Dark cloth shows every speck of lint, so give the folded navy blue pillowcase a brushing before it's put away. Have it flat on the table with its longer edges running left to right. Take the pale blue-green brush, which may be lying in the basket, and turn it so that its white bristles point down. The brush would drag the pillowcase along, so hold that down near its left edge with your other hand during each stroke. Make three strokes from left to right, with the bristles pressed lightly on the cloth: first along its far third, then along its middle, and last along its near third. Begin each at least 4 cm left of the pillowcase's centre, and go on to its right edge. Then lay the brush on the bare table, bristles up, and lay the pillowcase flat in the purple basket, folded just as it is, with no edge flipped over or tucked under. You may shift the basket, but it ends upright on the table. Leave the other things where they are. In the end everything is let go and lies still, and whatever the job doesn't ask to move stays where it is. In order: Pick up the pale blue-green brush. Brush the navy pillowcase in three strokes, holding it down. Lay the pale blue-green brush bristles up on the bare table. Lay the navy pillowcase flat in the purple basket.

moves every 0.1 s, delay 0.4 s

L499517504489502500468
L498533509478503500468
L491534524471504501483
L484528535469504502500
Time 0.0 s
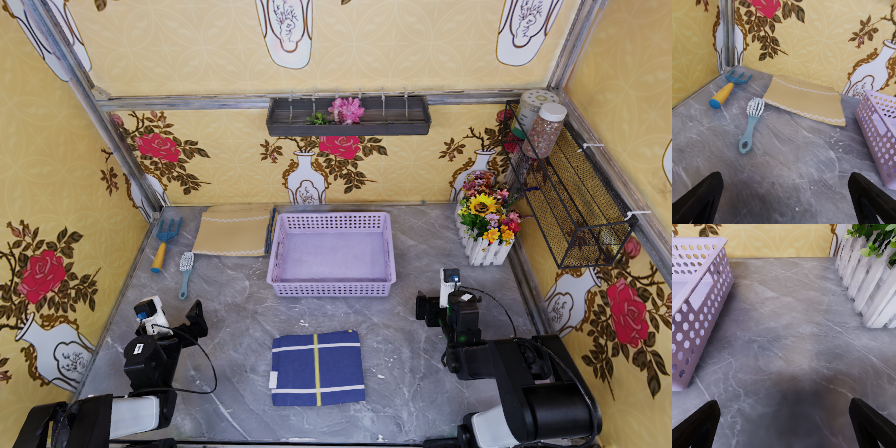C549 R560709375497547588600503502092 L402694361489521597597479515092

L480526541466504502500
L481528541464505502500
L481531538461505502500
L481533534460505502500
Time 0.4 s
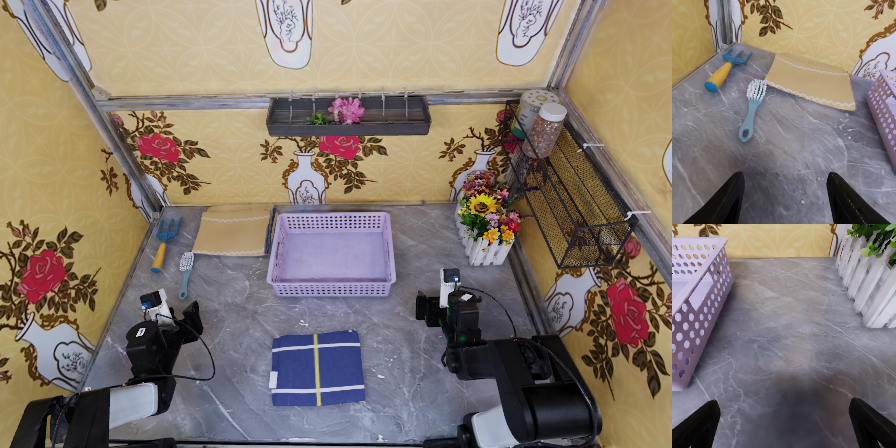C549 R560709374497547588600503502092 L400699366491537592597481517061

L481531531459505501500
L480530529459505501500
L478524532463504501500
L477520534467504502500
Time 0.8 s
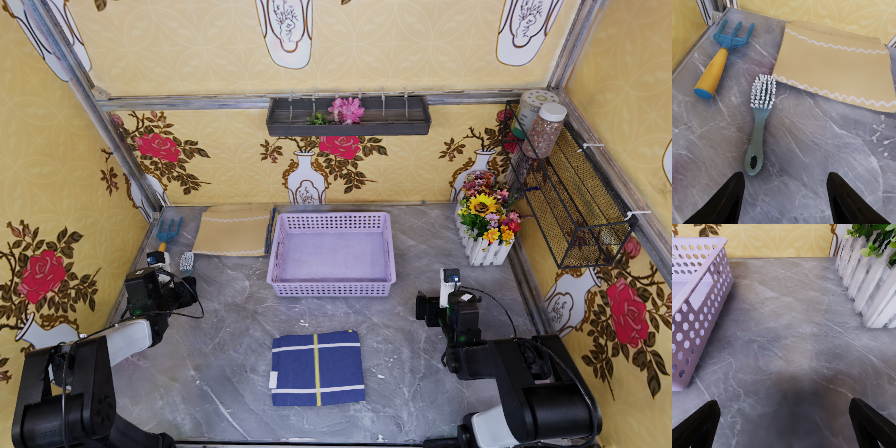C549 R560709374497547588600503502092 L393703385492562578598489519061

L479515531475503502500
L481511528482502503500
L488511507486501502500
L492510494489500501500
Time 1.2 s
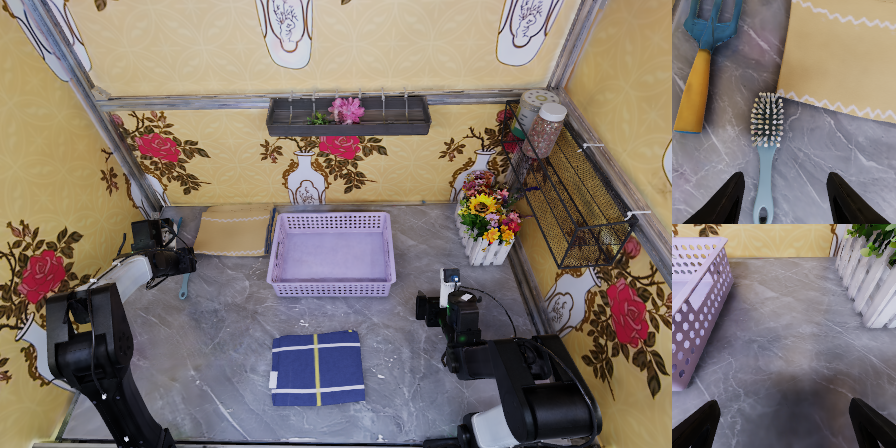C549 R560709374497547588600503502092 L387707405495583556599495516061

L495510485491500500500
L495507489494500501500
L494505494496500501500
L493504496497500501500
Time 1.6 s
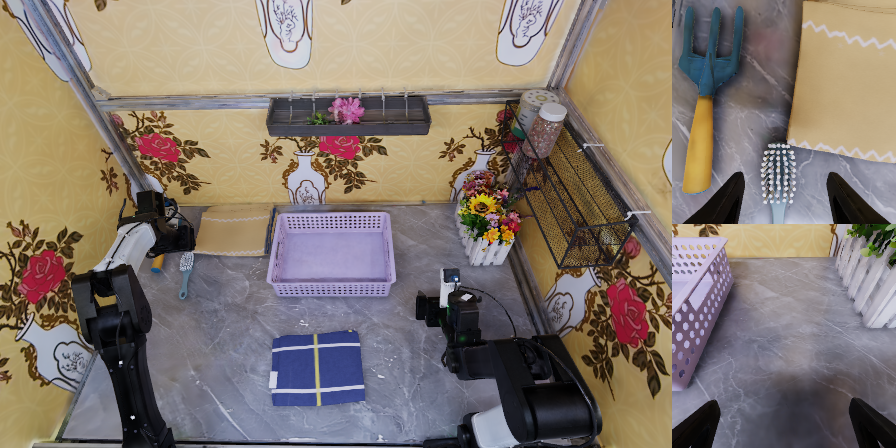C549 R560709374497547588600503502092 L383708418494589546599499514061

L494503497
L495503499
L498502499
hold
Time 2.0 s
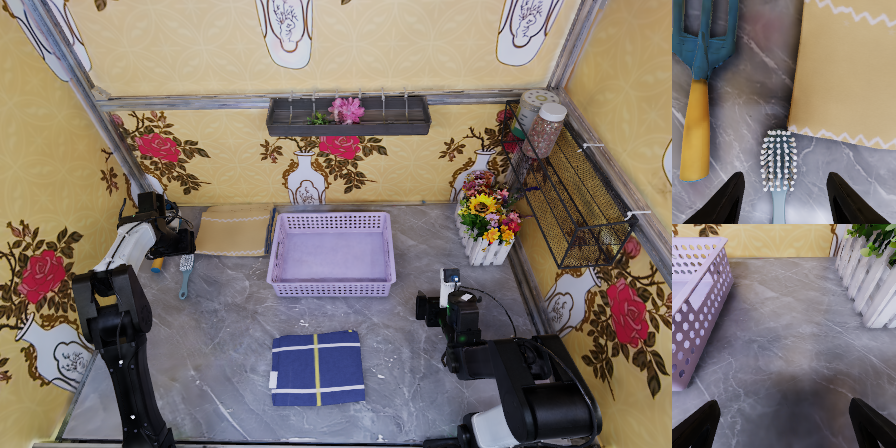C549 R560709374497547588600503502092 L383709415495591542599500514061

hold
L501499502
hold
hold
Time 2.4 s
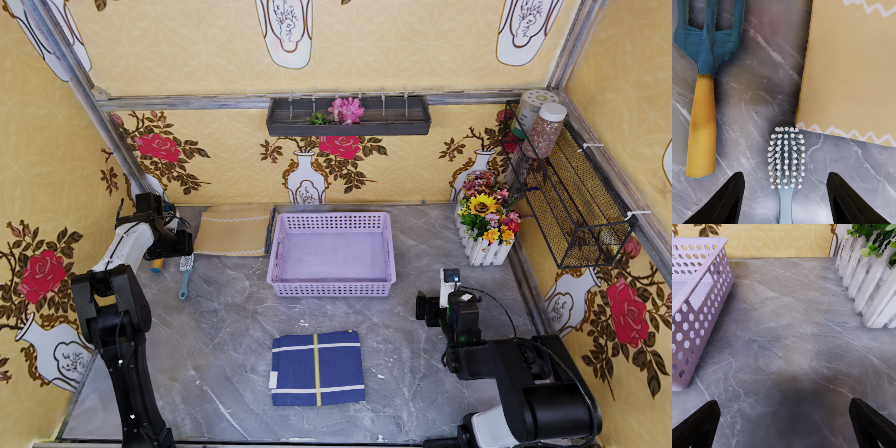C549 R560709374497547588600503502092 L382710414494592540599501514061

hold
hold
L501510498498500500500
L502520496495500499500
L502528495494501499500
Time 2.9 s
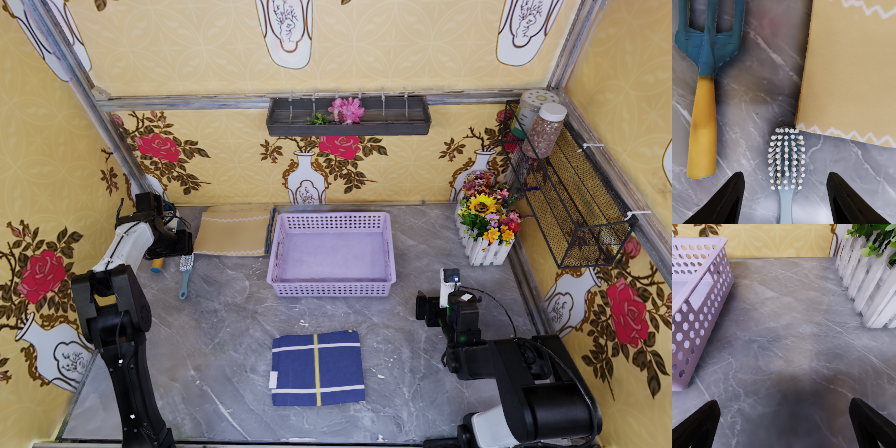C549 R560709374497547588600503502092 L382709414494592540599501514061

L502530495494501499500
L501525496495501499500
L501514498497500499500
L501512499
L500509501
L500509501500500500500
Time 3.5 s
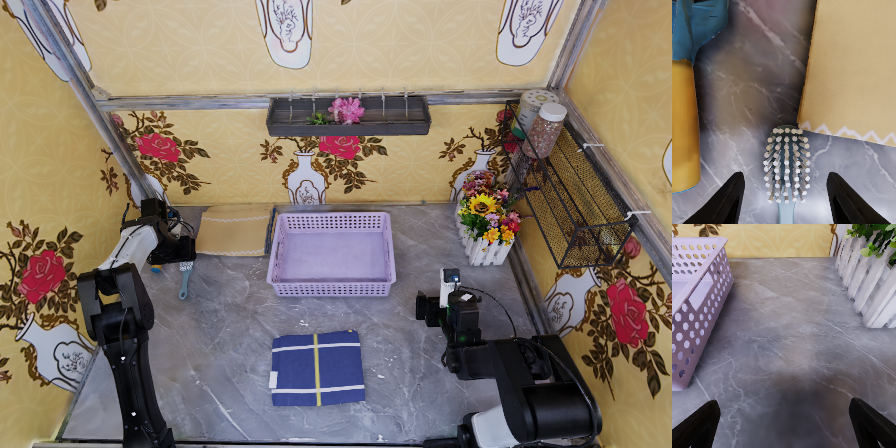C549 R560709374497547588600503502092 L382717413495594535599500513061

L500508502
L500510501
L501510500499500500500
L501511500
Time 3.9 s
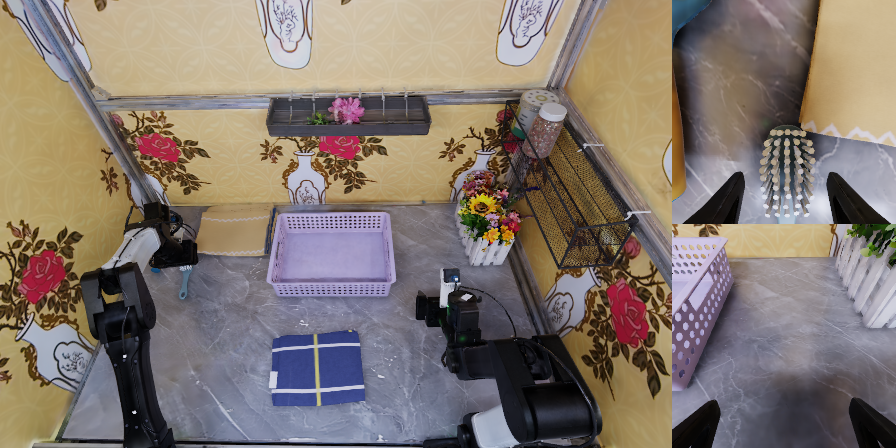C549 R560709374497547588600503502092 L382721413496595532599500513061

L501511500
L501509500
L501506500
L501506500
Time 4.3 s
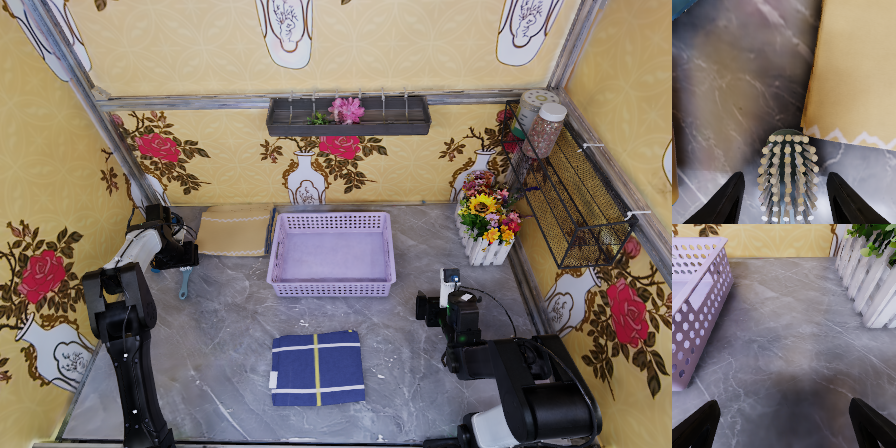C549 R560709374497547588600503502092 L382723413496595532599500513061

L501506500
L501506500
L501506500
L501506500
L501506500
L501506498
L501506497
L502506497
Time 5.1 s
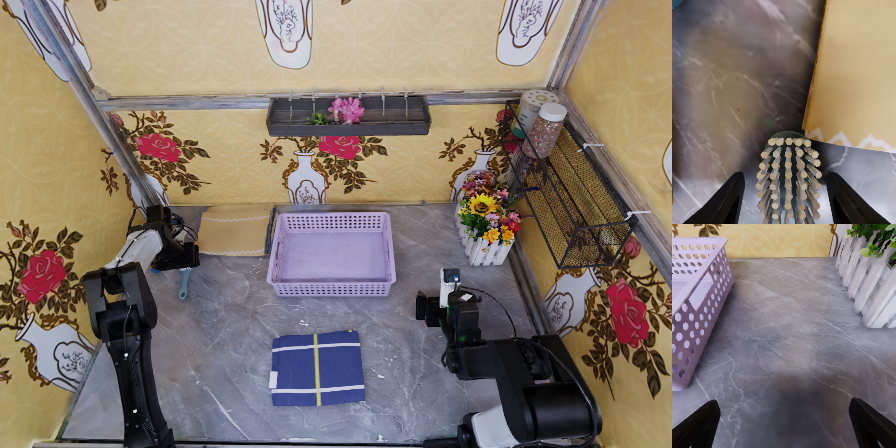C549 R560709374497547588600503502092 L382724413496595532599500513061

L501503499498500499460
L500500500498500499460
L500500499498500499460
L500500500500500500500
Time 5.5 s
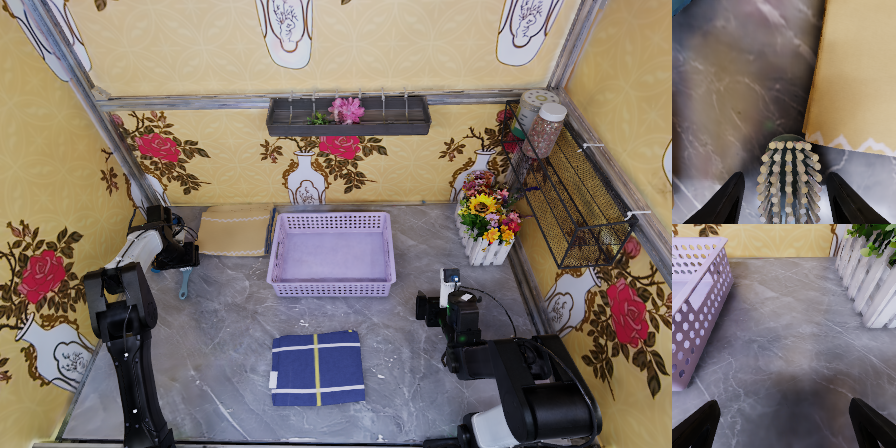C549 R560709374497547588600503502092 L382724413495595532599500513061

hold
hold
L500500500500500500514
R491506493493497505460 L500491500503500501467
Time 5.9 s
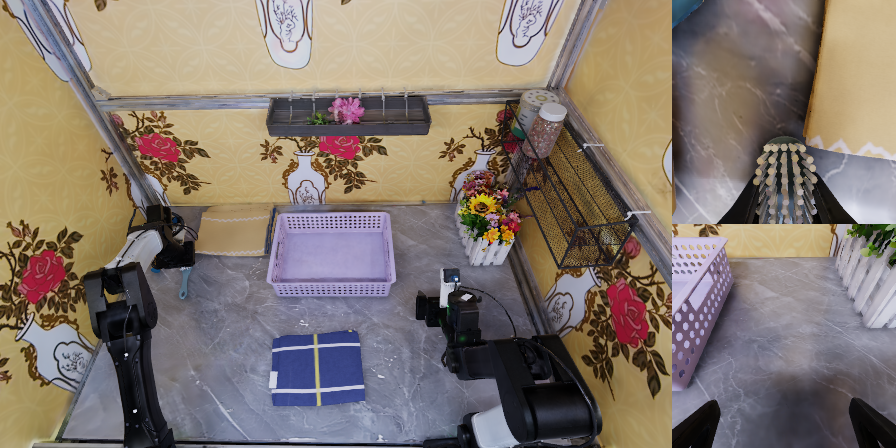C549 R560709374497547588600503502092 L381724414495594533599501513034

R482513485487494511460 L500482500506500501466
R471503483485491517477 L506468494508499499467
R463492485486489521500 L511455489510499496467
R456480487487487524500 L527440483513498488467
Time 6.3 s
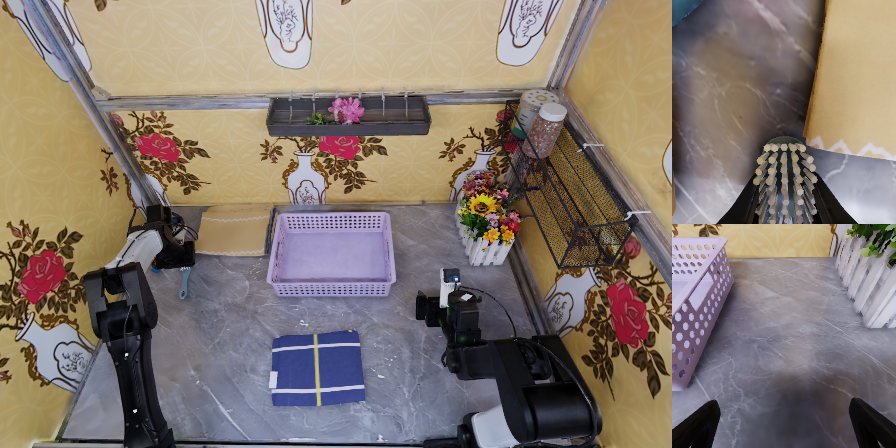C549 R560710374497548588600503502083 L381724414495594533599501513034

R452478486486485525500 L540427483517498481490
R451479483484484526500 L553424486520498474490
R450480482483484526500 L561428488520498469490
R450479481483484527500 L568438488518498465490
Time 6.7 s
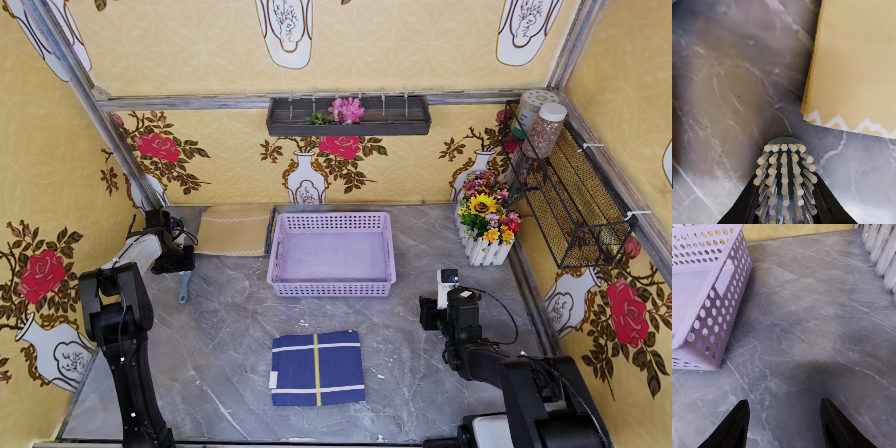C549 R555710371486555582599515507051 L382724411495594535599500514034

R449476481484484527500 L571444486516499463490
R450473481485483527500 L571444485516499462490
R450470482486483527500 L569439485517498461490
R451468484486483528500 L568434486519498461490
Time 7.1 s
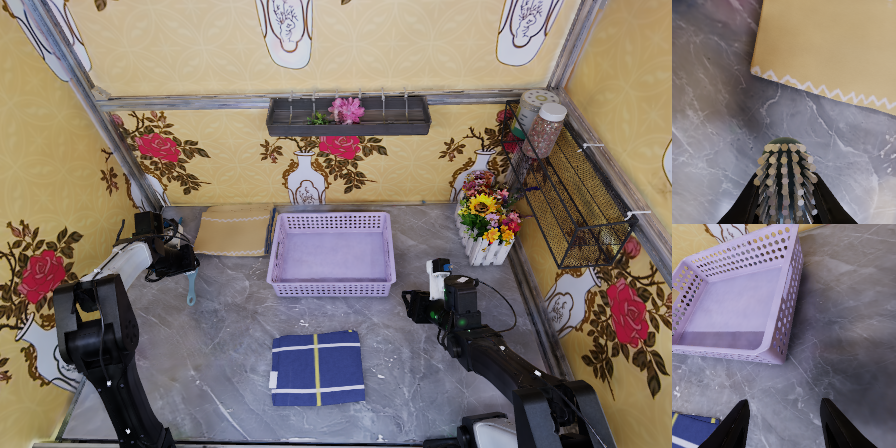C549 R540700368459556572589541518051 L396708401514588546596476517034

R451469484486483528500 L568431487520498461490
R452469484485483527500 L567430487521499461490
R452466485487483527500 L566429486521499461490
R452461487489483528500 L564428483521499461490
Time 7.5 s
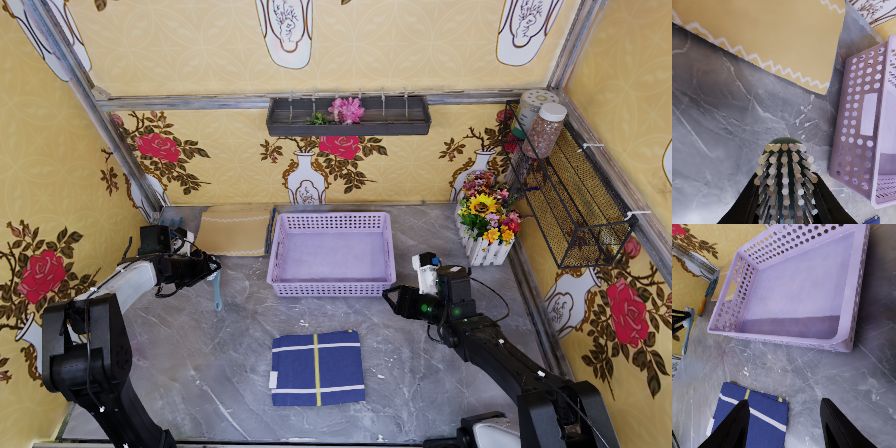C549 R526693364436551557573565524051 L416701392539575554581445518034

R452459488490483528500 L562425482522498461490
R454459488490483528500 L560425479522498460490
R455458487490483527500 L558425477522498460490
R458463487491484525500 L555433476519498462490
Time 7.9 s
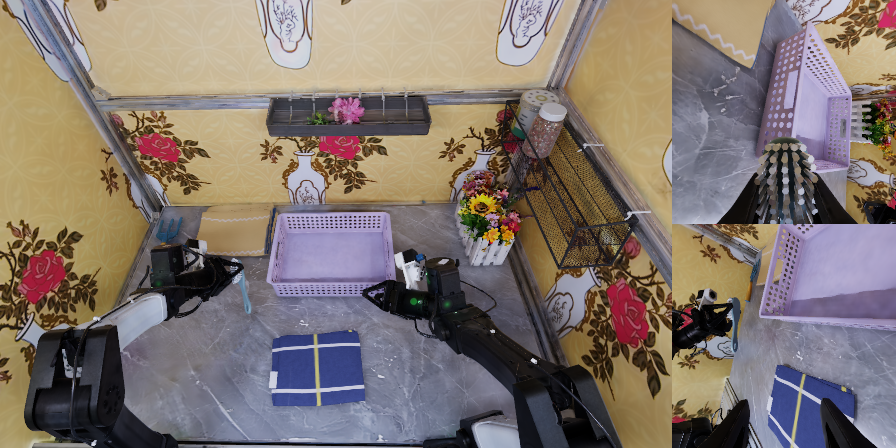C549 R512686359417540540550584521051 L436692384558552563557419514034

R461467487492484522500 L553439474517499464490
R469476489494487517500 L545450479514500471490
R475482491495490513500 L535464483510500477490
R485484494498493509500 L517469492508499484490
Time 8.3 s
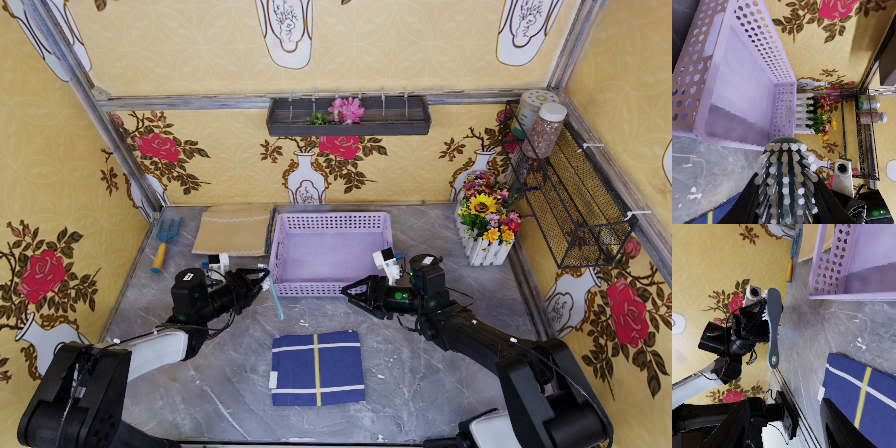C549 R498679355405522522525596514051 L457684375570524567527404507034

R491486497501496506500 L504470499508498489490
R495487499502497504500 L498472502507497492490
R496490500503498503500 L498476502506498494490
R496492500502498502500 L499479501506499496490
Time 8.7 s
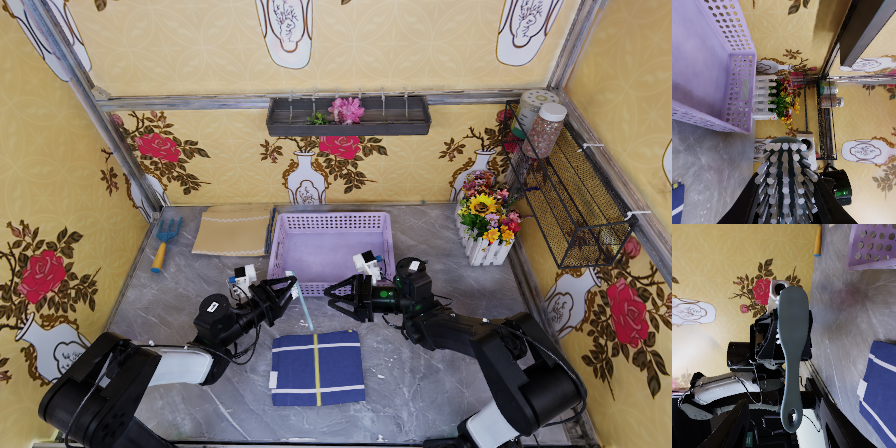C549 R489676352401509510510599506051 L474678366576504565504400501034

R496494500502498502500 L499481500506500496490
R497496500 L500483499505500497490
R498498499 L500485499504500498490
L500489500503500498490
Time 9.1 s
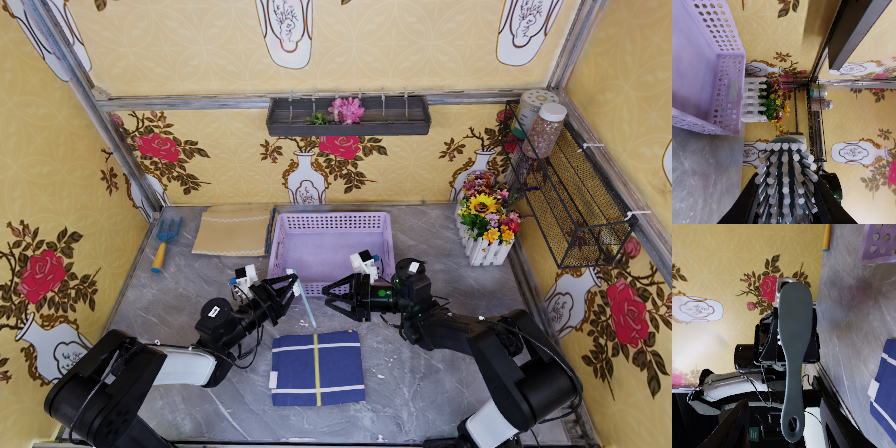C549 R488674352401506508507600505051 L474675366574499567499400499034

L501491500
L501494500
L501497501
L500497501
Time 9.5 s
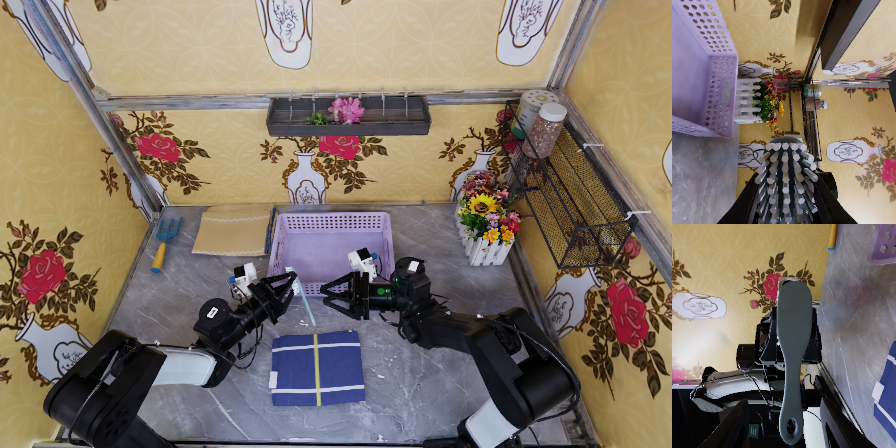C549 R488672352400505507505600507051 L474673366574495567497400496034

L500498501
hold
hold
hold
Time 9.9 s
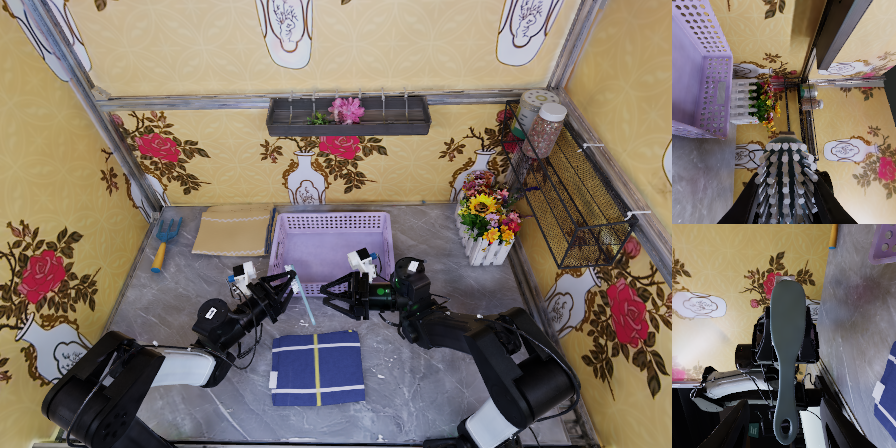C549 R488672351400504507505600507051 L474671366574493567496400495034

R492500502499501499500
R485501503499502498500
R486502503498502498500
R487507505497503498500
R489510507497504498500
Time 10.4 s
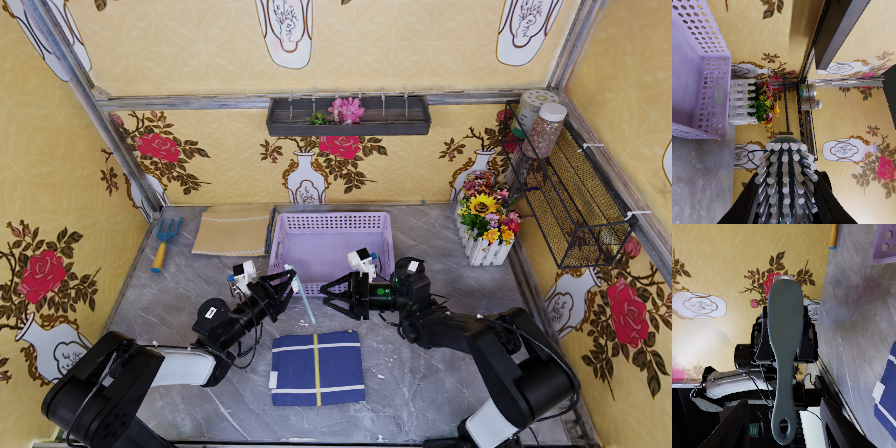C549 R487672351400504507505600507051 L474671366574493567496400494034

R488509506497503498500
R491506505498503499500
R493504505499502499500
R493504504
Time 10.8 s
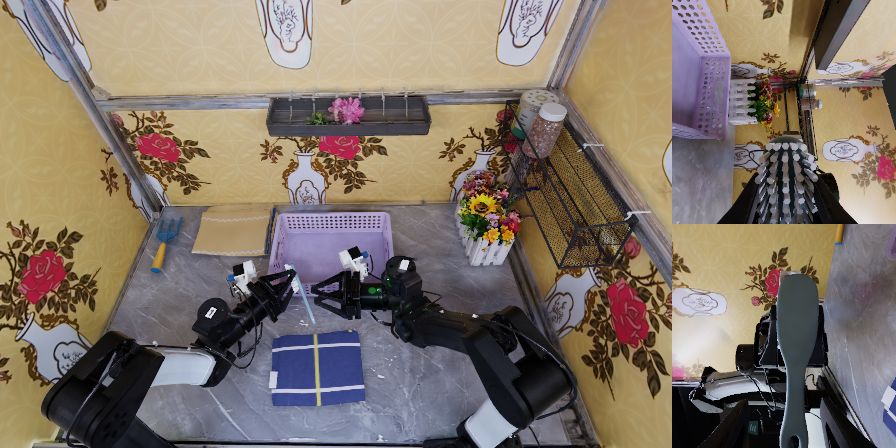C549 R483671351400504505505600508051 L474671366574493567496400494034

R492504503
R491505502
R493506503498501499500
R495505504
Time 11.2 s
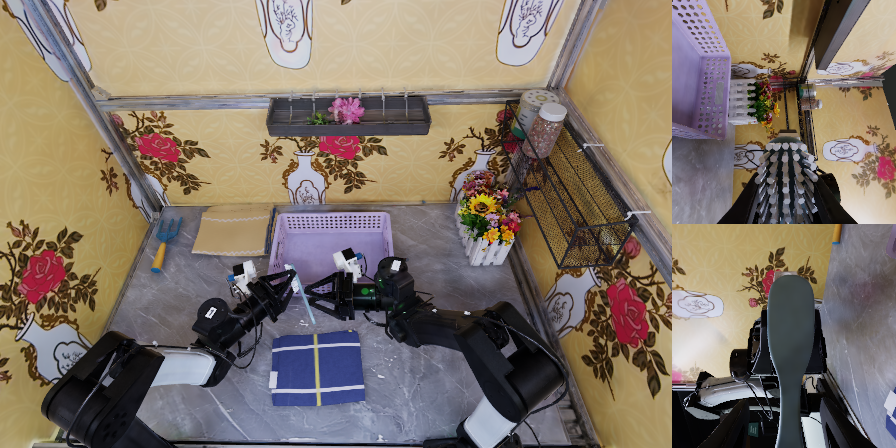C549 R479672351400505506505600507051 L474671366574493567496400494034

R498504505
R500503504
R500504503
R500504503
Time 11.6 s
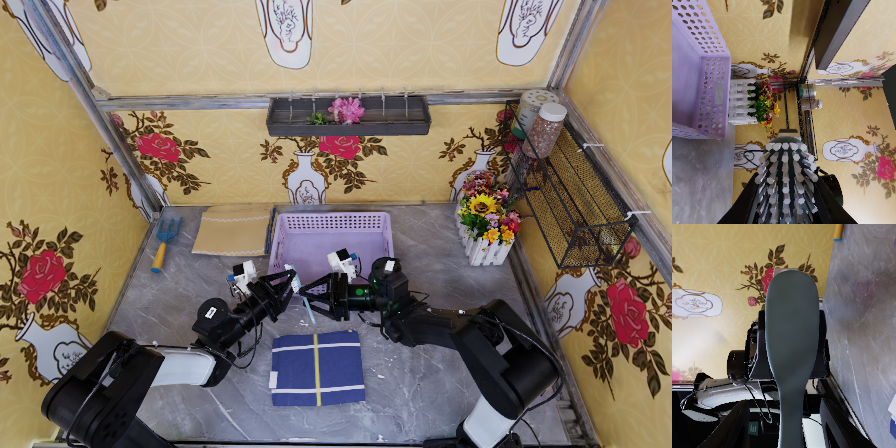C549 R477672351400505505506600507051 L474671366574493567496400494034

R500504503
R500504502
R500503502
hold
hold
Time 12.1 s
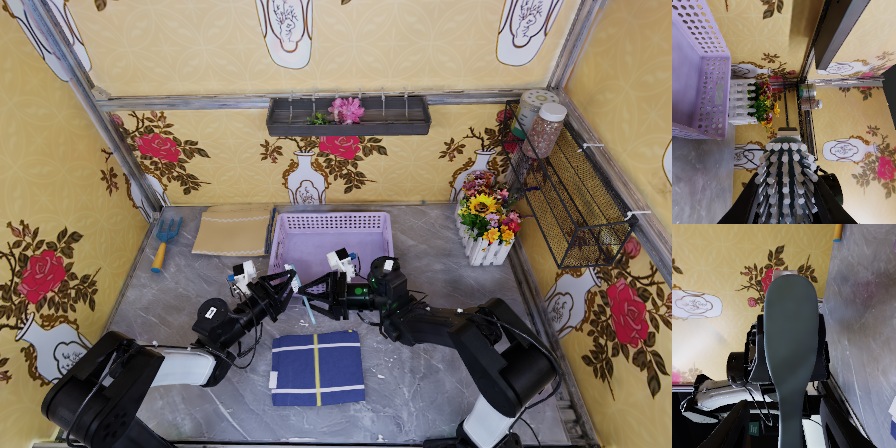C549 R476672351400505505506600506051 L474671366574493567496400494034

hold
hold
hold
R500500499500500500460
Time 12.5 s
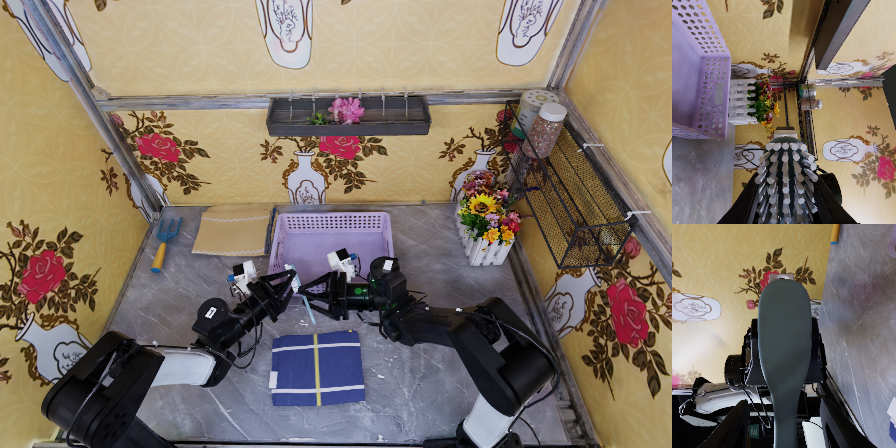C549 R476673352400506506506600505051 L474671366574493567496400494034

R500500499500500500460
R500500499500500500468
R500500499500500500480
R500500499500500500480
R500500499500500500480
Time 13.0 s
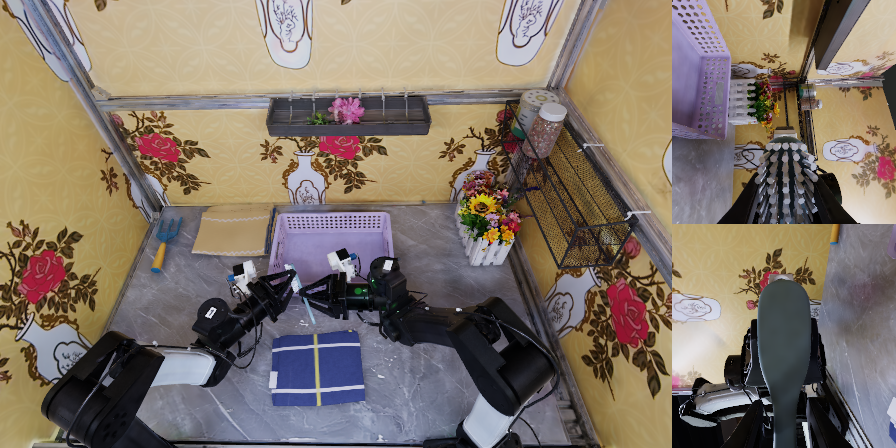C549 R476673352400506506506600505032 L474671366574493567496400494034

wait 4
L500500500500500501527
L500500500500500501527
L500500500500500501524
hold
R502500501
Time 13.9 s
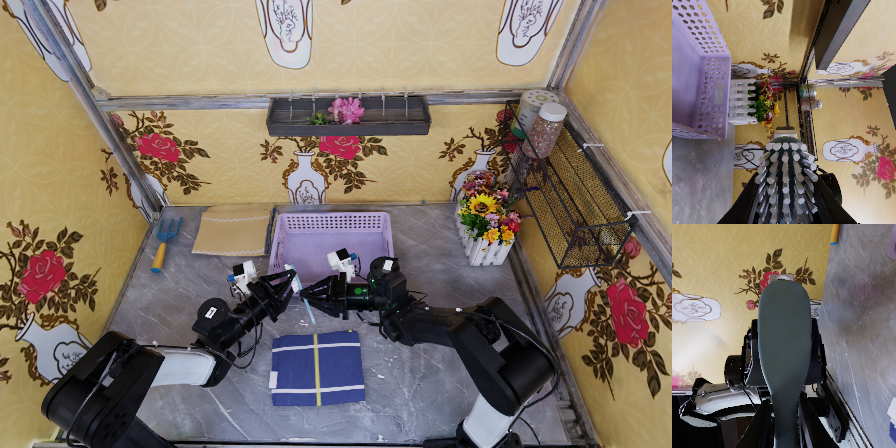C549 R476673352400506506506600505021 L474671366574493567496400494034

hold
R507512496503497494490 L497501493500502501500
R513524491505493489490 L493502487500503501500
R513531488511489483490 L487514476497506504500
R513533488516486480490 L480527468495507508500
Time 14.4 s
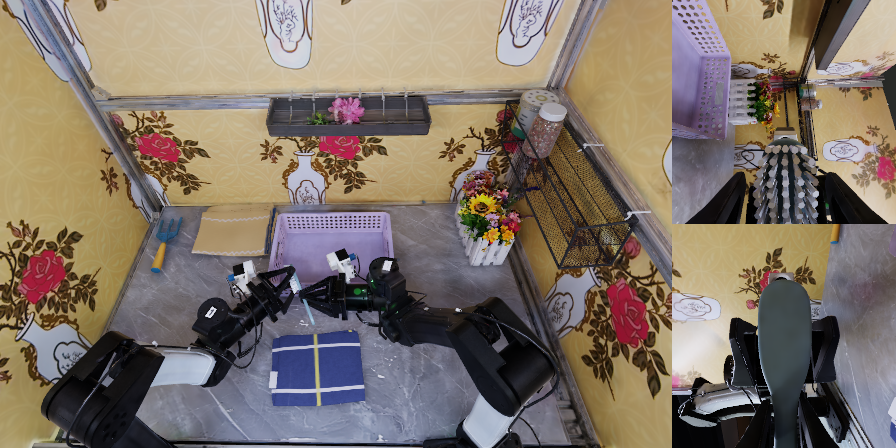C549 R476673352400506506506600505021 L474671367574493567496400494059

R511534493520484477490 L476533465493510512500
R510530495524482477490 L479538464492513515500
R509528494526480476490 L485543463490516518500
R508531493527478475490 L490553461486519520500
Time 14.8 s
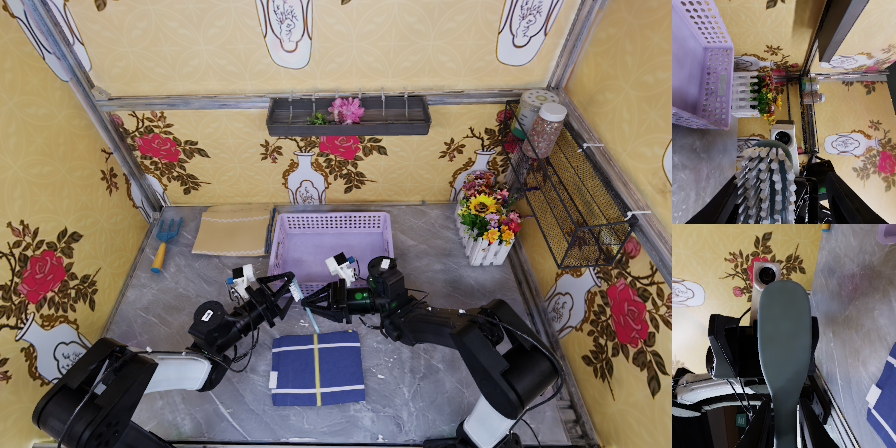C549 R478679348401515499515598513021 L472672362577496564498400497059

R508537493526478473490 L491557459485520522500
R508539493525478472490 L490558458484520522500
R507538490525477472490 L490555457484520521500
R507535491526477472490 L491550459485520520500
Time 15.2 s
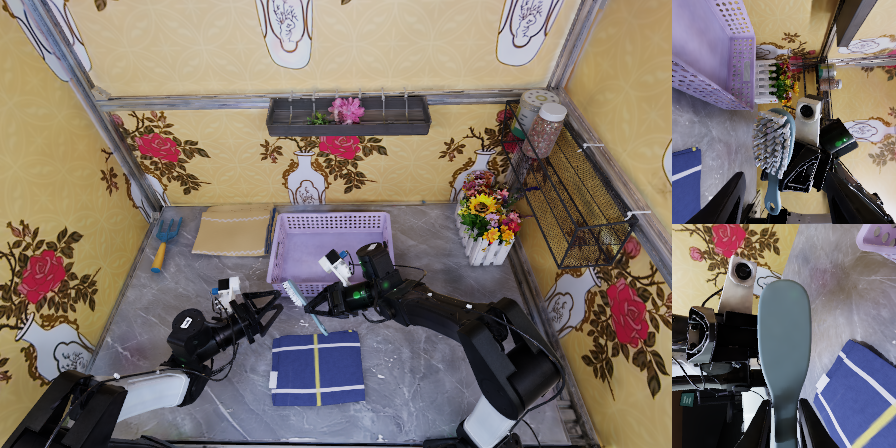C549 R479684349406533492529589535021 L465677355581505559508400498059

R508533493526477473490 L490544461487520520500
R508532496526478473490 L490541461488519520500
R508532498525479473490 L489540462488519519460
R507531499525479473490 L489539463487518518460
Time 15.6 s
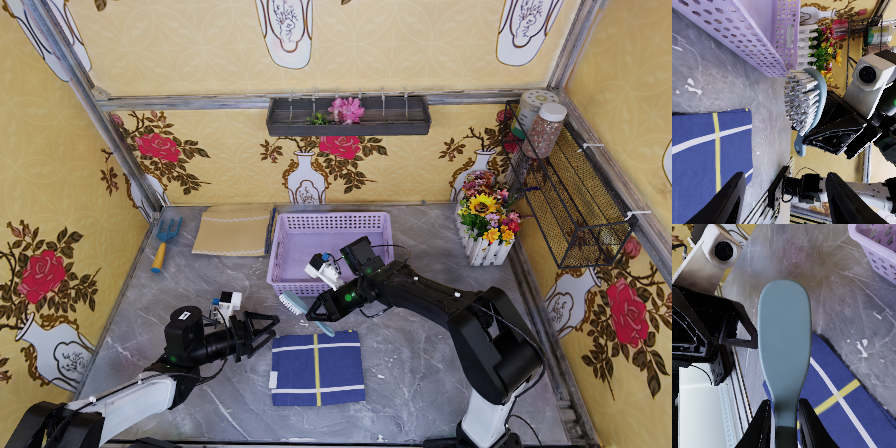C549 R480693350422561488539564566021 L462691344586531541531405506059

R505528497523480474490 L490537466487516516460
R503526496522481476490 L490535468487514515479
R502521495517484481490 L492530474489511513493
R501517496512487485490 L494524479490509510500
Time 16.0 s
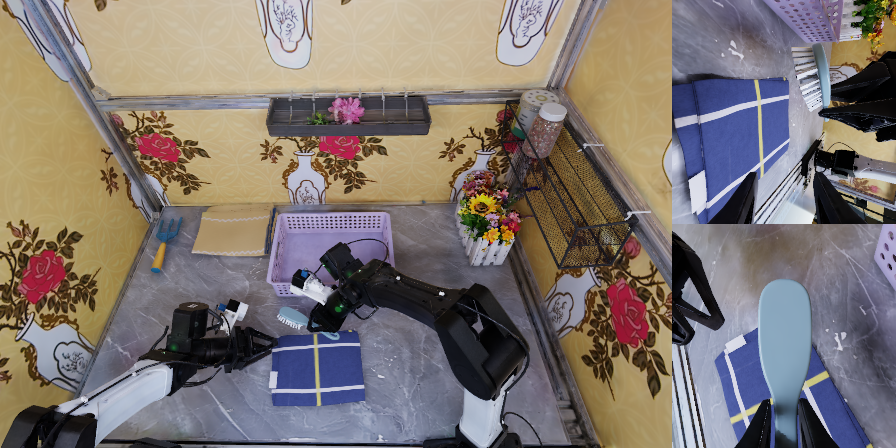C549 R481702349442581493535533587021 L460700336583550524550414505031

R502511499507492490490 L496517484493506507500
R503506501503496494490 L497512487494504504500
R502502501501498496490 L498509489494502503500
R501501500500498497490 L498508491494501502500
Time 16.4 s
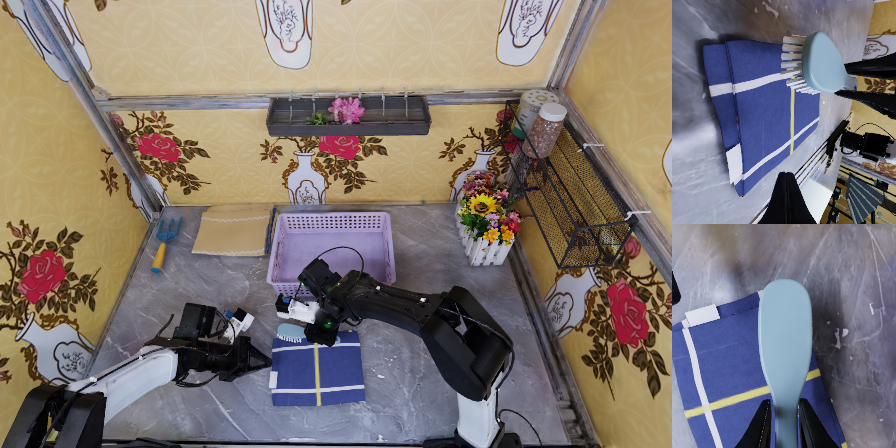C549 R480709346460592502522508597021 L458707330578562509562422504000

L499508492494500501500
L499507492495500501500
R500502498 L499506493495500501500
R500502497 L499505494496500501500
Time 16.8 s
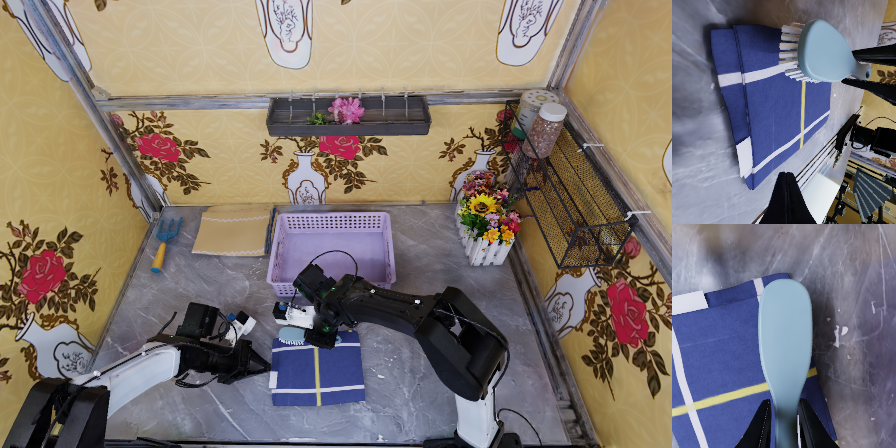C549 R481711347465594506519501598021 L457709329576565506565424503000

R501502497 L499504495497500501500
L500502497
hold
hold
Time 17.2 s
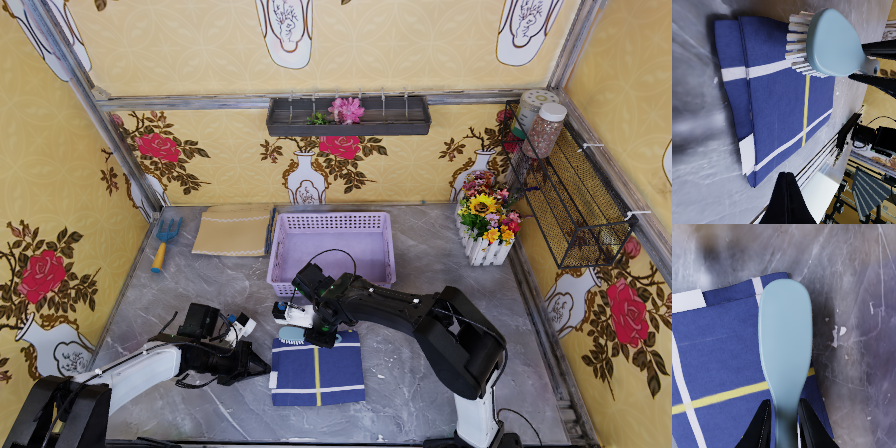C549 R481711347467594505517501598021 L457710328575566504565424505000

hold
hold
R497503501500499502490 L507508507503497499500
R495507501501498503490 L515515514505495498500
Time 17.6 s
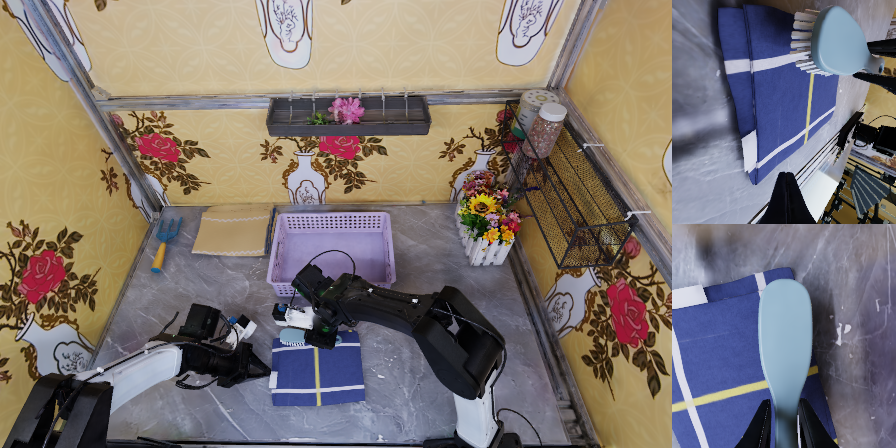C549 R481711347468595504517501599021 L457711327575566502566425506000

R496513500501497502490 L516524510503496499500
R499518498500497501490 L514528507501496500500
R501520495 L504527504500496503500
R502518495 L497524501499496505500
R501513496 L495516503500496504500
R501511497 L493514500499496505500
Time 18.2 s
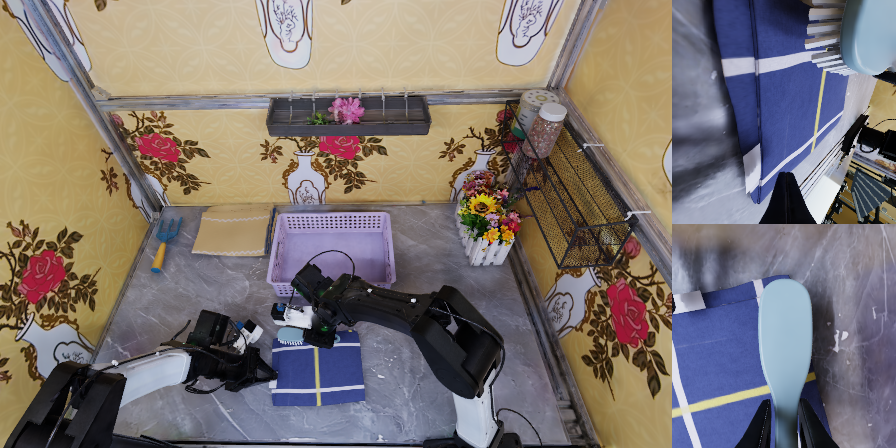C549 R480712347466594505515500599021 L460717326575567502566425507000

R501510496 L490517496497496507500
R502511496 L487520494496496509500
R502511496 L486522492495496511500
R503510496 L485522492495496511500
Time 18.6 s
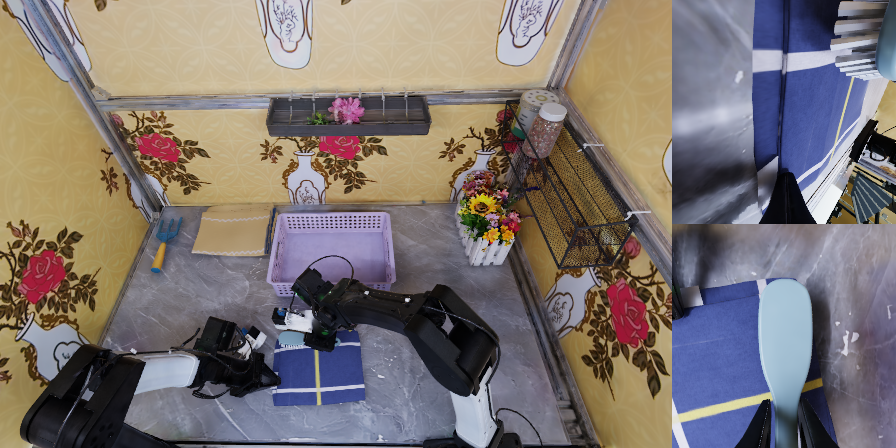C549 R480716347466594504514500599021 L461722325573568502567427510000

R503511495 L484524490494496512500
R504511495 L482525488493496513500
R504512495498499499490 L481527486492496514500
R504512495 L480529485492495514500
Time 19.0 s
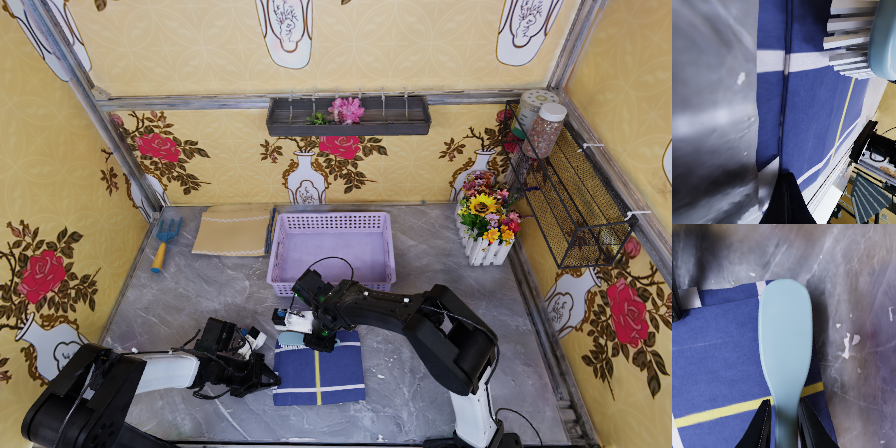C549 R480716347466594505514500599021 L461723325574568503567426510000

R504511495 L480529485492495515500
R504509495 L480529485492495515500
R503507495 L480528485491495515500
R503507496 L480528485491496515500
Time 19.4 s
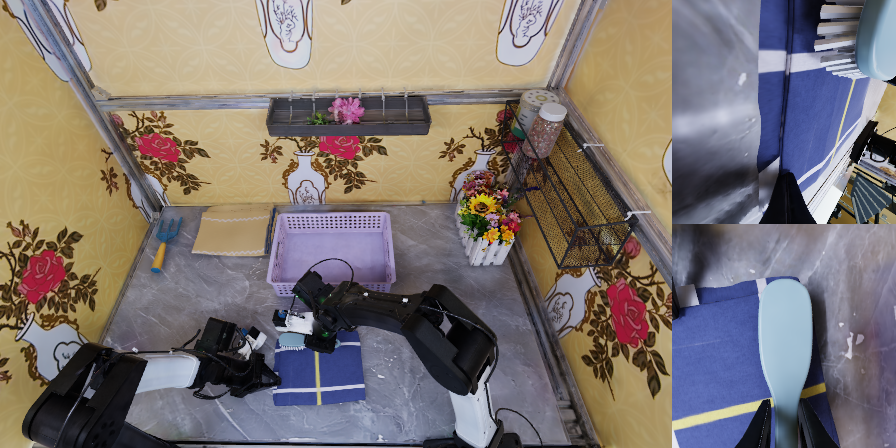C549 R480718347466594505514500599021 L461723325574568502567427510000

R503507496 L480528485491496515500
R503507496 L480528485492496515500
R503506496 L479528485492496515500
R502503498 L480528485492496515500
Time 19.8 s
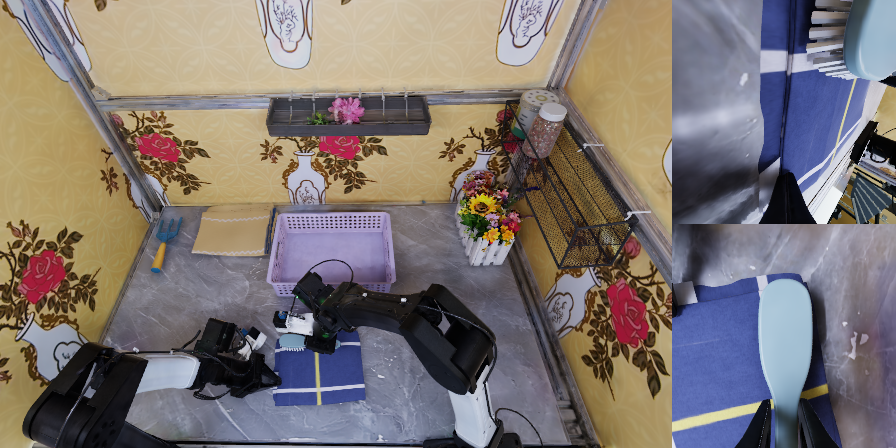C549 R480719347466594504513500599021 L461723325574568503567426510000

R502503498 L480528485492496515500
R502502498 L479528485492496515500
R502502498 L479528485492496515500
R502502498 L480528485492496515500
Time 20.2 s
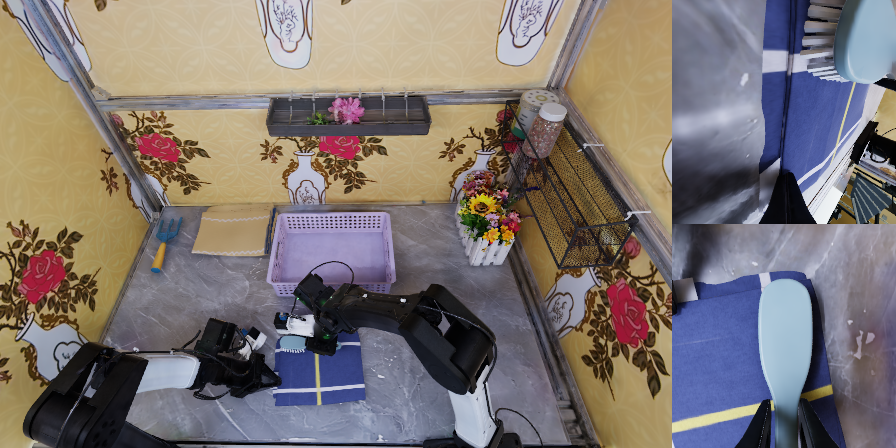C549 R481720346466594504513501599021 L461723325574568503567426510000

R502502498 L479528485492496515500
R502501498 L479528485492496515500
R502501498 L479528485492496515500
R502501499 L480528485492496515500
R502501498 L479528485492496515500
R502501498 L479528485492496515500
R502501499 L480528485492496515500
R502501499 L480527485492496515500
R502501499 L480528485492496515500
L479528485492496515500
R510501502501499500490 L479527485492496515500
R519502505503498500490 L480527485492496515500
R531502505503498500490 L480528485492496515500
R541500505 L479528485492496515500
R547501506502500498490 L479528485492496515500
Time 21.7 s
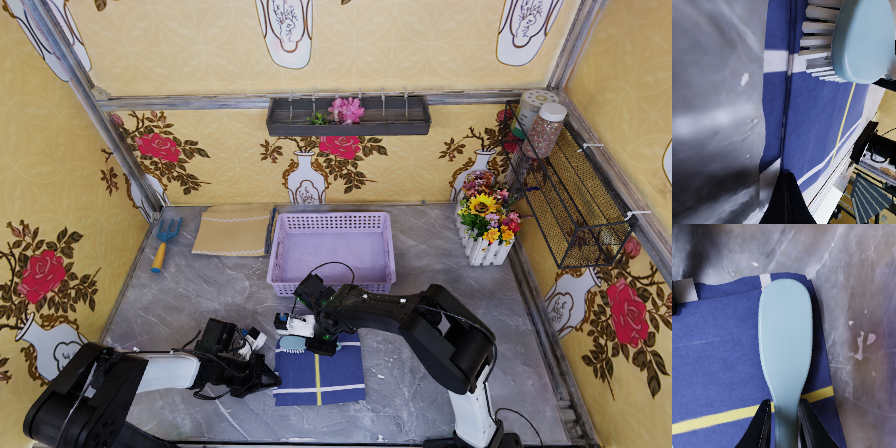C549 R480720346465594504513501599021 L461723325574568503567426510000

R548502507502500499490 L480527485492496515500
R548502507503500499490 L480527485492496515500
R548502507504499499490 L479528485492496515500
R547503507504499498490 L479528485492496515500
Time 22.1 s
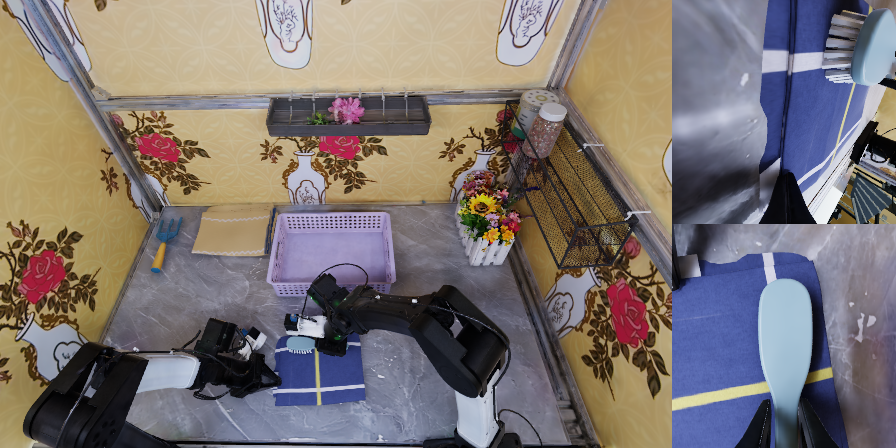C549 R487720346461592503510501599021 L461723325574568503567426510000

R547503507504499498490 L480527485492496515500
R547503507504499497490 L479528485492496515500
R547504506504499497490 L479528485492496515500
R548504505503499496490 L480527485492496515500
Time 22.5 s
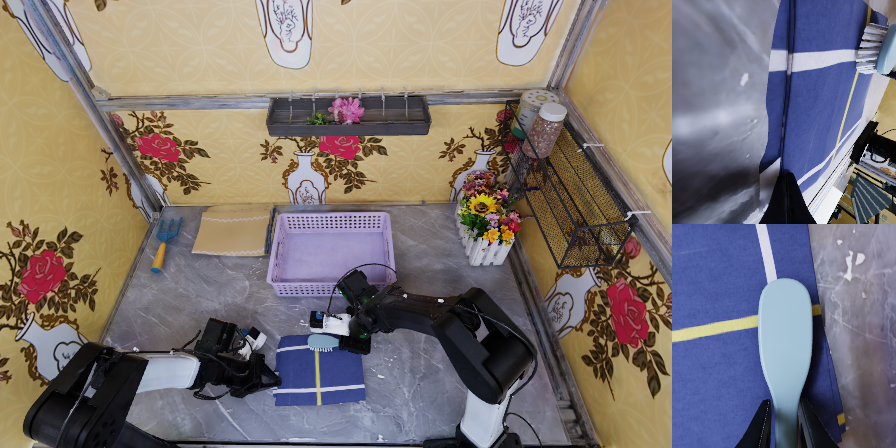C549 R500721347458591503510502599021 L461723325574568503567426510000

R548505504503499495490 L479527485492496515500
R548504497499500494490 L479527485492496515500
R548502491495502493490 L479528485492496515500
R537486492495503494490 L479528485492496515500
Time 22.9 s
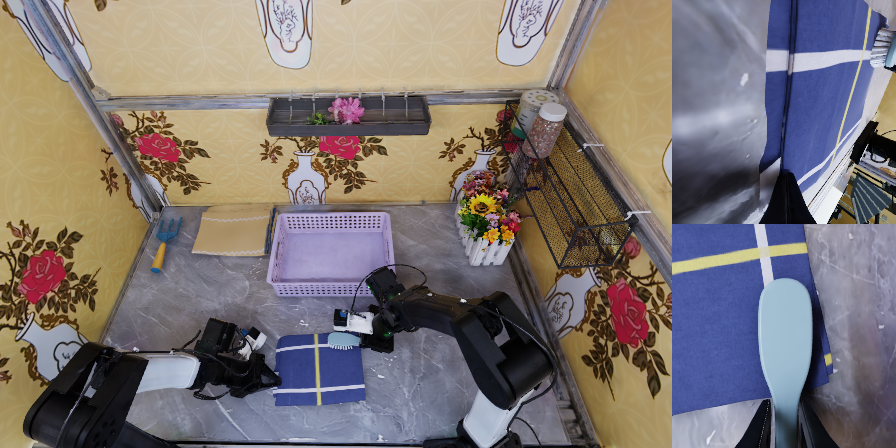C549 R510722348456590503510501599021 L461723325574568503567426510000

R525470495497503496490 L479528485492496515500
R507458501501505497490 L480527485492496515500
R491450513507507499490 L479527485492496515500
R467459507508506499490 L479527485492496515500
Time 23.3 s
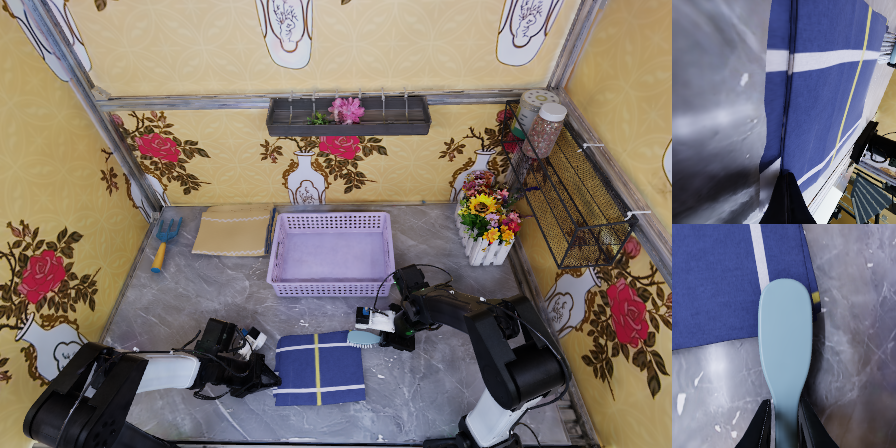C549 R523722349455589503512502599021 L461723325574568503567426510000

R449471495507505498490 L479528485492496515500
R438482485504504497490 L479528485492496515500
R436484487505507498490 L479527485492496515500
R433482494507507500490 L479527485492496515500
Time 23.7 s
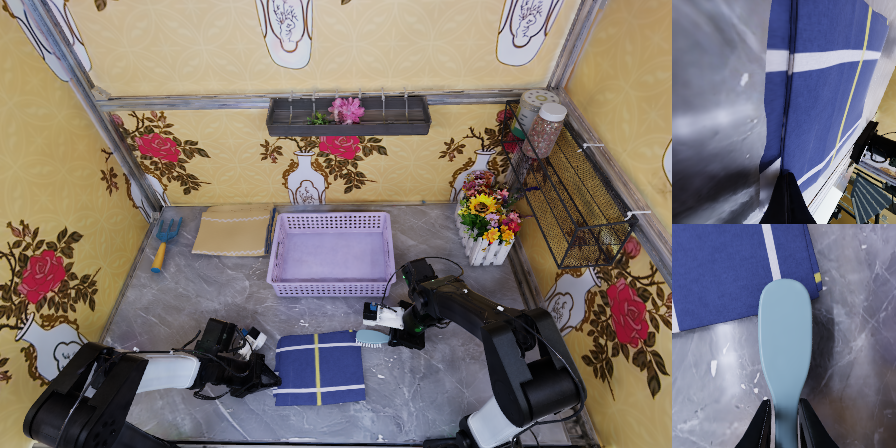C549 R527714346459591501516506599021 L461723325574568503567426510000

R429483497508507502490 L479527485492496515500
R434488503508506503490 L479527485492496515500
R441492506508507504490 L479528485492496515500
R452498511507506504490 L480527485492496515500
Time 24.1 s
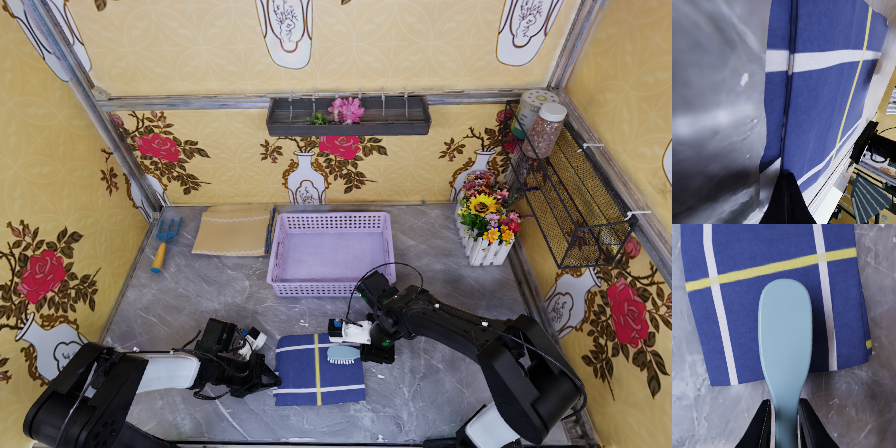C549 R511712336465593497510507599021 L461723325574568503567426510000

R458501513506505503490 L479527485492496515500
R468496515506505504490 L479527485492496515500
R476490517507505506490 L479527485492496515500
R482484517507504507490 L479528485492496515500
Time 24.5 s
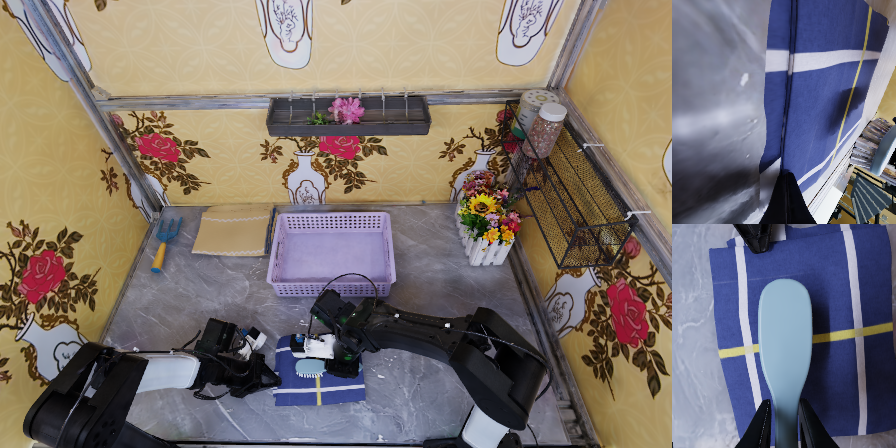C549 R493713330469595497508506600021 L461723325574568503567426510000

R484483517507504507490 L479527485492496515500
R484483516507503507490 L479527485492496515500
R484483516507503507490 L479527485492496515500
R485484514506502507490 L479527485492496515500
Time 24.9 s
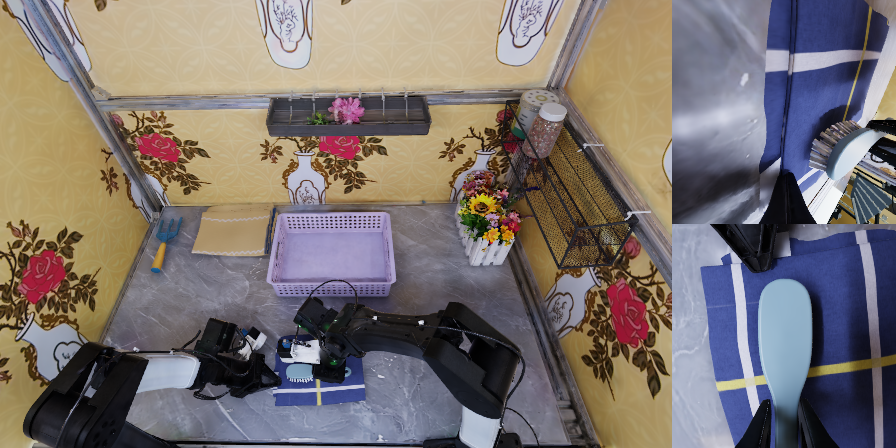C549 R486717329472596497509506599021 L461723325574568503567426510000

R490488510504502505490 L480527485492496515500
R495492505502501503490 L479527485492496515500
R498495503 L479527485492496515500
R500496501 L479527485492496515500
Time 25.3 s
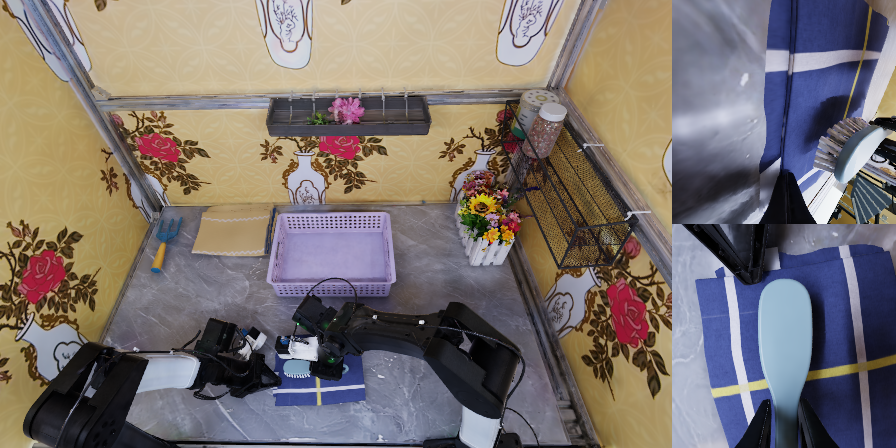C549 R484716331470595500511503599021 L461723325574568503567426510000

R500496500 L479527485492496515500
R500497500 L479527485492496515500
L479528485492496515500
L479527485492496515500
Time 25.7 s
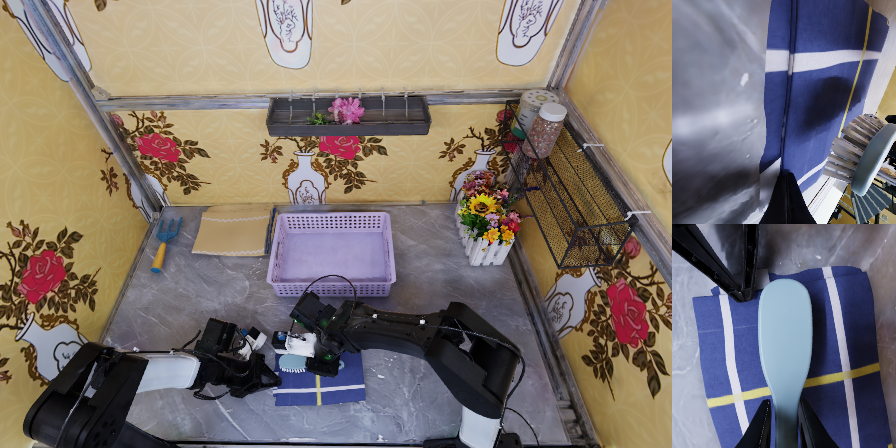C549 R482714332467594503512502599021 L461723325574568503567426510000

L480527485492496515500
L479527485492496515500
R499506500501500501490 L479527485492496515500
R497513501501500502490 L479527485492496515500
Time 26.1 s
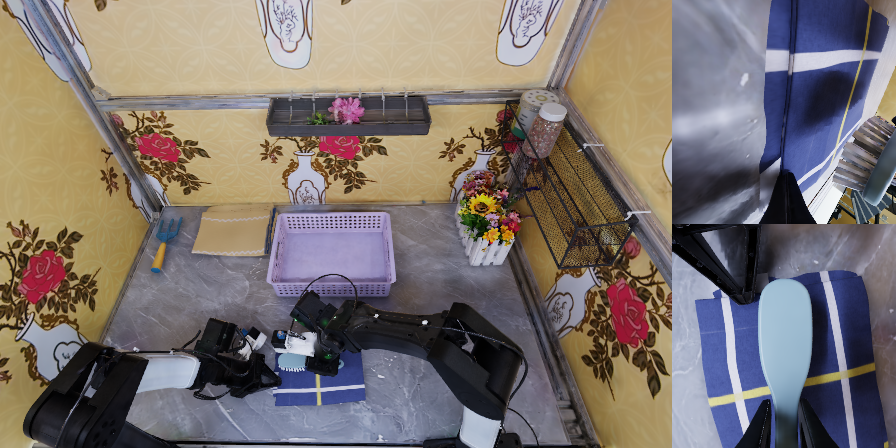C549 R482713333466594503512501599021 L461723325574568503567426510000

R498517501 L480527485492496515500
R502522499 L480527485492496515500
R505525496 L479527485492496515500
R507528495497500497490 L479527485492496515500
R508526495497501496490 L479528485492496515500
R507522495497501496490 L479527485492496515500
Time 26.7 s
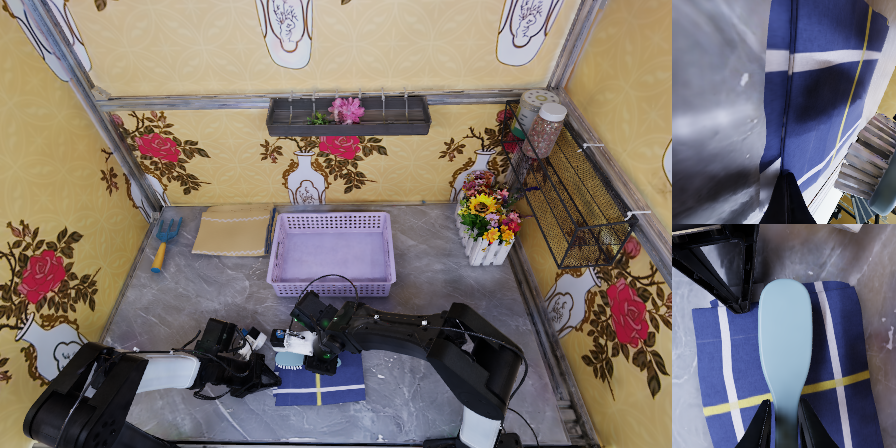C549 R480713334463593505512499599021 L461723325574568503567426510000

R516522493496500494490 L479527485492496515500
R527524492496499491490 L479527485492496515500
R538524492495499491490 L479527485492496515500
R544521493496498493490 L480527485492496515500
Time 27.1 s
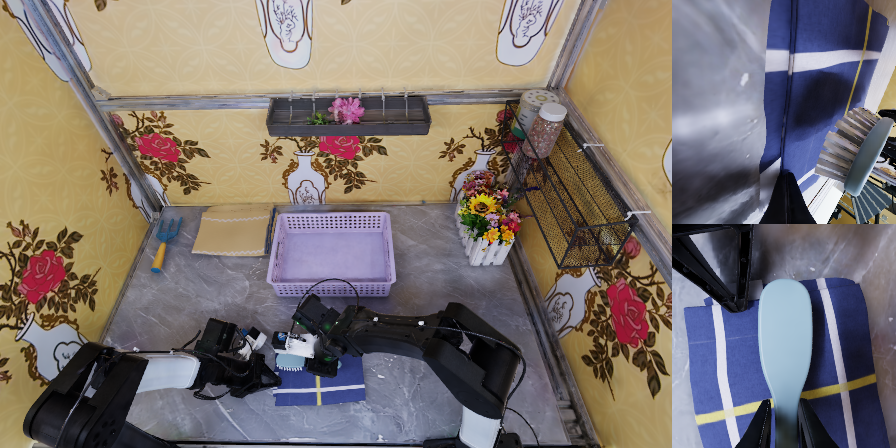C549 R480716334462592506512499599021 L461723325574568503567426510000

R549515495497498496490 L479528485492496515500
R554515493497498496490 L479527485492496515500
R553516492497497496490 L479527485492496515500
R552517491496496497490 L479527485491496515500
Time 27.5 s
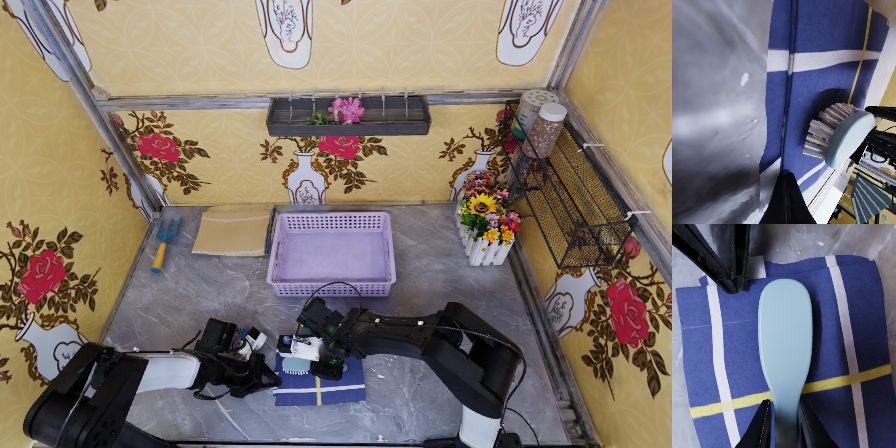C549 R484719333464593504512500599021 L461723325574568503567426510000

R551517490496495497490 L479527485492496515500
R551517490496495498490 L479527485492496515500
R550517488496495497490 L479527485492496515500
R549518487496495497490 L479527485491496515500
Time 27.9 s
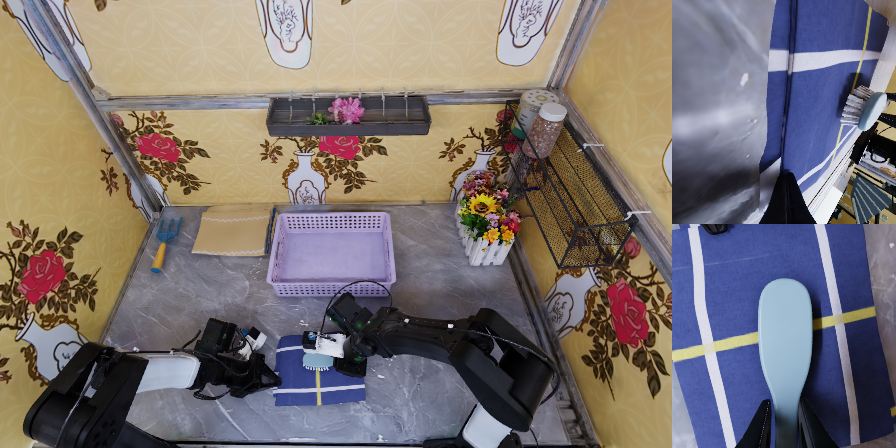C549 R498719335462592506513500599021 L461723325574568503567426510000

R548518486495494497490 L479527485492496515500
R548518484494494497490 L480527485492496515500
R549517479491496496490 L480527485492496515500
R548516473488498495490 L479527485492496515500
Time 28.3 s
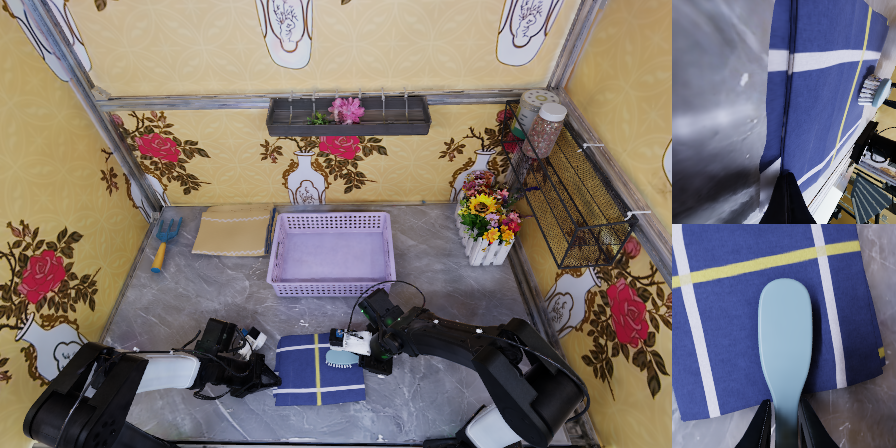C549 R511720336460591507514499599021 L461723325574568503567426510000

R534499475489498497490 L479527485492496515500
R520482479491498499490 L479527485492496515500
R503469488496498501490 L479527485492496515500
R490460501501499503490 L479527485492496515500
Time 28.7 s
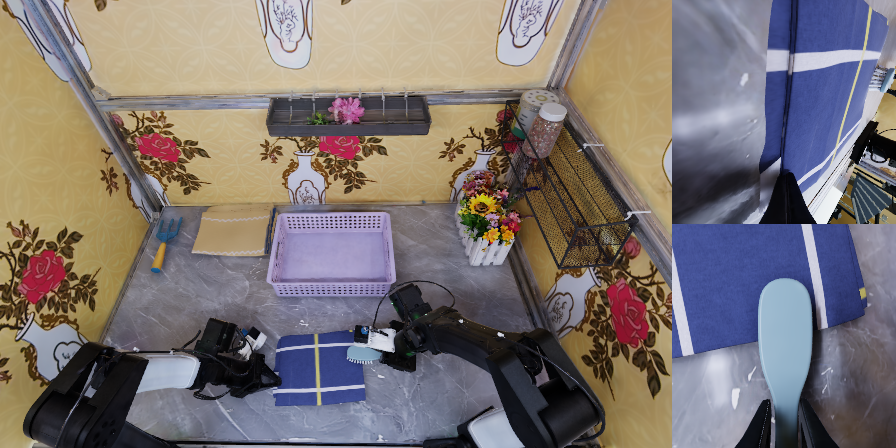C549 R522721339458590508514498599021 L461723325574568503567426510000

R468473491499494501490 L479527485492496515500
R450490475495489498490 L479527485492496515500
R439504462492485495490 L479527485492496515500
R439509464492487493490 L479528485492496515500
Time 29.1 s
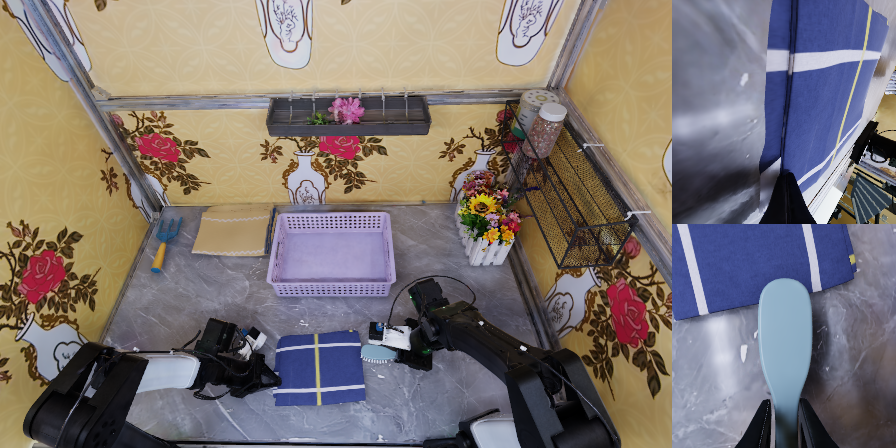C549 R530714338459591508517499599021 L461723325574568503567426510000

R439509471495489494490 L479528485492496515500
R437507477498489495490 L479527485492496515500
R444510484499492496490 L479527485492496515500
R451514489499496496490 L479527485492496515500
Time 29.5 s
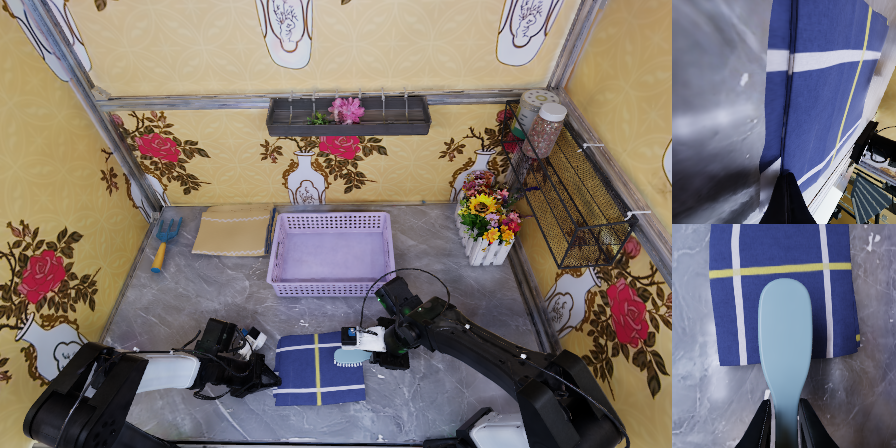C549 R515707333457590504501496600021 L461723325574568503567426510000

R465521492499499495490 L479527485492496515500
R474526493498500494490 L479527485492496515500
R486522496498500495490 L479528485492496515500
R494516498499501496490 L479528485492496515500
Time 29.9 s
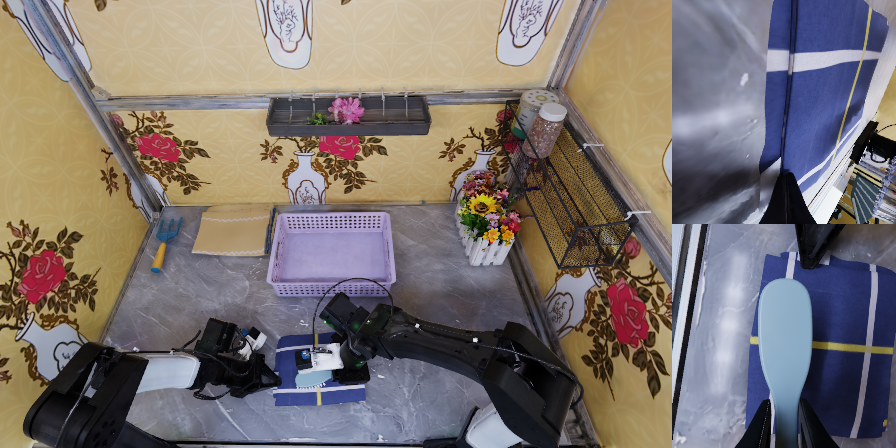C549 R492708324461592494483499598021 L461723325574568503567426510000

R499510499 L480527485492496515500
R500508499 L479527485492496515500
R500508498 L479527485492496515500
R500508498 L479527485492496515500
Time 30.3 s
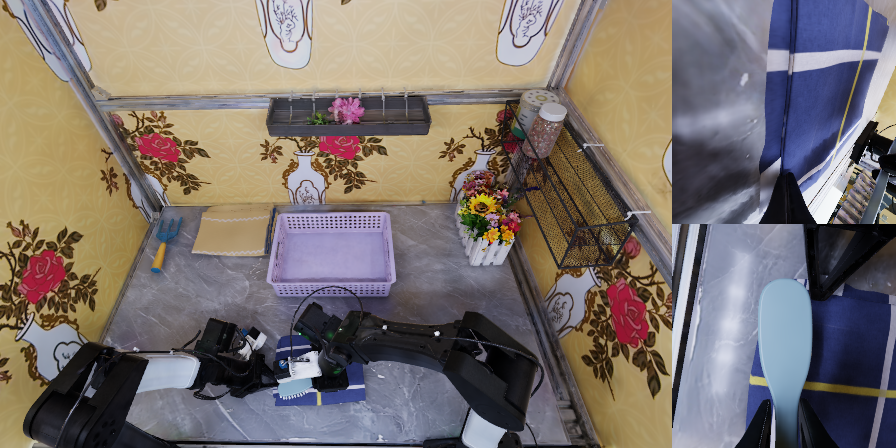C549 R483712322464593493481500598021 L461723325574568503567426510000

R500508498 L479527485492496515500
R501507498 L479527485492496515500
R501503500 L479527485492496515500
L479528485492496515500
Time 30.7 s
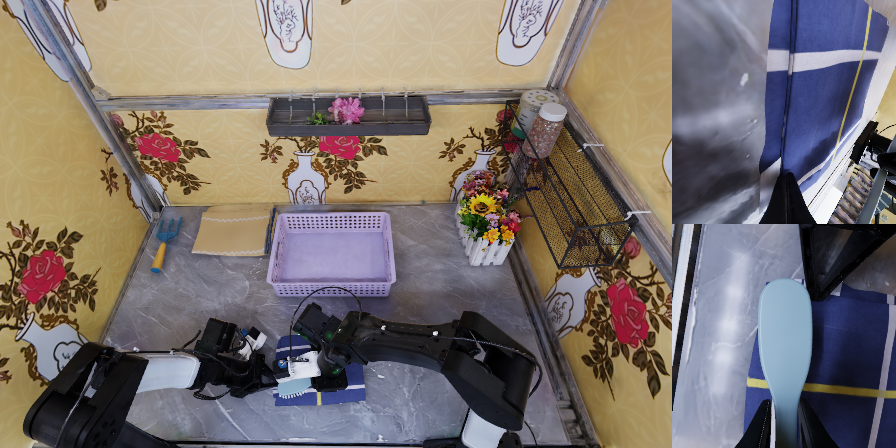C549 R483713322464593494481500598021 L461723325574568503567426510000

L479527485492496515500
R499506500 L479527485491496515500
R497512501500500501490 L479527485492496515500
R498515501 L479527485492496515500
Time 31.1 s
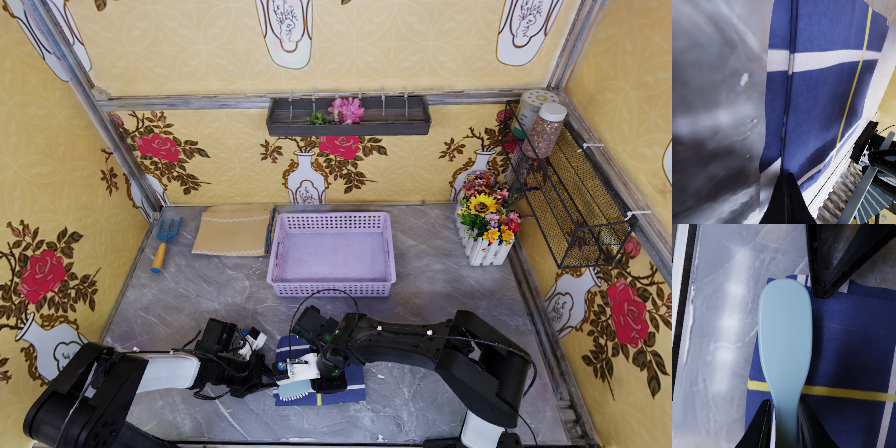C549 R483714322466594493481501598021 L461723325574568503567426510000

R500517500 L479527485492496515500
R505518497 L479527485492496515500
R508519495499500498490 L479527485492496515500
R508515495 L479527485492496515500
R506510496 L479527485492496515500
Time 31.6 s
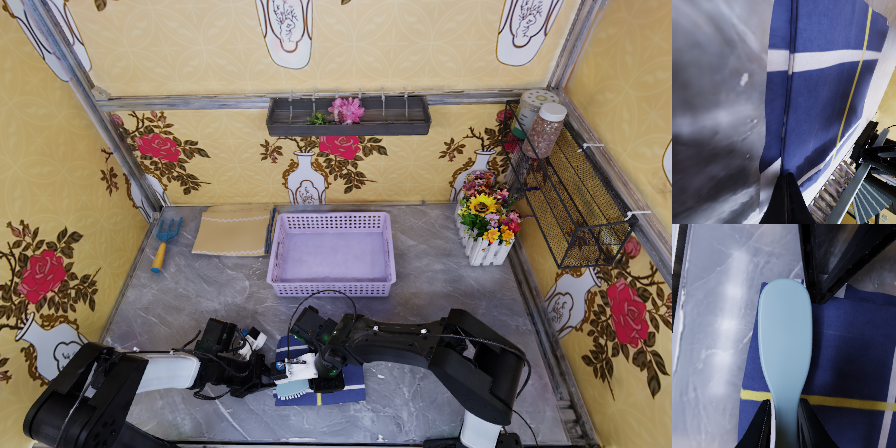C549 R481716323465593494481500598021 L461723325574568503567426510000

R517511495498499496490 L479527485492496515500
R528515493497498493490 L479527485492496515500
R540515493497498493490 L479527485492496515500
R551514491496497493490 L479527485492496515500
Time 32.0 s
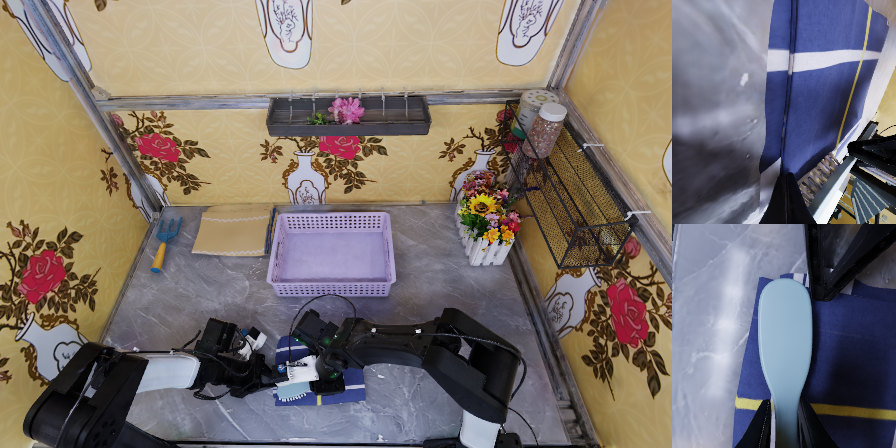C549 R482719323464593494482499598021 L461723325574568503567426510000

R561513492496498493490 L479527485492496515500
R566514492495498492490 L479527485492496515500
R566515491495497493490 L479527485492496515500
R564515490495496494490 L479527485492496515500
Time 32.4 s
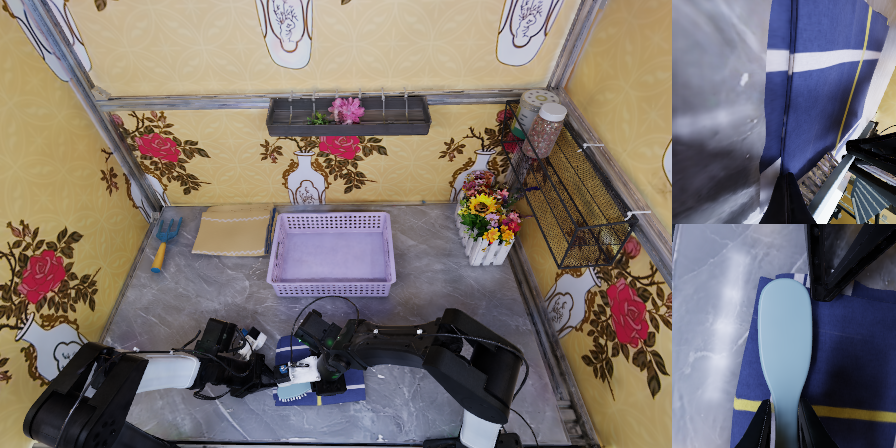C549 R482720323462592494480498598021 L461723325574568503567426510000

R564516488495496494490 L479527485492496515500
R563516487495496494490 L479527485492496515500
R563516486495496494490 L479527485492496515500
R563517485495495493490 L479527485492496515500
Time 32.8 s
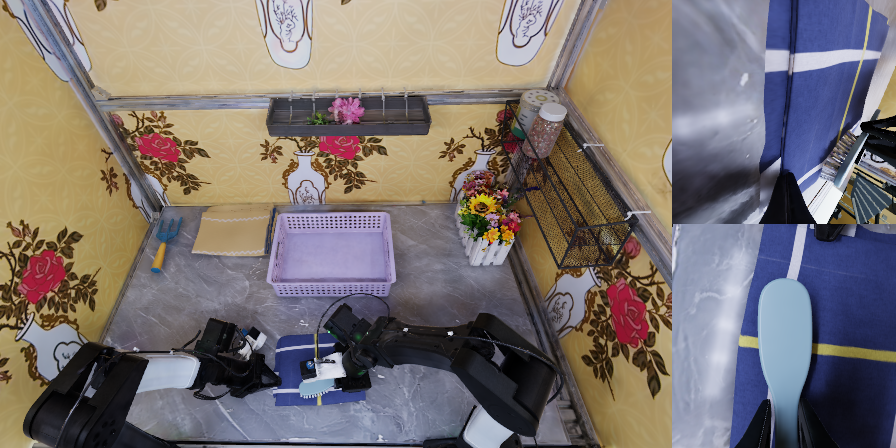C549 R494720324459591493480498598021 L461723325574568503567426510000

R562517482494495492490 L479527485492496515500
R561517480493495492490 L479527485492496515500
R558511478492497492490 L479527485492496515500
R554506477490499492490 L479528485492496515500
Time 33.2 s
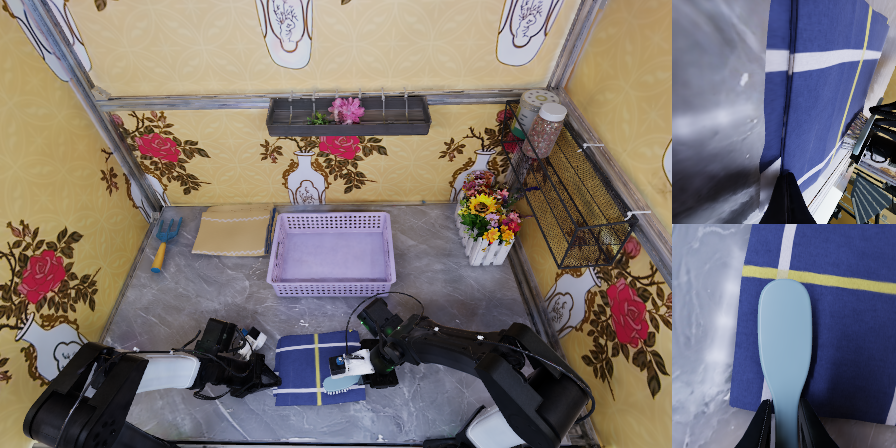C549 R510721326456589493481498598021 L461723325574568503567426510000

R536490484491499494490 L479527485492496515500
R519476492493499497490 L479527485492496515500
R500461506495503504490 L486519485491497510500
R489452517497509510490 L493510485490499505500
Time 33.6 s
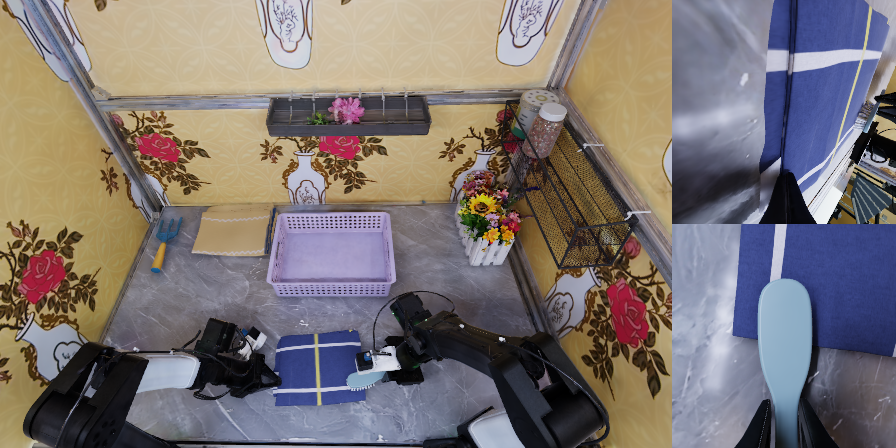C549 R522722328455589493482498598021 L461723325574568503567426510000

R481455516492518516490 L501484502498496498540
R476460510488525521490 L509458519505494491540
R472464506484530524490 L509439533513487484540
R470463508484532526490 L508431545519482478522
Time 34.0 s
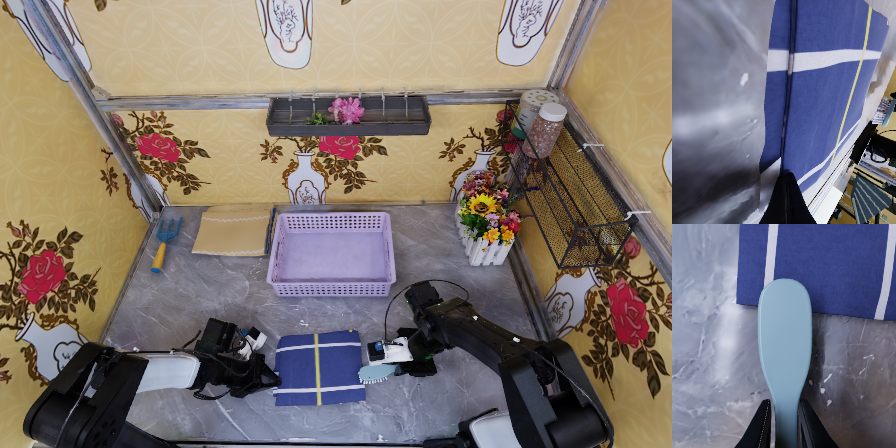C549 R528715331457590493485501599021 L461723325574568503567427510000

R468462511485533528490 L508421551524479472514
R467462511484532529490 L508417550526479468500
R466463508482530530490 L508415546526480467500
R463462508480527531490 L506412546528480466500
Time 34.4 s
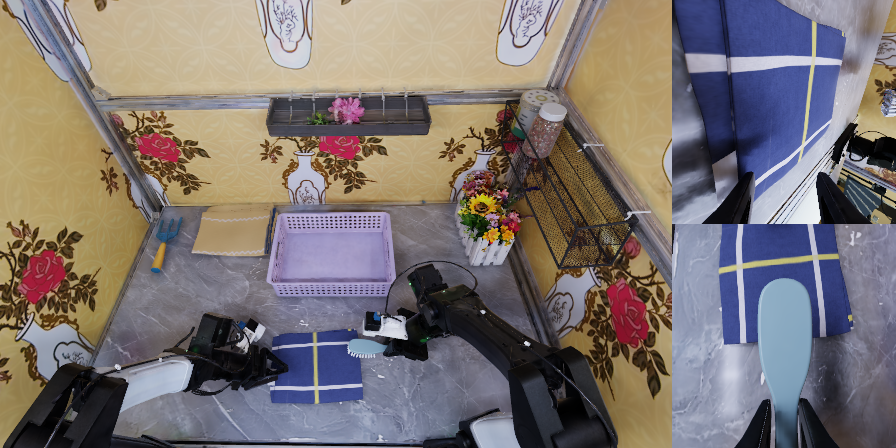C549 R522704337442582499508507599021 L464712330579561512560420509051

R462461509478524532490 L507417543527481468500
R463460510477521533490 L508425538524483470500
R463459510476516534490 L508440529519487475500
R464457509476512535490 L506449523517490480500
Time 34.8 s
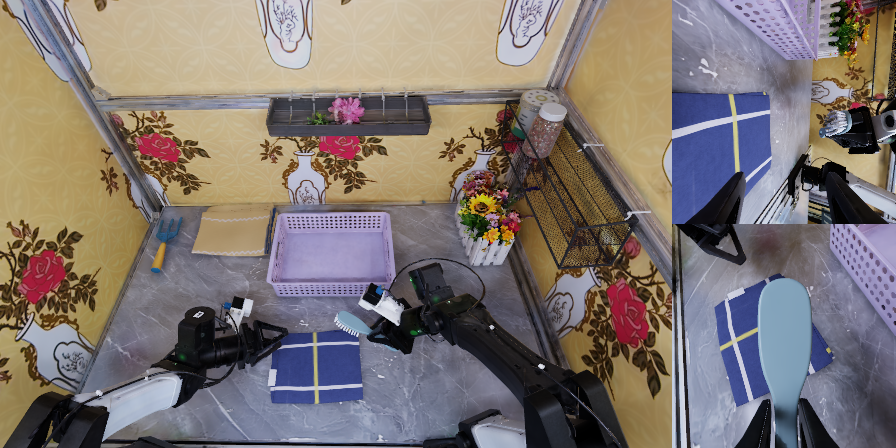C549 R513695341426566511536525590021 L466694343586534539536407502059

R465458510475507535490 L502457517514492485500
R466460510474503535490 L500463512512495489500
R469463509474501535490 L498469508511496492500
R471464507475499534490 L499476505509497495500
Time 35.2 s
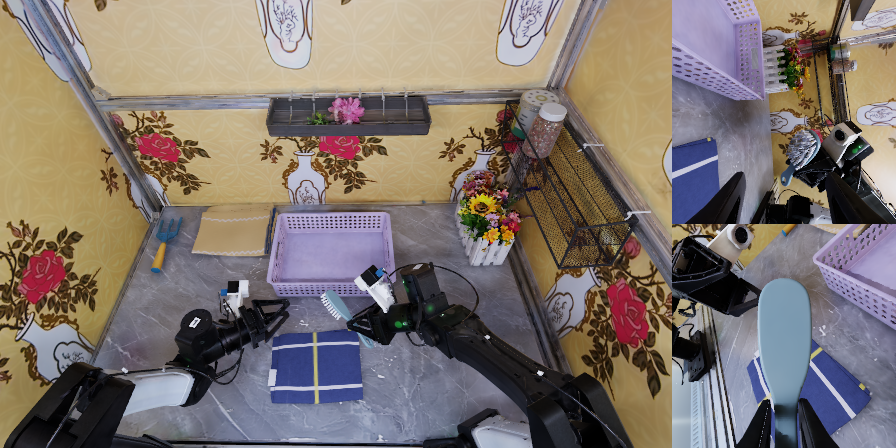C549 R501686344413546517543554572021 L469681353584509554515401492059

R474470504476498532490 L499480505508498496500
R475475503477497529490 L500482504507499497500
R480482500482497523490 L500484503506499497500
R485485498487497518490 L499489502504499498500
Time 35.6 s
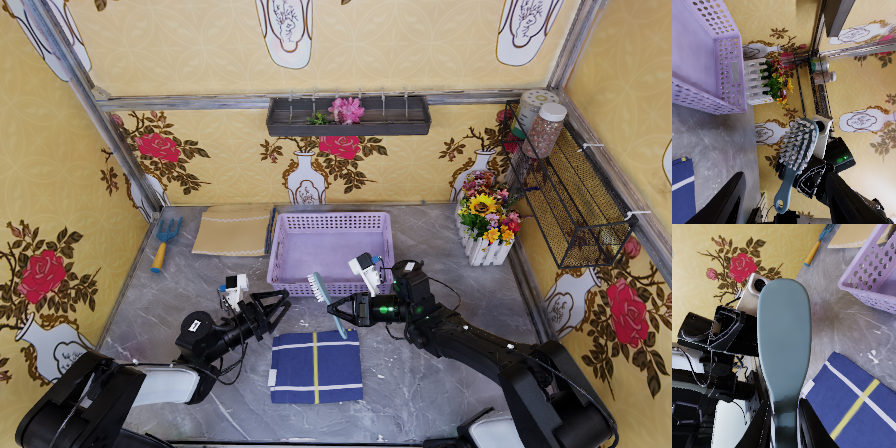C549 R490679348404523514527583548021 L470676355582499558508401487059

R493482498495499513490 L499495501
R498481498501500509490
R501483499504501506490
R501487500504501505490
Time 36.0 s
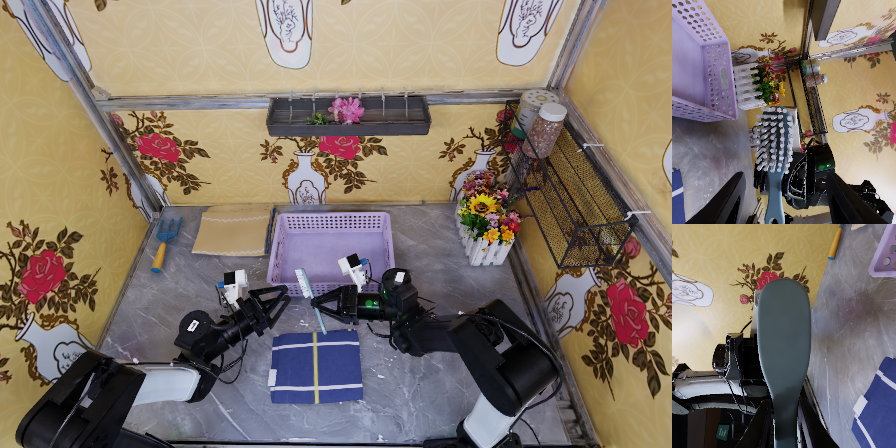C549 R482678350401506509508597525021 L470672356581495559506402483059

R501489500504501504490
R501491500504501503490
R501494500504501502490
R501497500
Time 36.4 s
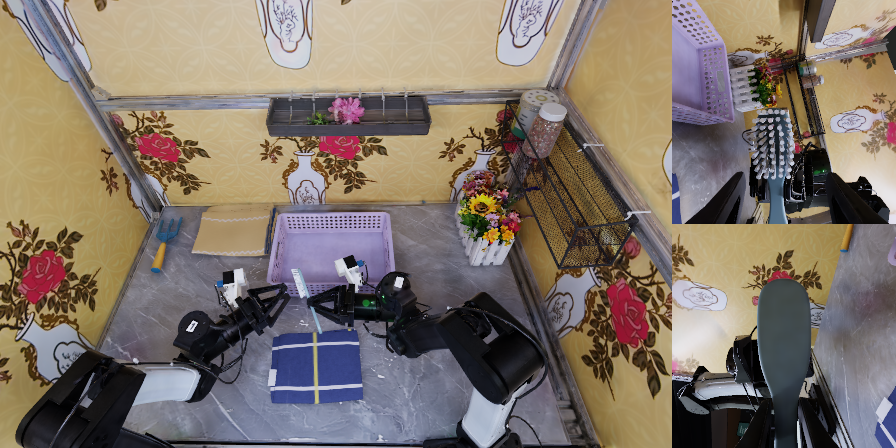C549 R480677349400499507500599517021 L470671356580493559505402481059

R501498500
hold
hold
hold
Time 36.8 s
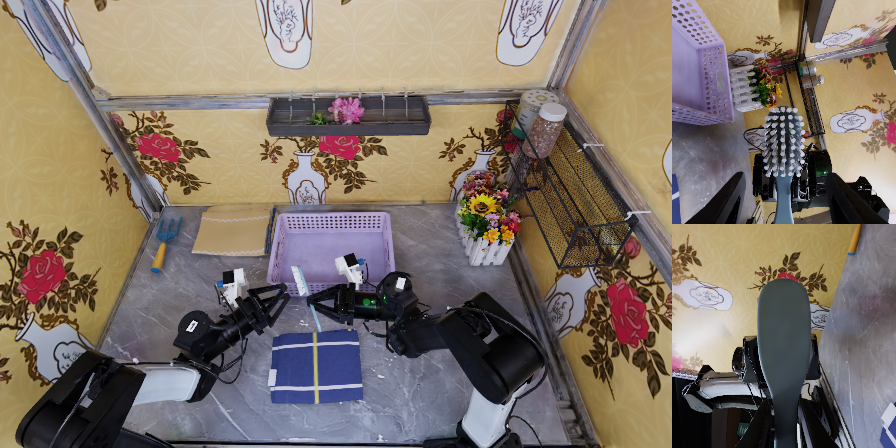C549 R480674350400496508497598520021 L470671356580493559505402481059

hold
hold
L505499507501498500500
L510498513502496500500
L509498514502496500500
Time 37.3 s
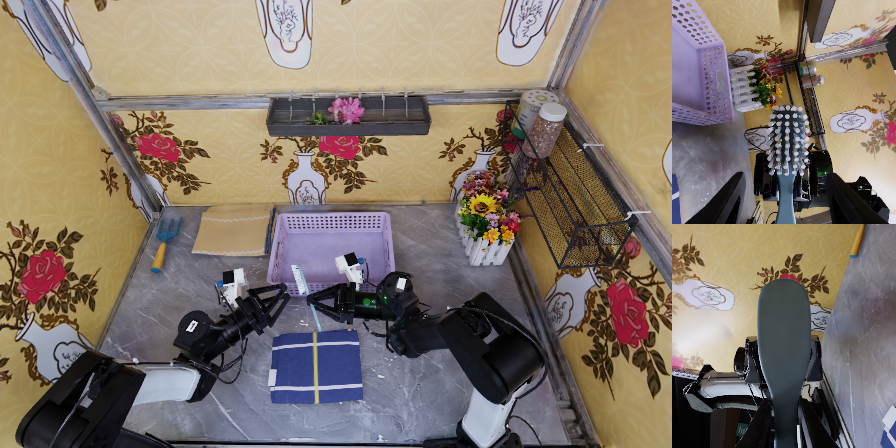C549 R480674350400495508497598521021 L470671356580493559505402481059

L509501513501496501500
L508502511501497501500
L510502510
L507505508
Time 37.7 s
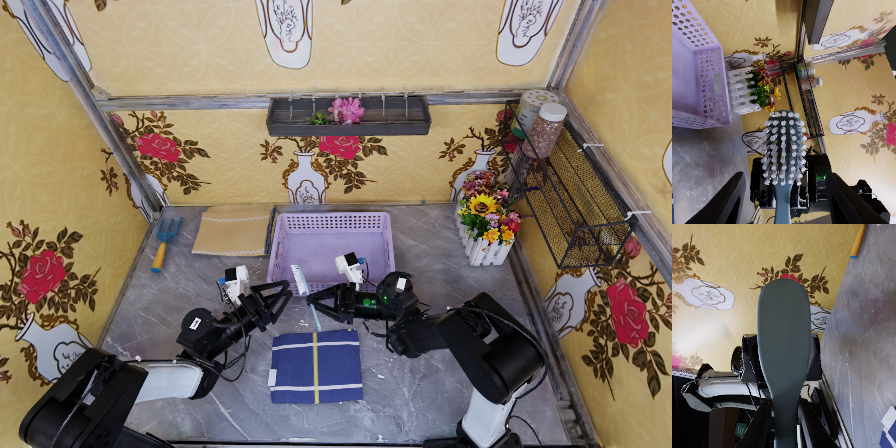C549 R480674350400495508497598521021 L472669358580492560505402480059

L506506506
L506505506
L508505506
L508505506
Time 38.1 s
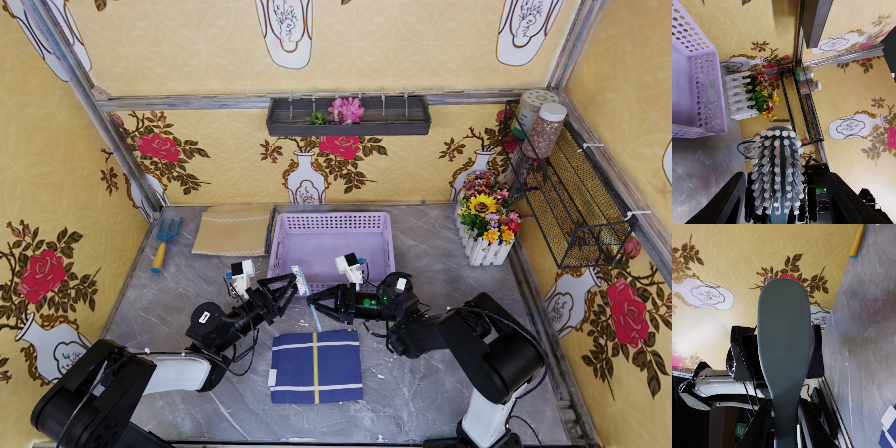C549 R480674350400495508497598521021 L475668361579490561504402479059

L508506506500500502500
L505507504
L503507503
L501507501
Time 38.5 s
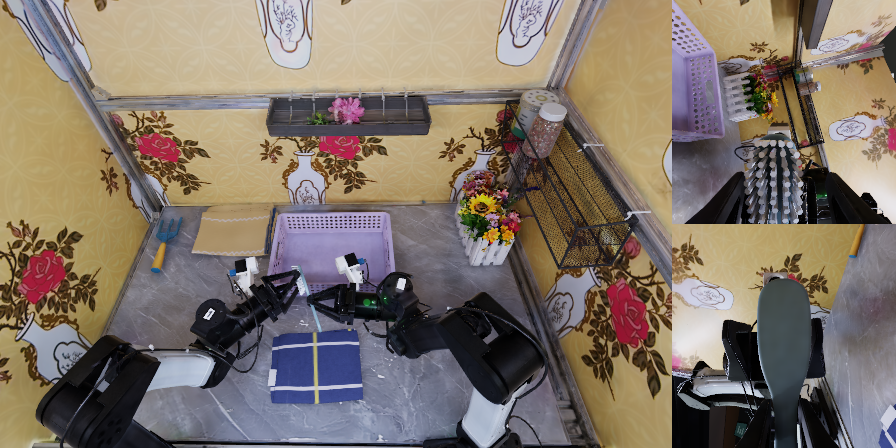C549 R480674350400495508497598521021 L477668363578490561504402479059

L501507501
L501507501
L501507501
L501506501
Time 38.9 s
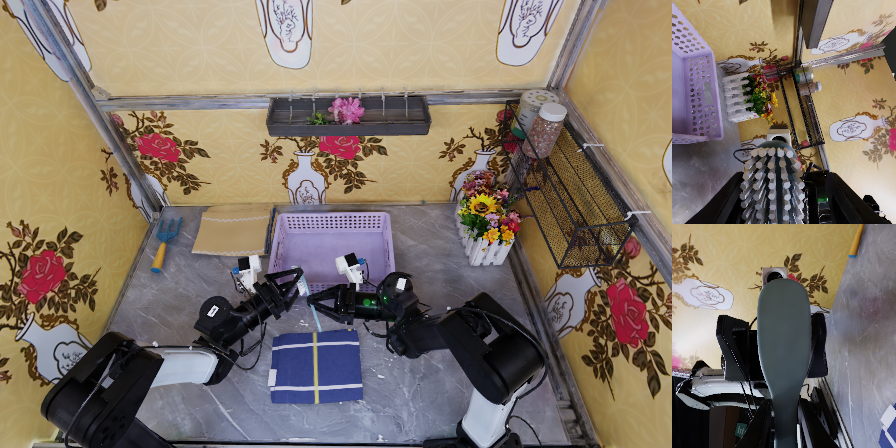C549 R480674350400495508497598521021 L478667364579490561504402478059

L501503500
hold
hold
hold
hold
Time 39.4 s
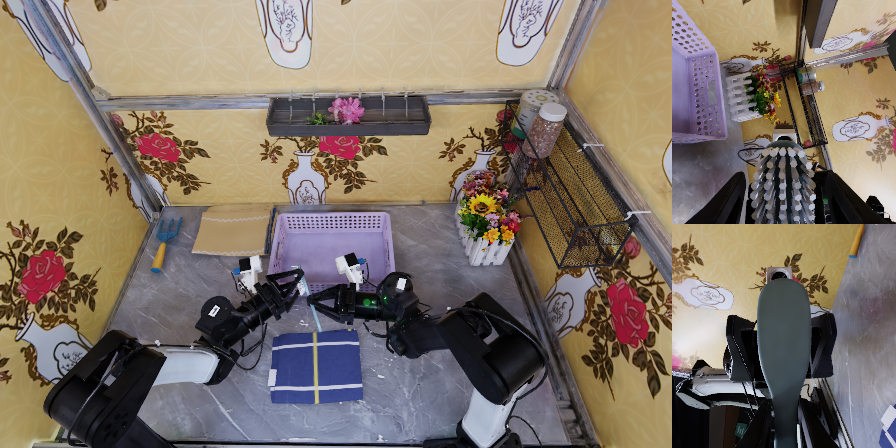C549 R480674349400495508497598521021 L478669364579491561506402479059

L500500500500500500460
L500500500500500500460
L500500500500500500460
L500500500500500500467
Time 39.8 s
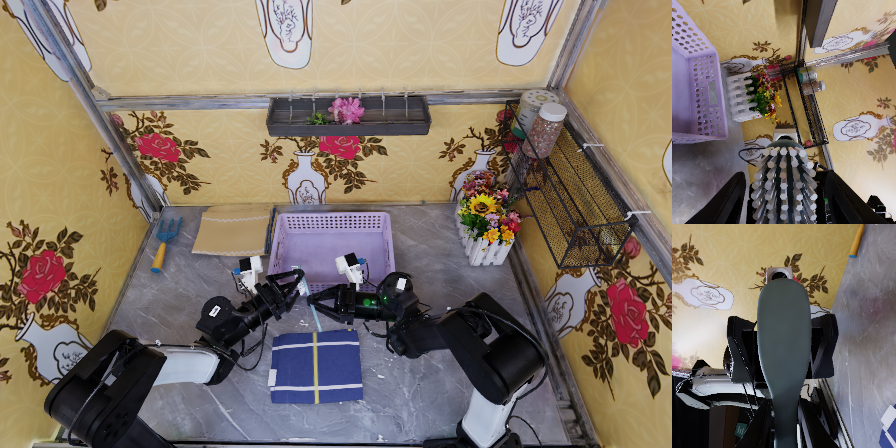C549 R480674349400495508497598521021 L478669364579491561506403478059

L500500500500500500467
L500500500500500500467
hold
hold
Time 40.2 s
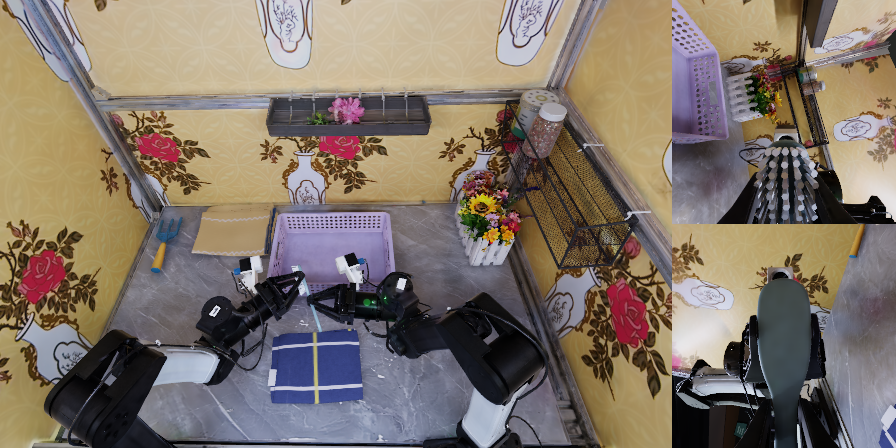C549 R480674349400495508497598521021 L478669364579491561506403479034

hold
hold
R500500500499500500530
R500500500499500500530
R500500500499500500525
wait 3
R509509498498500497500 L497510496498501504490
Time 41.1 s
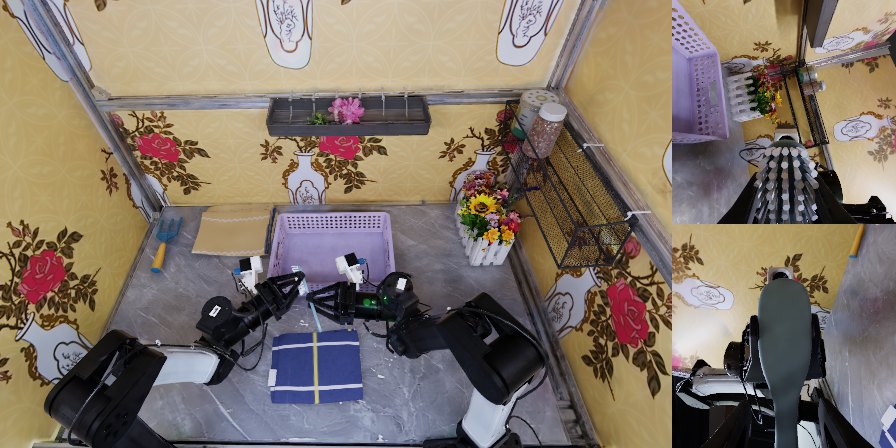C549 R480674349400495508497598521049 L478669364579492561506402479034

R517516496498499494500 L494520491495503508490
R527524495498502489500 L488529487493504514490
R534527497500505486500 L483533483492505519490
R525521497501504488500 L484523487494504515490
R517521494502504486500 L482524485494504518490
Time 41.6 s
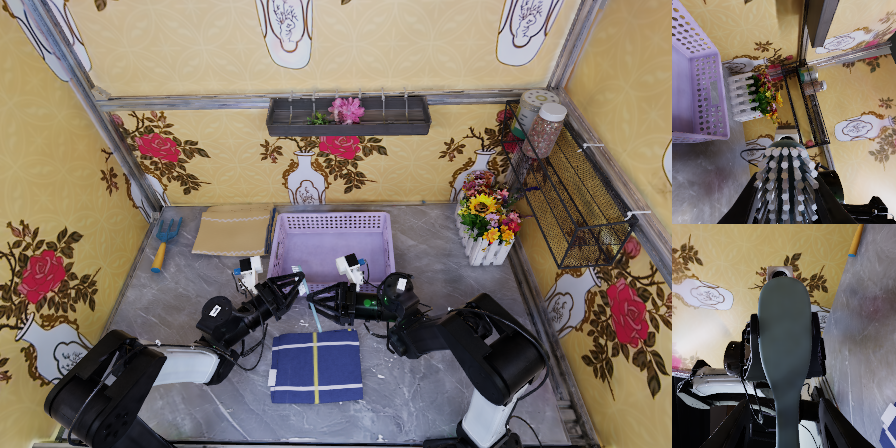C549 R481675349400496508498598519050 L478670364579493561508402479034

R511525492502504482500 L478530482493505521490
R513528491503506479500 L472533480492504525490
R513530492504508477500 L469534478492505527490
R512535492503508475500 L470537477490505528490
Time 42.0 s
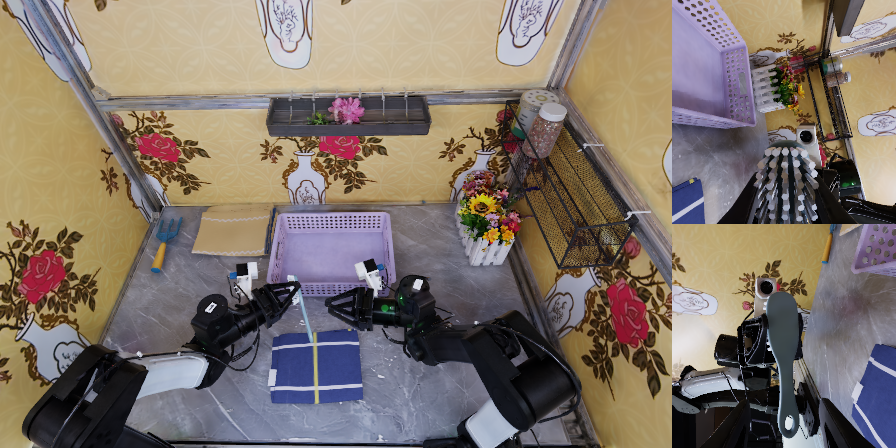C549 R490679348401506514509598519050 L475677362580508560521404484034

R512539491501508474500 L471536478490506528490
R514539492501509473500 L471531480491506528490
R515536493502509473500 L471528481492506527490
R515533494503509474500 L470527482492505527490
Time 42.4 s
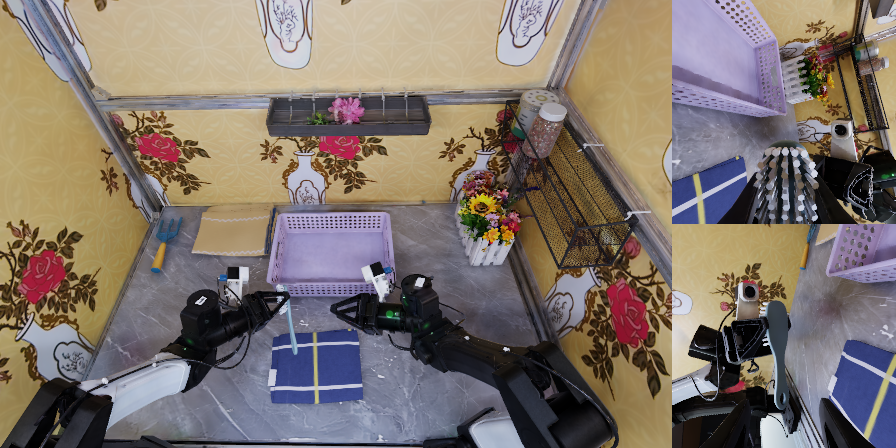C549 R494682346404520521525594523050 L467683358577528558542410488034

R515532495503509474500 L468527482493504528490
R515530495504510474500 L467526483493503528490
R516527496504510475500 L466525484494503528490
R516524497505510475500 L465524485494502528490
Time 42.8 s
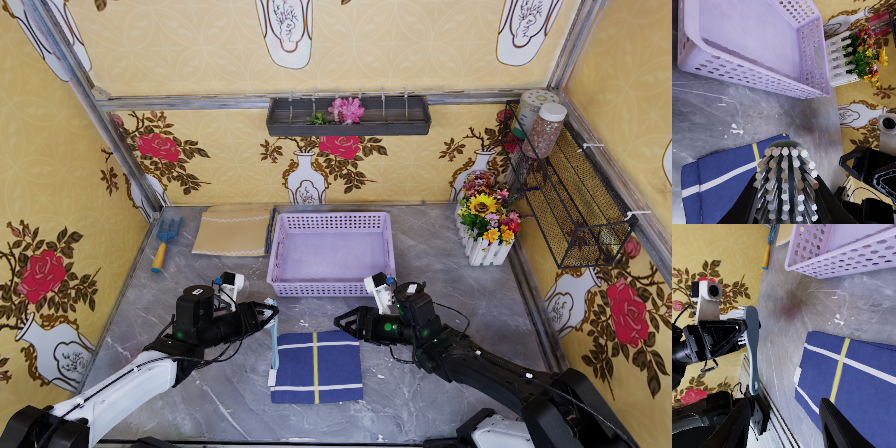C549 R497690343414541529548585522050 L459691353568552551564424492034

R517523498505511476500 L465523486494502528490
R516522498505511476500 L465523486493501528490
R516519499505511476500 L465524487493501529490
R516517499505511477500 L466525486492501529490
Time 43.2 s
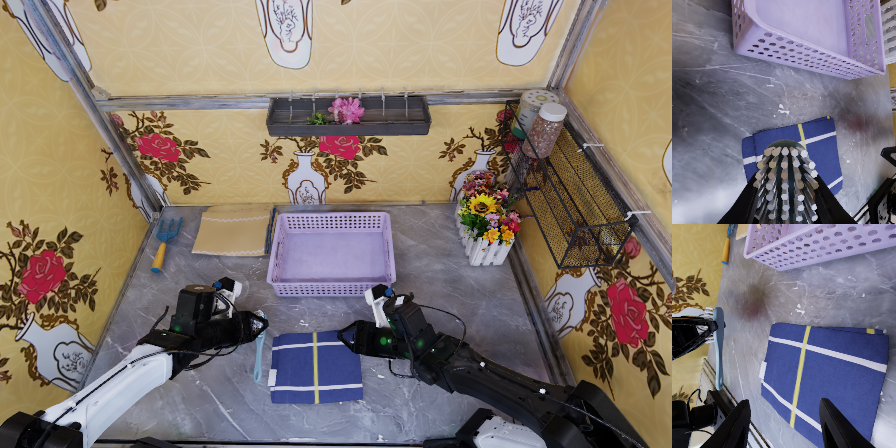C549 R501697339427558536567572520050 L451699349554571545582443492034

R515516500505512477500 L466525486493501529490
R514517499505512478490 L471523489494502526490
R514518498505511478490 L474521493496502524490
R512515499504510481494 L480522493496501518490
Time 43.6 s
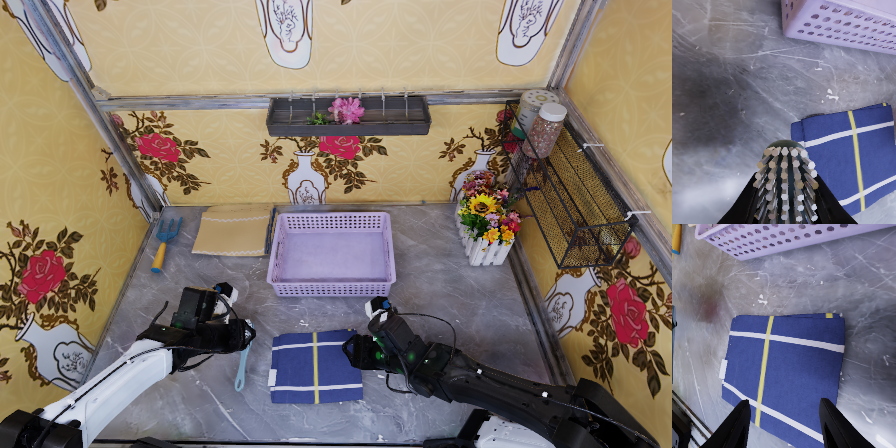C549 R504704336442570542581556518050 L443704347536584542593464493034

R509510501504508484500 L485522493497501513490
R506506503504507488500 L488521492497500509490
R504504502503506490500 L490520491497500507490
R503502503503505493500 L493515493497499505490
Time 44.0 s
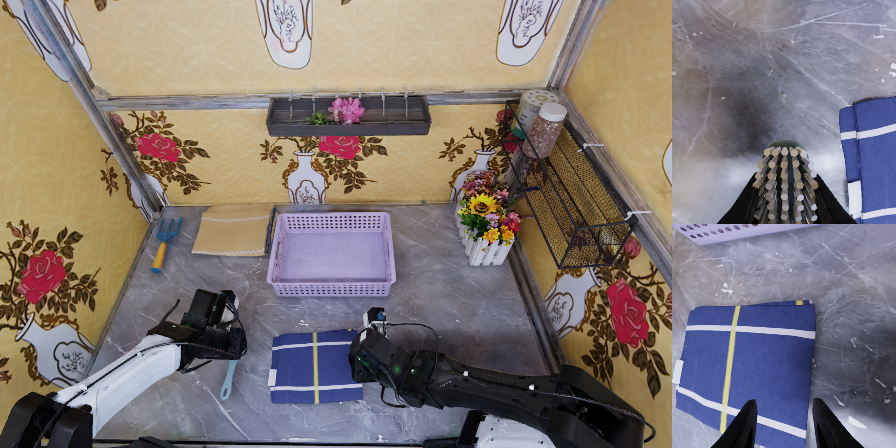C549 R507710333461578548592537514040 L435712344515592536599488491034

R502501503502503494500 L494512493498499503490
R501501502502502495500 L495512492497499502490
R500502501501502495500 L494513490497499502490
R499502500501501495500 L494515489496499502490
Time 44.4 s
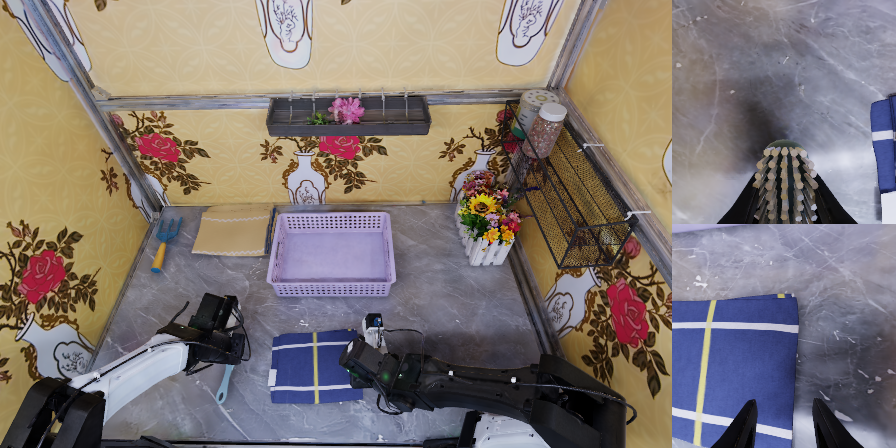C549 R509713332474582552597524510040 L432717343505594533599498489034

R498502501501501495500 L494515489496499502490
R498501502502501495500 L495513490496499502490
R499501502502502496500 L495510492497498502490
R499500502501502497500 L495507492497498501490
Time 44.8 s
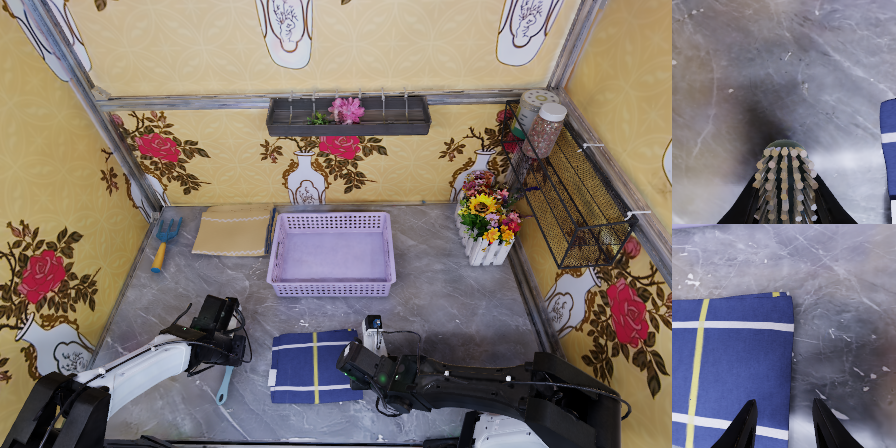C549 R510714331477582553597521509040 L432719343504594533599500489034

R500499503501502497500 L495506492498498501490
R500499503501501497500 L496506491497499501490
R500499503501501497500 L496506491497499501490
R500500502 L496505493498499501490
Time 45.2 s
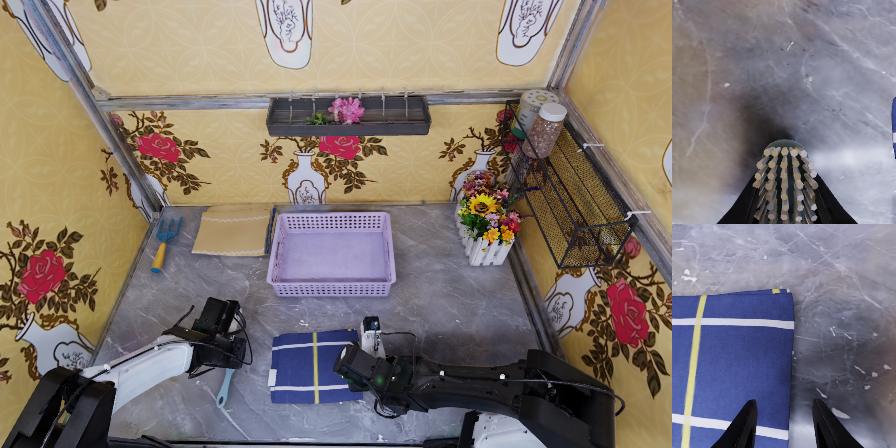C549 R509715331479582553598519509040 L432721342503595532599500489034

L497503495
L498502496
hold
hold
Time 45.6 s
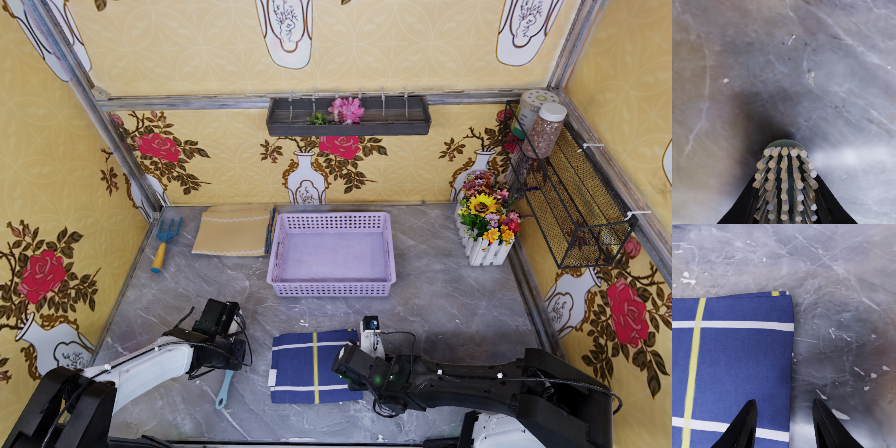C549 R509715332480582554598518509040 L431722341503595531599500489034

hold
hold
L499499500500499500522
L499499500500499500522
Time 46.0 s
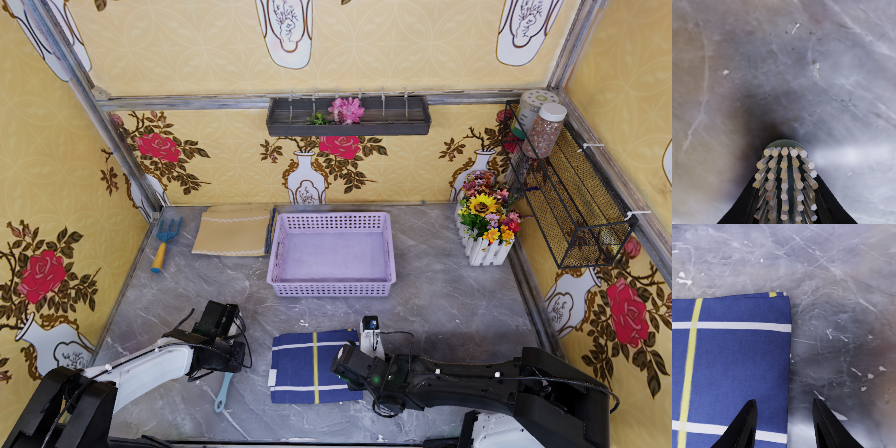C549 R510715332482582554598516508040 L431723340502595530599501489034

L500499500500500500520
hold
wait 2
L498490494497499501500
L495482486493499502500
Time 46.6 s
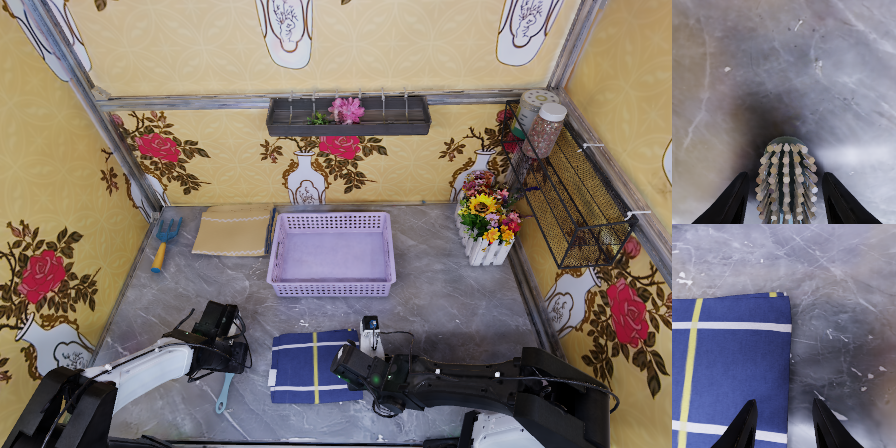C549 R510715332482582554598516508040 L431723340502595530599501490054

L496465487494498501500
L499453492497497500500
L503442494500496499500
L504436493501495499500
L505433491502494499500
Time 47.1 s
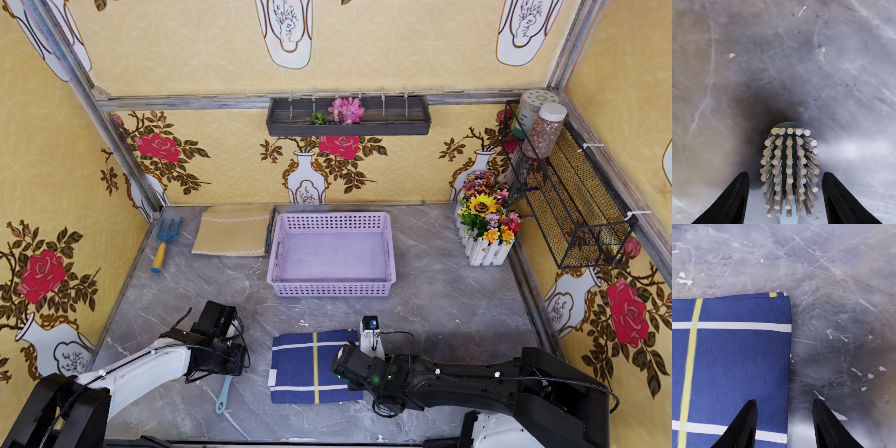C549 R510715332482582554598516508040 L430720338501596527600502490054

L504433491502493499500
L504433493503489498500
L504432496505486497500
L521440495509487495500
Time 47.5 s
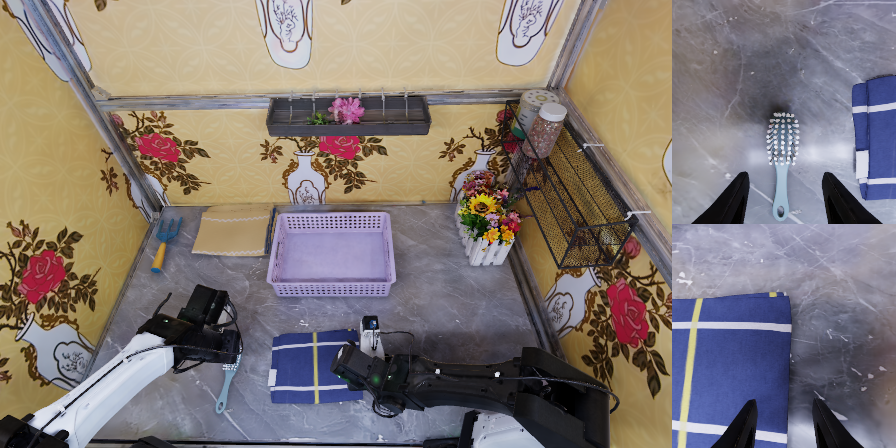C549 R510715332482582554598516508040 L432701338502595531600500494054

L536448494512489492500
L548481489511493491500
L549506489510494491500
L536536493509492492500
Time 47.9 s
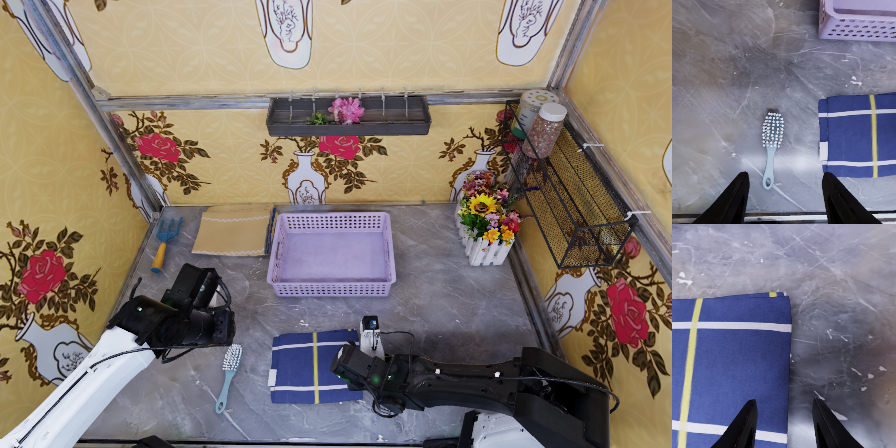C549 R510715332482582554598516508040 L435678339503592540600496501054

L525552499509491492500
L516558506510489491486
L517554511512490489486
L517553510512492490492
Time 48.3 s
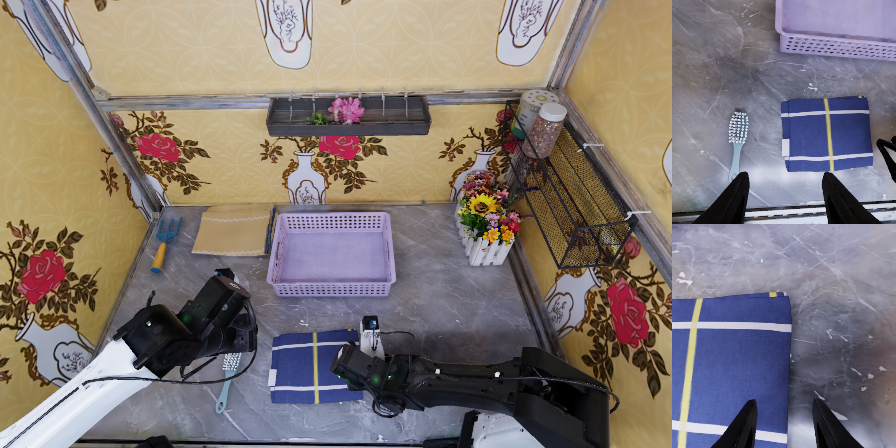C549 R510715332482582554598516508040 L451673333510587548599489500054

L516554507510494492500
L511547504507495495500
L507539503505496498500
L507518506505497497500
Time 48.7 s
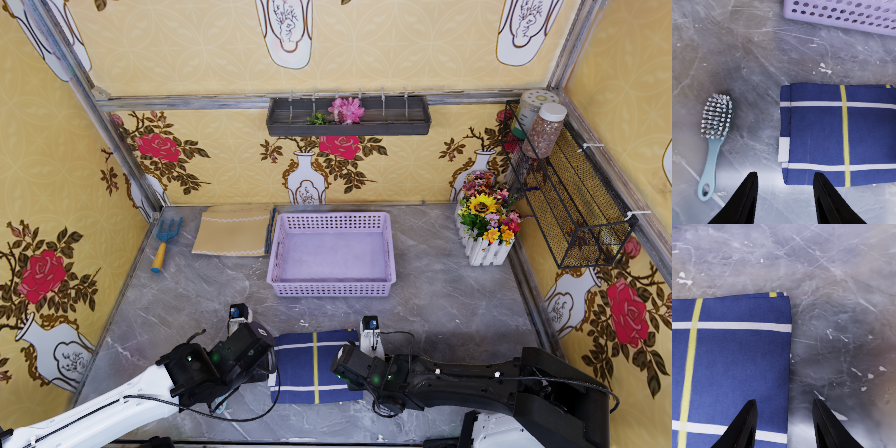C549 R510715332482582554598516508040 L453696329507586551599488506041

L508505508505498497500
L507498508505498497500
L504499506504499498500
L502500504
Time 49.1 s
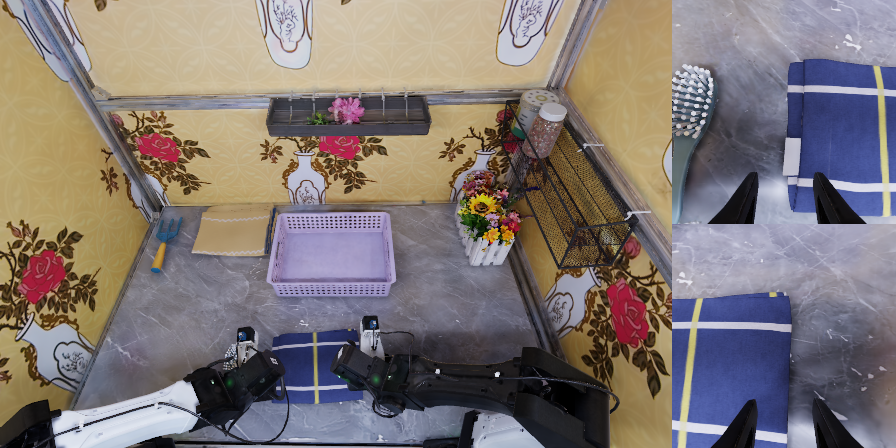C549 R510715332482582554598516508040 L453713327506585553599488509041

L501501503
L500501503
L500502501
hold
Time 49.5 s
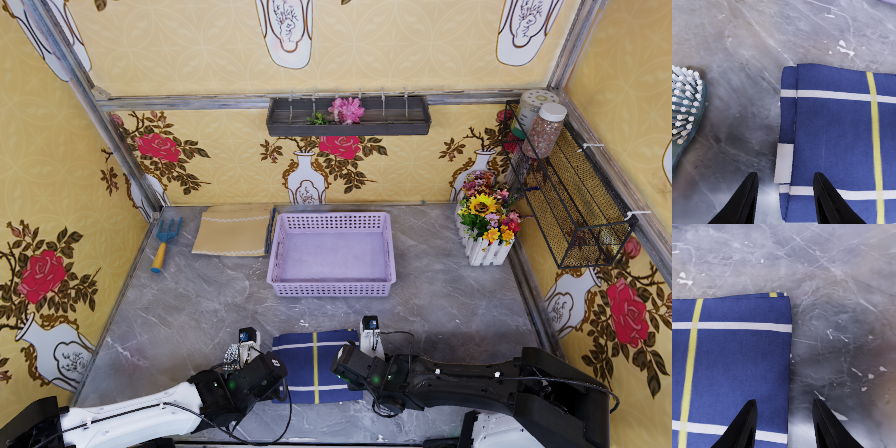C549 R510715332482582554598516508040 L455714328508583555598484510041

hold
hold
hold
R495504504501501502500 L505504506501502498500
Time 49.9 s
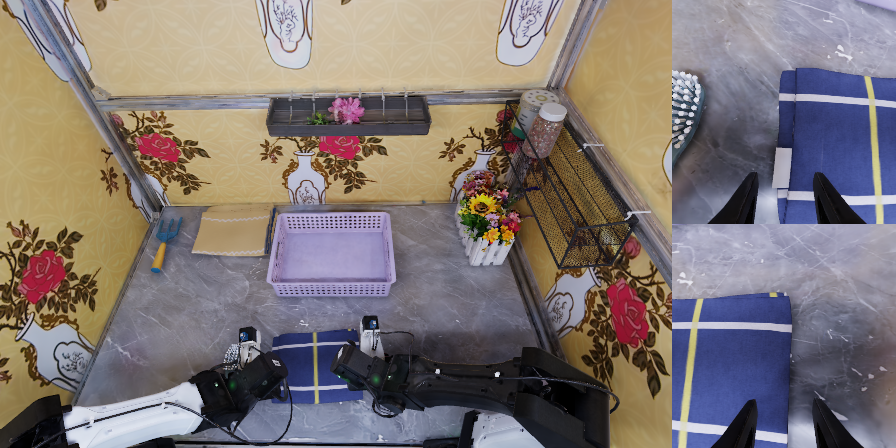C549 R510715332482582554598516508040 L455714329508582557598484510041

R491509509502502504500 L510508512502504496500
R493515510502502503500 L507514513501504497500
R498518510501503502500 L504516512500504498500
R503518507 L503514510500503498500
R506519505 L504512508500503498500
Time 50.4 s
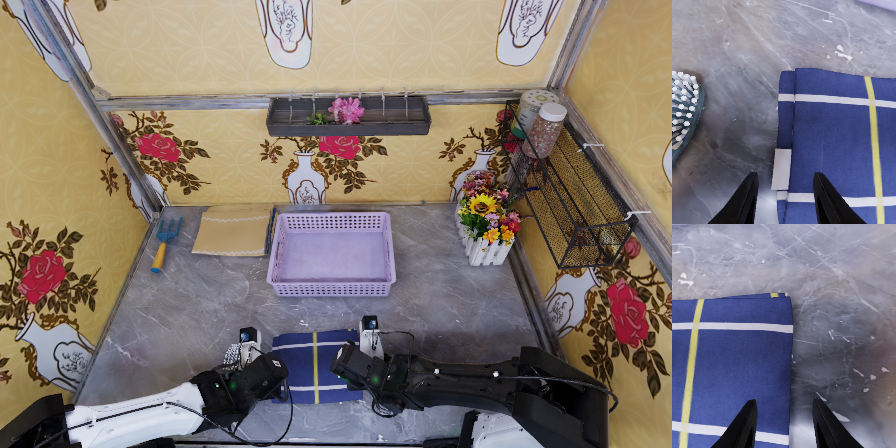C549 R509715332482582554598517508040 L455714329508582557598484510041

R507517504 L505509506500503497500
R506513503 L505506505500503497500
R508512501499502498500 L504506503499502498500
R509512500499501497500 L503506501
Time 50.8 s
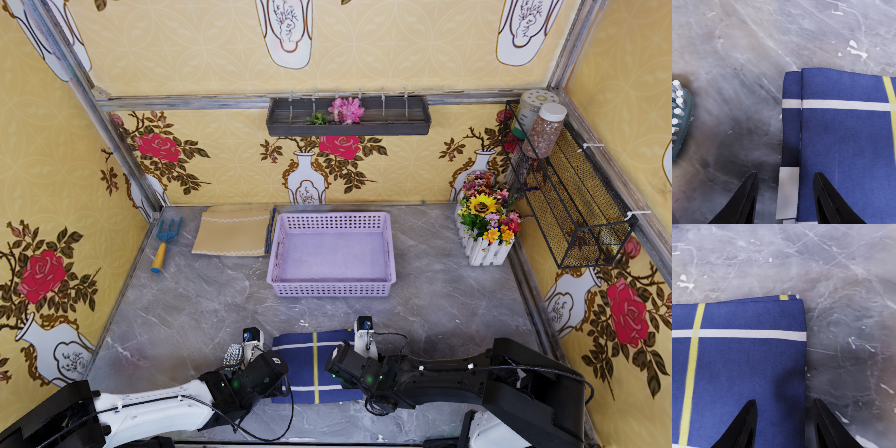C549 R506720334480581555598519507040 L455720332508582557599485508041

R511514498499501496500 L501508499
R512514498499501497500 L499510498497502500500
R512512498499501497500 L499510497496502500500
R511510499499501497500 L498510496496502501500
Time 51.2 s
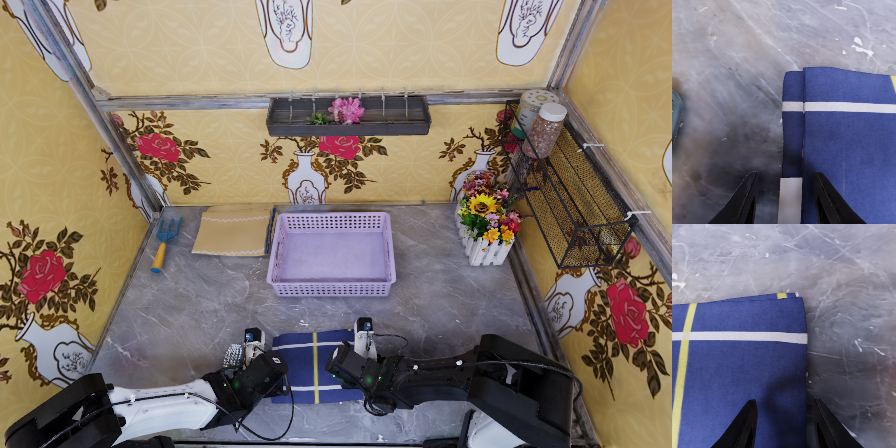C549 R505722335480581555598520507040 L455723333508581558599484507041

R512510498499501496500 L497510495495502501500
R512510498498501496500 L497510494495501501500
R512510498498501496500 L496510494495501501500
R512510497498501496500 L496510494495501501500
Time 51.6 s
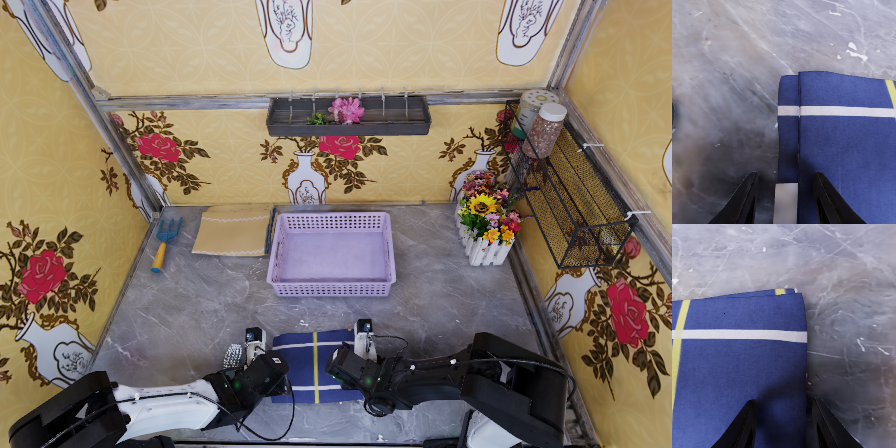C549 R505724335480581555598520507040 L456723334510580560598483507041

R512509497498501496500 L496510494495501501500
R512509497498501496500 L496510494495501501500
R512509497498501496500 L496510494495501501500
R512509497498501496460 L496510494495501501460
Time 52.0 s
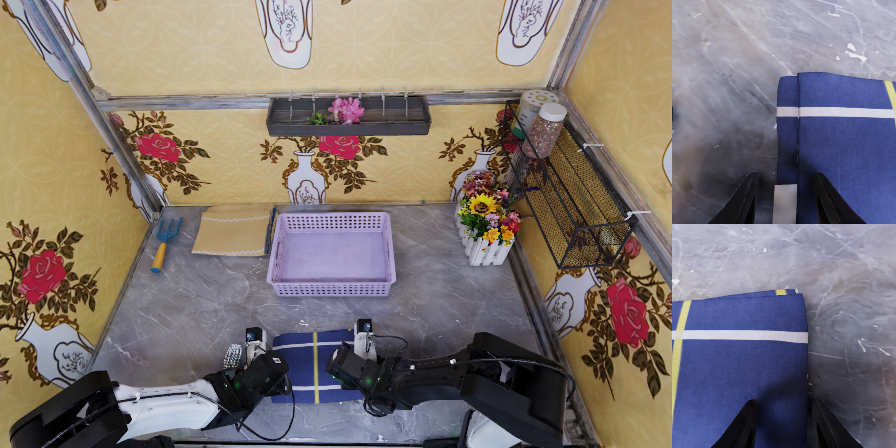C549 R505724335480581556598520507040 L456723334510579560598483507041

R512509497498501496460 L496510494494501501460
R512510496497500495482 L496510493494501502482
R510511493496499495491 L500509492494502500491
R509510492496498495491 L500508493494502500491
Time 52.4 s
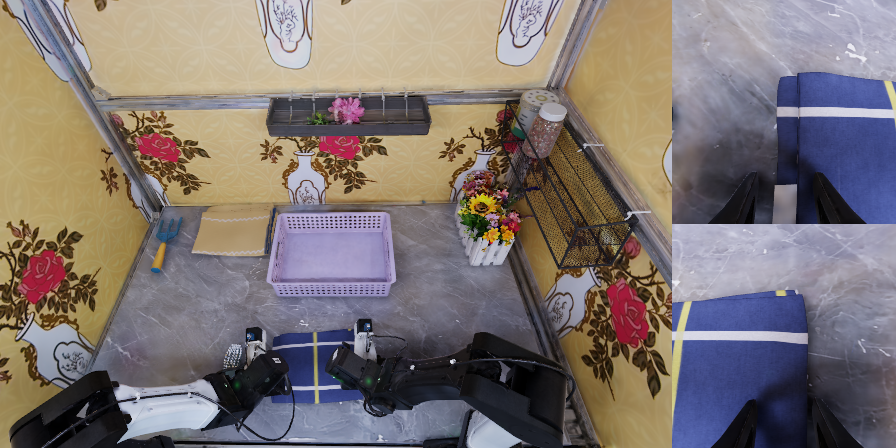C549 R505724335480580556598520507040 L456723334510579560598483507041

R509510492496498495491 L499507493495502500491
R505506494496499495491 L503504496494502501491
R501503495496499494491 L507501498494501502491
R498499495496499494491 L509498497493501502491
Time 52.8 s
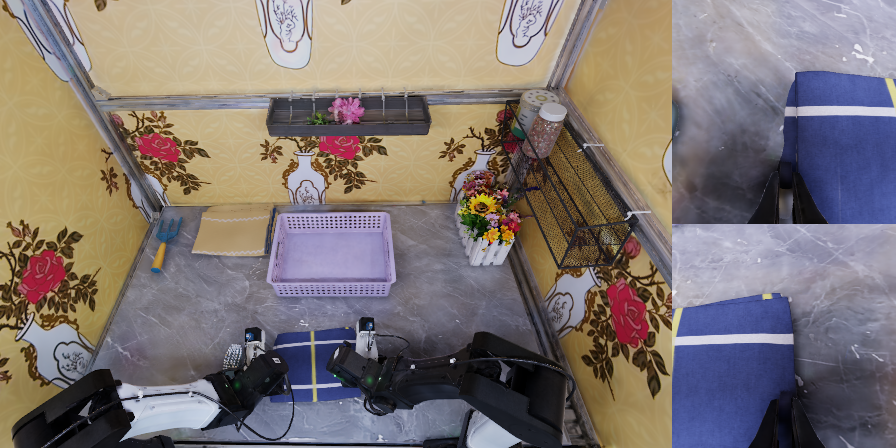C549 R506724337481579558598521504010 L455723335508579560598484507010

R497496495496499494491 L511495497494502500491
R497492494497499497491 L512490496496501498491
R496488494497499499491 L512486496497501496491
R492479496499499503491 L515477499499501493491
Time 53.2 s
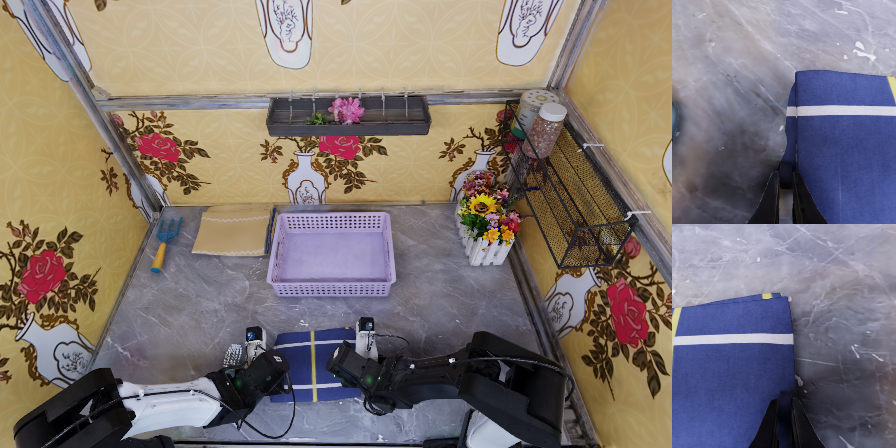C549 R506724337481580557598520504010 L455724335507580559599486507010

R487471498500499506491 L519468503501501490491
R486473500501500507491 L518471505503500491491
R484476503502500507491 L516475508504500493491
R482478504503500508491 L513481508505499494491
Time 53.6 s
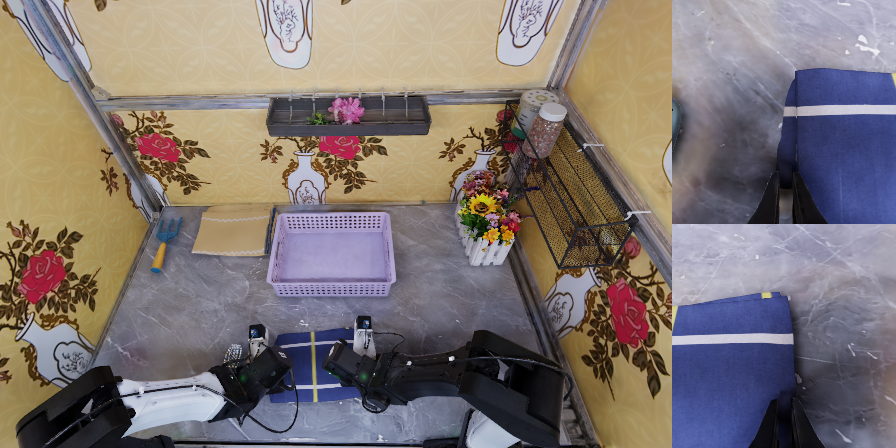C549 R506723336485582555599515504010 L455723334505584555599490507009

R481478505504500509491 L511482509506499495492
R481478506505500509491 L512482510506499495492
R480478506505500509491 L511481510506499495492
R481478507505500509491 L511482510506499495492
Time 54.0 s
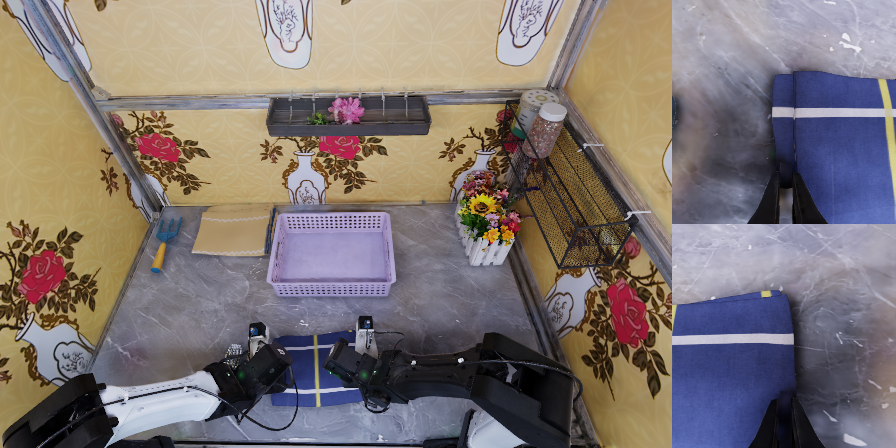C549 R508721334488585551599512504010 L457720332508585552599486507009

R481481507505499509491 L510484510506499495492
R483485505504499509491 L510489508505500495492
R485491503502499507491 L509494505503500496492
R487495502501499506491 L508496503502501496492
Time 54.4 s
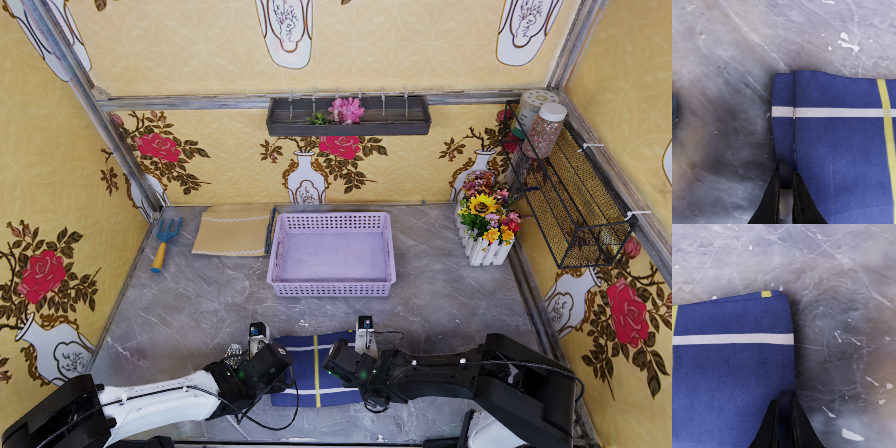C549 R508720334488585552599512503009 L458719332509585552599486507009

R489497501500499505491 L508497503501501496492
R490499501500499504491 L508498502501501496492
R491499500500499504491 L508498502501501496492
R491499500500499504491 L508498502500501496492
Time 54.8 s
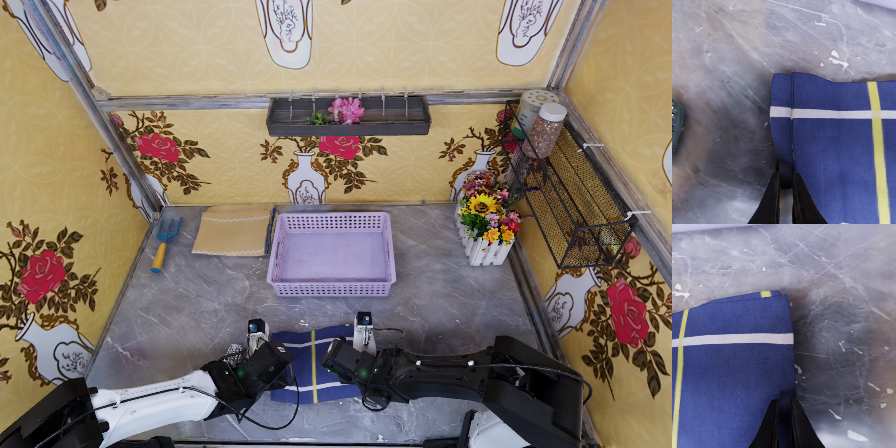C549 R506717335485582555599515504009 L458716334508583555599485508009

R491500500499499504491 L508498502500501496492
R492500500499499504491 L508498502500501496492
R495493497498499502491 L505491498498501498492
R499485495496499500491 L501484495497501499492
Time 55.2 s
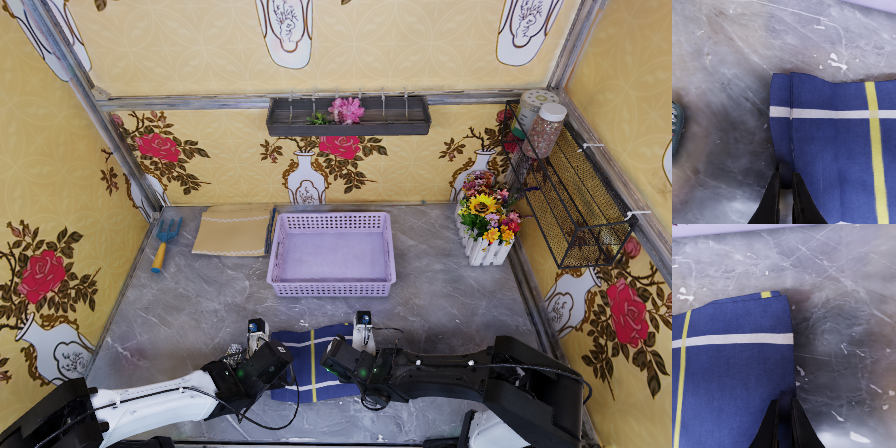C549 R506716336485582556599516503009 L458716334508582556599485508009

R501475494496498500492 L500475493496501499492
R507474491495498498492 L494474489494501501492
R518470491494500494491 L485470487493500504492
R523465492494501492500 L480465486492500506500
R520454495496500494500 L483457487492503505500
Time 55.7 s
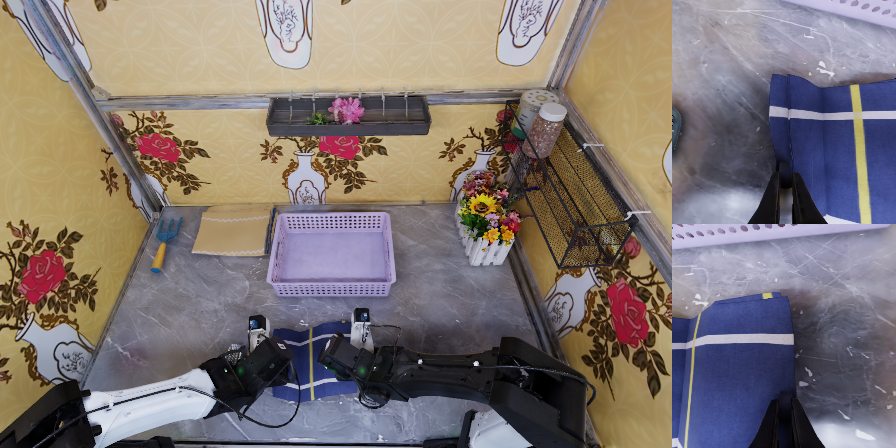C549 R502711336480581556598521504009 L461711335512581557598481507009

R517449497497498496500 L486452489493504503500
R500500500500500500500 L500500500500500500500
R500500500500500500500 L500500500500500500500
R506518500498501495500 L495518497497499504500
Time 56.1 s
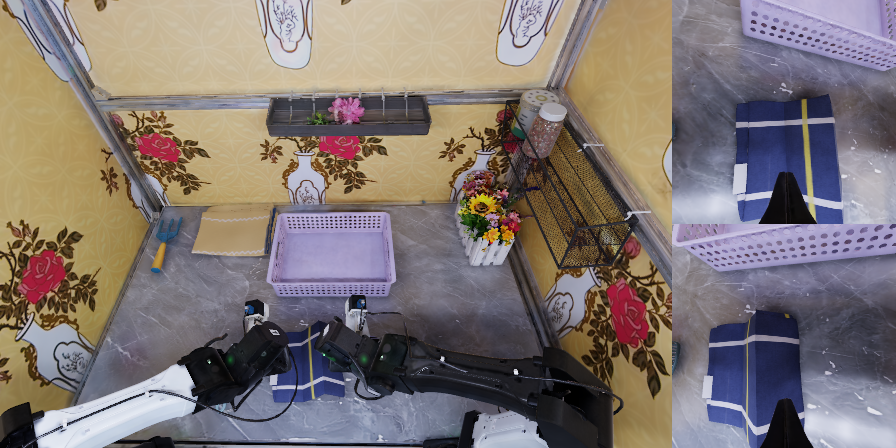C549 R498694335471579554595530507000 L465693336521578559595470504000

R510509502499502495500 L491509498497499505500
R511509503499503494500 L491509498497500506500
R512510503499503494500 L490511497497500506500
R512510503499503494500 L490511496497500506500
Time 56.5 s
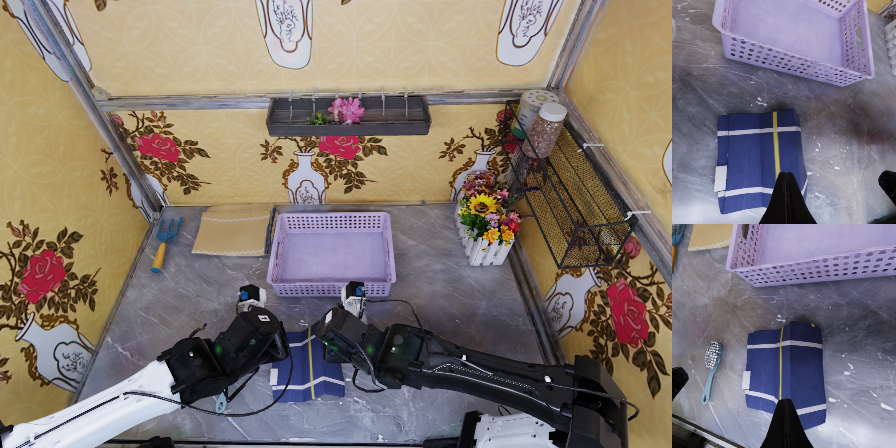C549 R495683334462575554592538511000 L468681337529573562592462502000

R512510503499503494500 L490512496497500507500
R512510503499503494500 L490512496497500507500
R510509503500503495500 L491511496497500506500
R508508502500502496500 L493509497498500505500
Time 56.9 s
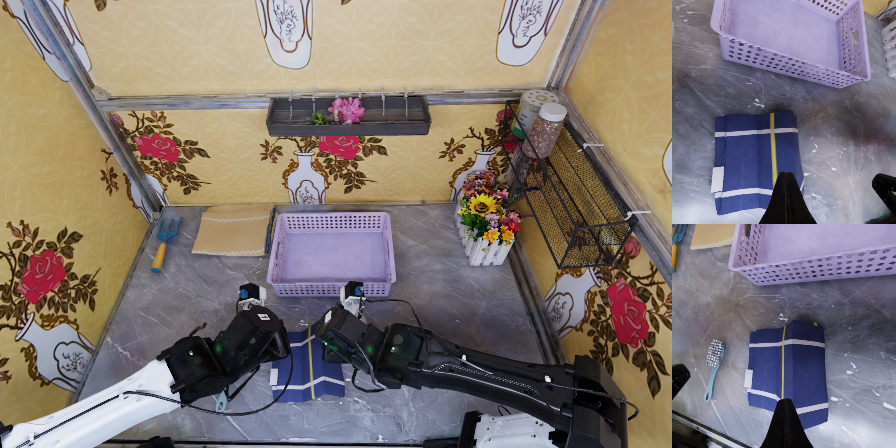C549 R494683334461575553591539511000 L469680338529573562592461503000

R506507503500502497500 L495508499499500504500
R505506502500502497500 L496506500
R503506501 L497505500
R502505500 L497504500
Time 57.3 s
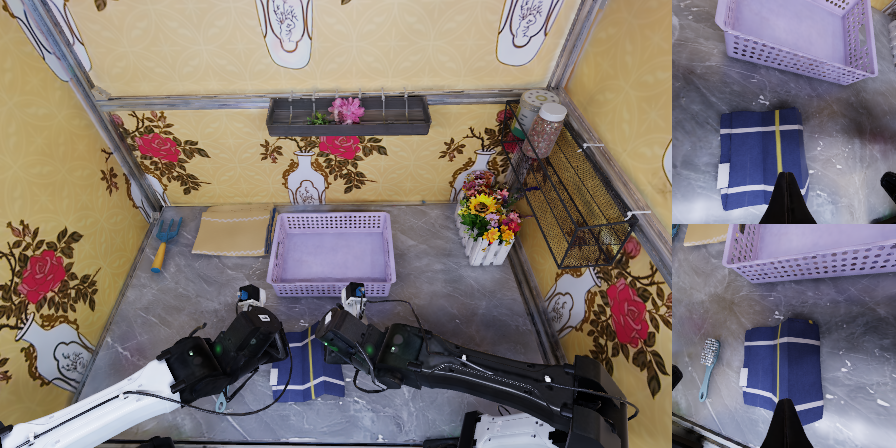C549 R495683334463577553592537511000 L468681337527575561593463503000

R501503500 L498504500
L499502501
hold
hold
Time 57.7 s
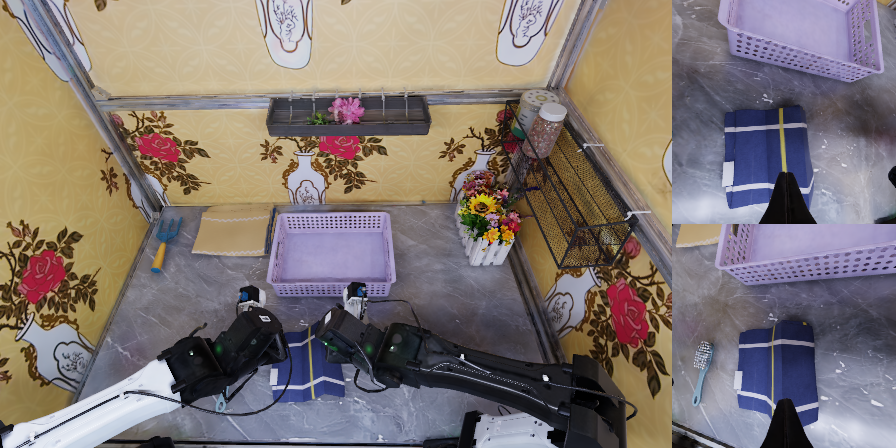C549 R496684334466577554593535509000 L467682336526575560594465503000

hold
hold
R490506503501501504500 L500503501500500499540
R480512506502503508500 L499508501501500500540
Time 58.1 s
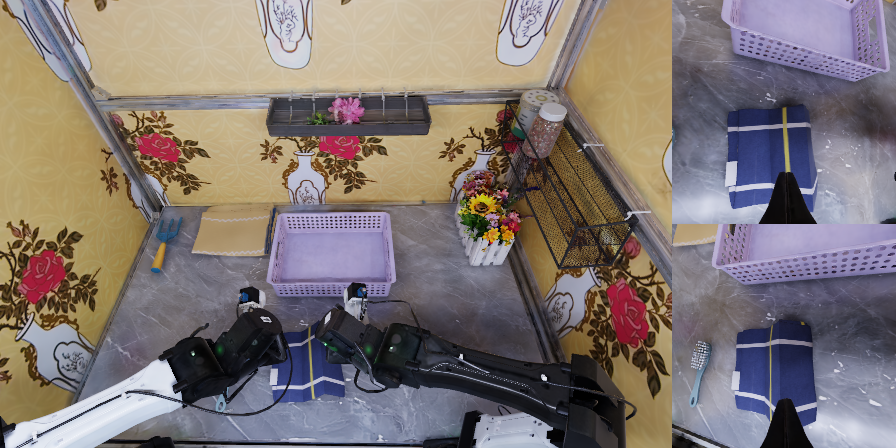C549 R497685334467577554594534509000 L466683336525576560594467503000

R474533505501504506500 L496517500501499501526
R471547503501503504500 L494522500501499502500
R474549501501502503500 L493528499501499503500
R477542501501501503500 L492531498501499503500
R485529503502501504500 L491535497501499504500
R490523504503500504500 L491537496501500504500
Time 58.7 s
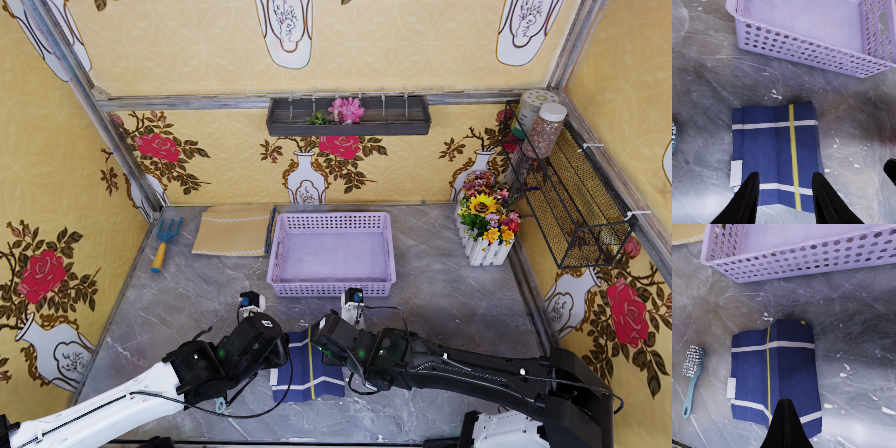C549 R494694335469578554594534505000 L465688336523577559595469504039

R500521503503500501500 L493534496501500504500
R505521502503499500500 L494530497501500504500
R509518502502499498500 L497522498501500503500
R512517502502498496500 L498518498500501502500
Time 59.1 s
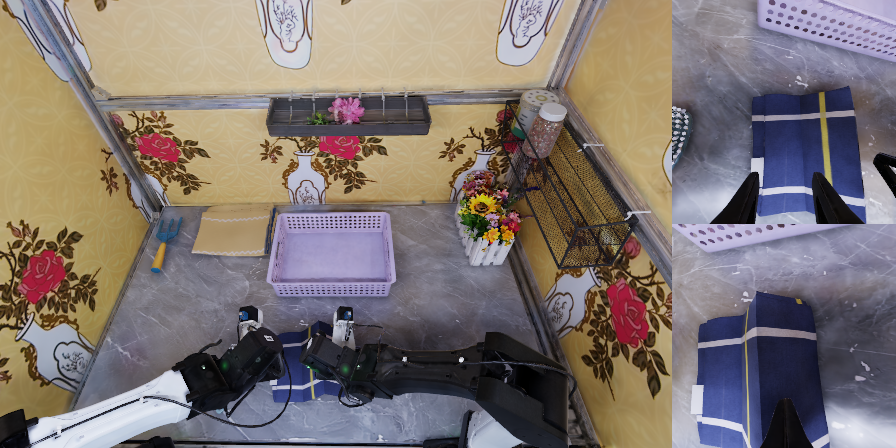C549 R491711335473580553595530504000 L460701333516580558597476506040

R519512502501498494500 L501508500
R527510502500499492500 L503502501
R533500500500500491540 L505498501
R538492496500500490540 L504498501
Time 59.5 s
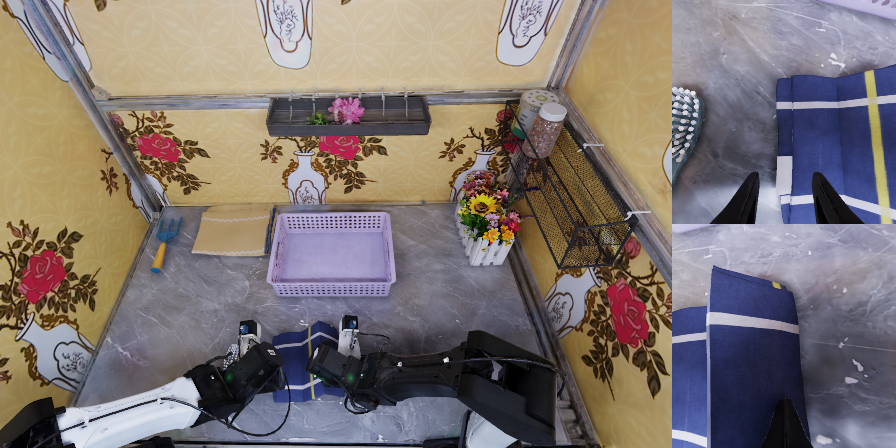C549 R495719334475581553596527504000 L455712331510583556598484507040

R528478495502499494525 L503499500
R518469496503498498500 L502499500
R511478498502498499500
R507489498501498498500
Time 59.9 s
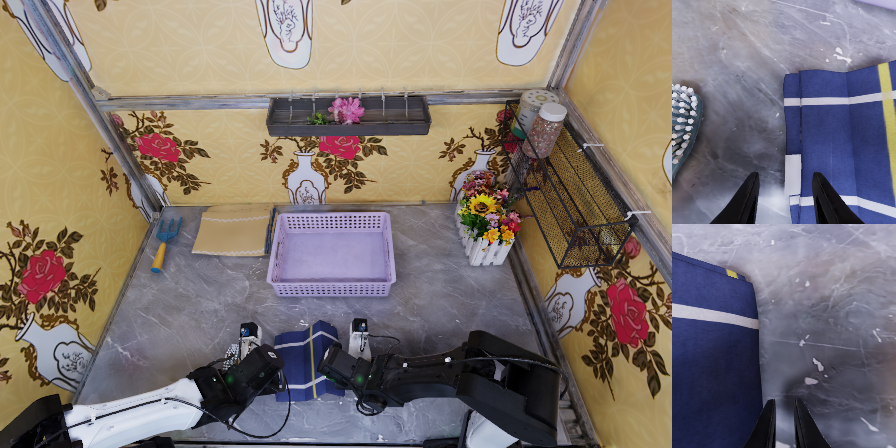C549 R504723334482583552598519503027 L455714331510582556599484506040

R505496499500499497500
R503498500
R501497501
R500496501
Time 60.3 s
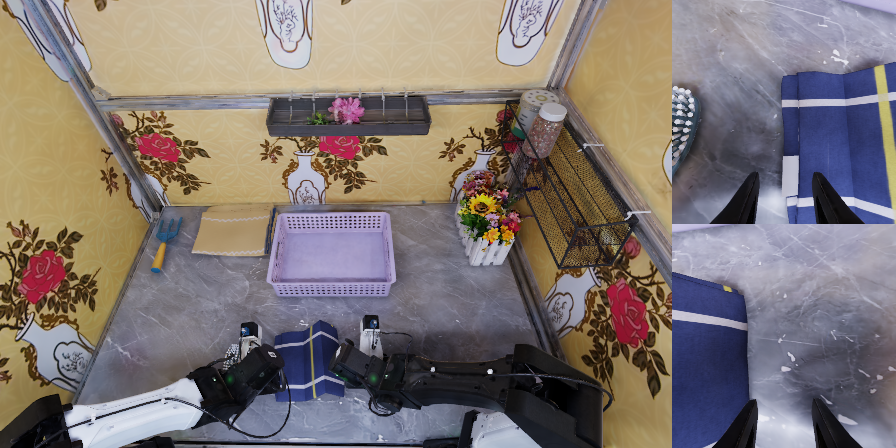C549 R508715333482582554598520503039 L455714331510582556598484506040

R499496502
R498495502
R497495502
R497495502
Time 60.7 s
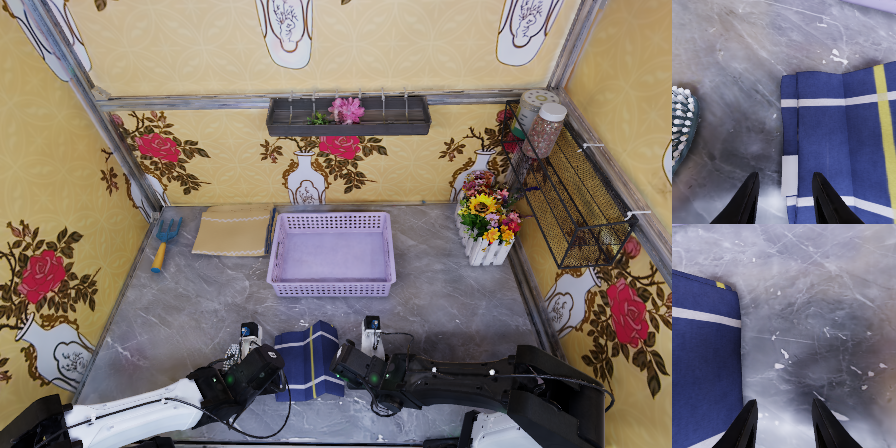C549 R510716332484583553598517504039 L455714331510582556598484506040

R497495502
R498496501
R498498501
hold
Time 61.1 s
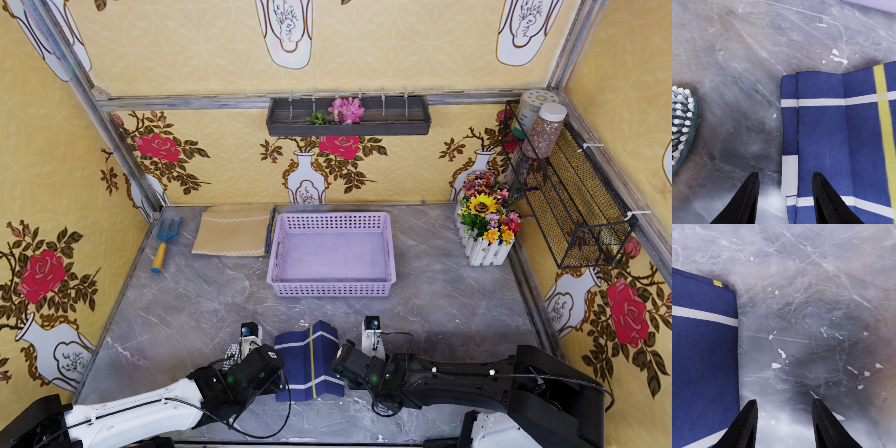C549 R510716332485583553599516504039 L455714331510582556598484506040

hold
hold
hold
L505504505502499498500
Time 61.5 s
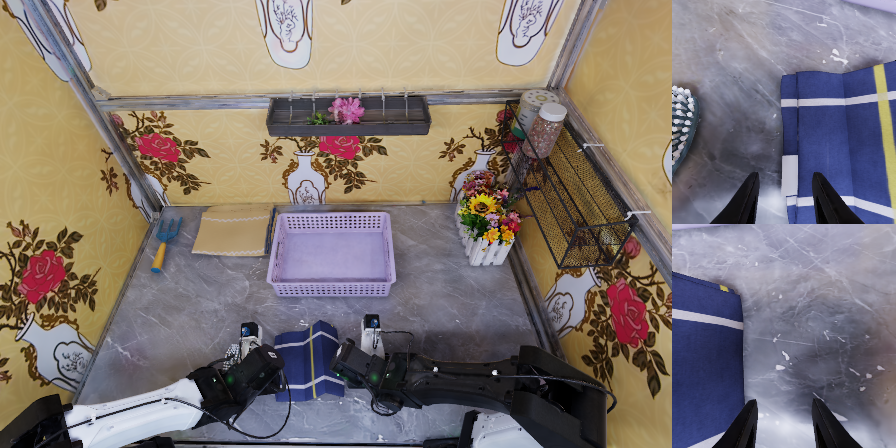C549 R510715332484582554598517504039 L455714331510582556598484506040

L509508510503499496500
L509516510502498497500
L506518509501498499500
L505516507
L504512507
L503510506
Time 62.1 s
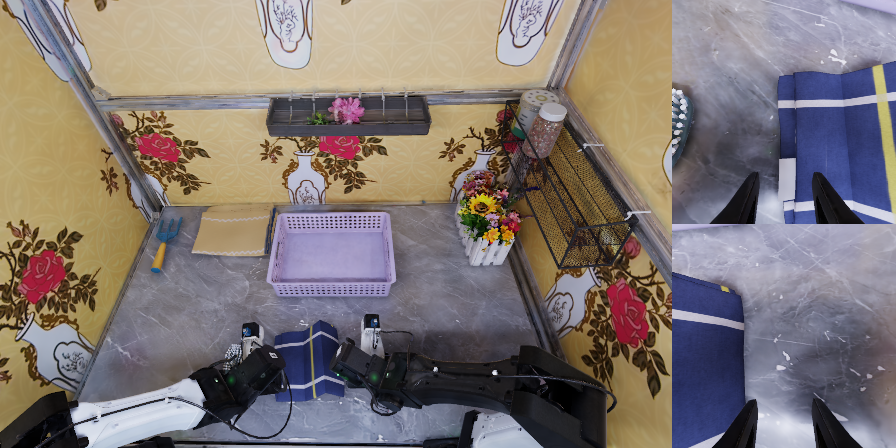C549 R510714333483582554598517504039 L456715332511582557598482506040

L503507506
L501507504501498499500
L499507503500498500500
L497509501
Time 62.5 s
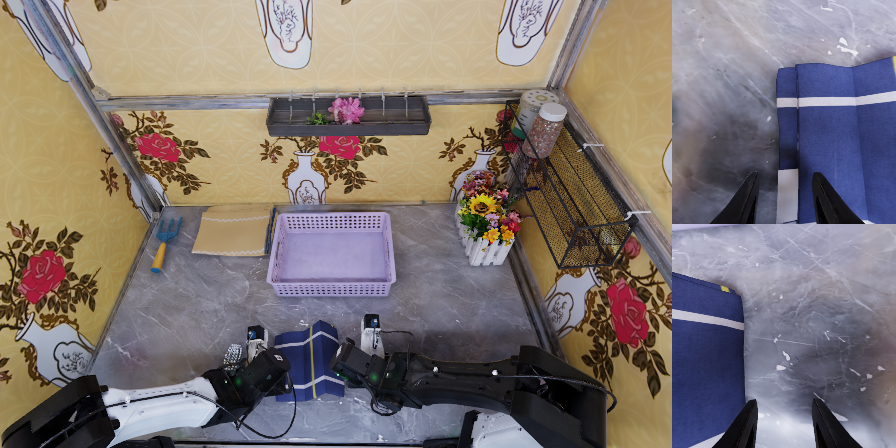C549 R510714333483582554598517504039 L457721333511582556598483506040

L496510501499498502500
L496509500
L496509499498499502500
L495509498498499502500
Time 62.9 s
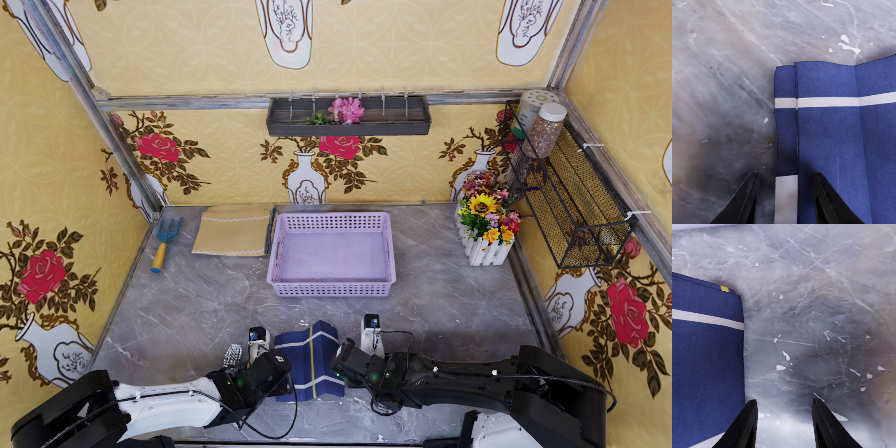C549 R510714333484582554598517504039 L458723333511581557598482506040

L495509498497499502500
L495509498497499502500
L495509497497499502500
L495509497497499502500
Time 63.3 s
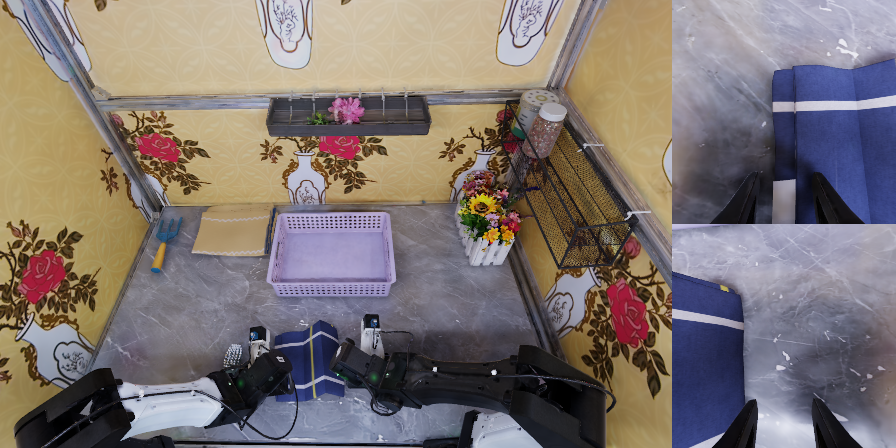C549 R510715333484583554598517504039 L458723334511580558598482506040

L495509497497499502500
L495509497497499502500
L495509496497499502500
L495509496496499502460
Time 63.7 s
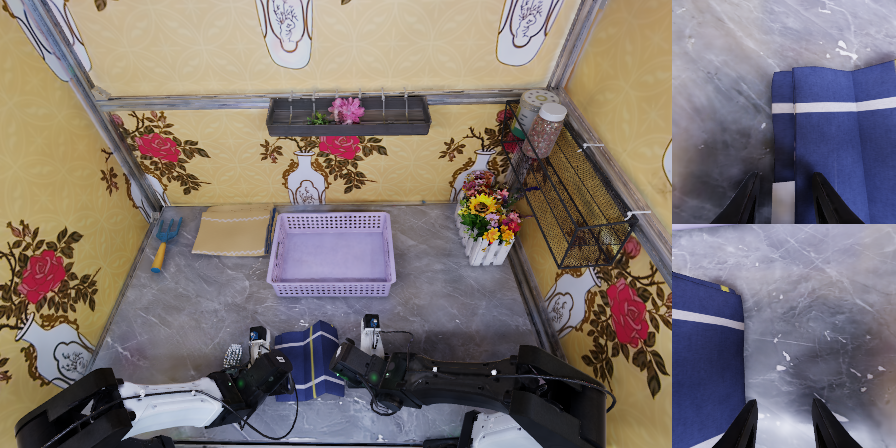C549 R510715333484582554598517504039 L458723334511580559598482506040

L494509496496499502460
L493509495496500503482
L494508495496500503492
L494507495496500502492
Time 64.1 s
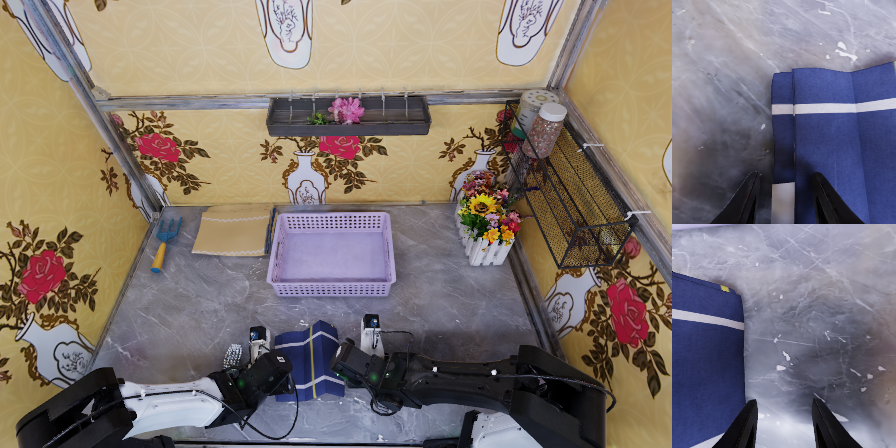C549 R510715333484582554598517504039 L459723335511580560598481506029

L494506495497500502492
L495499496497501502492
L494492497496503503492
L483492495496503503492
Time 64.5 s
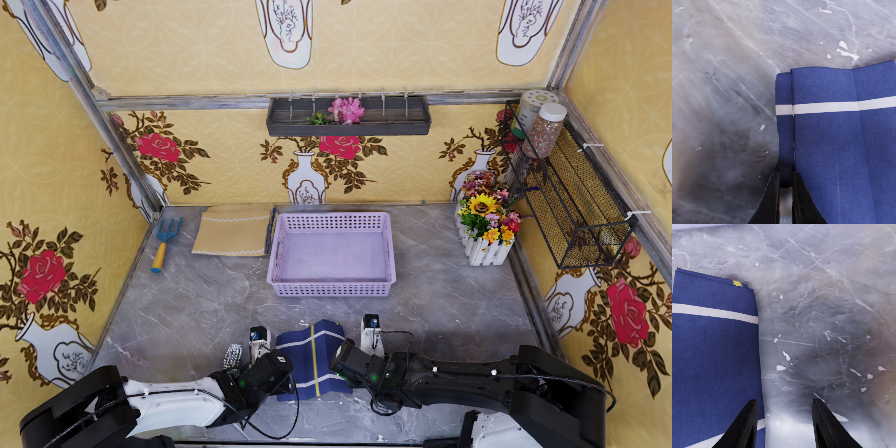C549 R510715333484582554598517504039 L459723335511580559598482506009

L475493494497503503492
L469496494499501501492
L469496496501500500492
L481496498
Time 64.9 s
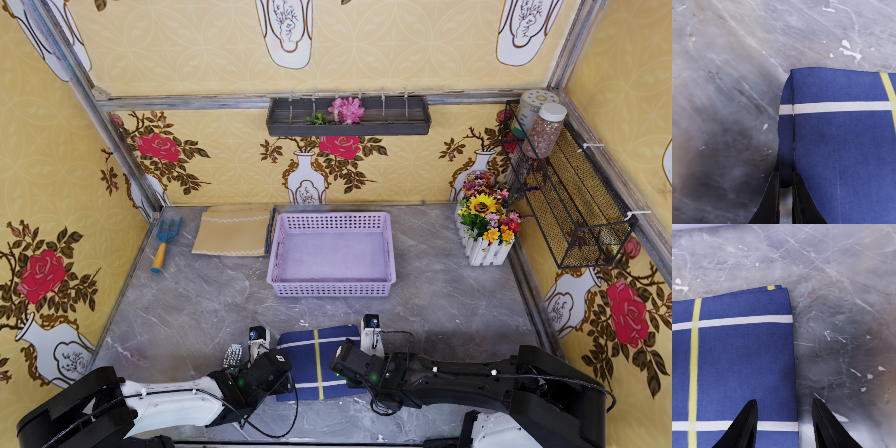C549 R510715333484582554598517504039 L457723334511581558598482507009

L492496500
L501496501
L502496502
L502495502
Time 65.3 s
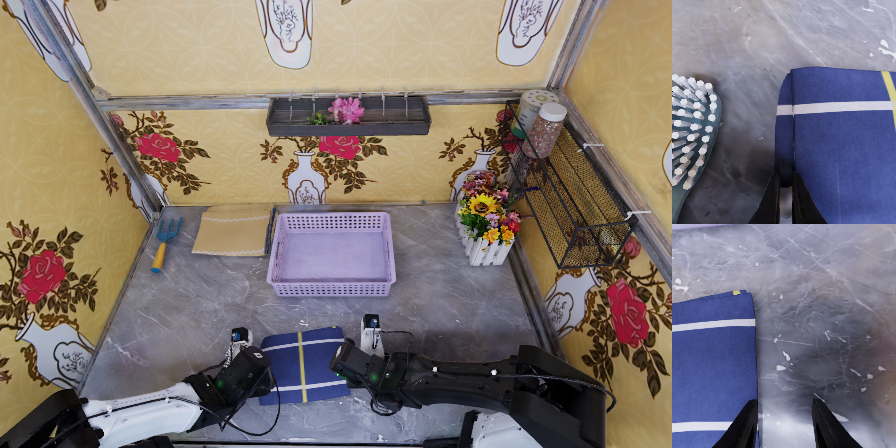C549 R510715333484582554598517504039 L447723332509583556598483509009

L502495502
L503495502
L503496502
L503496503
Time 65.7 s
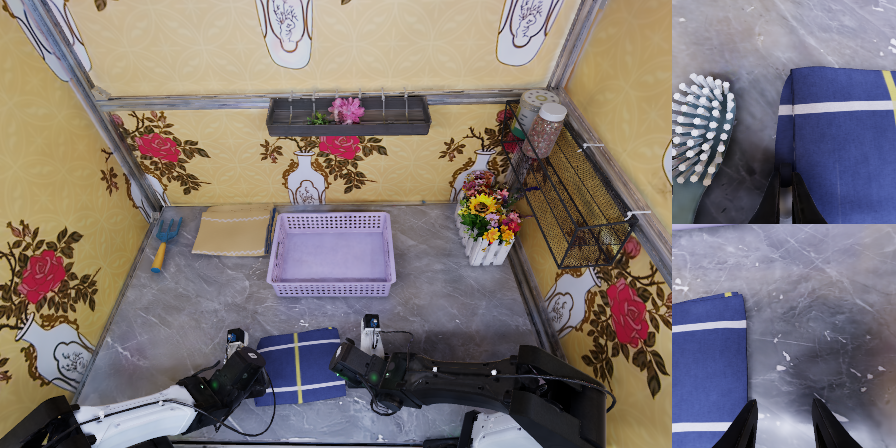C549 R510715333484582554598517504039 L446723332508583556598484509009

L503496503
L503496503
L503497503
L502497503
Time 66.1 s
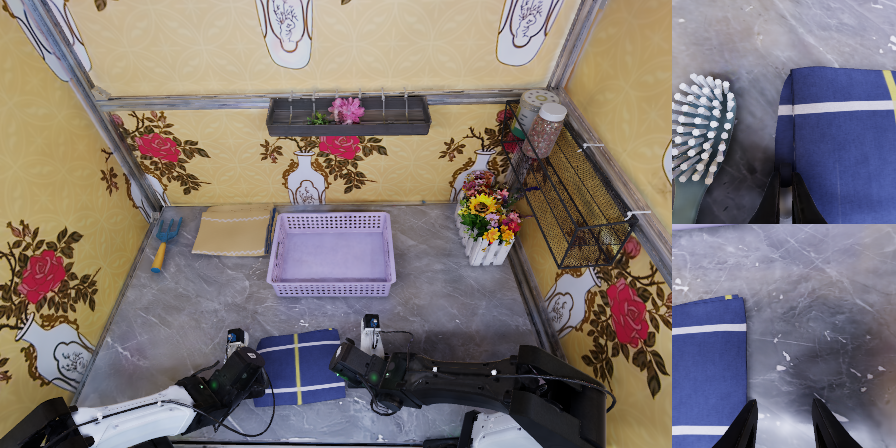C549 R510715333484582554598517504039 L445723332509583555599485508009

L502497502
L502498502
L502498502
L502498502
L502498502
L501498502
L501499502
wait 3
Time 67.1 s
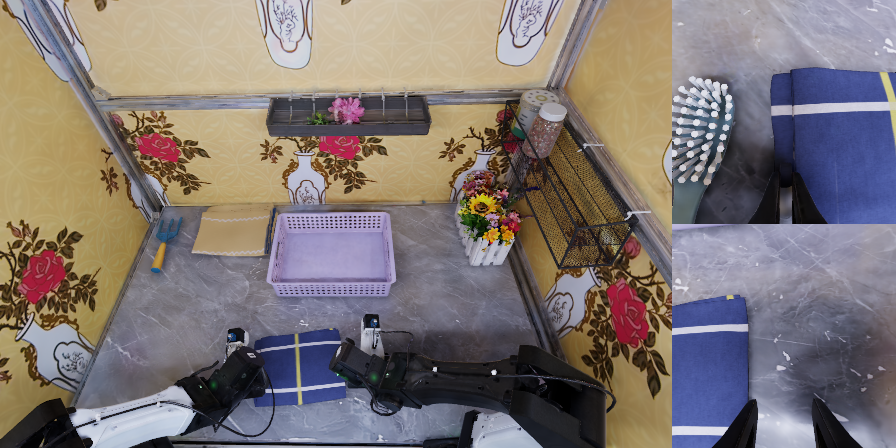C549 R510715333484582554598517504039 L446722332509582556598484507009

hold
hold
R491501503501498501500
R481503506502496503500
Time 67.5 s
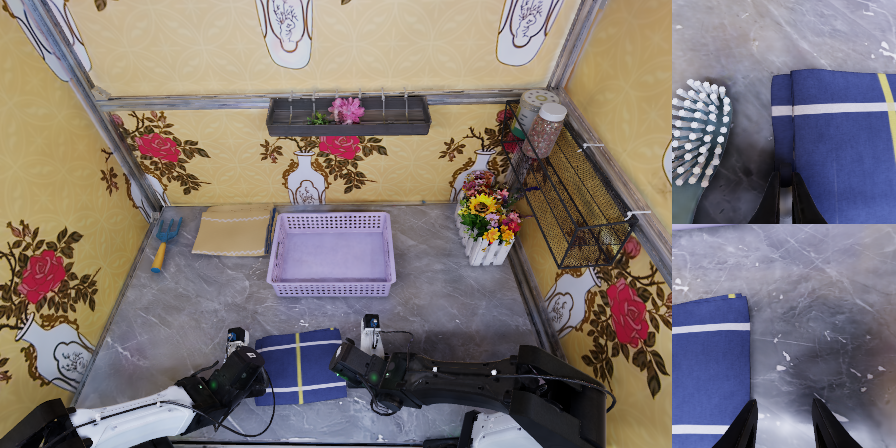C549 R510715333484582554598517504039 L446722332510582556598483507009

R473507508502495503500
R469508509502494503500
R475505506502495503500
R480507505501496502500
R486510503501497501500
R489511502500497500500
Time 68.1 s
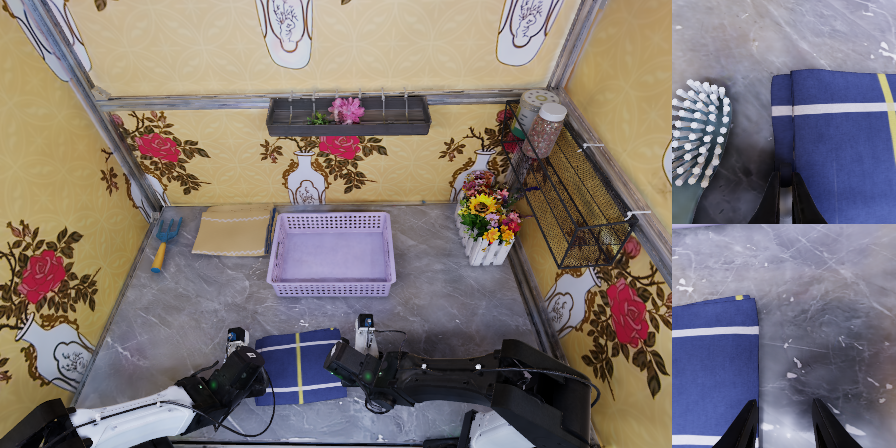C549 R506717334483582554598517506039 L446722332510582556598483507009

R493511501
R494509501500497501500
R495508500
R498510498
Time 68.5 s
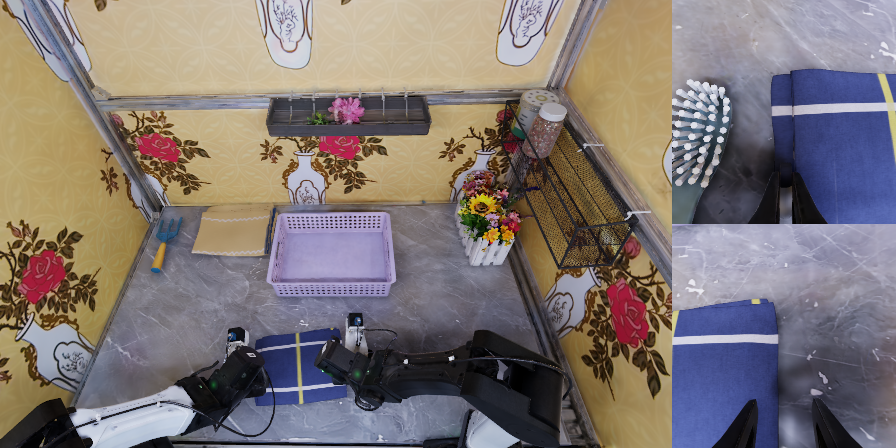C549 R501720337481582555598517508039 L446722332510582556598483507009

R501511496
R503513495499498498500
R506515494498498497500
R506513494498498497500
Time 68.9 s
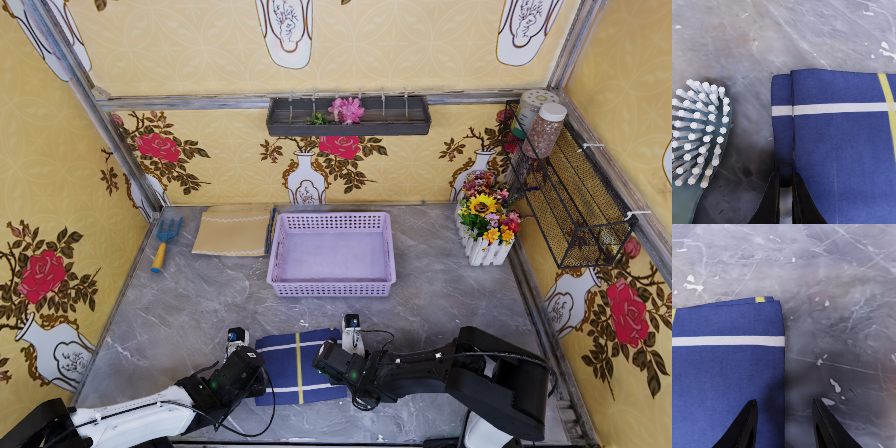C549 R499722337480581555598518509039 L446722332510582556598483507009

R506509495498498497500
R506509494498498497500
R507509494498498497500
R507509494498498497500
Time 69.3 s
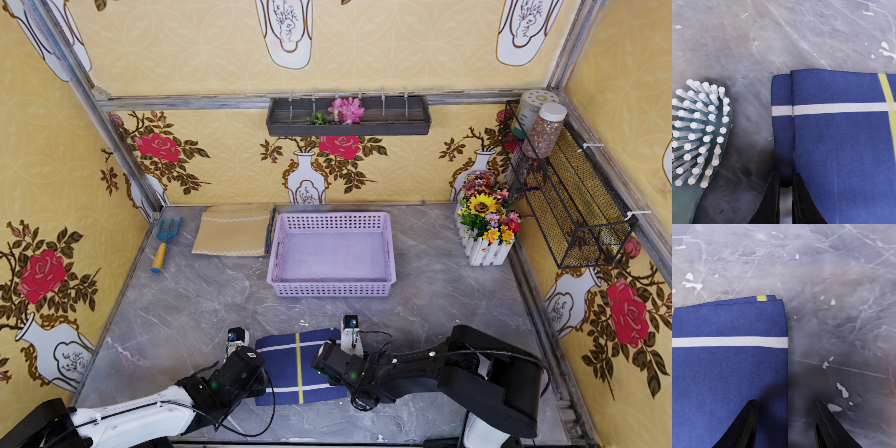C549 R498724338479581555598519509039 L446722332510582556598483507009

R507509494498499497500
R507509494498499497500
R507509494498499497500
R507509495498499497500
R504509494497499497461
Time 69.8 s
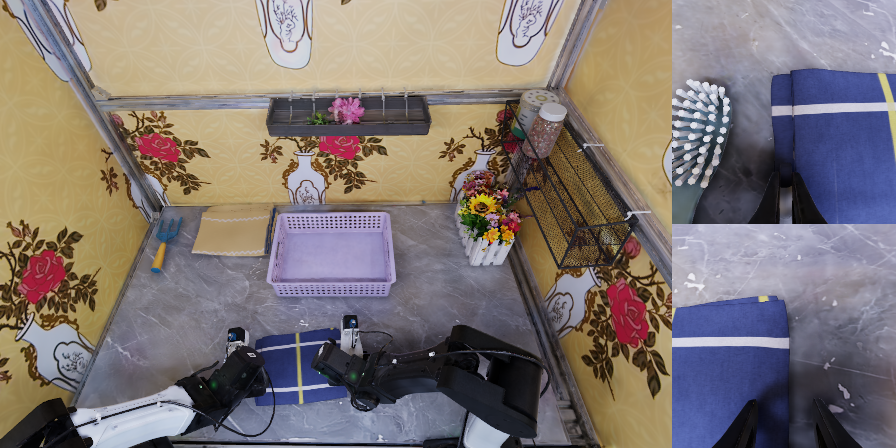C549 R498724338479580556598519510039 L446722332510582556598483507009

R501509494497499497461
R503509494497500497483
R505510494497500496492
R503506495496500495492 L502500500500497500492
R501502497496500494492 L505500500500495501492
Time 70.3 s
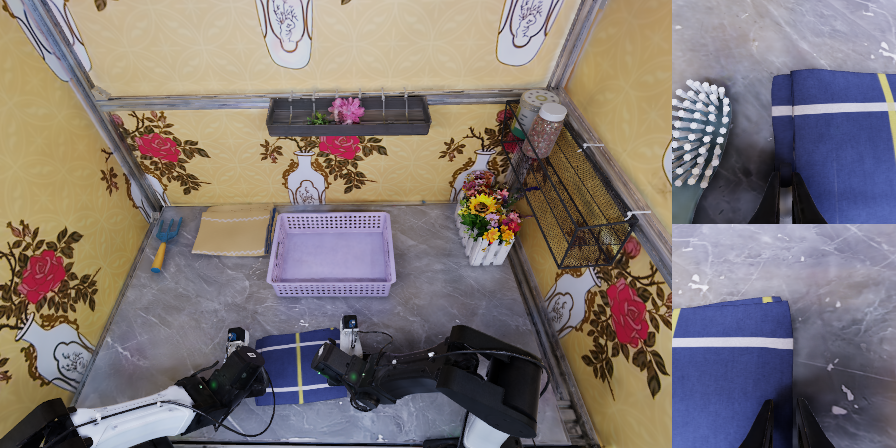C549 R497724338478580556597520510013 L446722332510582556598483507009

R499499496496500494492 L505500498499495502492
R498496495496499495492 L505499498499496502492
R498491494497499497492 L505493498499497499492
R497487494497499499492 L505488498499498498492
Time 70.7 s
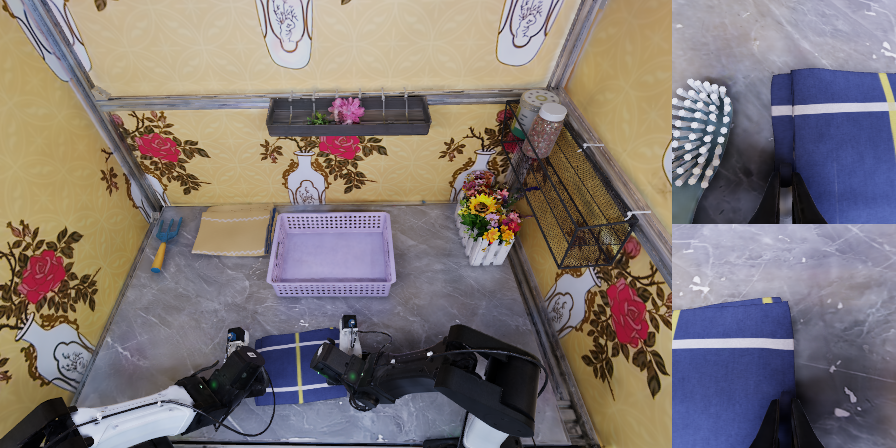C549 R497724338479580556598519510009 L446722332509582556598484508009

R496481494 L505481498499498498492
R495474494498499500492 L505476498
R490462497500499504492 L509466502502498495492
R485454499501499507492 L512460505504498494492
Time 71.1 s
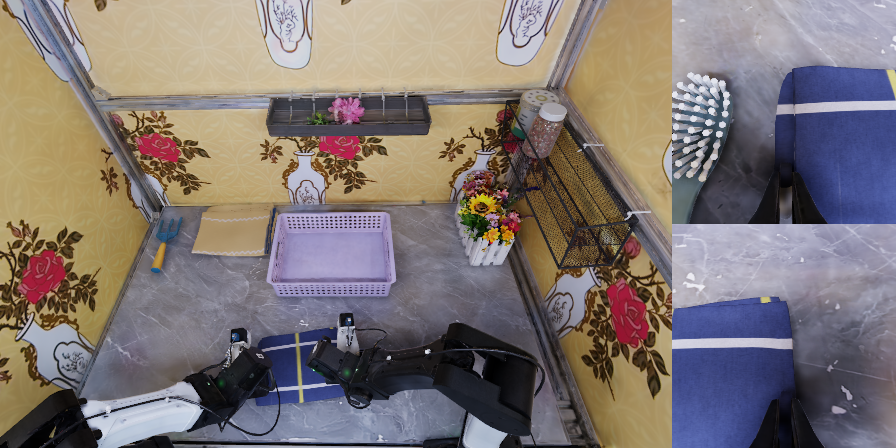C549 R497723338483582555598515509009 L446723332505583555599488510009

R487463498501500506492 L510469504503499495492
R491476497500500504492 L506482502502499497492
R497489495 L501495498
R500494495 L500498497
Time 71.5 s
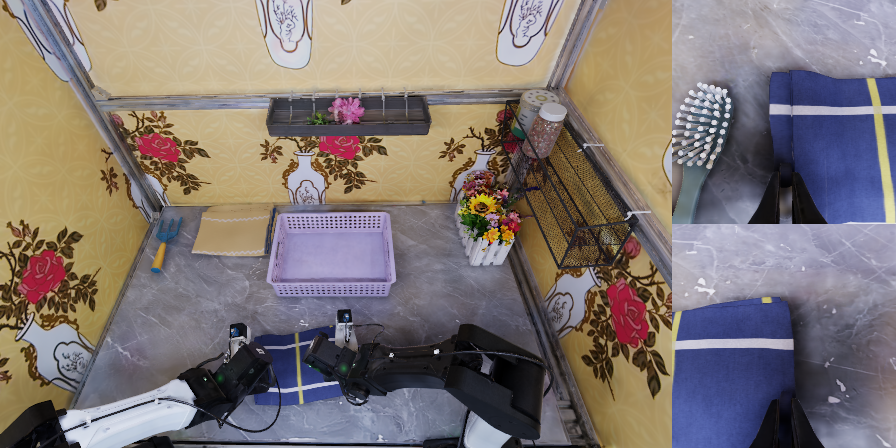C549 R497717338484583554599514509009 L448715332506583555598486511009

R498493495 L502497499
R497492496 L502496499
R497492497 L502496500
R496492499 L502496501
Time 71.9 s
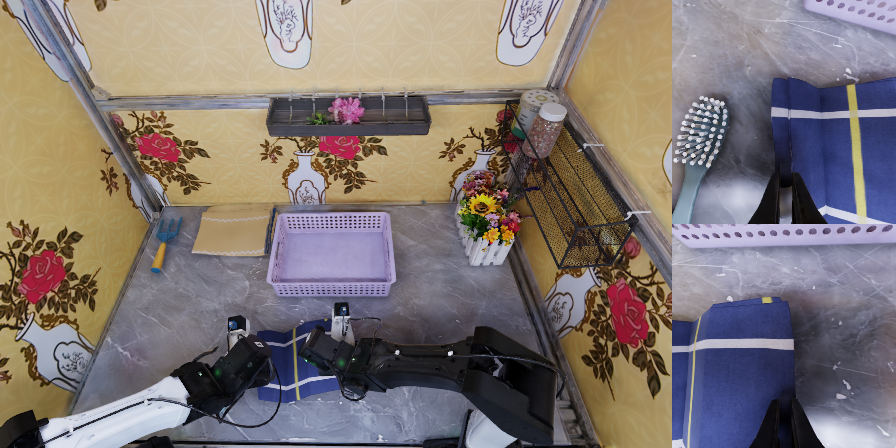C549 R494712338481582554598517509009 L450710333507582556598483512009

R497494499 L501497502
R498498499 L501498502
L501498502
L501498502
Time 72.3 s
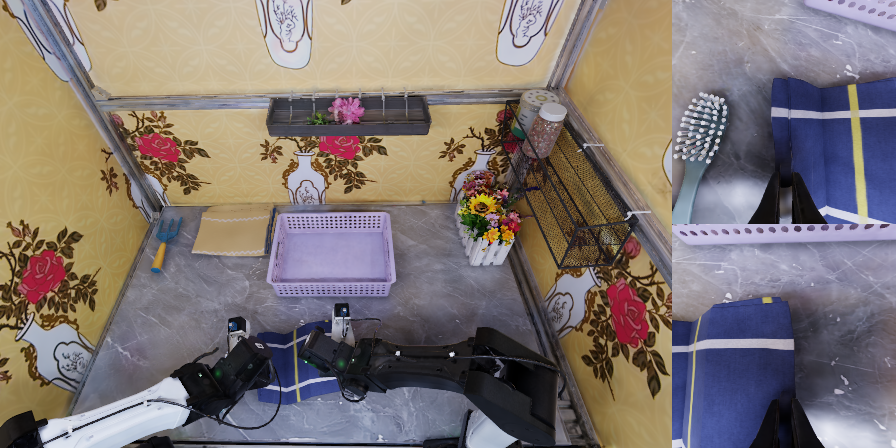C549 R495711338482582554598516509009 L450710333508582556598483511009

L501498502
L500498502
L500498502
L500498502
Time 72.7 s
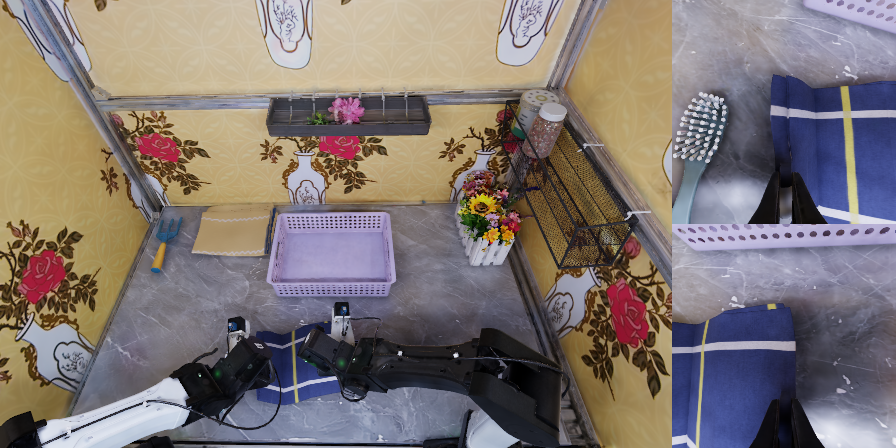C549 R494710338480582554598518509009 L450709333508582556598482512009

L501498502
L501498501
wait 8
R505493498499499497492 L496493497498500502492
R509484496498499495492 L493485494496501503492
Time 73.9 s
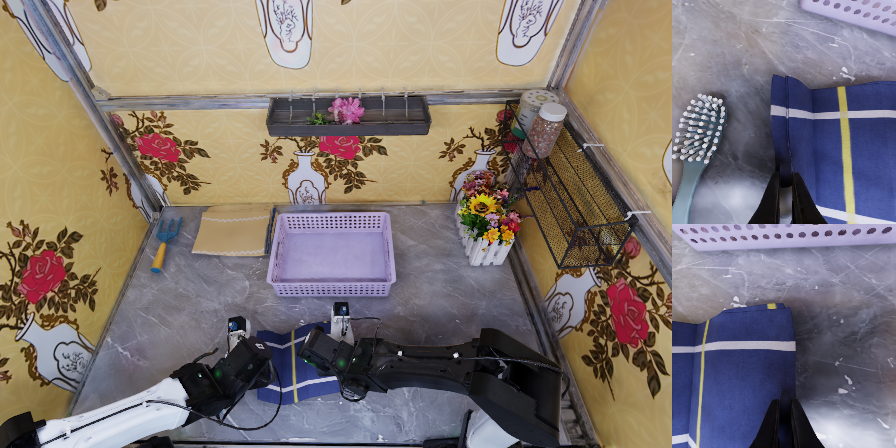C549 R493710338480582554598519509009 L450709333508582557598482511009

R510473495497499495492 L492474492496501504492
R509463496497499496492 L491470492495500503492
R509454496498499497492 L493463493495501502492
R510450496497499497492 L494458493495501502492
R506445500498497498492 L500450499497503500492
R503442504499495499492 L505446506499505498492
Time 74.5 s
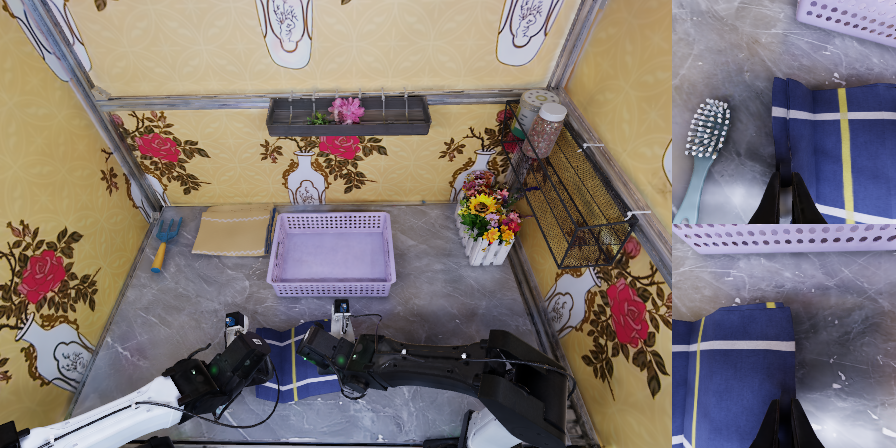C549 R494704337480582554598518509009 L450702333509582557598482511009

R506452520499496500492 L508456524499505498492
R510461534500497499492 L511467539499505499492
R517481546499498498492 L513490551497505501492
R519495553499499496492 L516504556496506502492
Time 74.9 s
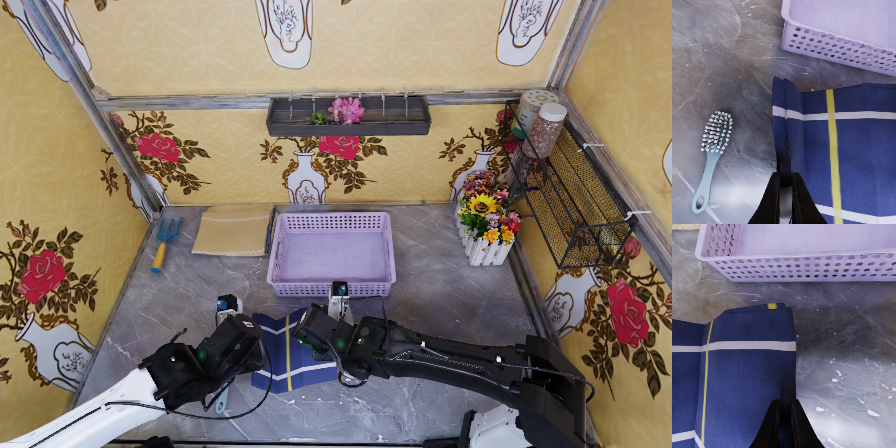C549 R492687338477580555597522510009 L452684334512580559597479509009

R518507555498499495492 L518508559497507501492
R514509556498498495492 L521506562499507499492
R513504558500499498492 L522503565500507497492
R513500560501499499492 L521503566501507497492
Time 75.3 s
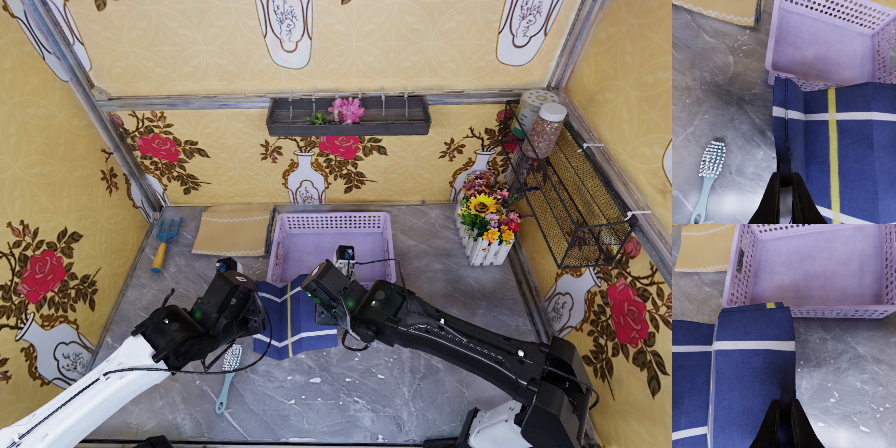C549 R495673351475578557596526508009 L454672347512579560597478509009

R514500561501500499492 L521504566500507497492
R514502561 L521506565500507497492
R515504560500500498492 L520507564499506498492
R516505560500501498492 L519509562498506498492
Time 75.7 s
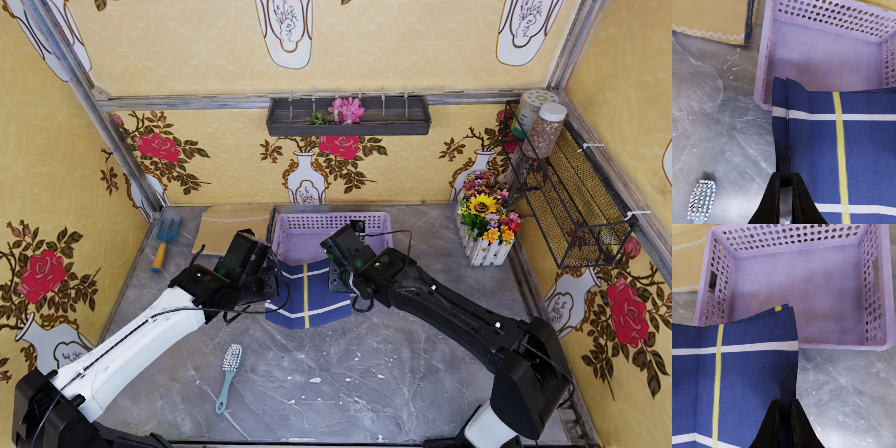C549 R502676369480580556597522503009 L458675366511581557598481507009

R517505558500501498492 L517510561498506498492
R517506557500502499492 L514512559497505498492
R516506549 L512511552498504498492
R514506541499501499492 L512510546499504497492
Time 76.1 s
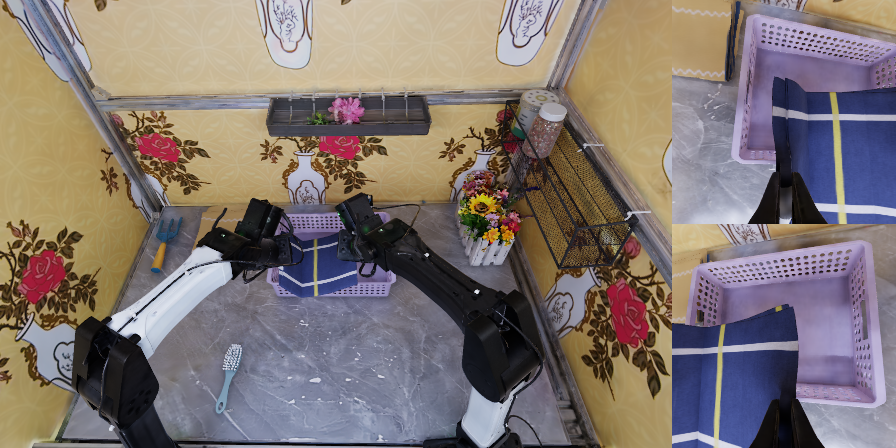C549 R507676389481580557597523500009 L464675388513581557598481503009

R510506523 L507511526498504498492
R507507509497500498492 L503512512497503498492
R506508500496499497492 L499514503496503498492
R505508500497500498492 L499513502496502498492
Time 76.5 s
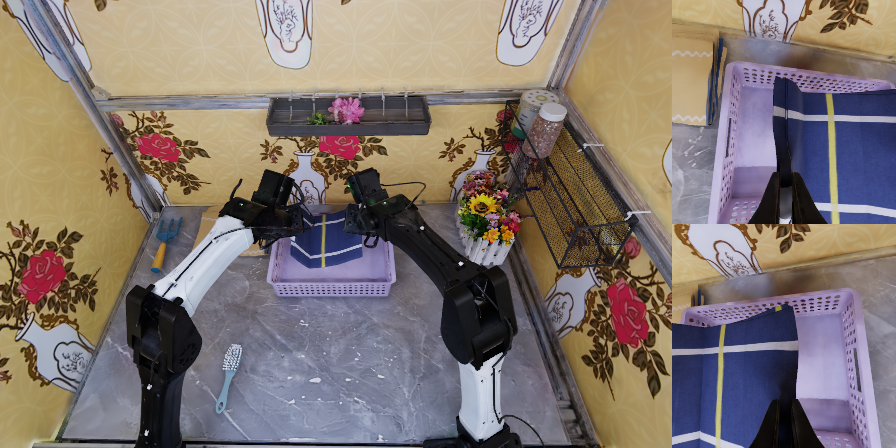C549 R511676408483578560597524497009 L470674408515579560598480501009

R505507501497500498492 L500512503497502498492
R505507501498500498492 L500511504497502498492
R505506502 L500511504497502498492
R504506501 L501509503
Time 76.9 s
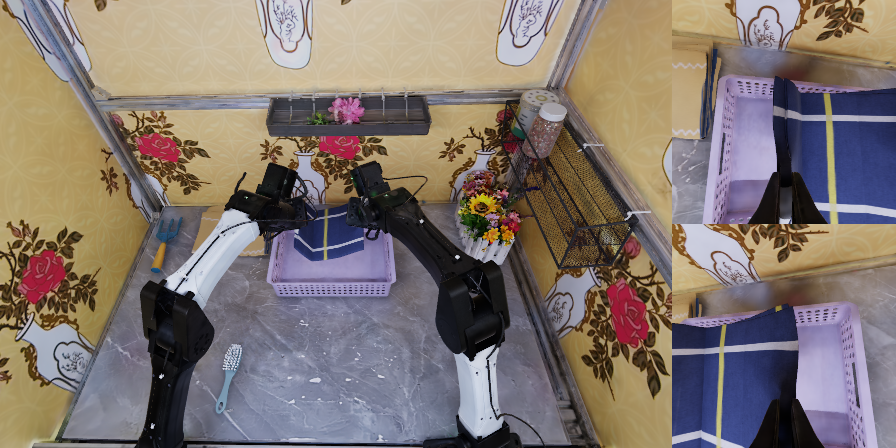C549 R512676411483578560597524497009 L471674412516579560598480500009

R503504501 L501505502
R502502500 L502499501
L501496501
L500496501
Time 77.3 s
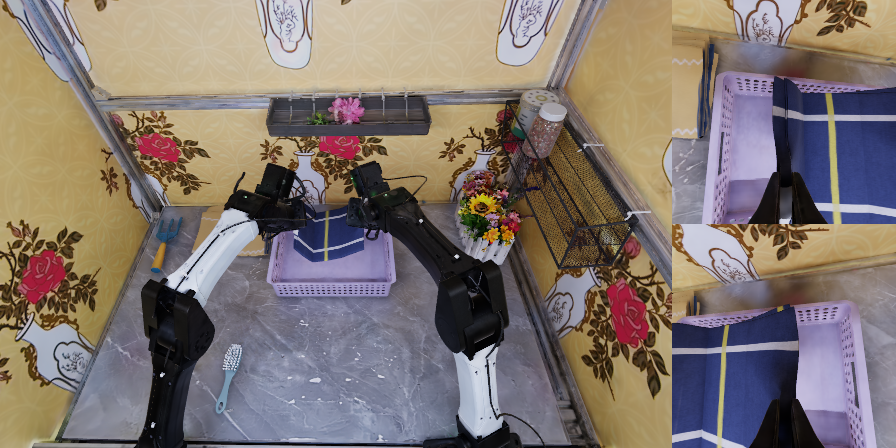C549 R512677411483579560597523497009 L471677412518580557598479499009

L500497501
hold
hold
hold
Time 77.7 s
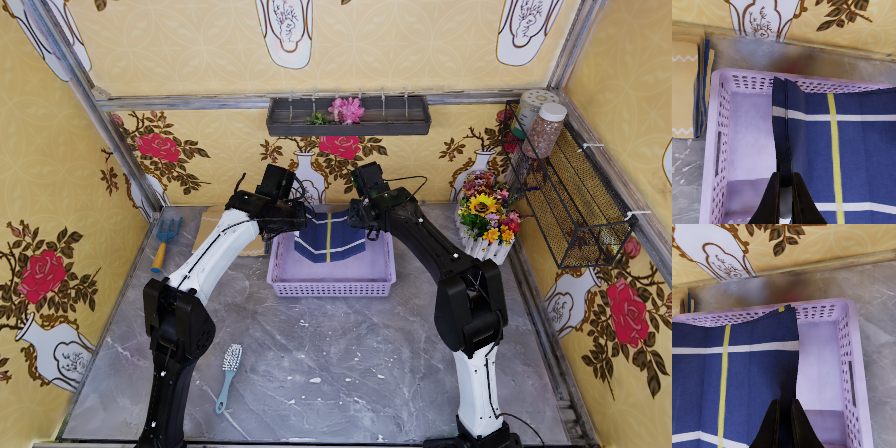C549 R513678411484580558598522497009 L471678412519580556598478498009

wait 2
R499506505503500498492 L500508505504499502492
R498514510505501496492 L500515510507498504492
R498529508505501494492 L499529509506498507492
R498545504502501492492 L500533505505499508492
R498547502501501492492 L503528502505500507492
R498547501500500492492 L503531500504500507492
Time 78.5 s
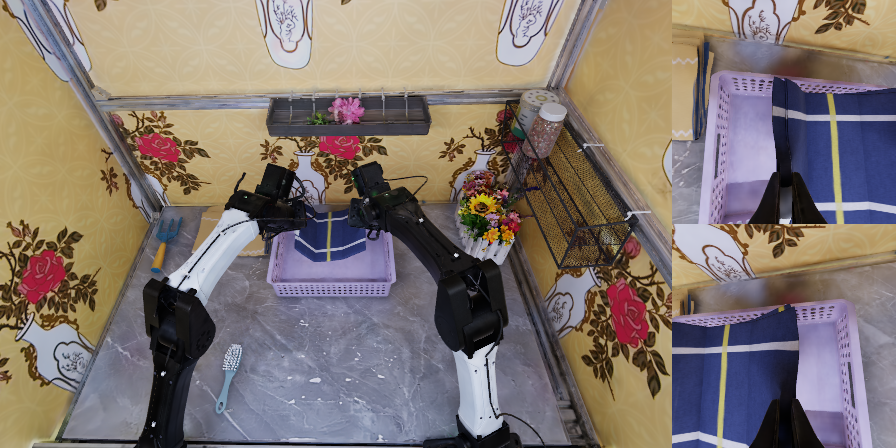C549 R513678412484579560598522497009 L471679413519580557598478498009

R498546500500500491492 L503533500503500507492
R498543500500500492492 L502533499503500507492
R499545499500500491492 L501536499502500508492
R501545498500500490492 L500541498501500510492
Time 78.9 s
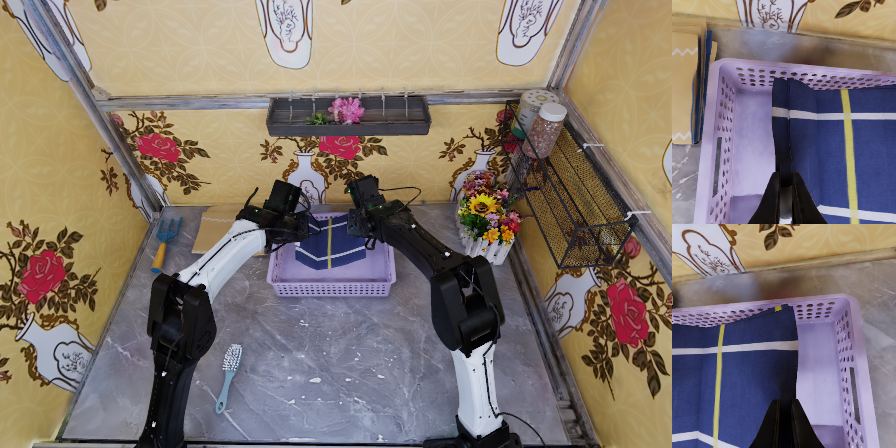C549 R513689413489579560599516497009 L470691414513581558599485499009

R503544497500500489492 L499543499501500511492
R503542497500500489492 L498541498501500511492
R503532497500500491492 L498529498501500509492
R504528497500500492492 L496523498501499508492
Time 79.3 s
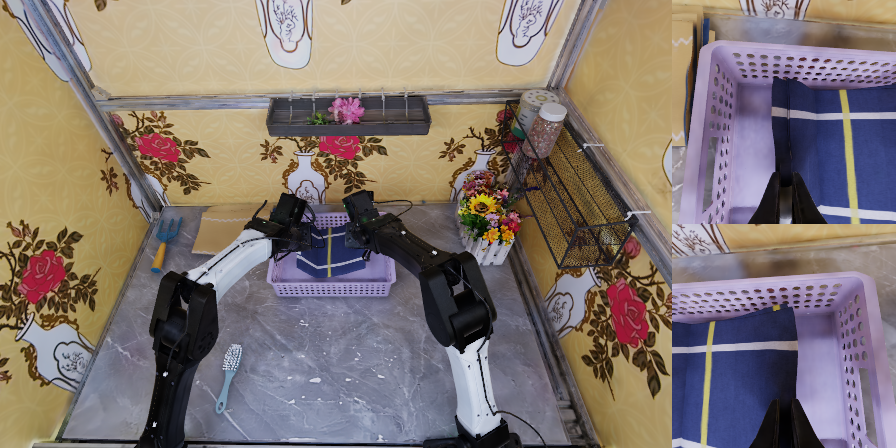C549 R513701413495580560600509497009 L470700414508580559600491498009

R505525497500500493492 L496520498501499507492
R505526496499500493492 L496522497501499507492
R505526494498500494492 L497522496500499506492
R504525493498500494492 L497521494499499505492
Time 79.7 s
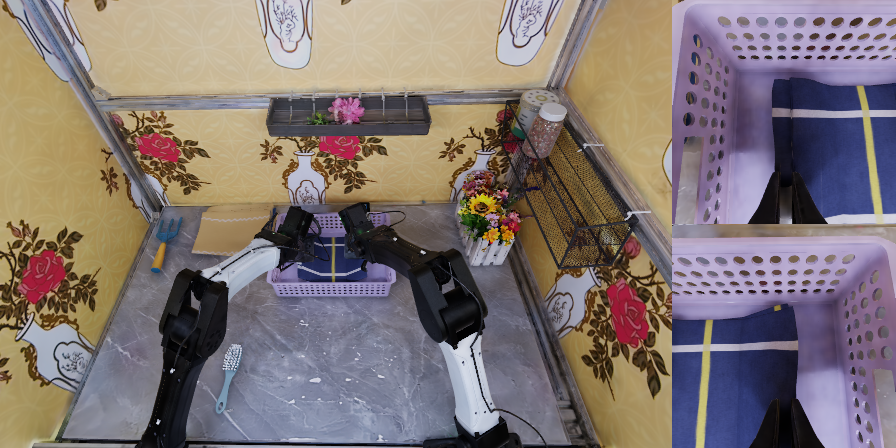C549 R514710413501581559600501497009 L469711413501581558600500497009

R503524492498500495492 L498519494499499504492
R503524491497500495492 L499518493499499504492
R503524491497500496492 L499520493499499504492
R502525490496500496492 L499521492498499504492
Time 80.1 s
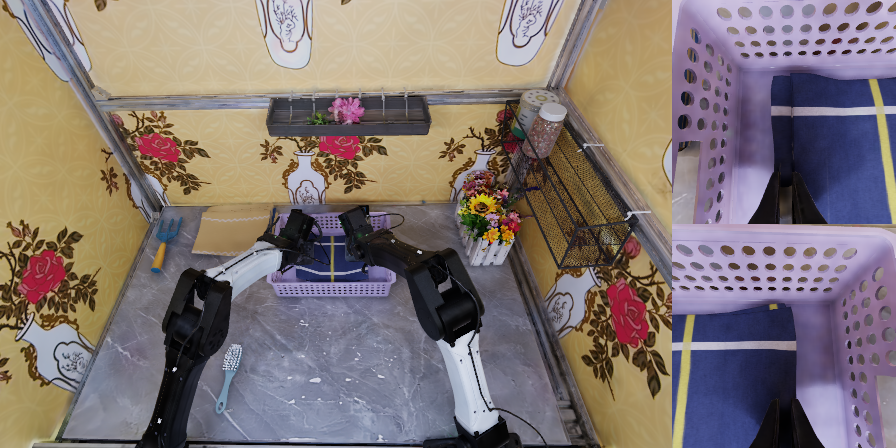C549 R515713413504580560600497497009 L468714414498580559600504497009

R502524490496500496492 L499520492498499504492
R502522490497500496492 L499517492498499503492
R501519490497500497492 L500514493
R501517491497500497492 L501513493
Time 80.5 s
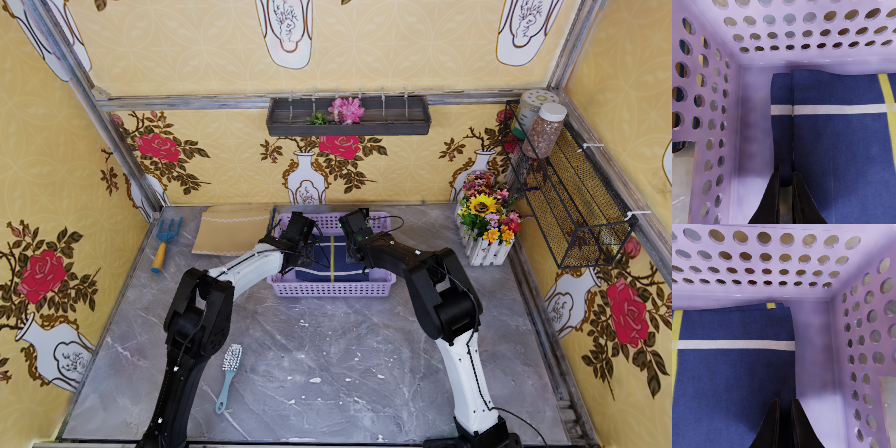C549 R516715413506580560600495498009 L467716414497580559600506497009

R500516491497500497492 L501512493
R500516491497500497492 L501512493
R500516491497500497492 L501512493
R500514492497500498492 L501511494
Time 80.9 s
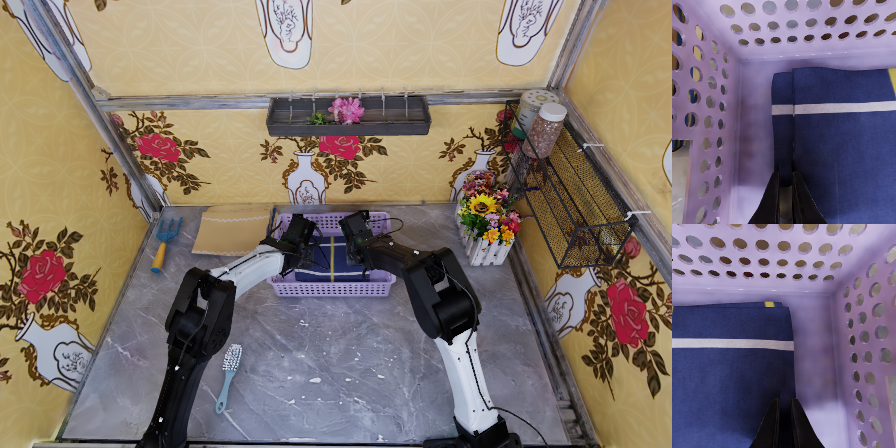C549 R517718413507580560600494498009 L467718414495581559600508497009

R499510493 L501508496
R498505496 L502503498
R497502497 L502498500
R498501498 L502497501
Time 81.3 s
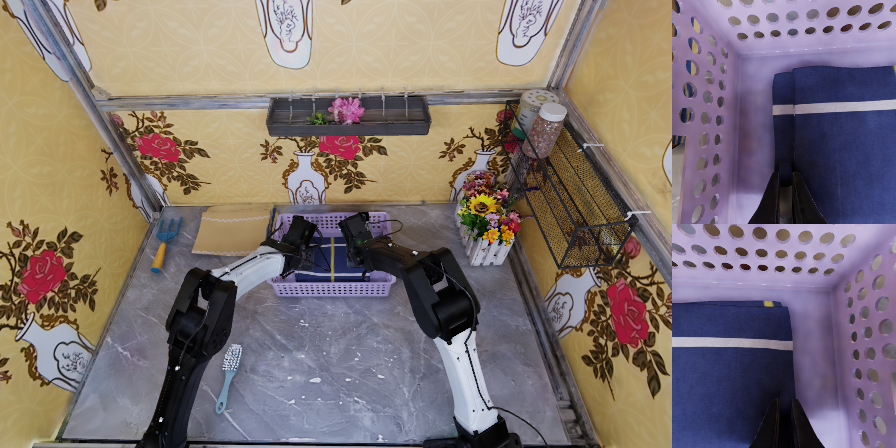C549 R517720412508581559600492498009 L466720413494581558599510497009

R498501499 L502497500
R498501499 L501497500
R498501498 L501498500
R498501498 L500498500
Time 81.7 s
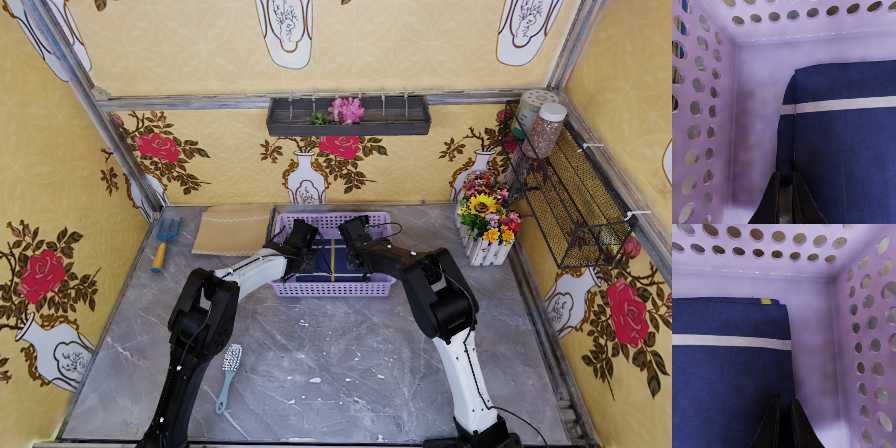C549 R518721411510581558599490497009 L466722412493582557599511497009

hold
hold
hold
hold
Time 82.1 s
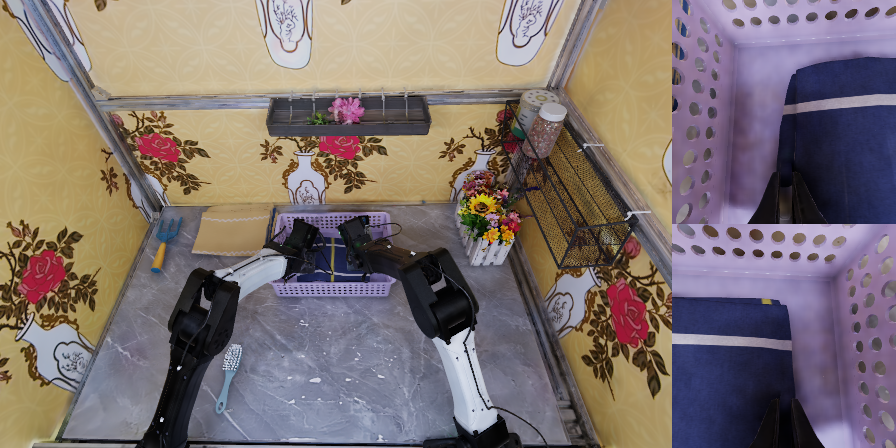C549 R517721411510581558600491496009 L467721412493581558599510498009

hold
R500501499500499500517 L500499499500501500517
R500500499500499499517 L500499499500501500517
R500500500500500499514 L500499499500501500514
R500497503 L501502495498502500500
R501496503 L502501495497502500500
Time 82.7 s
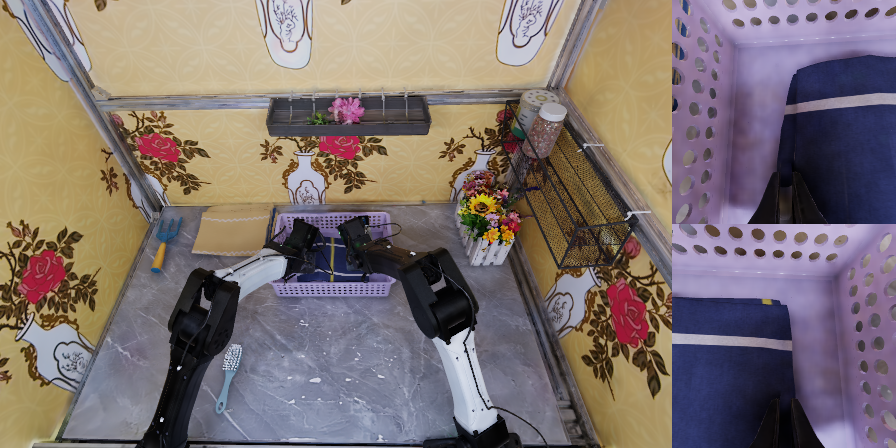C549 R517721411509581558600491497010 L467721412493581558600510498010

R501496503 L501501495497502500500
R502490501500501500500 L500494493496502501500
R503484499499501499500 L498488491495502502500
R504476498 L498481491495501502500
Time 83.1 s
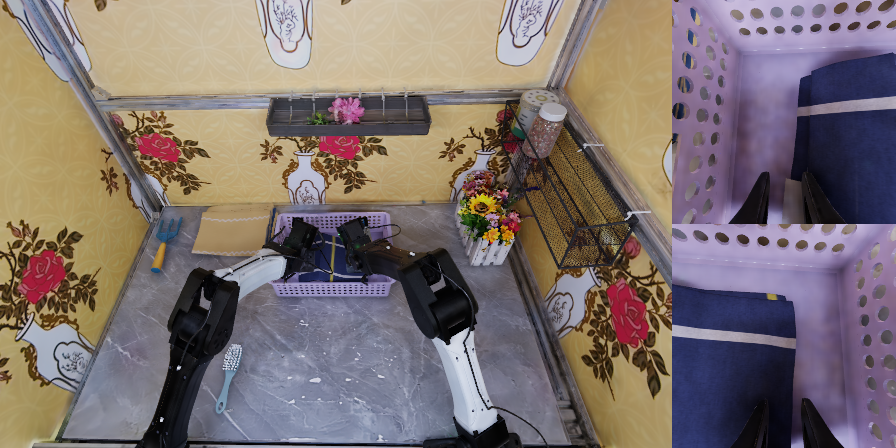C549 R517722410509582557600490498024 L466721413493580560600509500024

R505469499499501499500 L498474493496501502500
R505458500 L500463497
R504447503502502501500 L501453500
R503428505506503504500 L502437500503500497500
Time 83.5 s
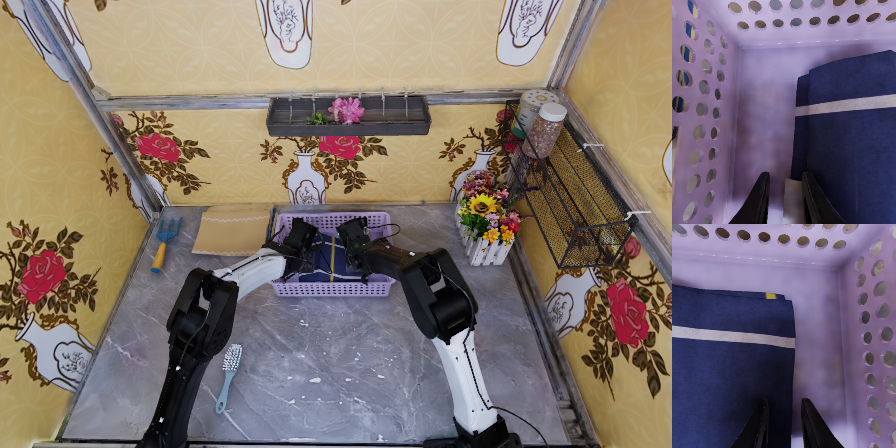C549 R517722409509583555599490499025 L466721412493582557600509499025

R502412506510503507500 L503426498504500494500
R506408495511504510500 L497426485504500492500
R511411483510504512500 L491429473503500491500
R516421475509505512500 L485440465501499491500
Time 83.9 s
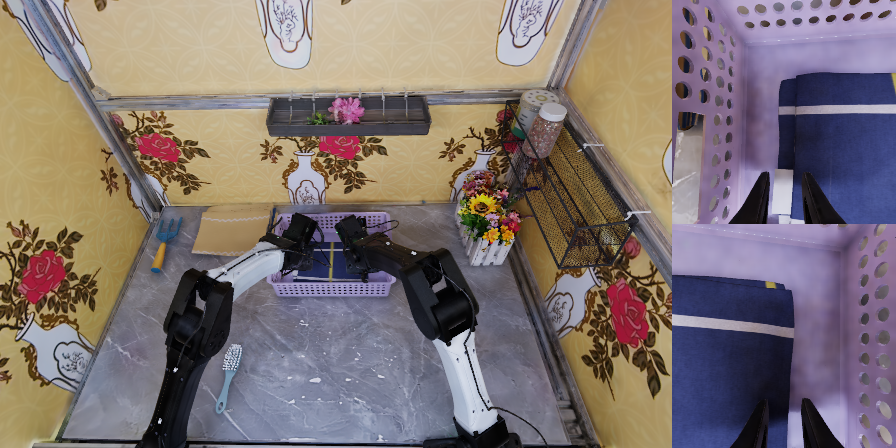C549 R517719405510587548599488502025 L466714410493584554599510498025

R519433470508505511500 L482450464500498492500
R518448477507506509500 L484465472499498494500
R516456484507506508500 L486475478499498495500
R513468495506506506500 L490488488499498497500
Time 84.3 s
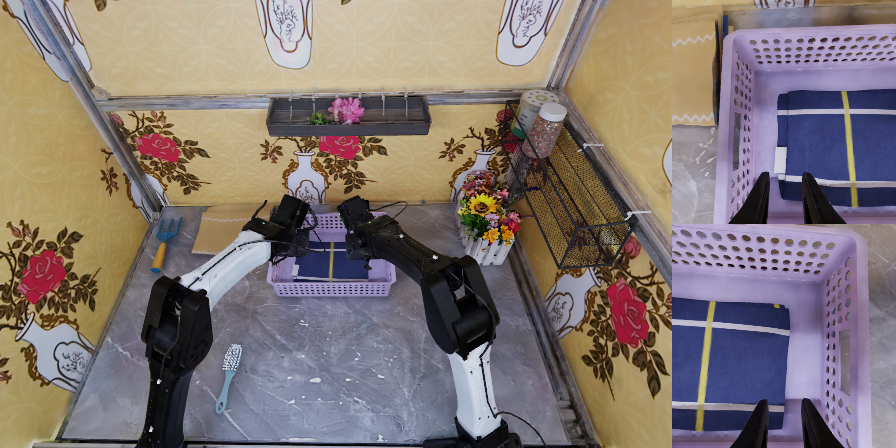C549 R516697401502586552600496502025 L466692405501582557600502496025

R512478501506505504500 L493496494
R511482506506505502500 L495499499
R510483507507505502500 L495500500
R510481508507505502500 L495499501
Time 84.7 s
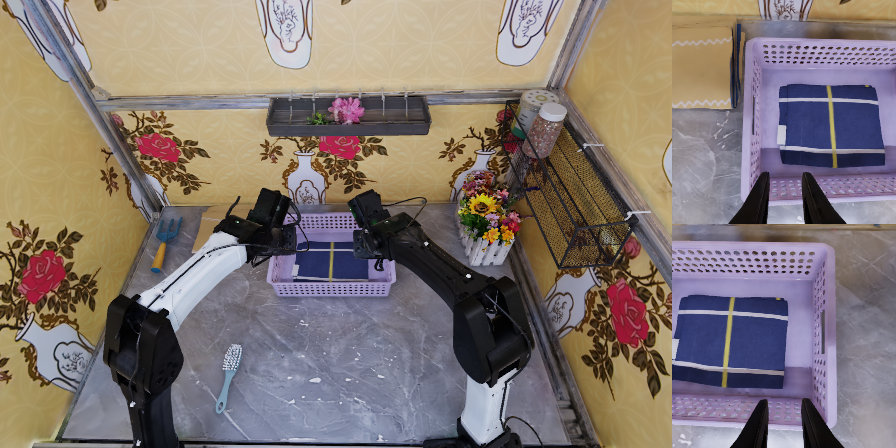C549 R518684392496584553600504502025 L463679396507581558600494497025

R510480509508506502500 L495499501
R508481508507505502500 L495498502
R507484508507504502500 L497498501
R506490507505503501500 L498498501
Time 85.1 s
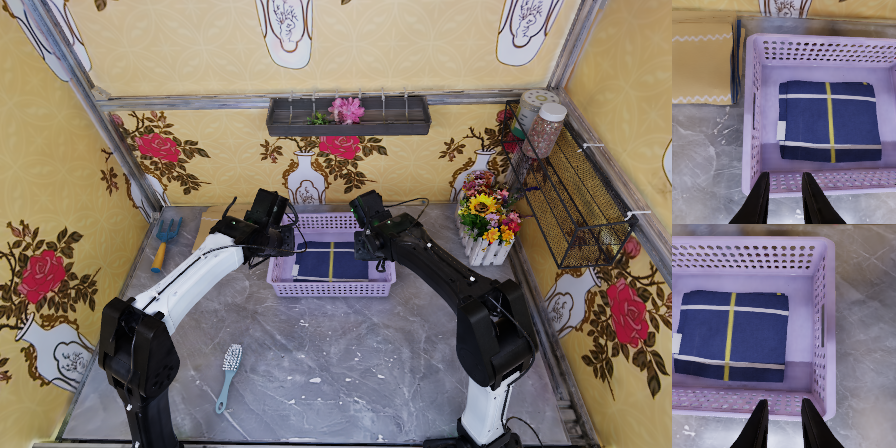C549 R519684391495585552600505502025 L462679395507581558600493497025

R503496505503502500500 L499498501
R501501502 L499498501
R500503500 L499498501
R499503499 L499498501
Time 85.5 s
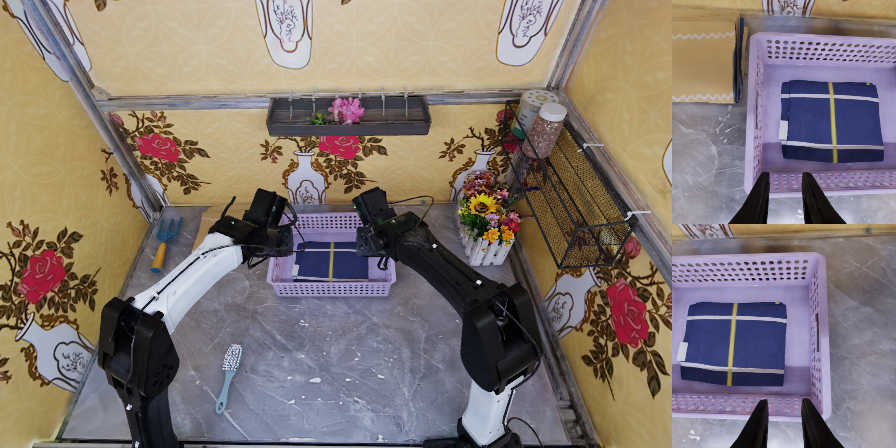C549 R520679392495582557600507499025 L461679395507582557600493498025

R499503499 L499498501
R499502499 L500498501
R499502500 L500498501
R499503500 L500498500
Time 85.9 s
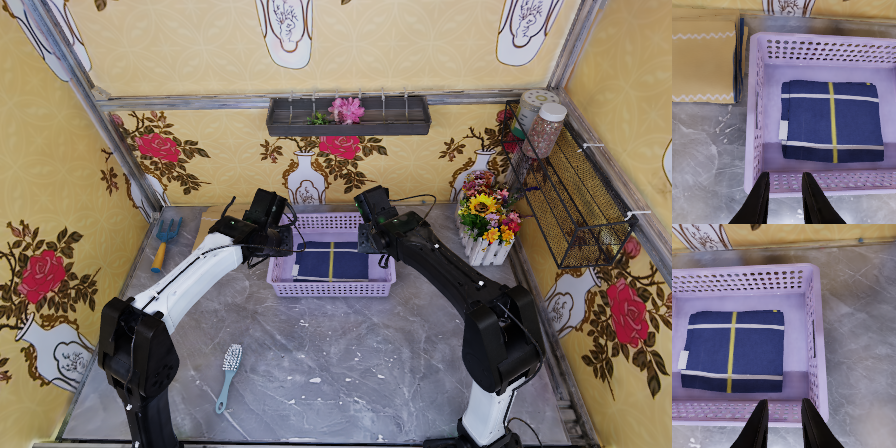C549 R521678393496581559600507498025 L461679395507582557600493498025

R499502500
R499502500
R500502500 L500498500
R500502500
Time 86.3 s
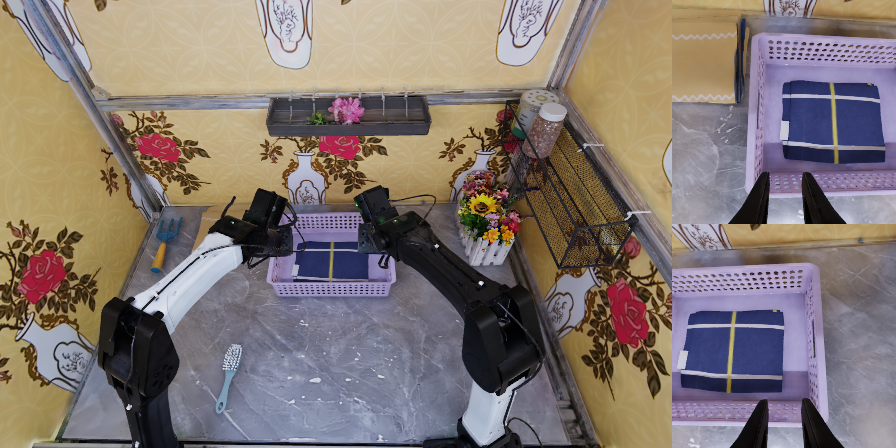C549 R521679393496581559600507498025 L461679395506582558600494498025

R500502500 L501498500
R499502500
R499502500
hold
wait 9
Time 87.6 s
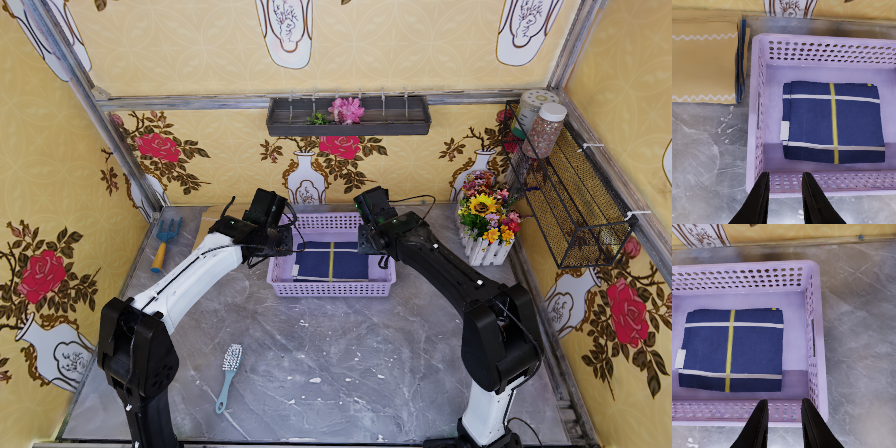C549 R521679393496581558600507498025 L461679395506582558600494498025

hold
hold
hold
hold
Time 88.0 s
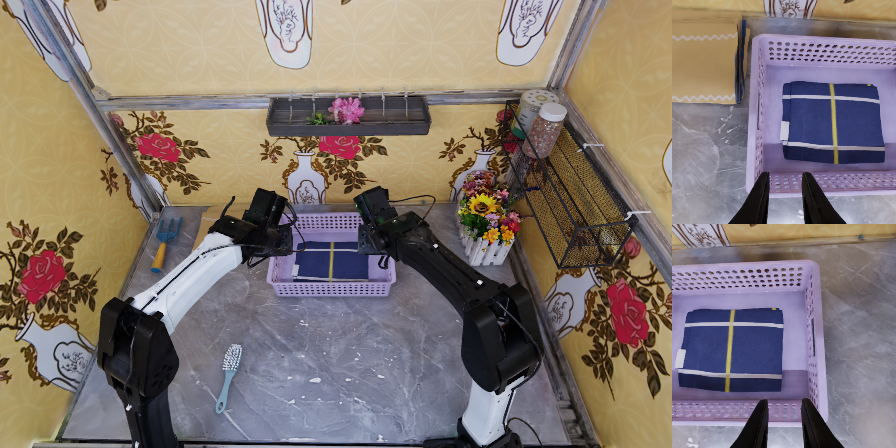C549 R521679393496581558600506498025 L461678395506581558600494498025

done
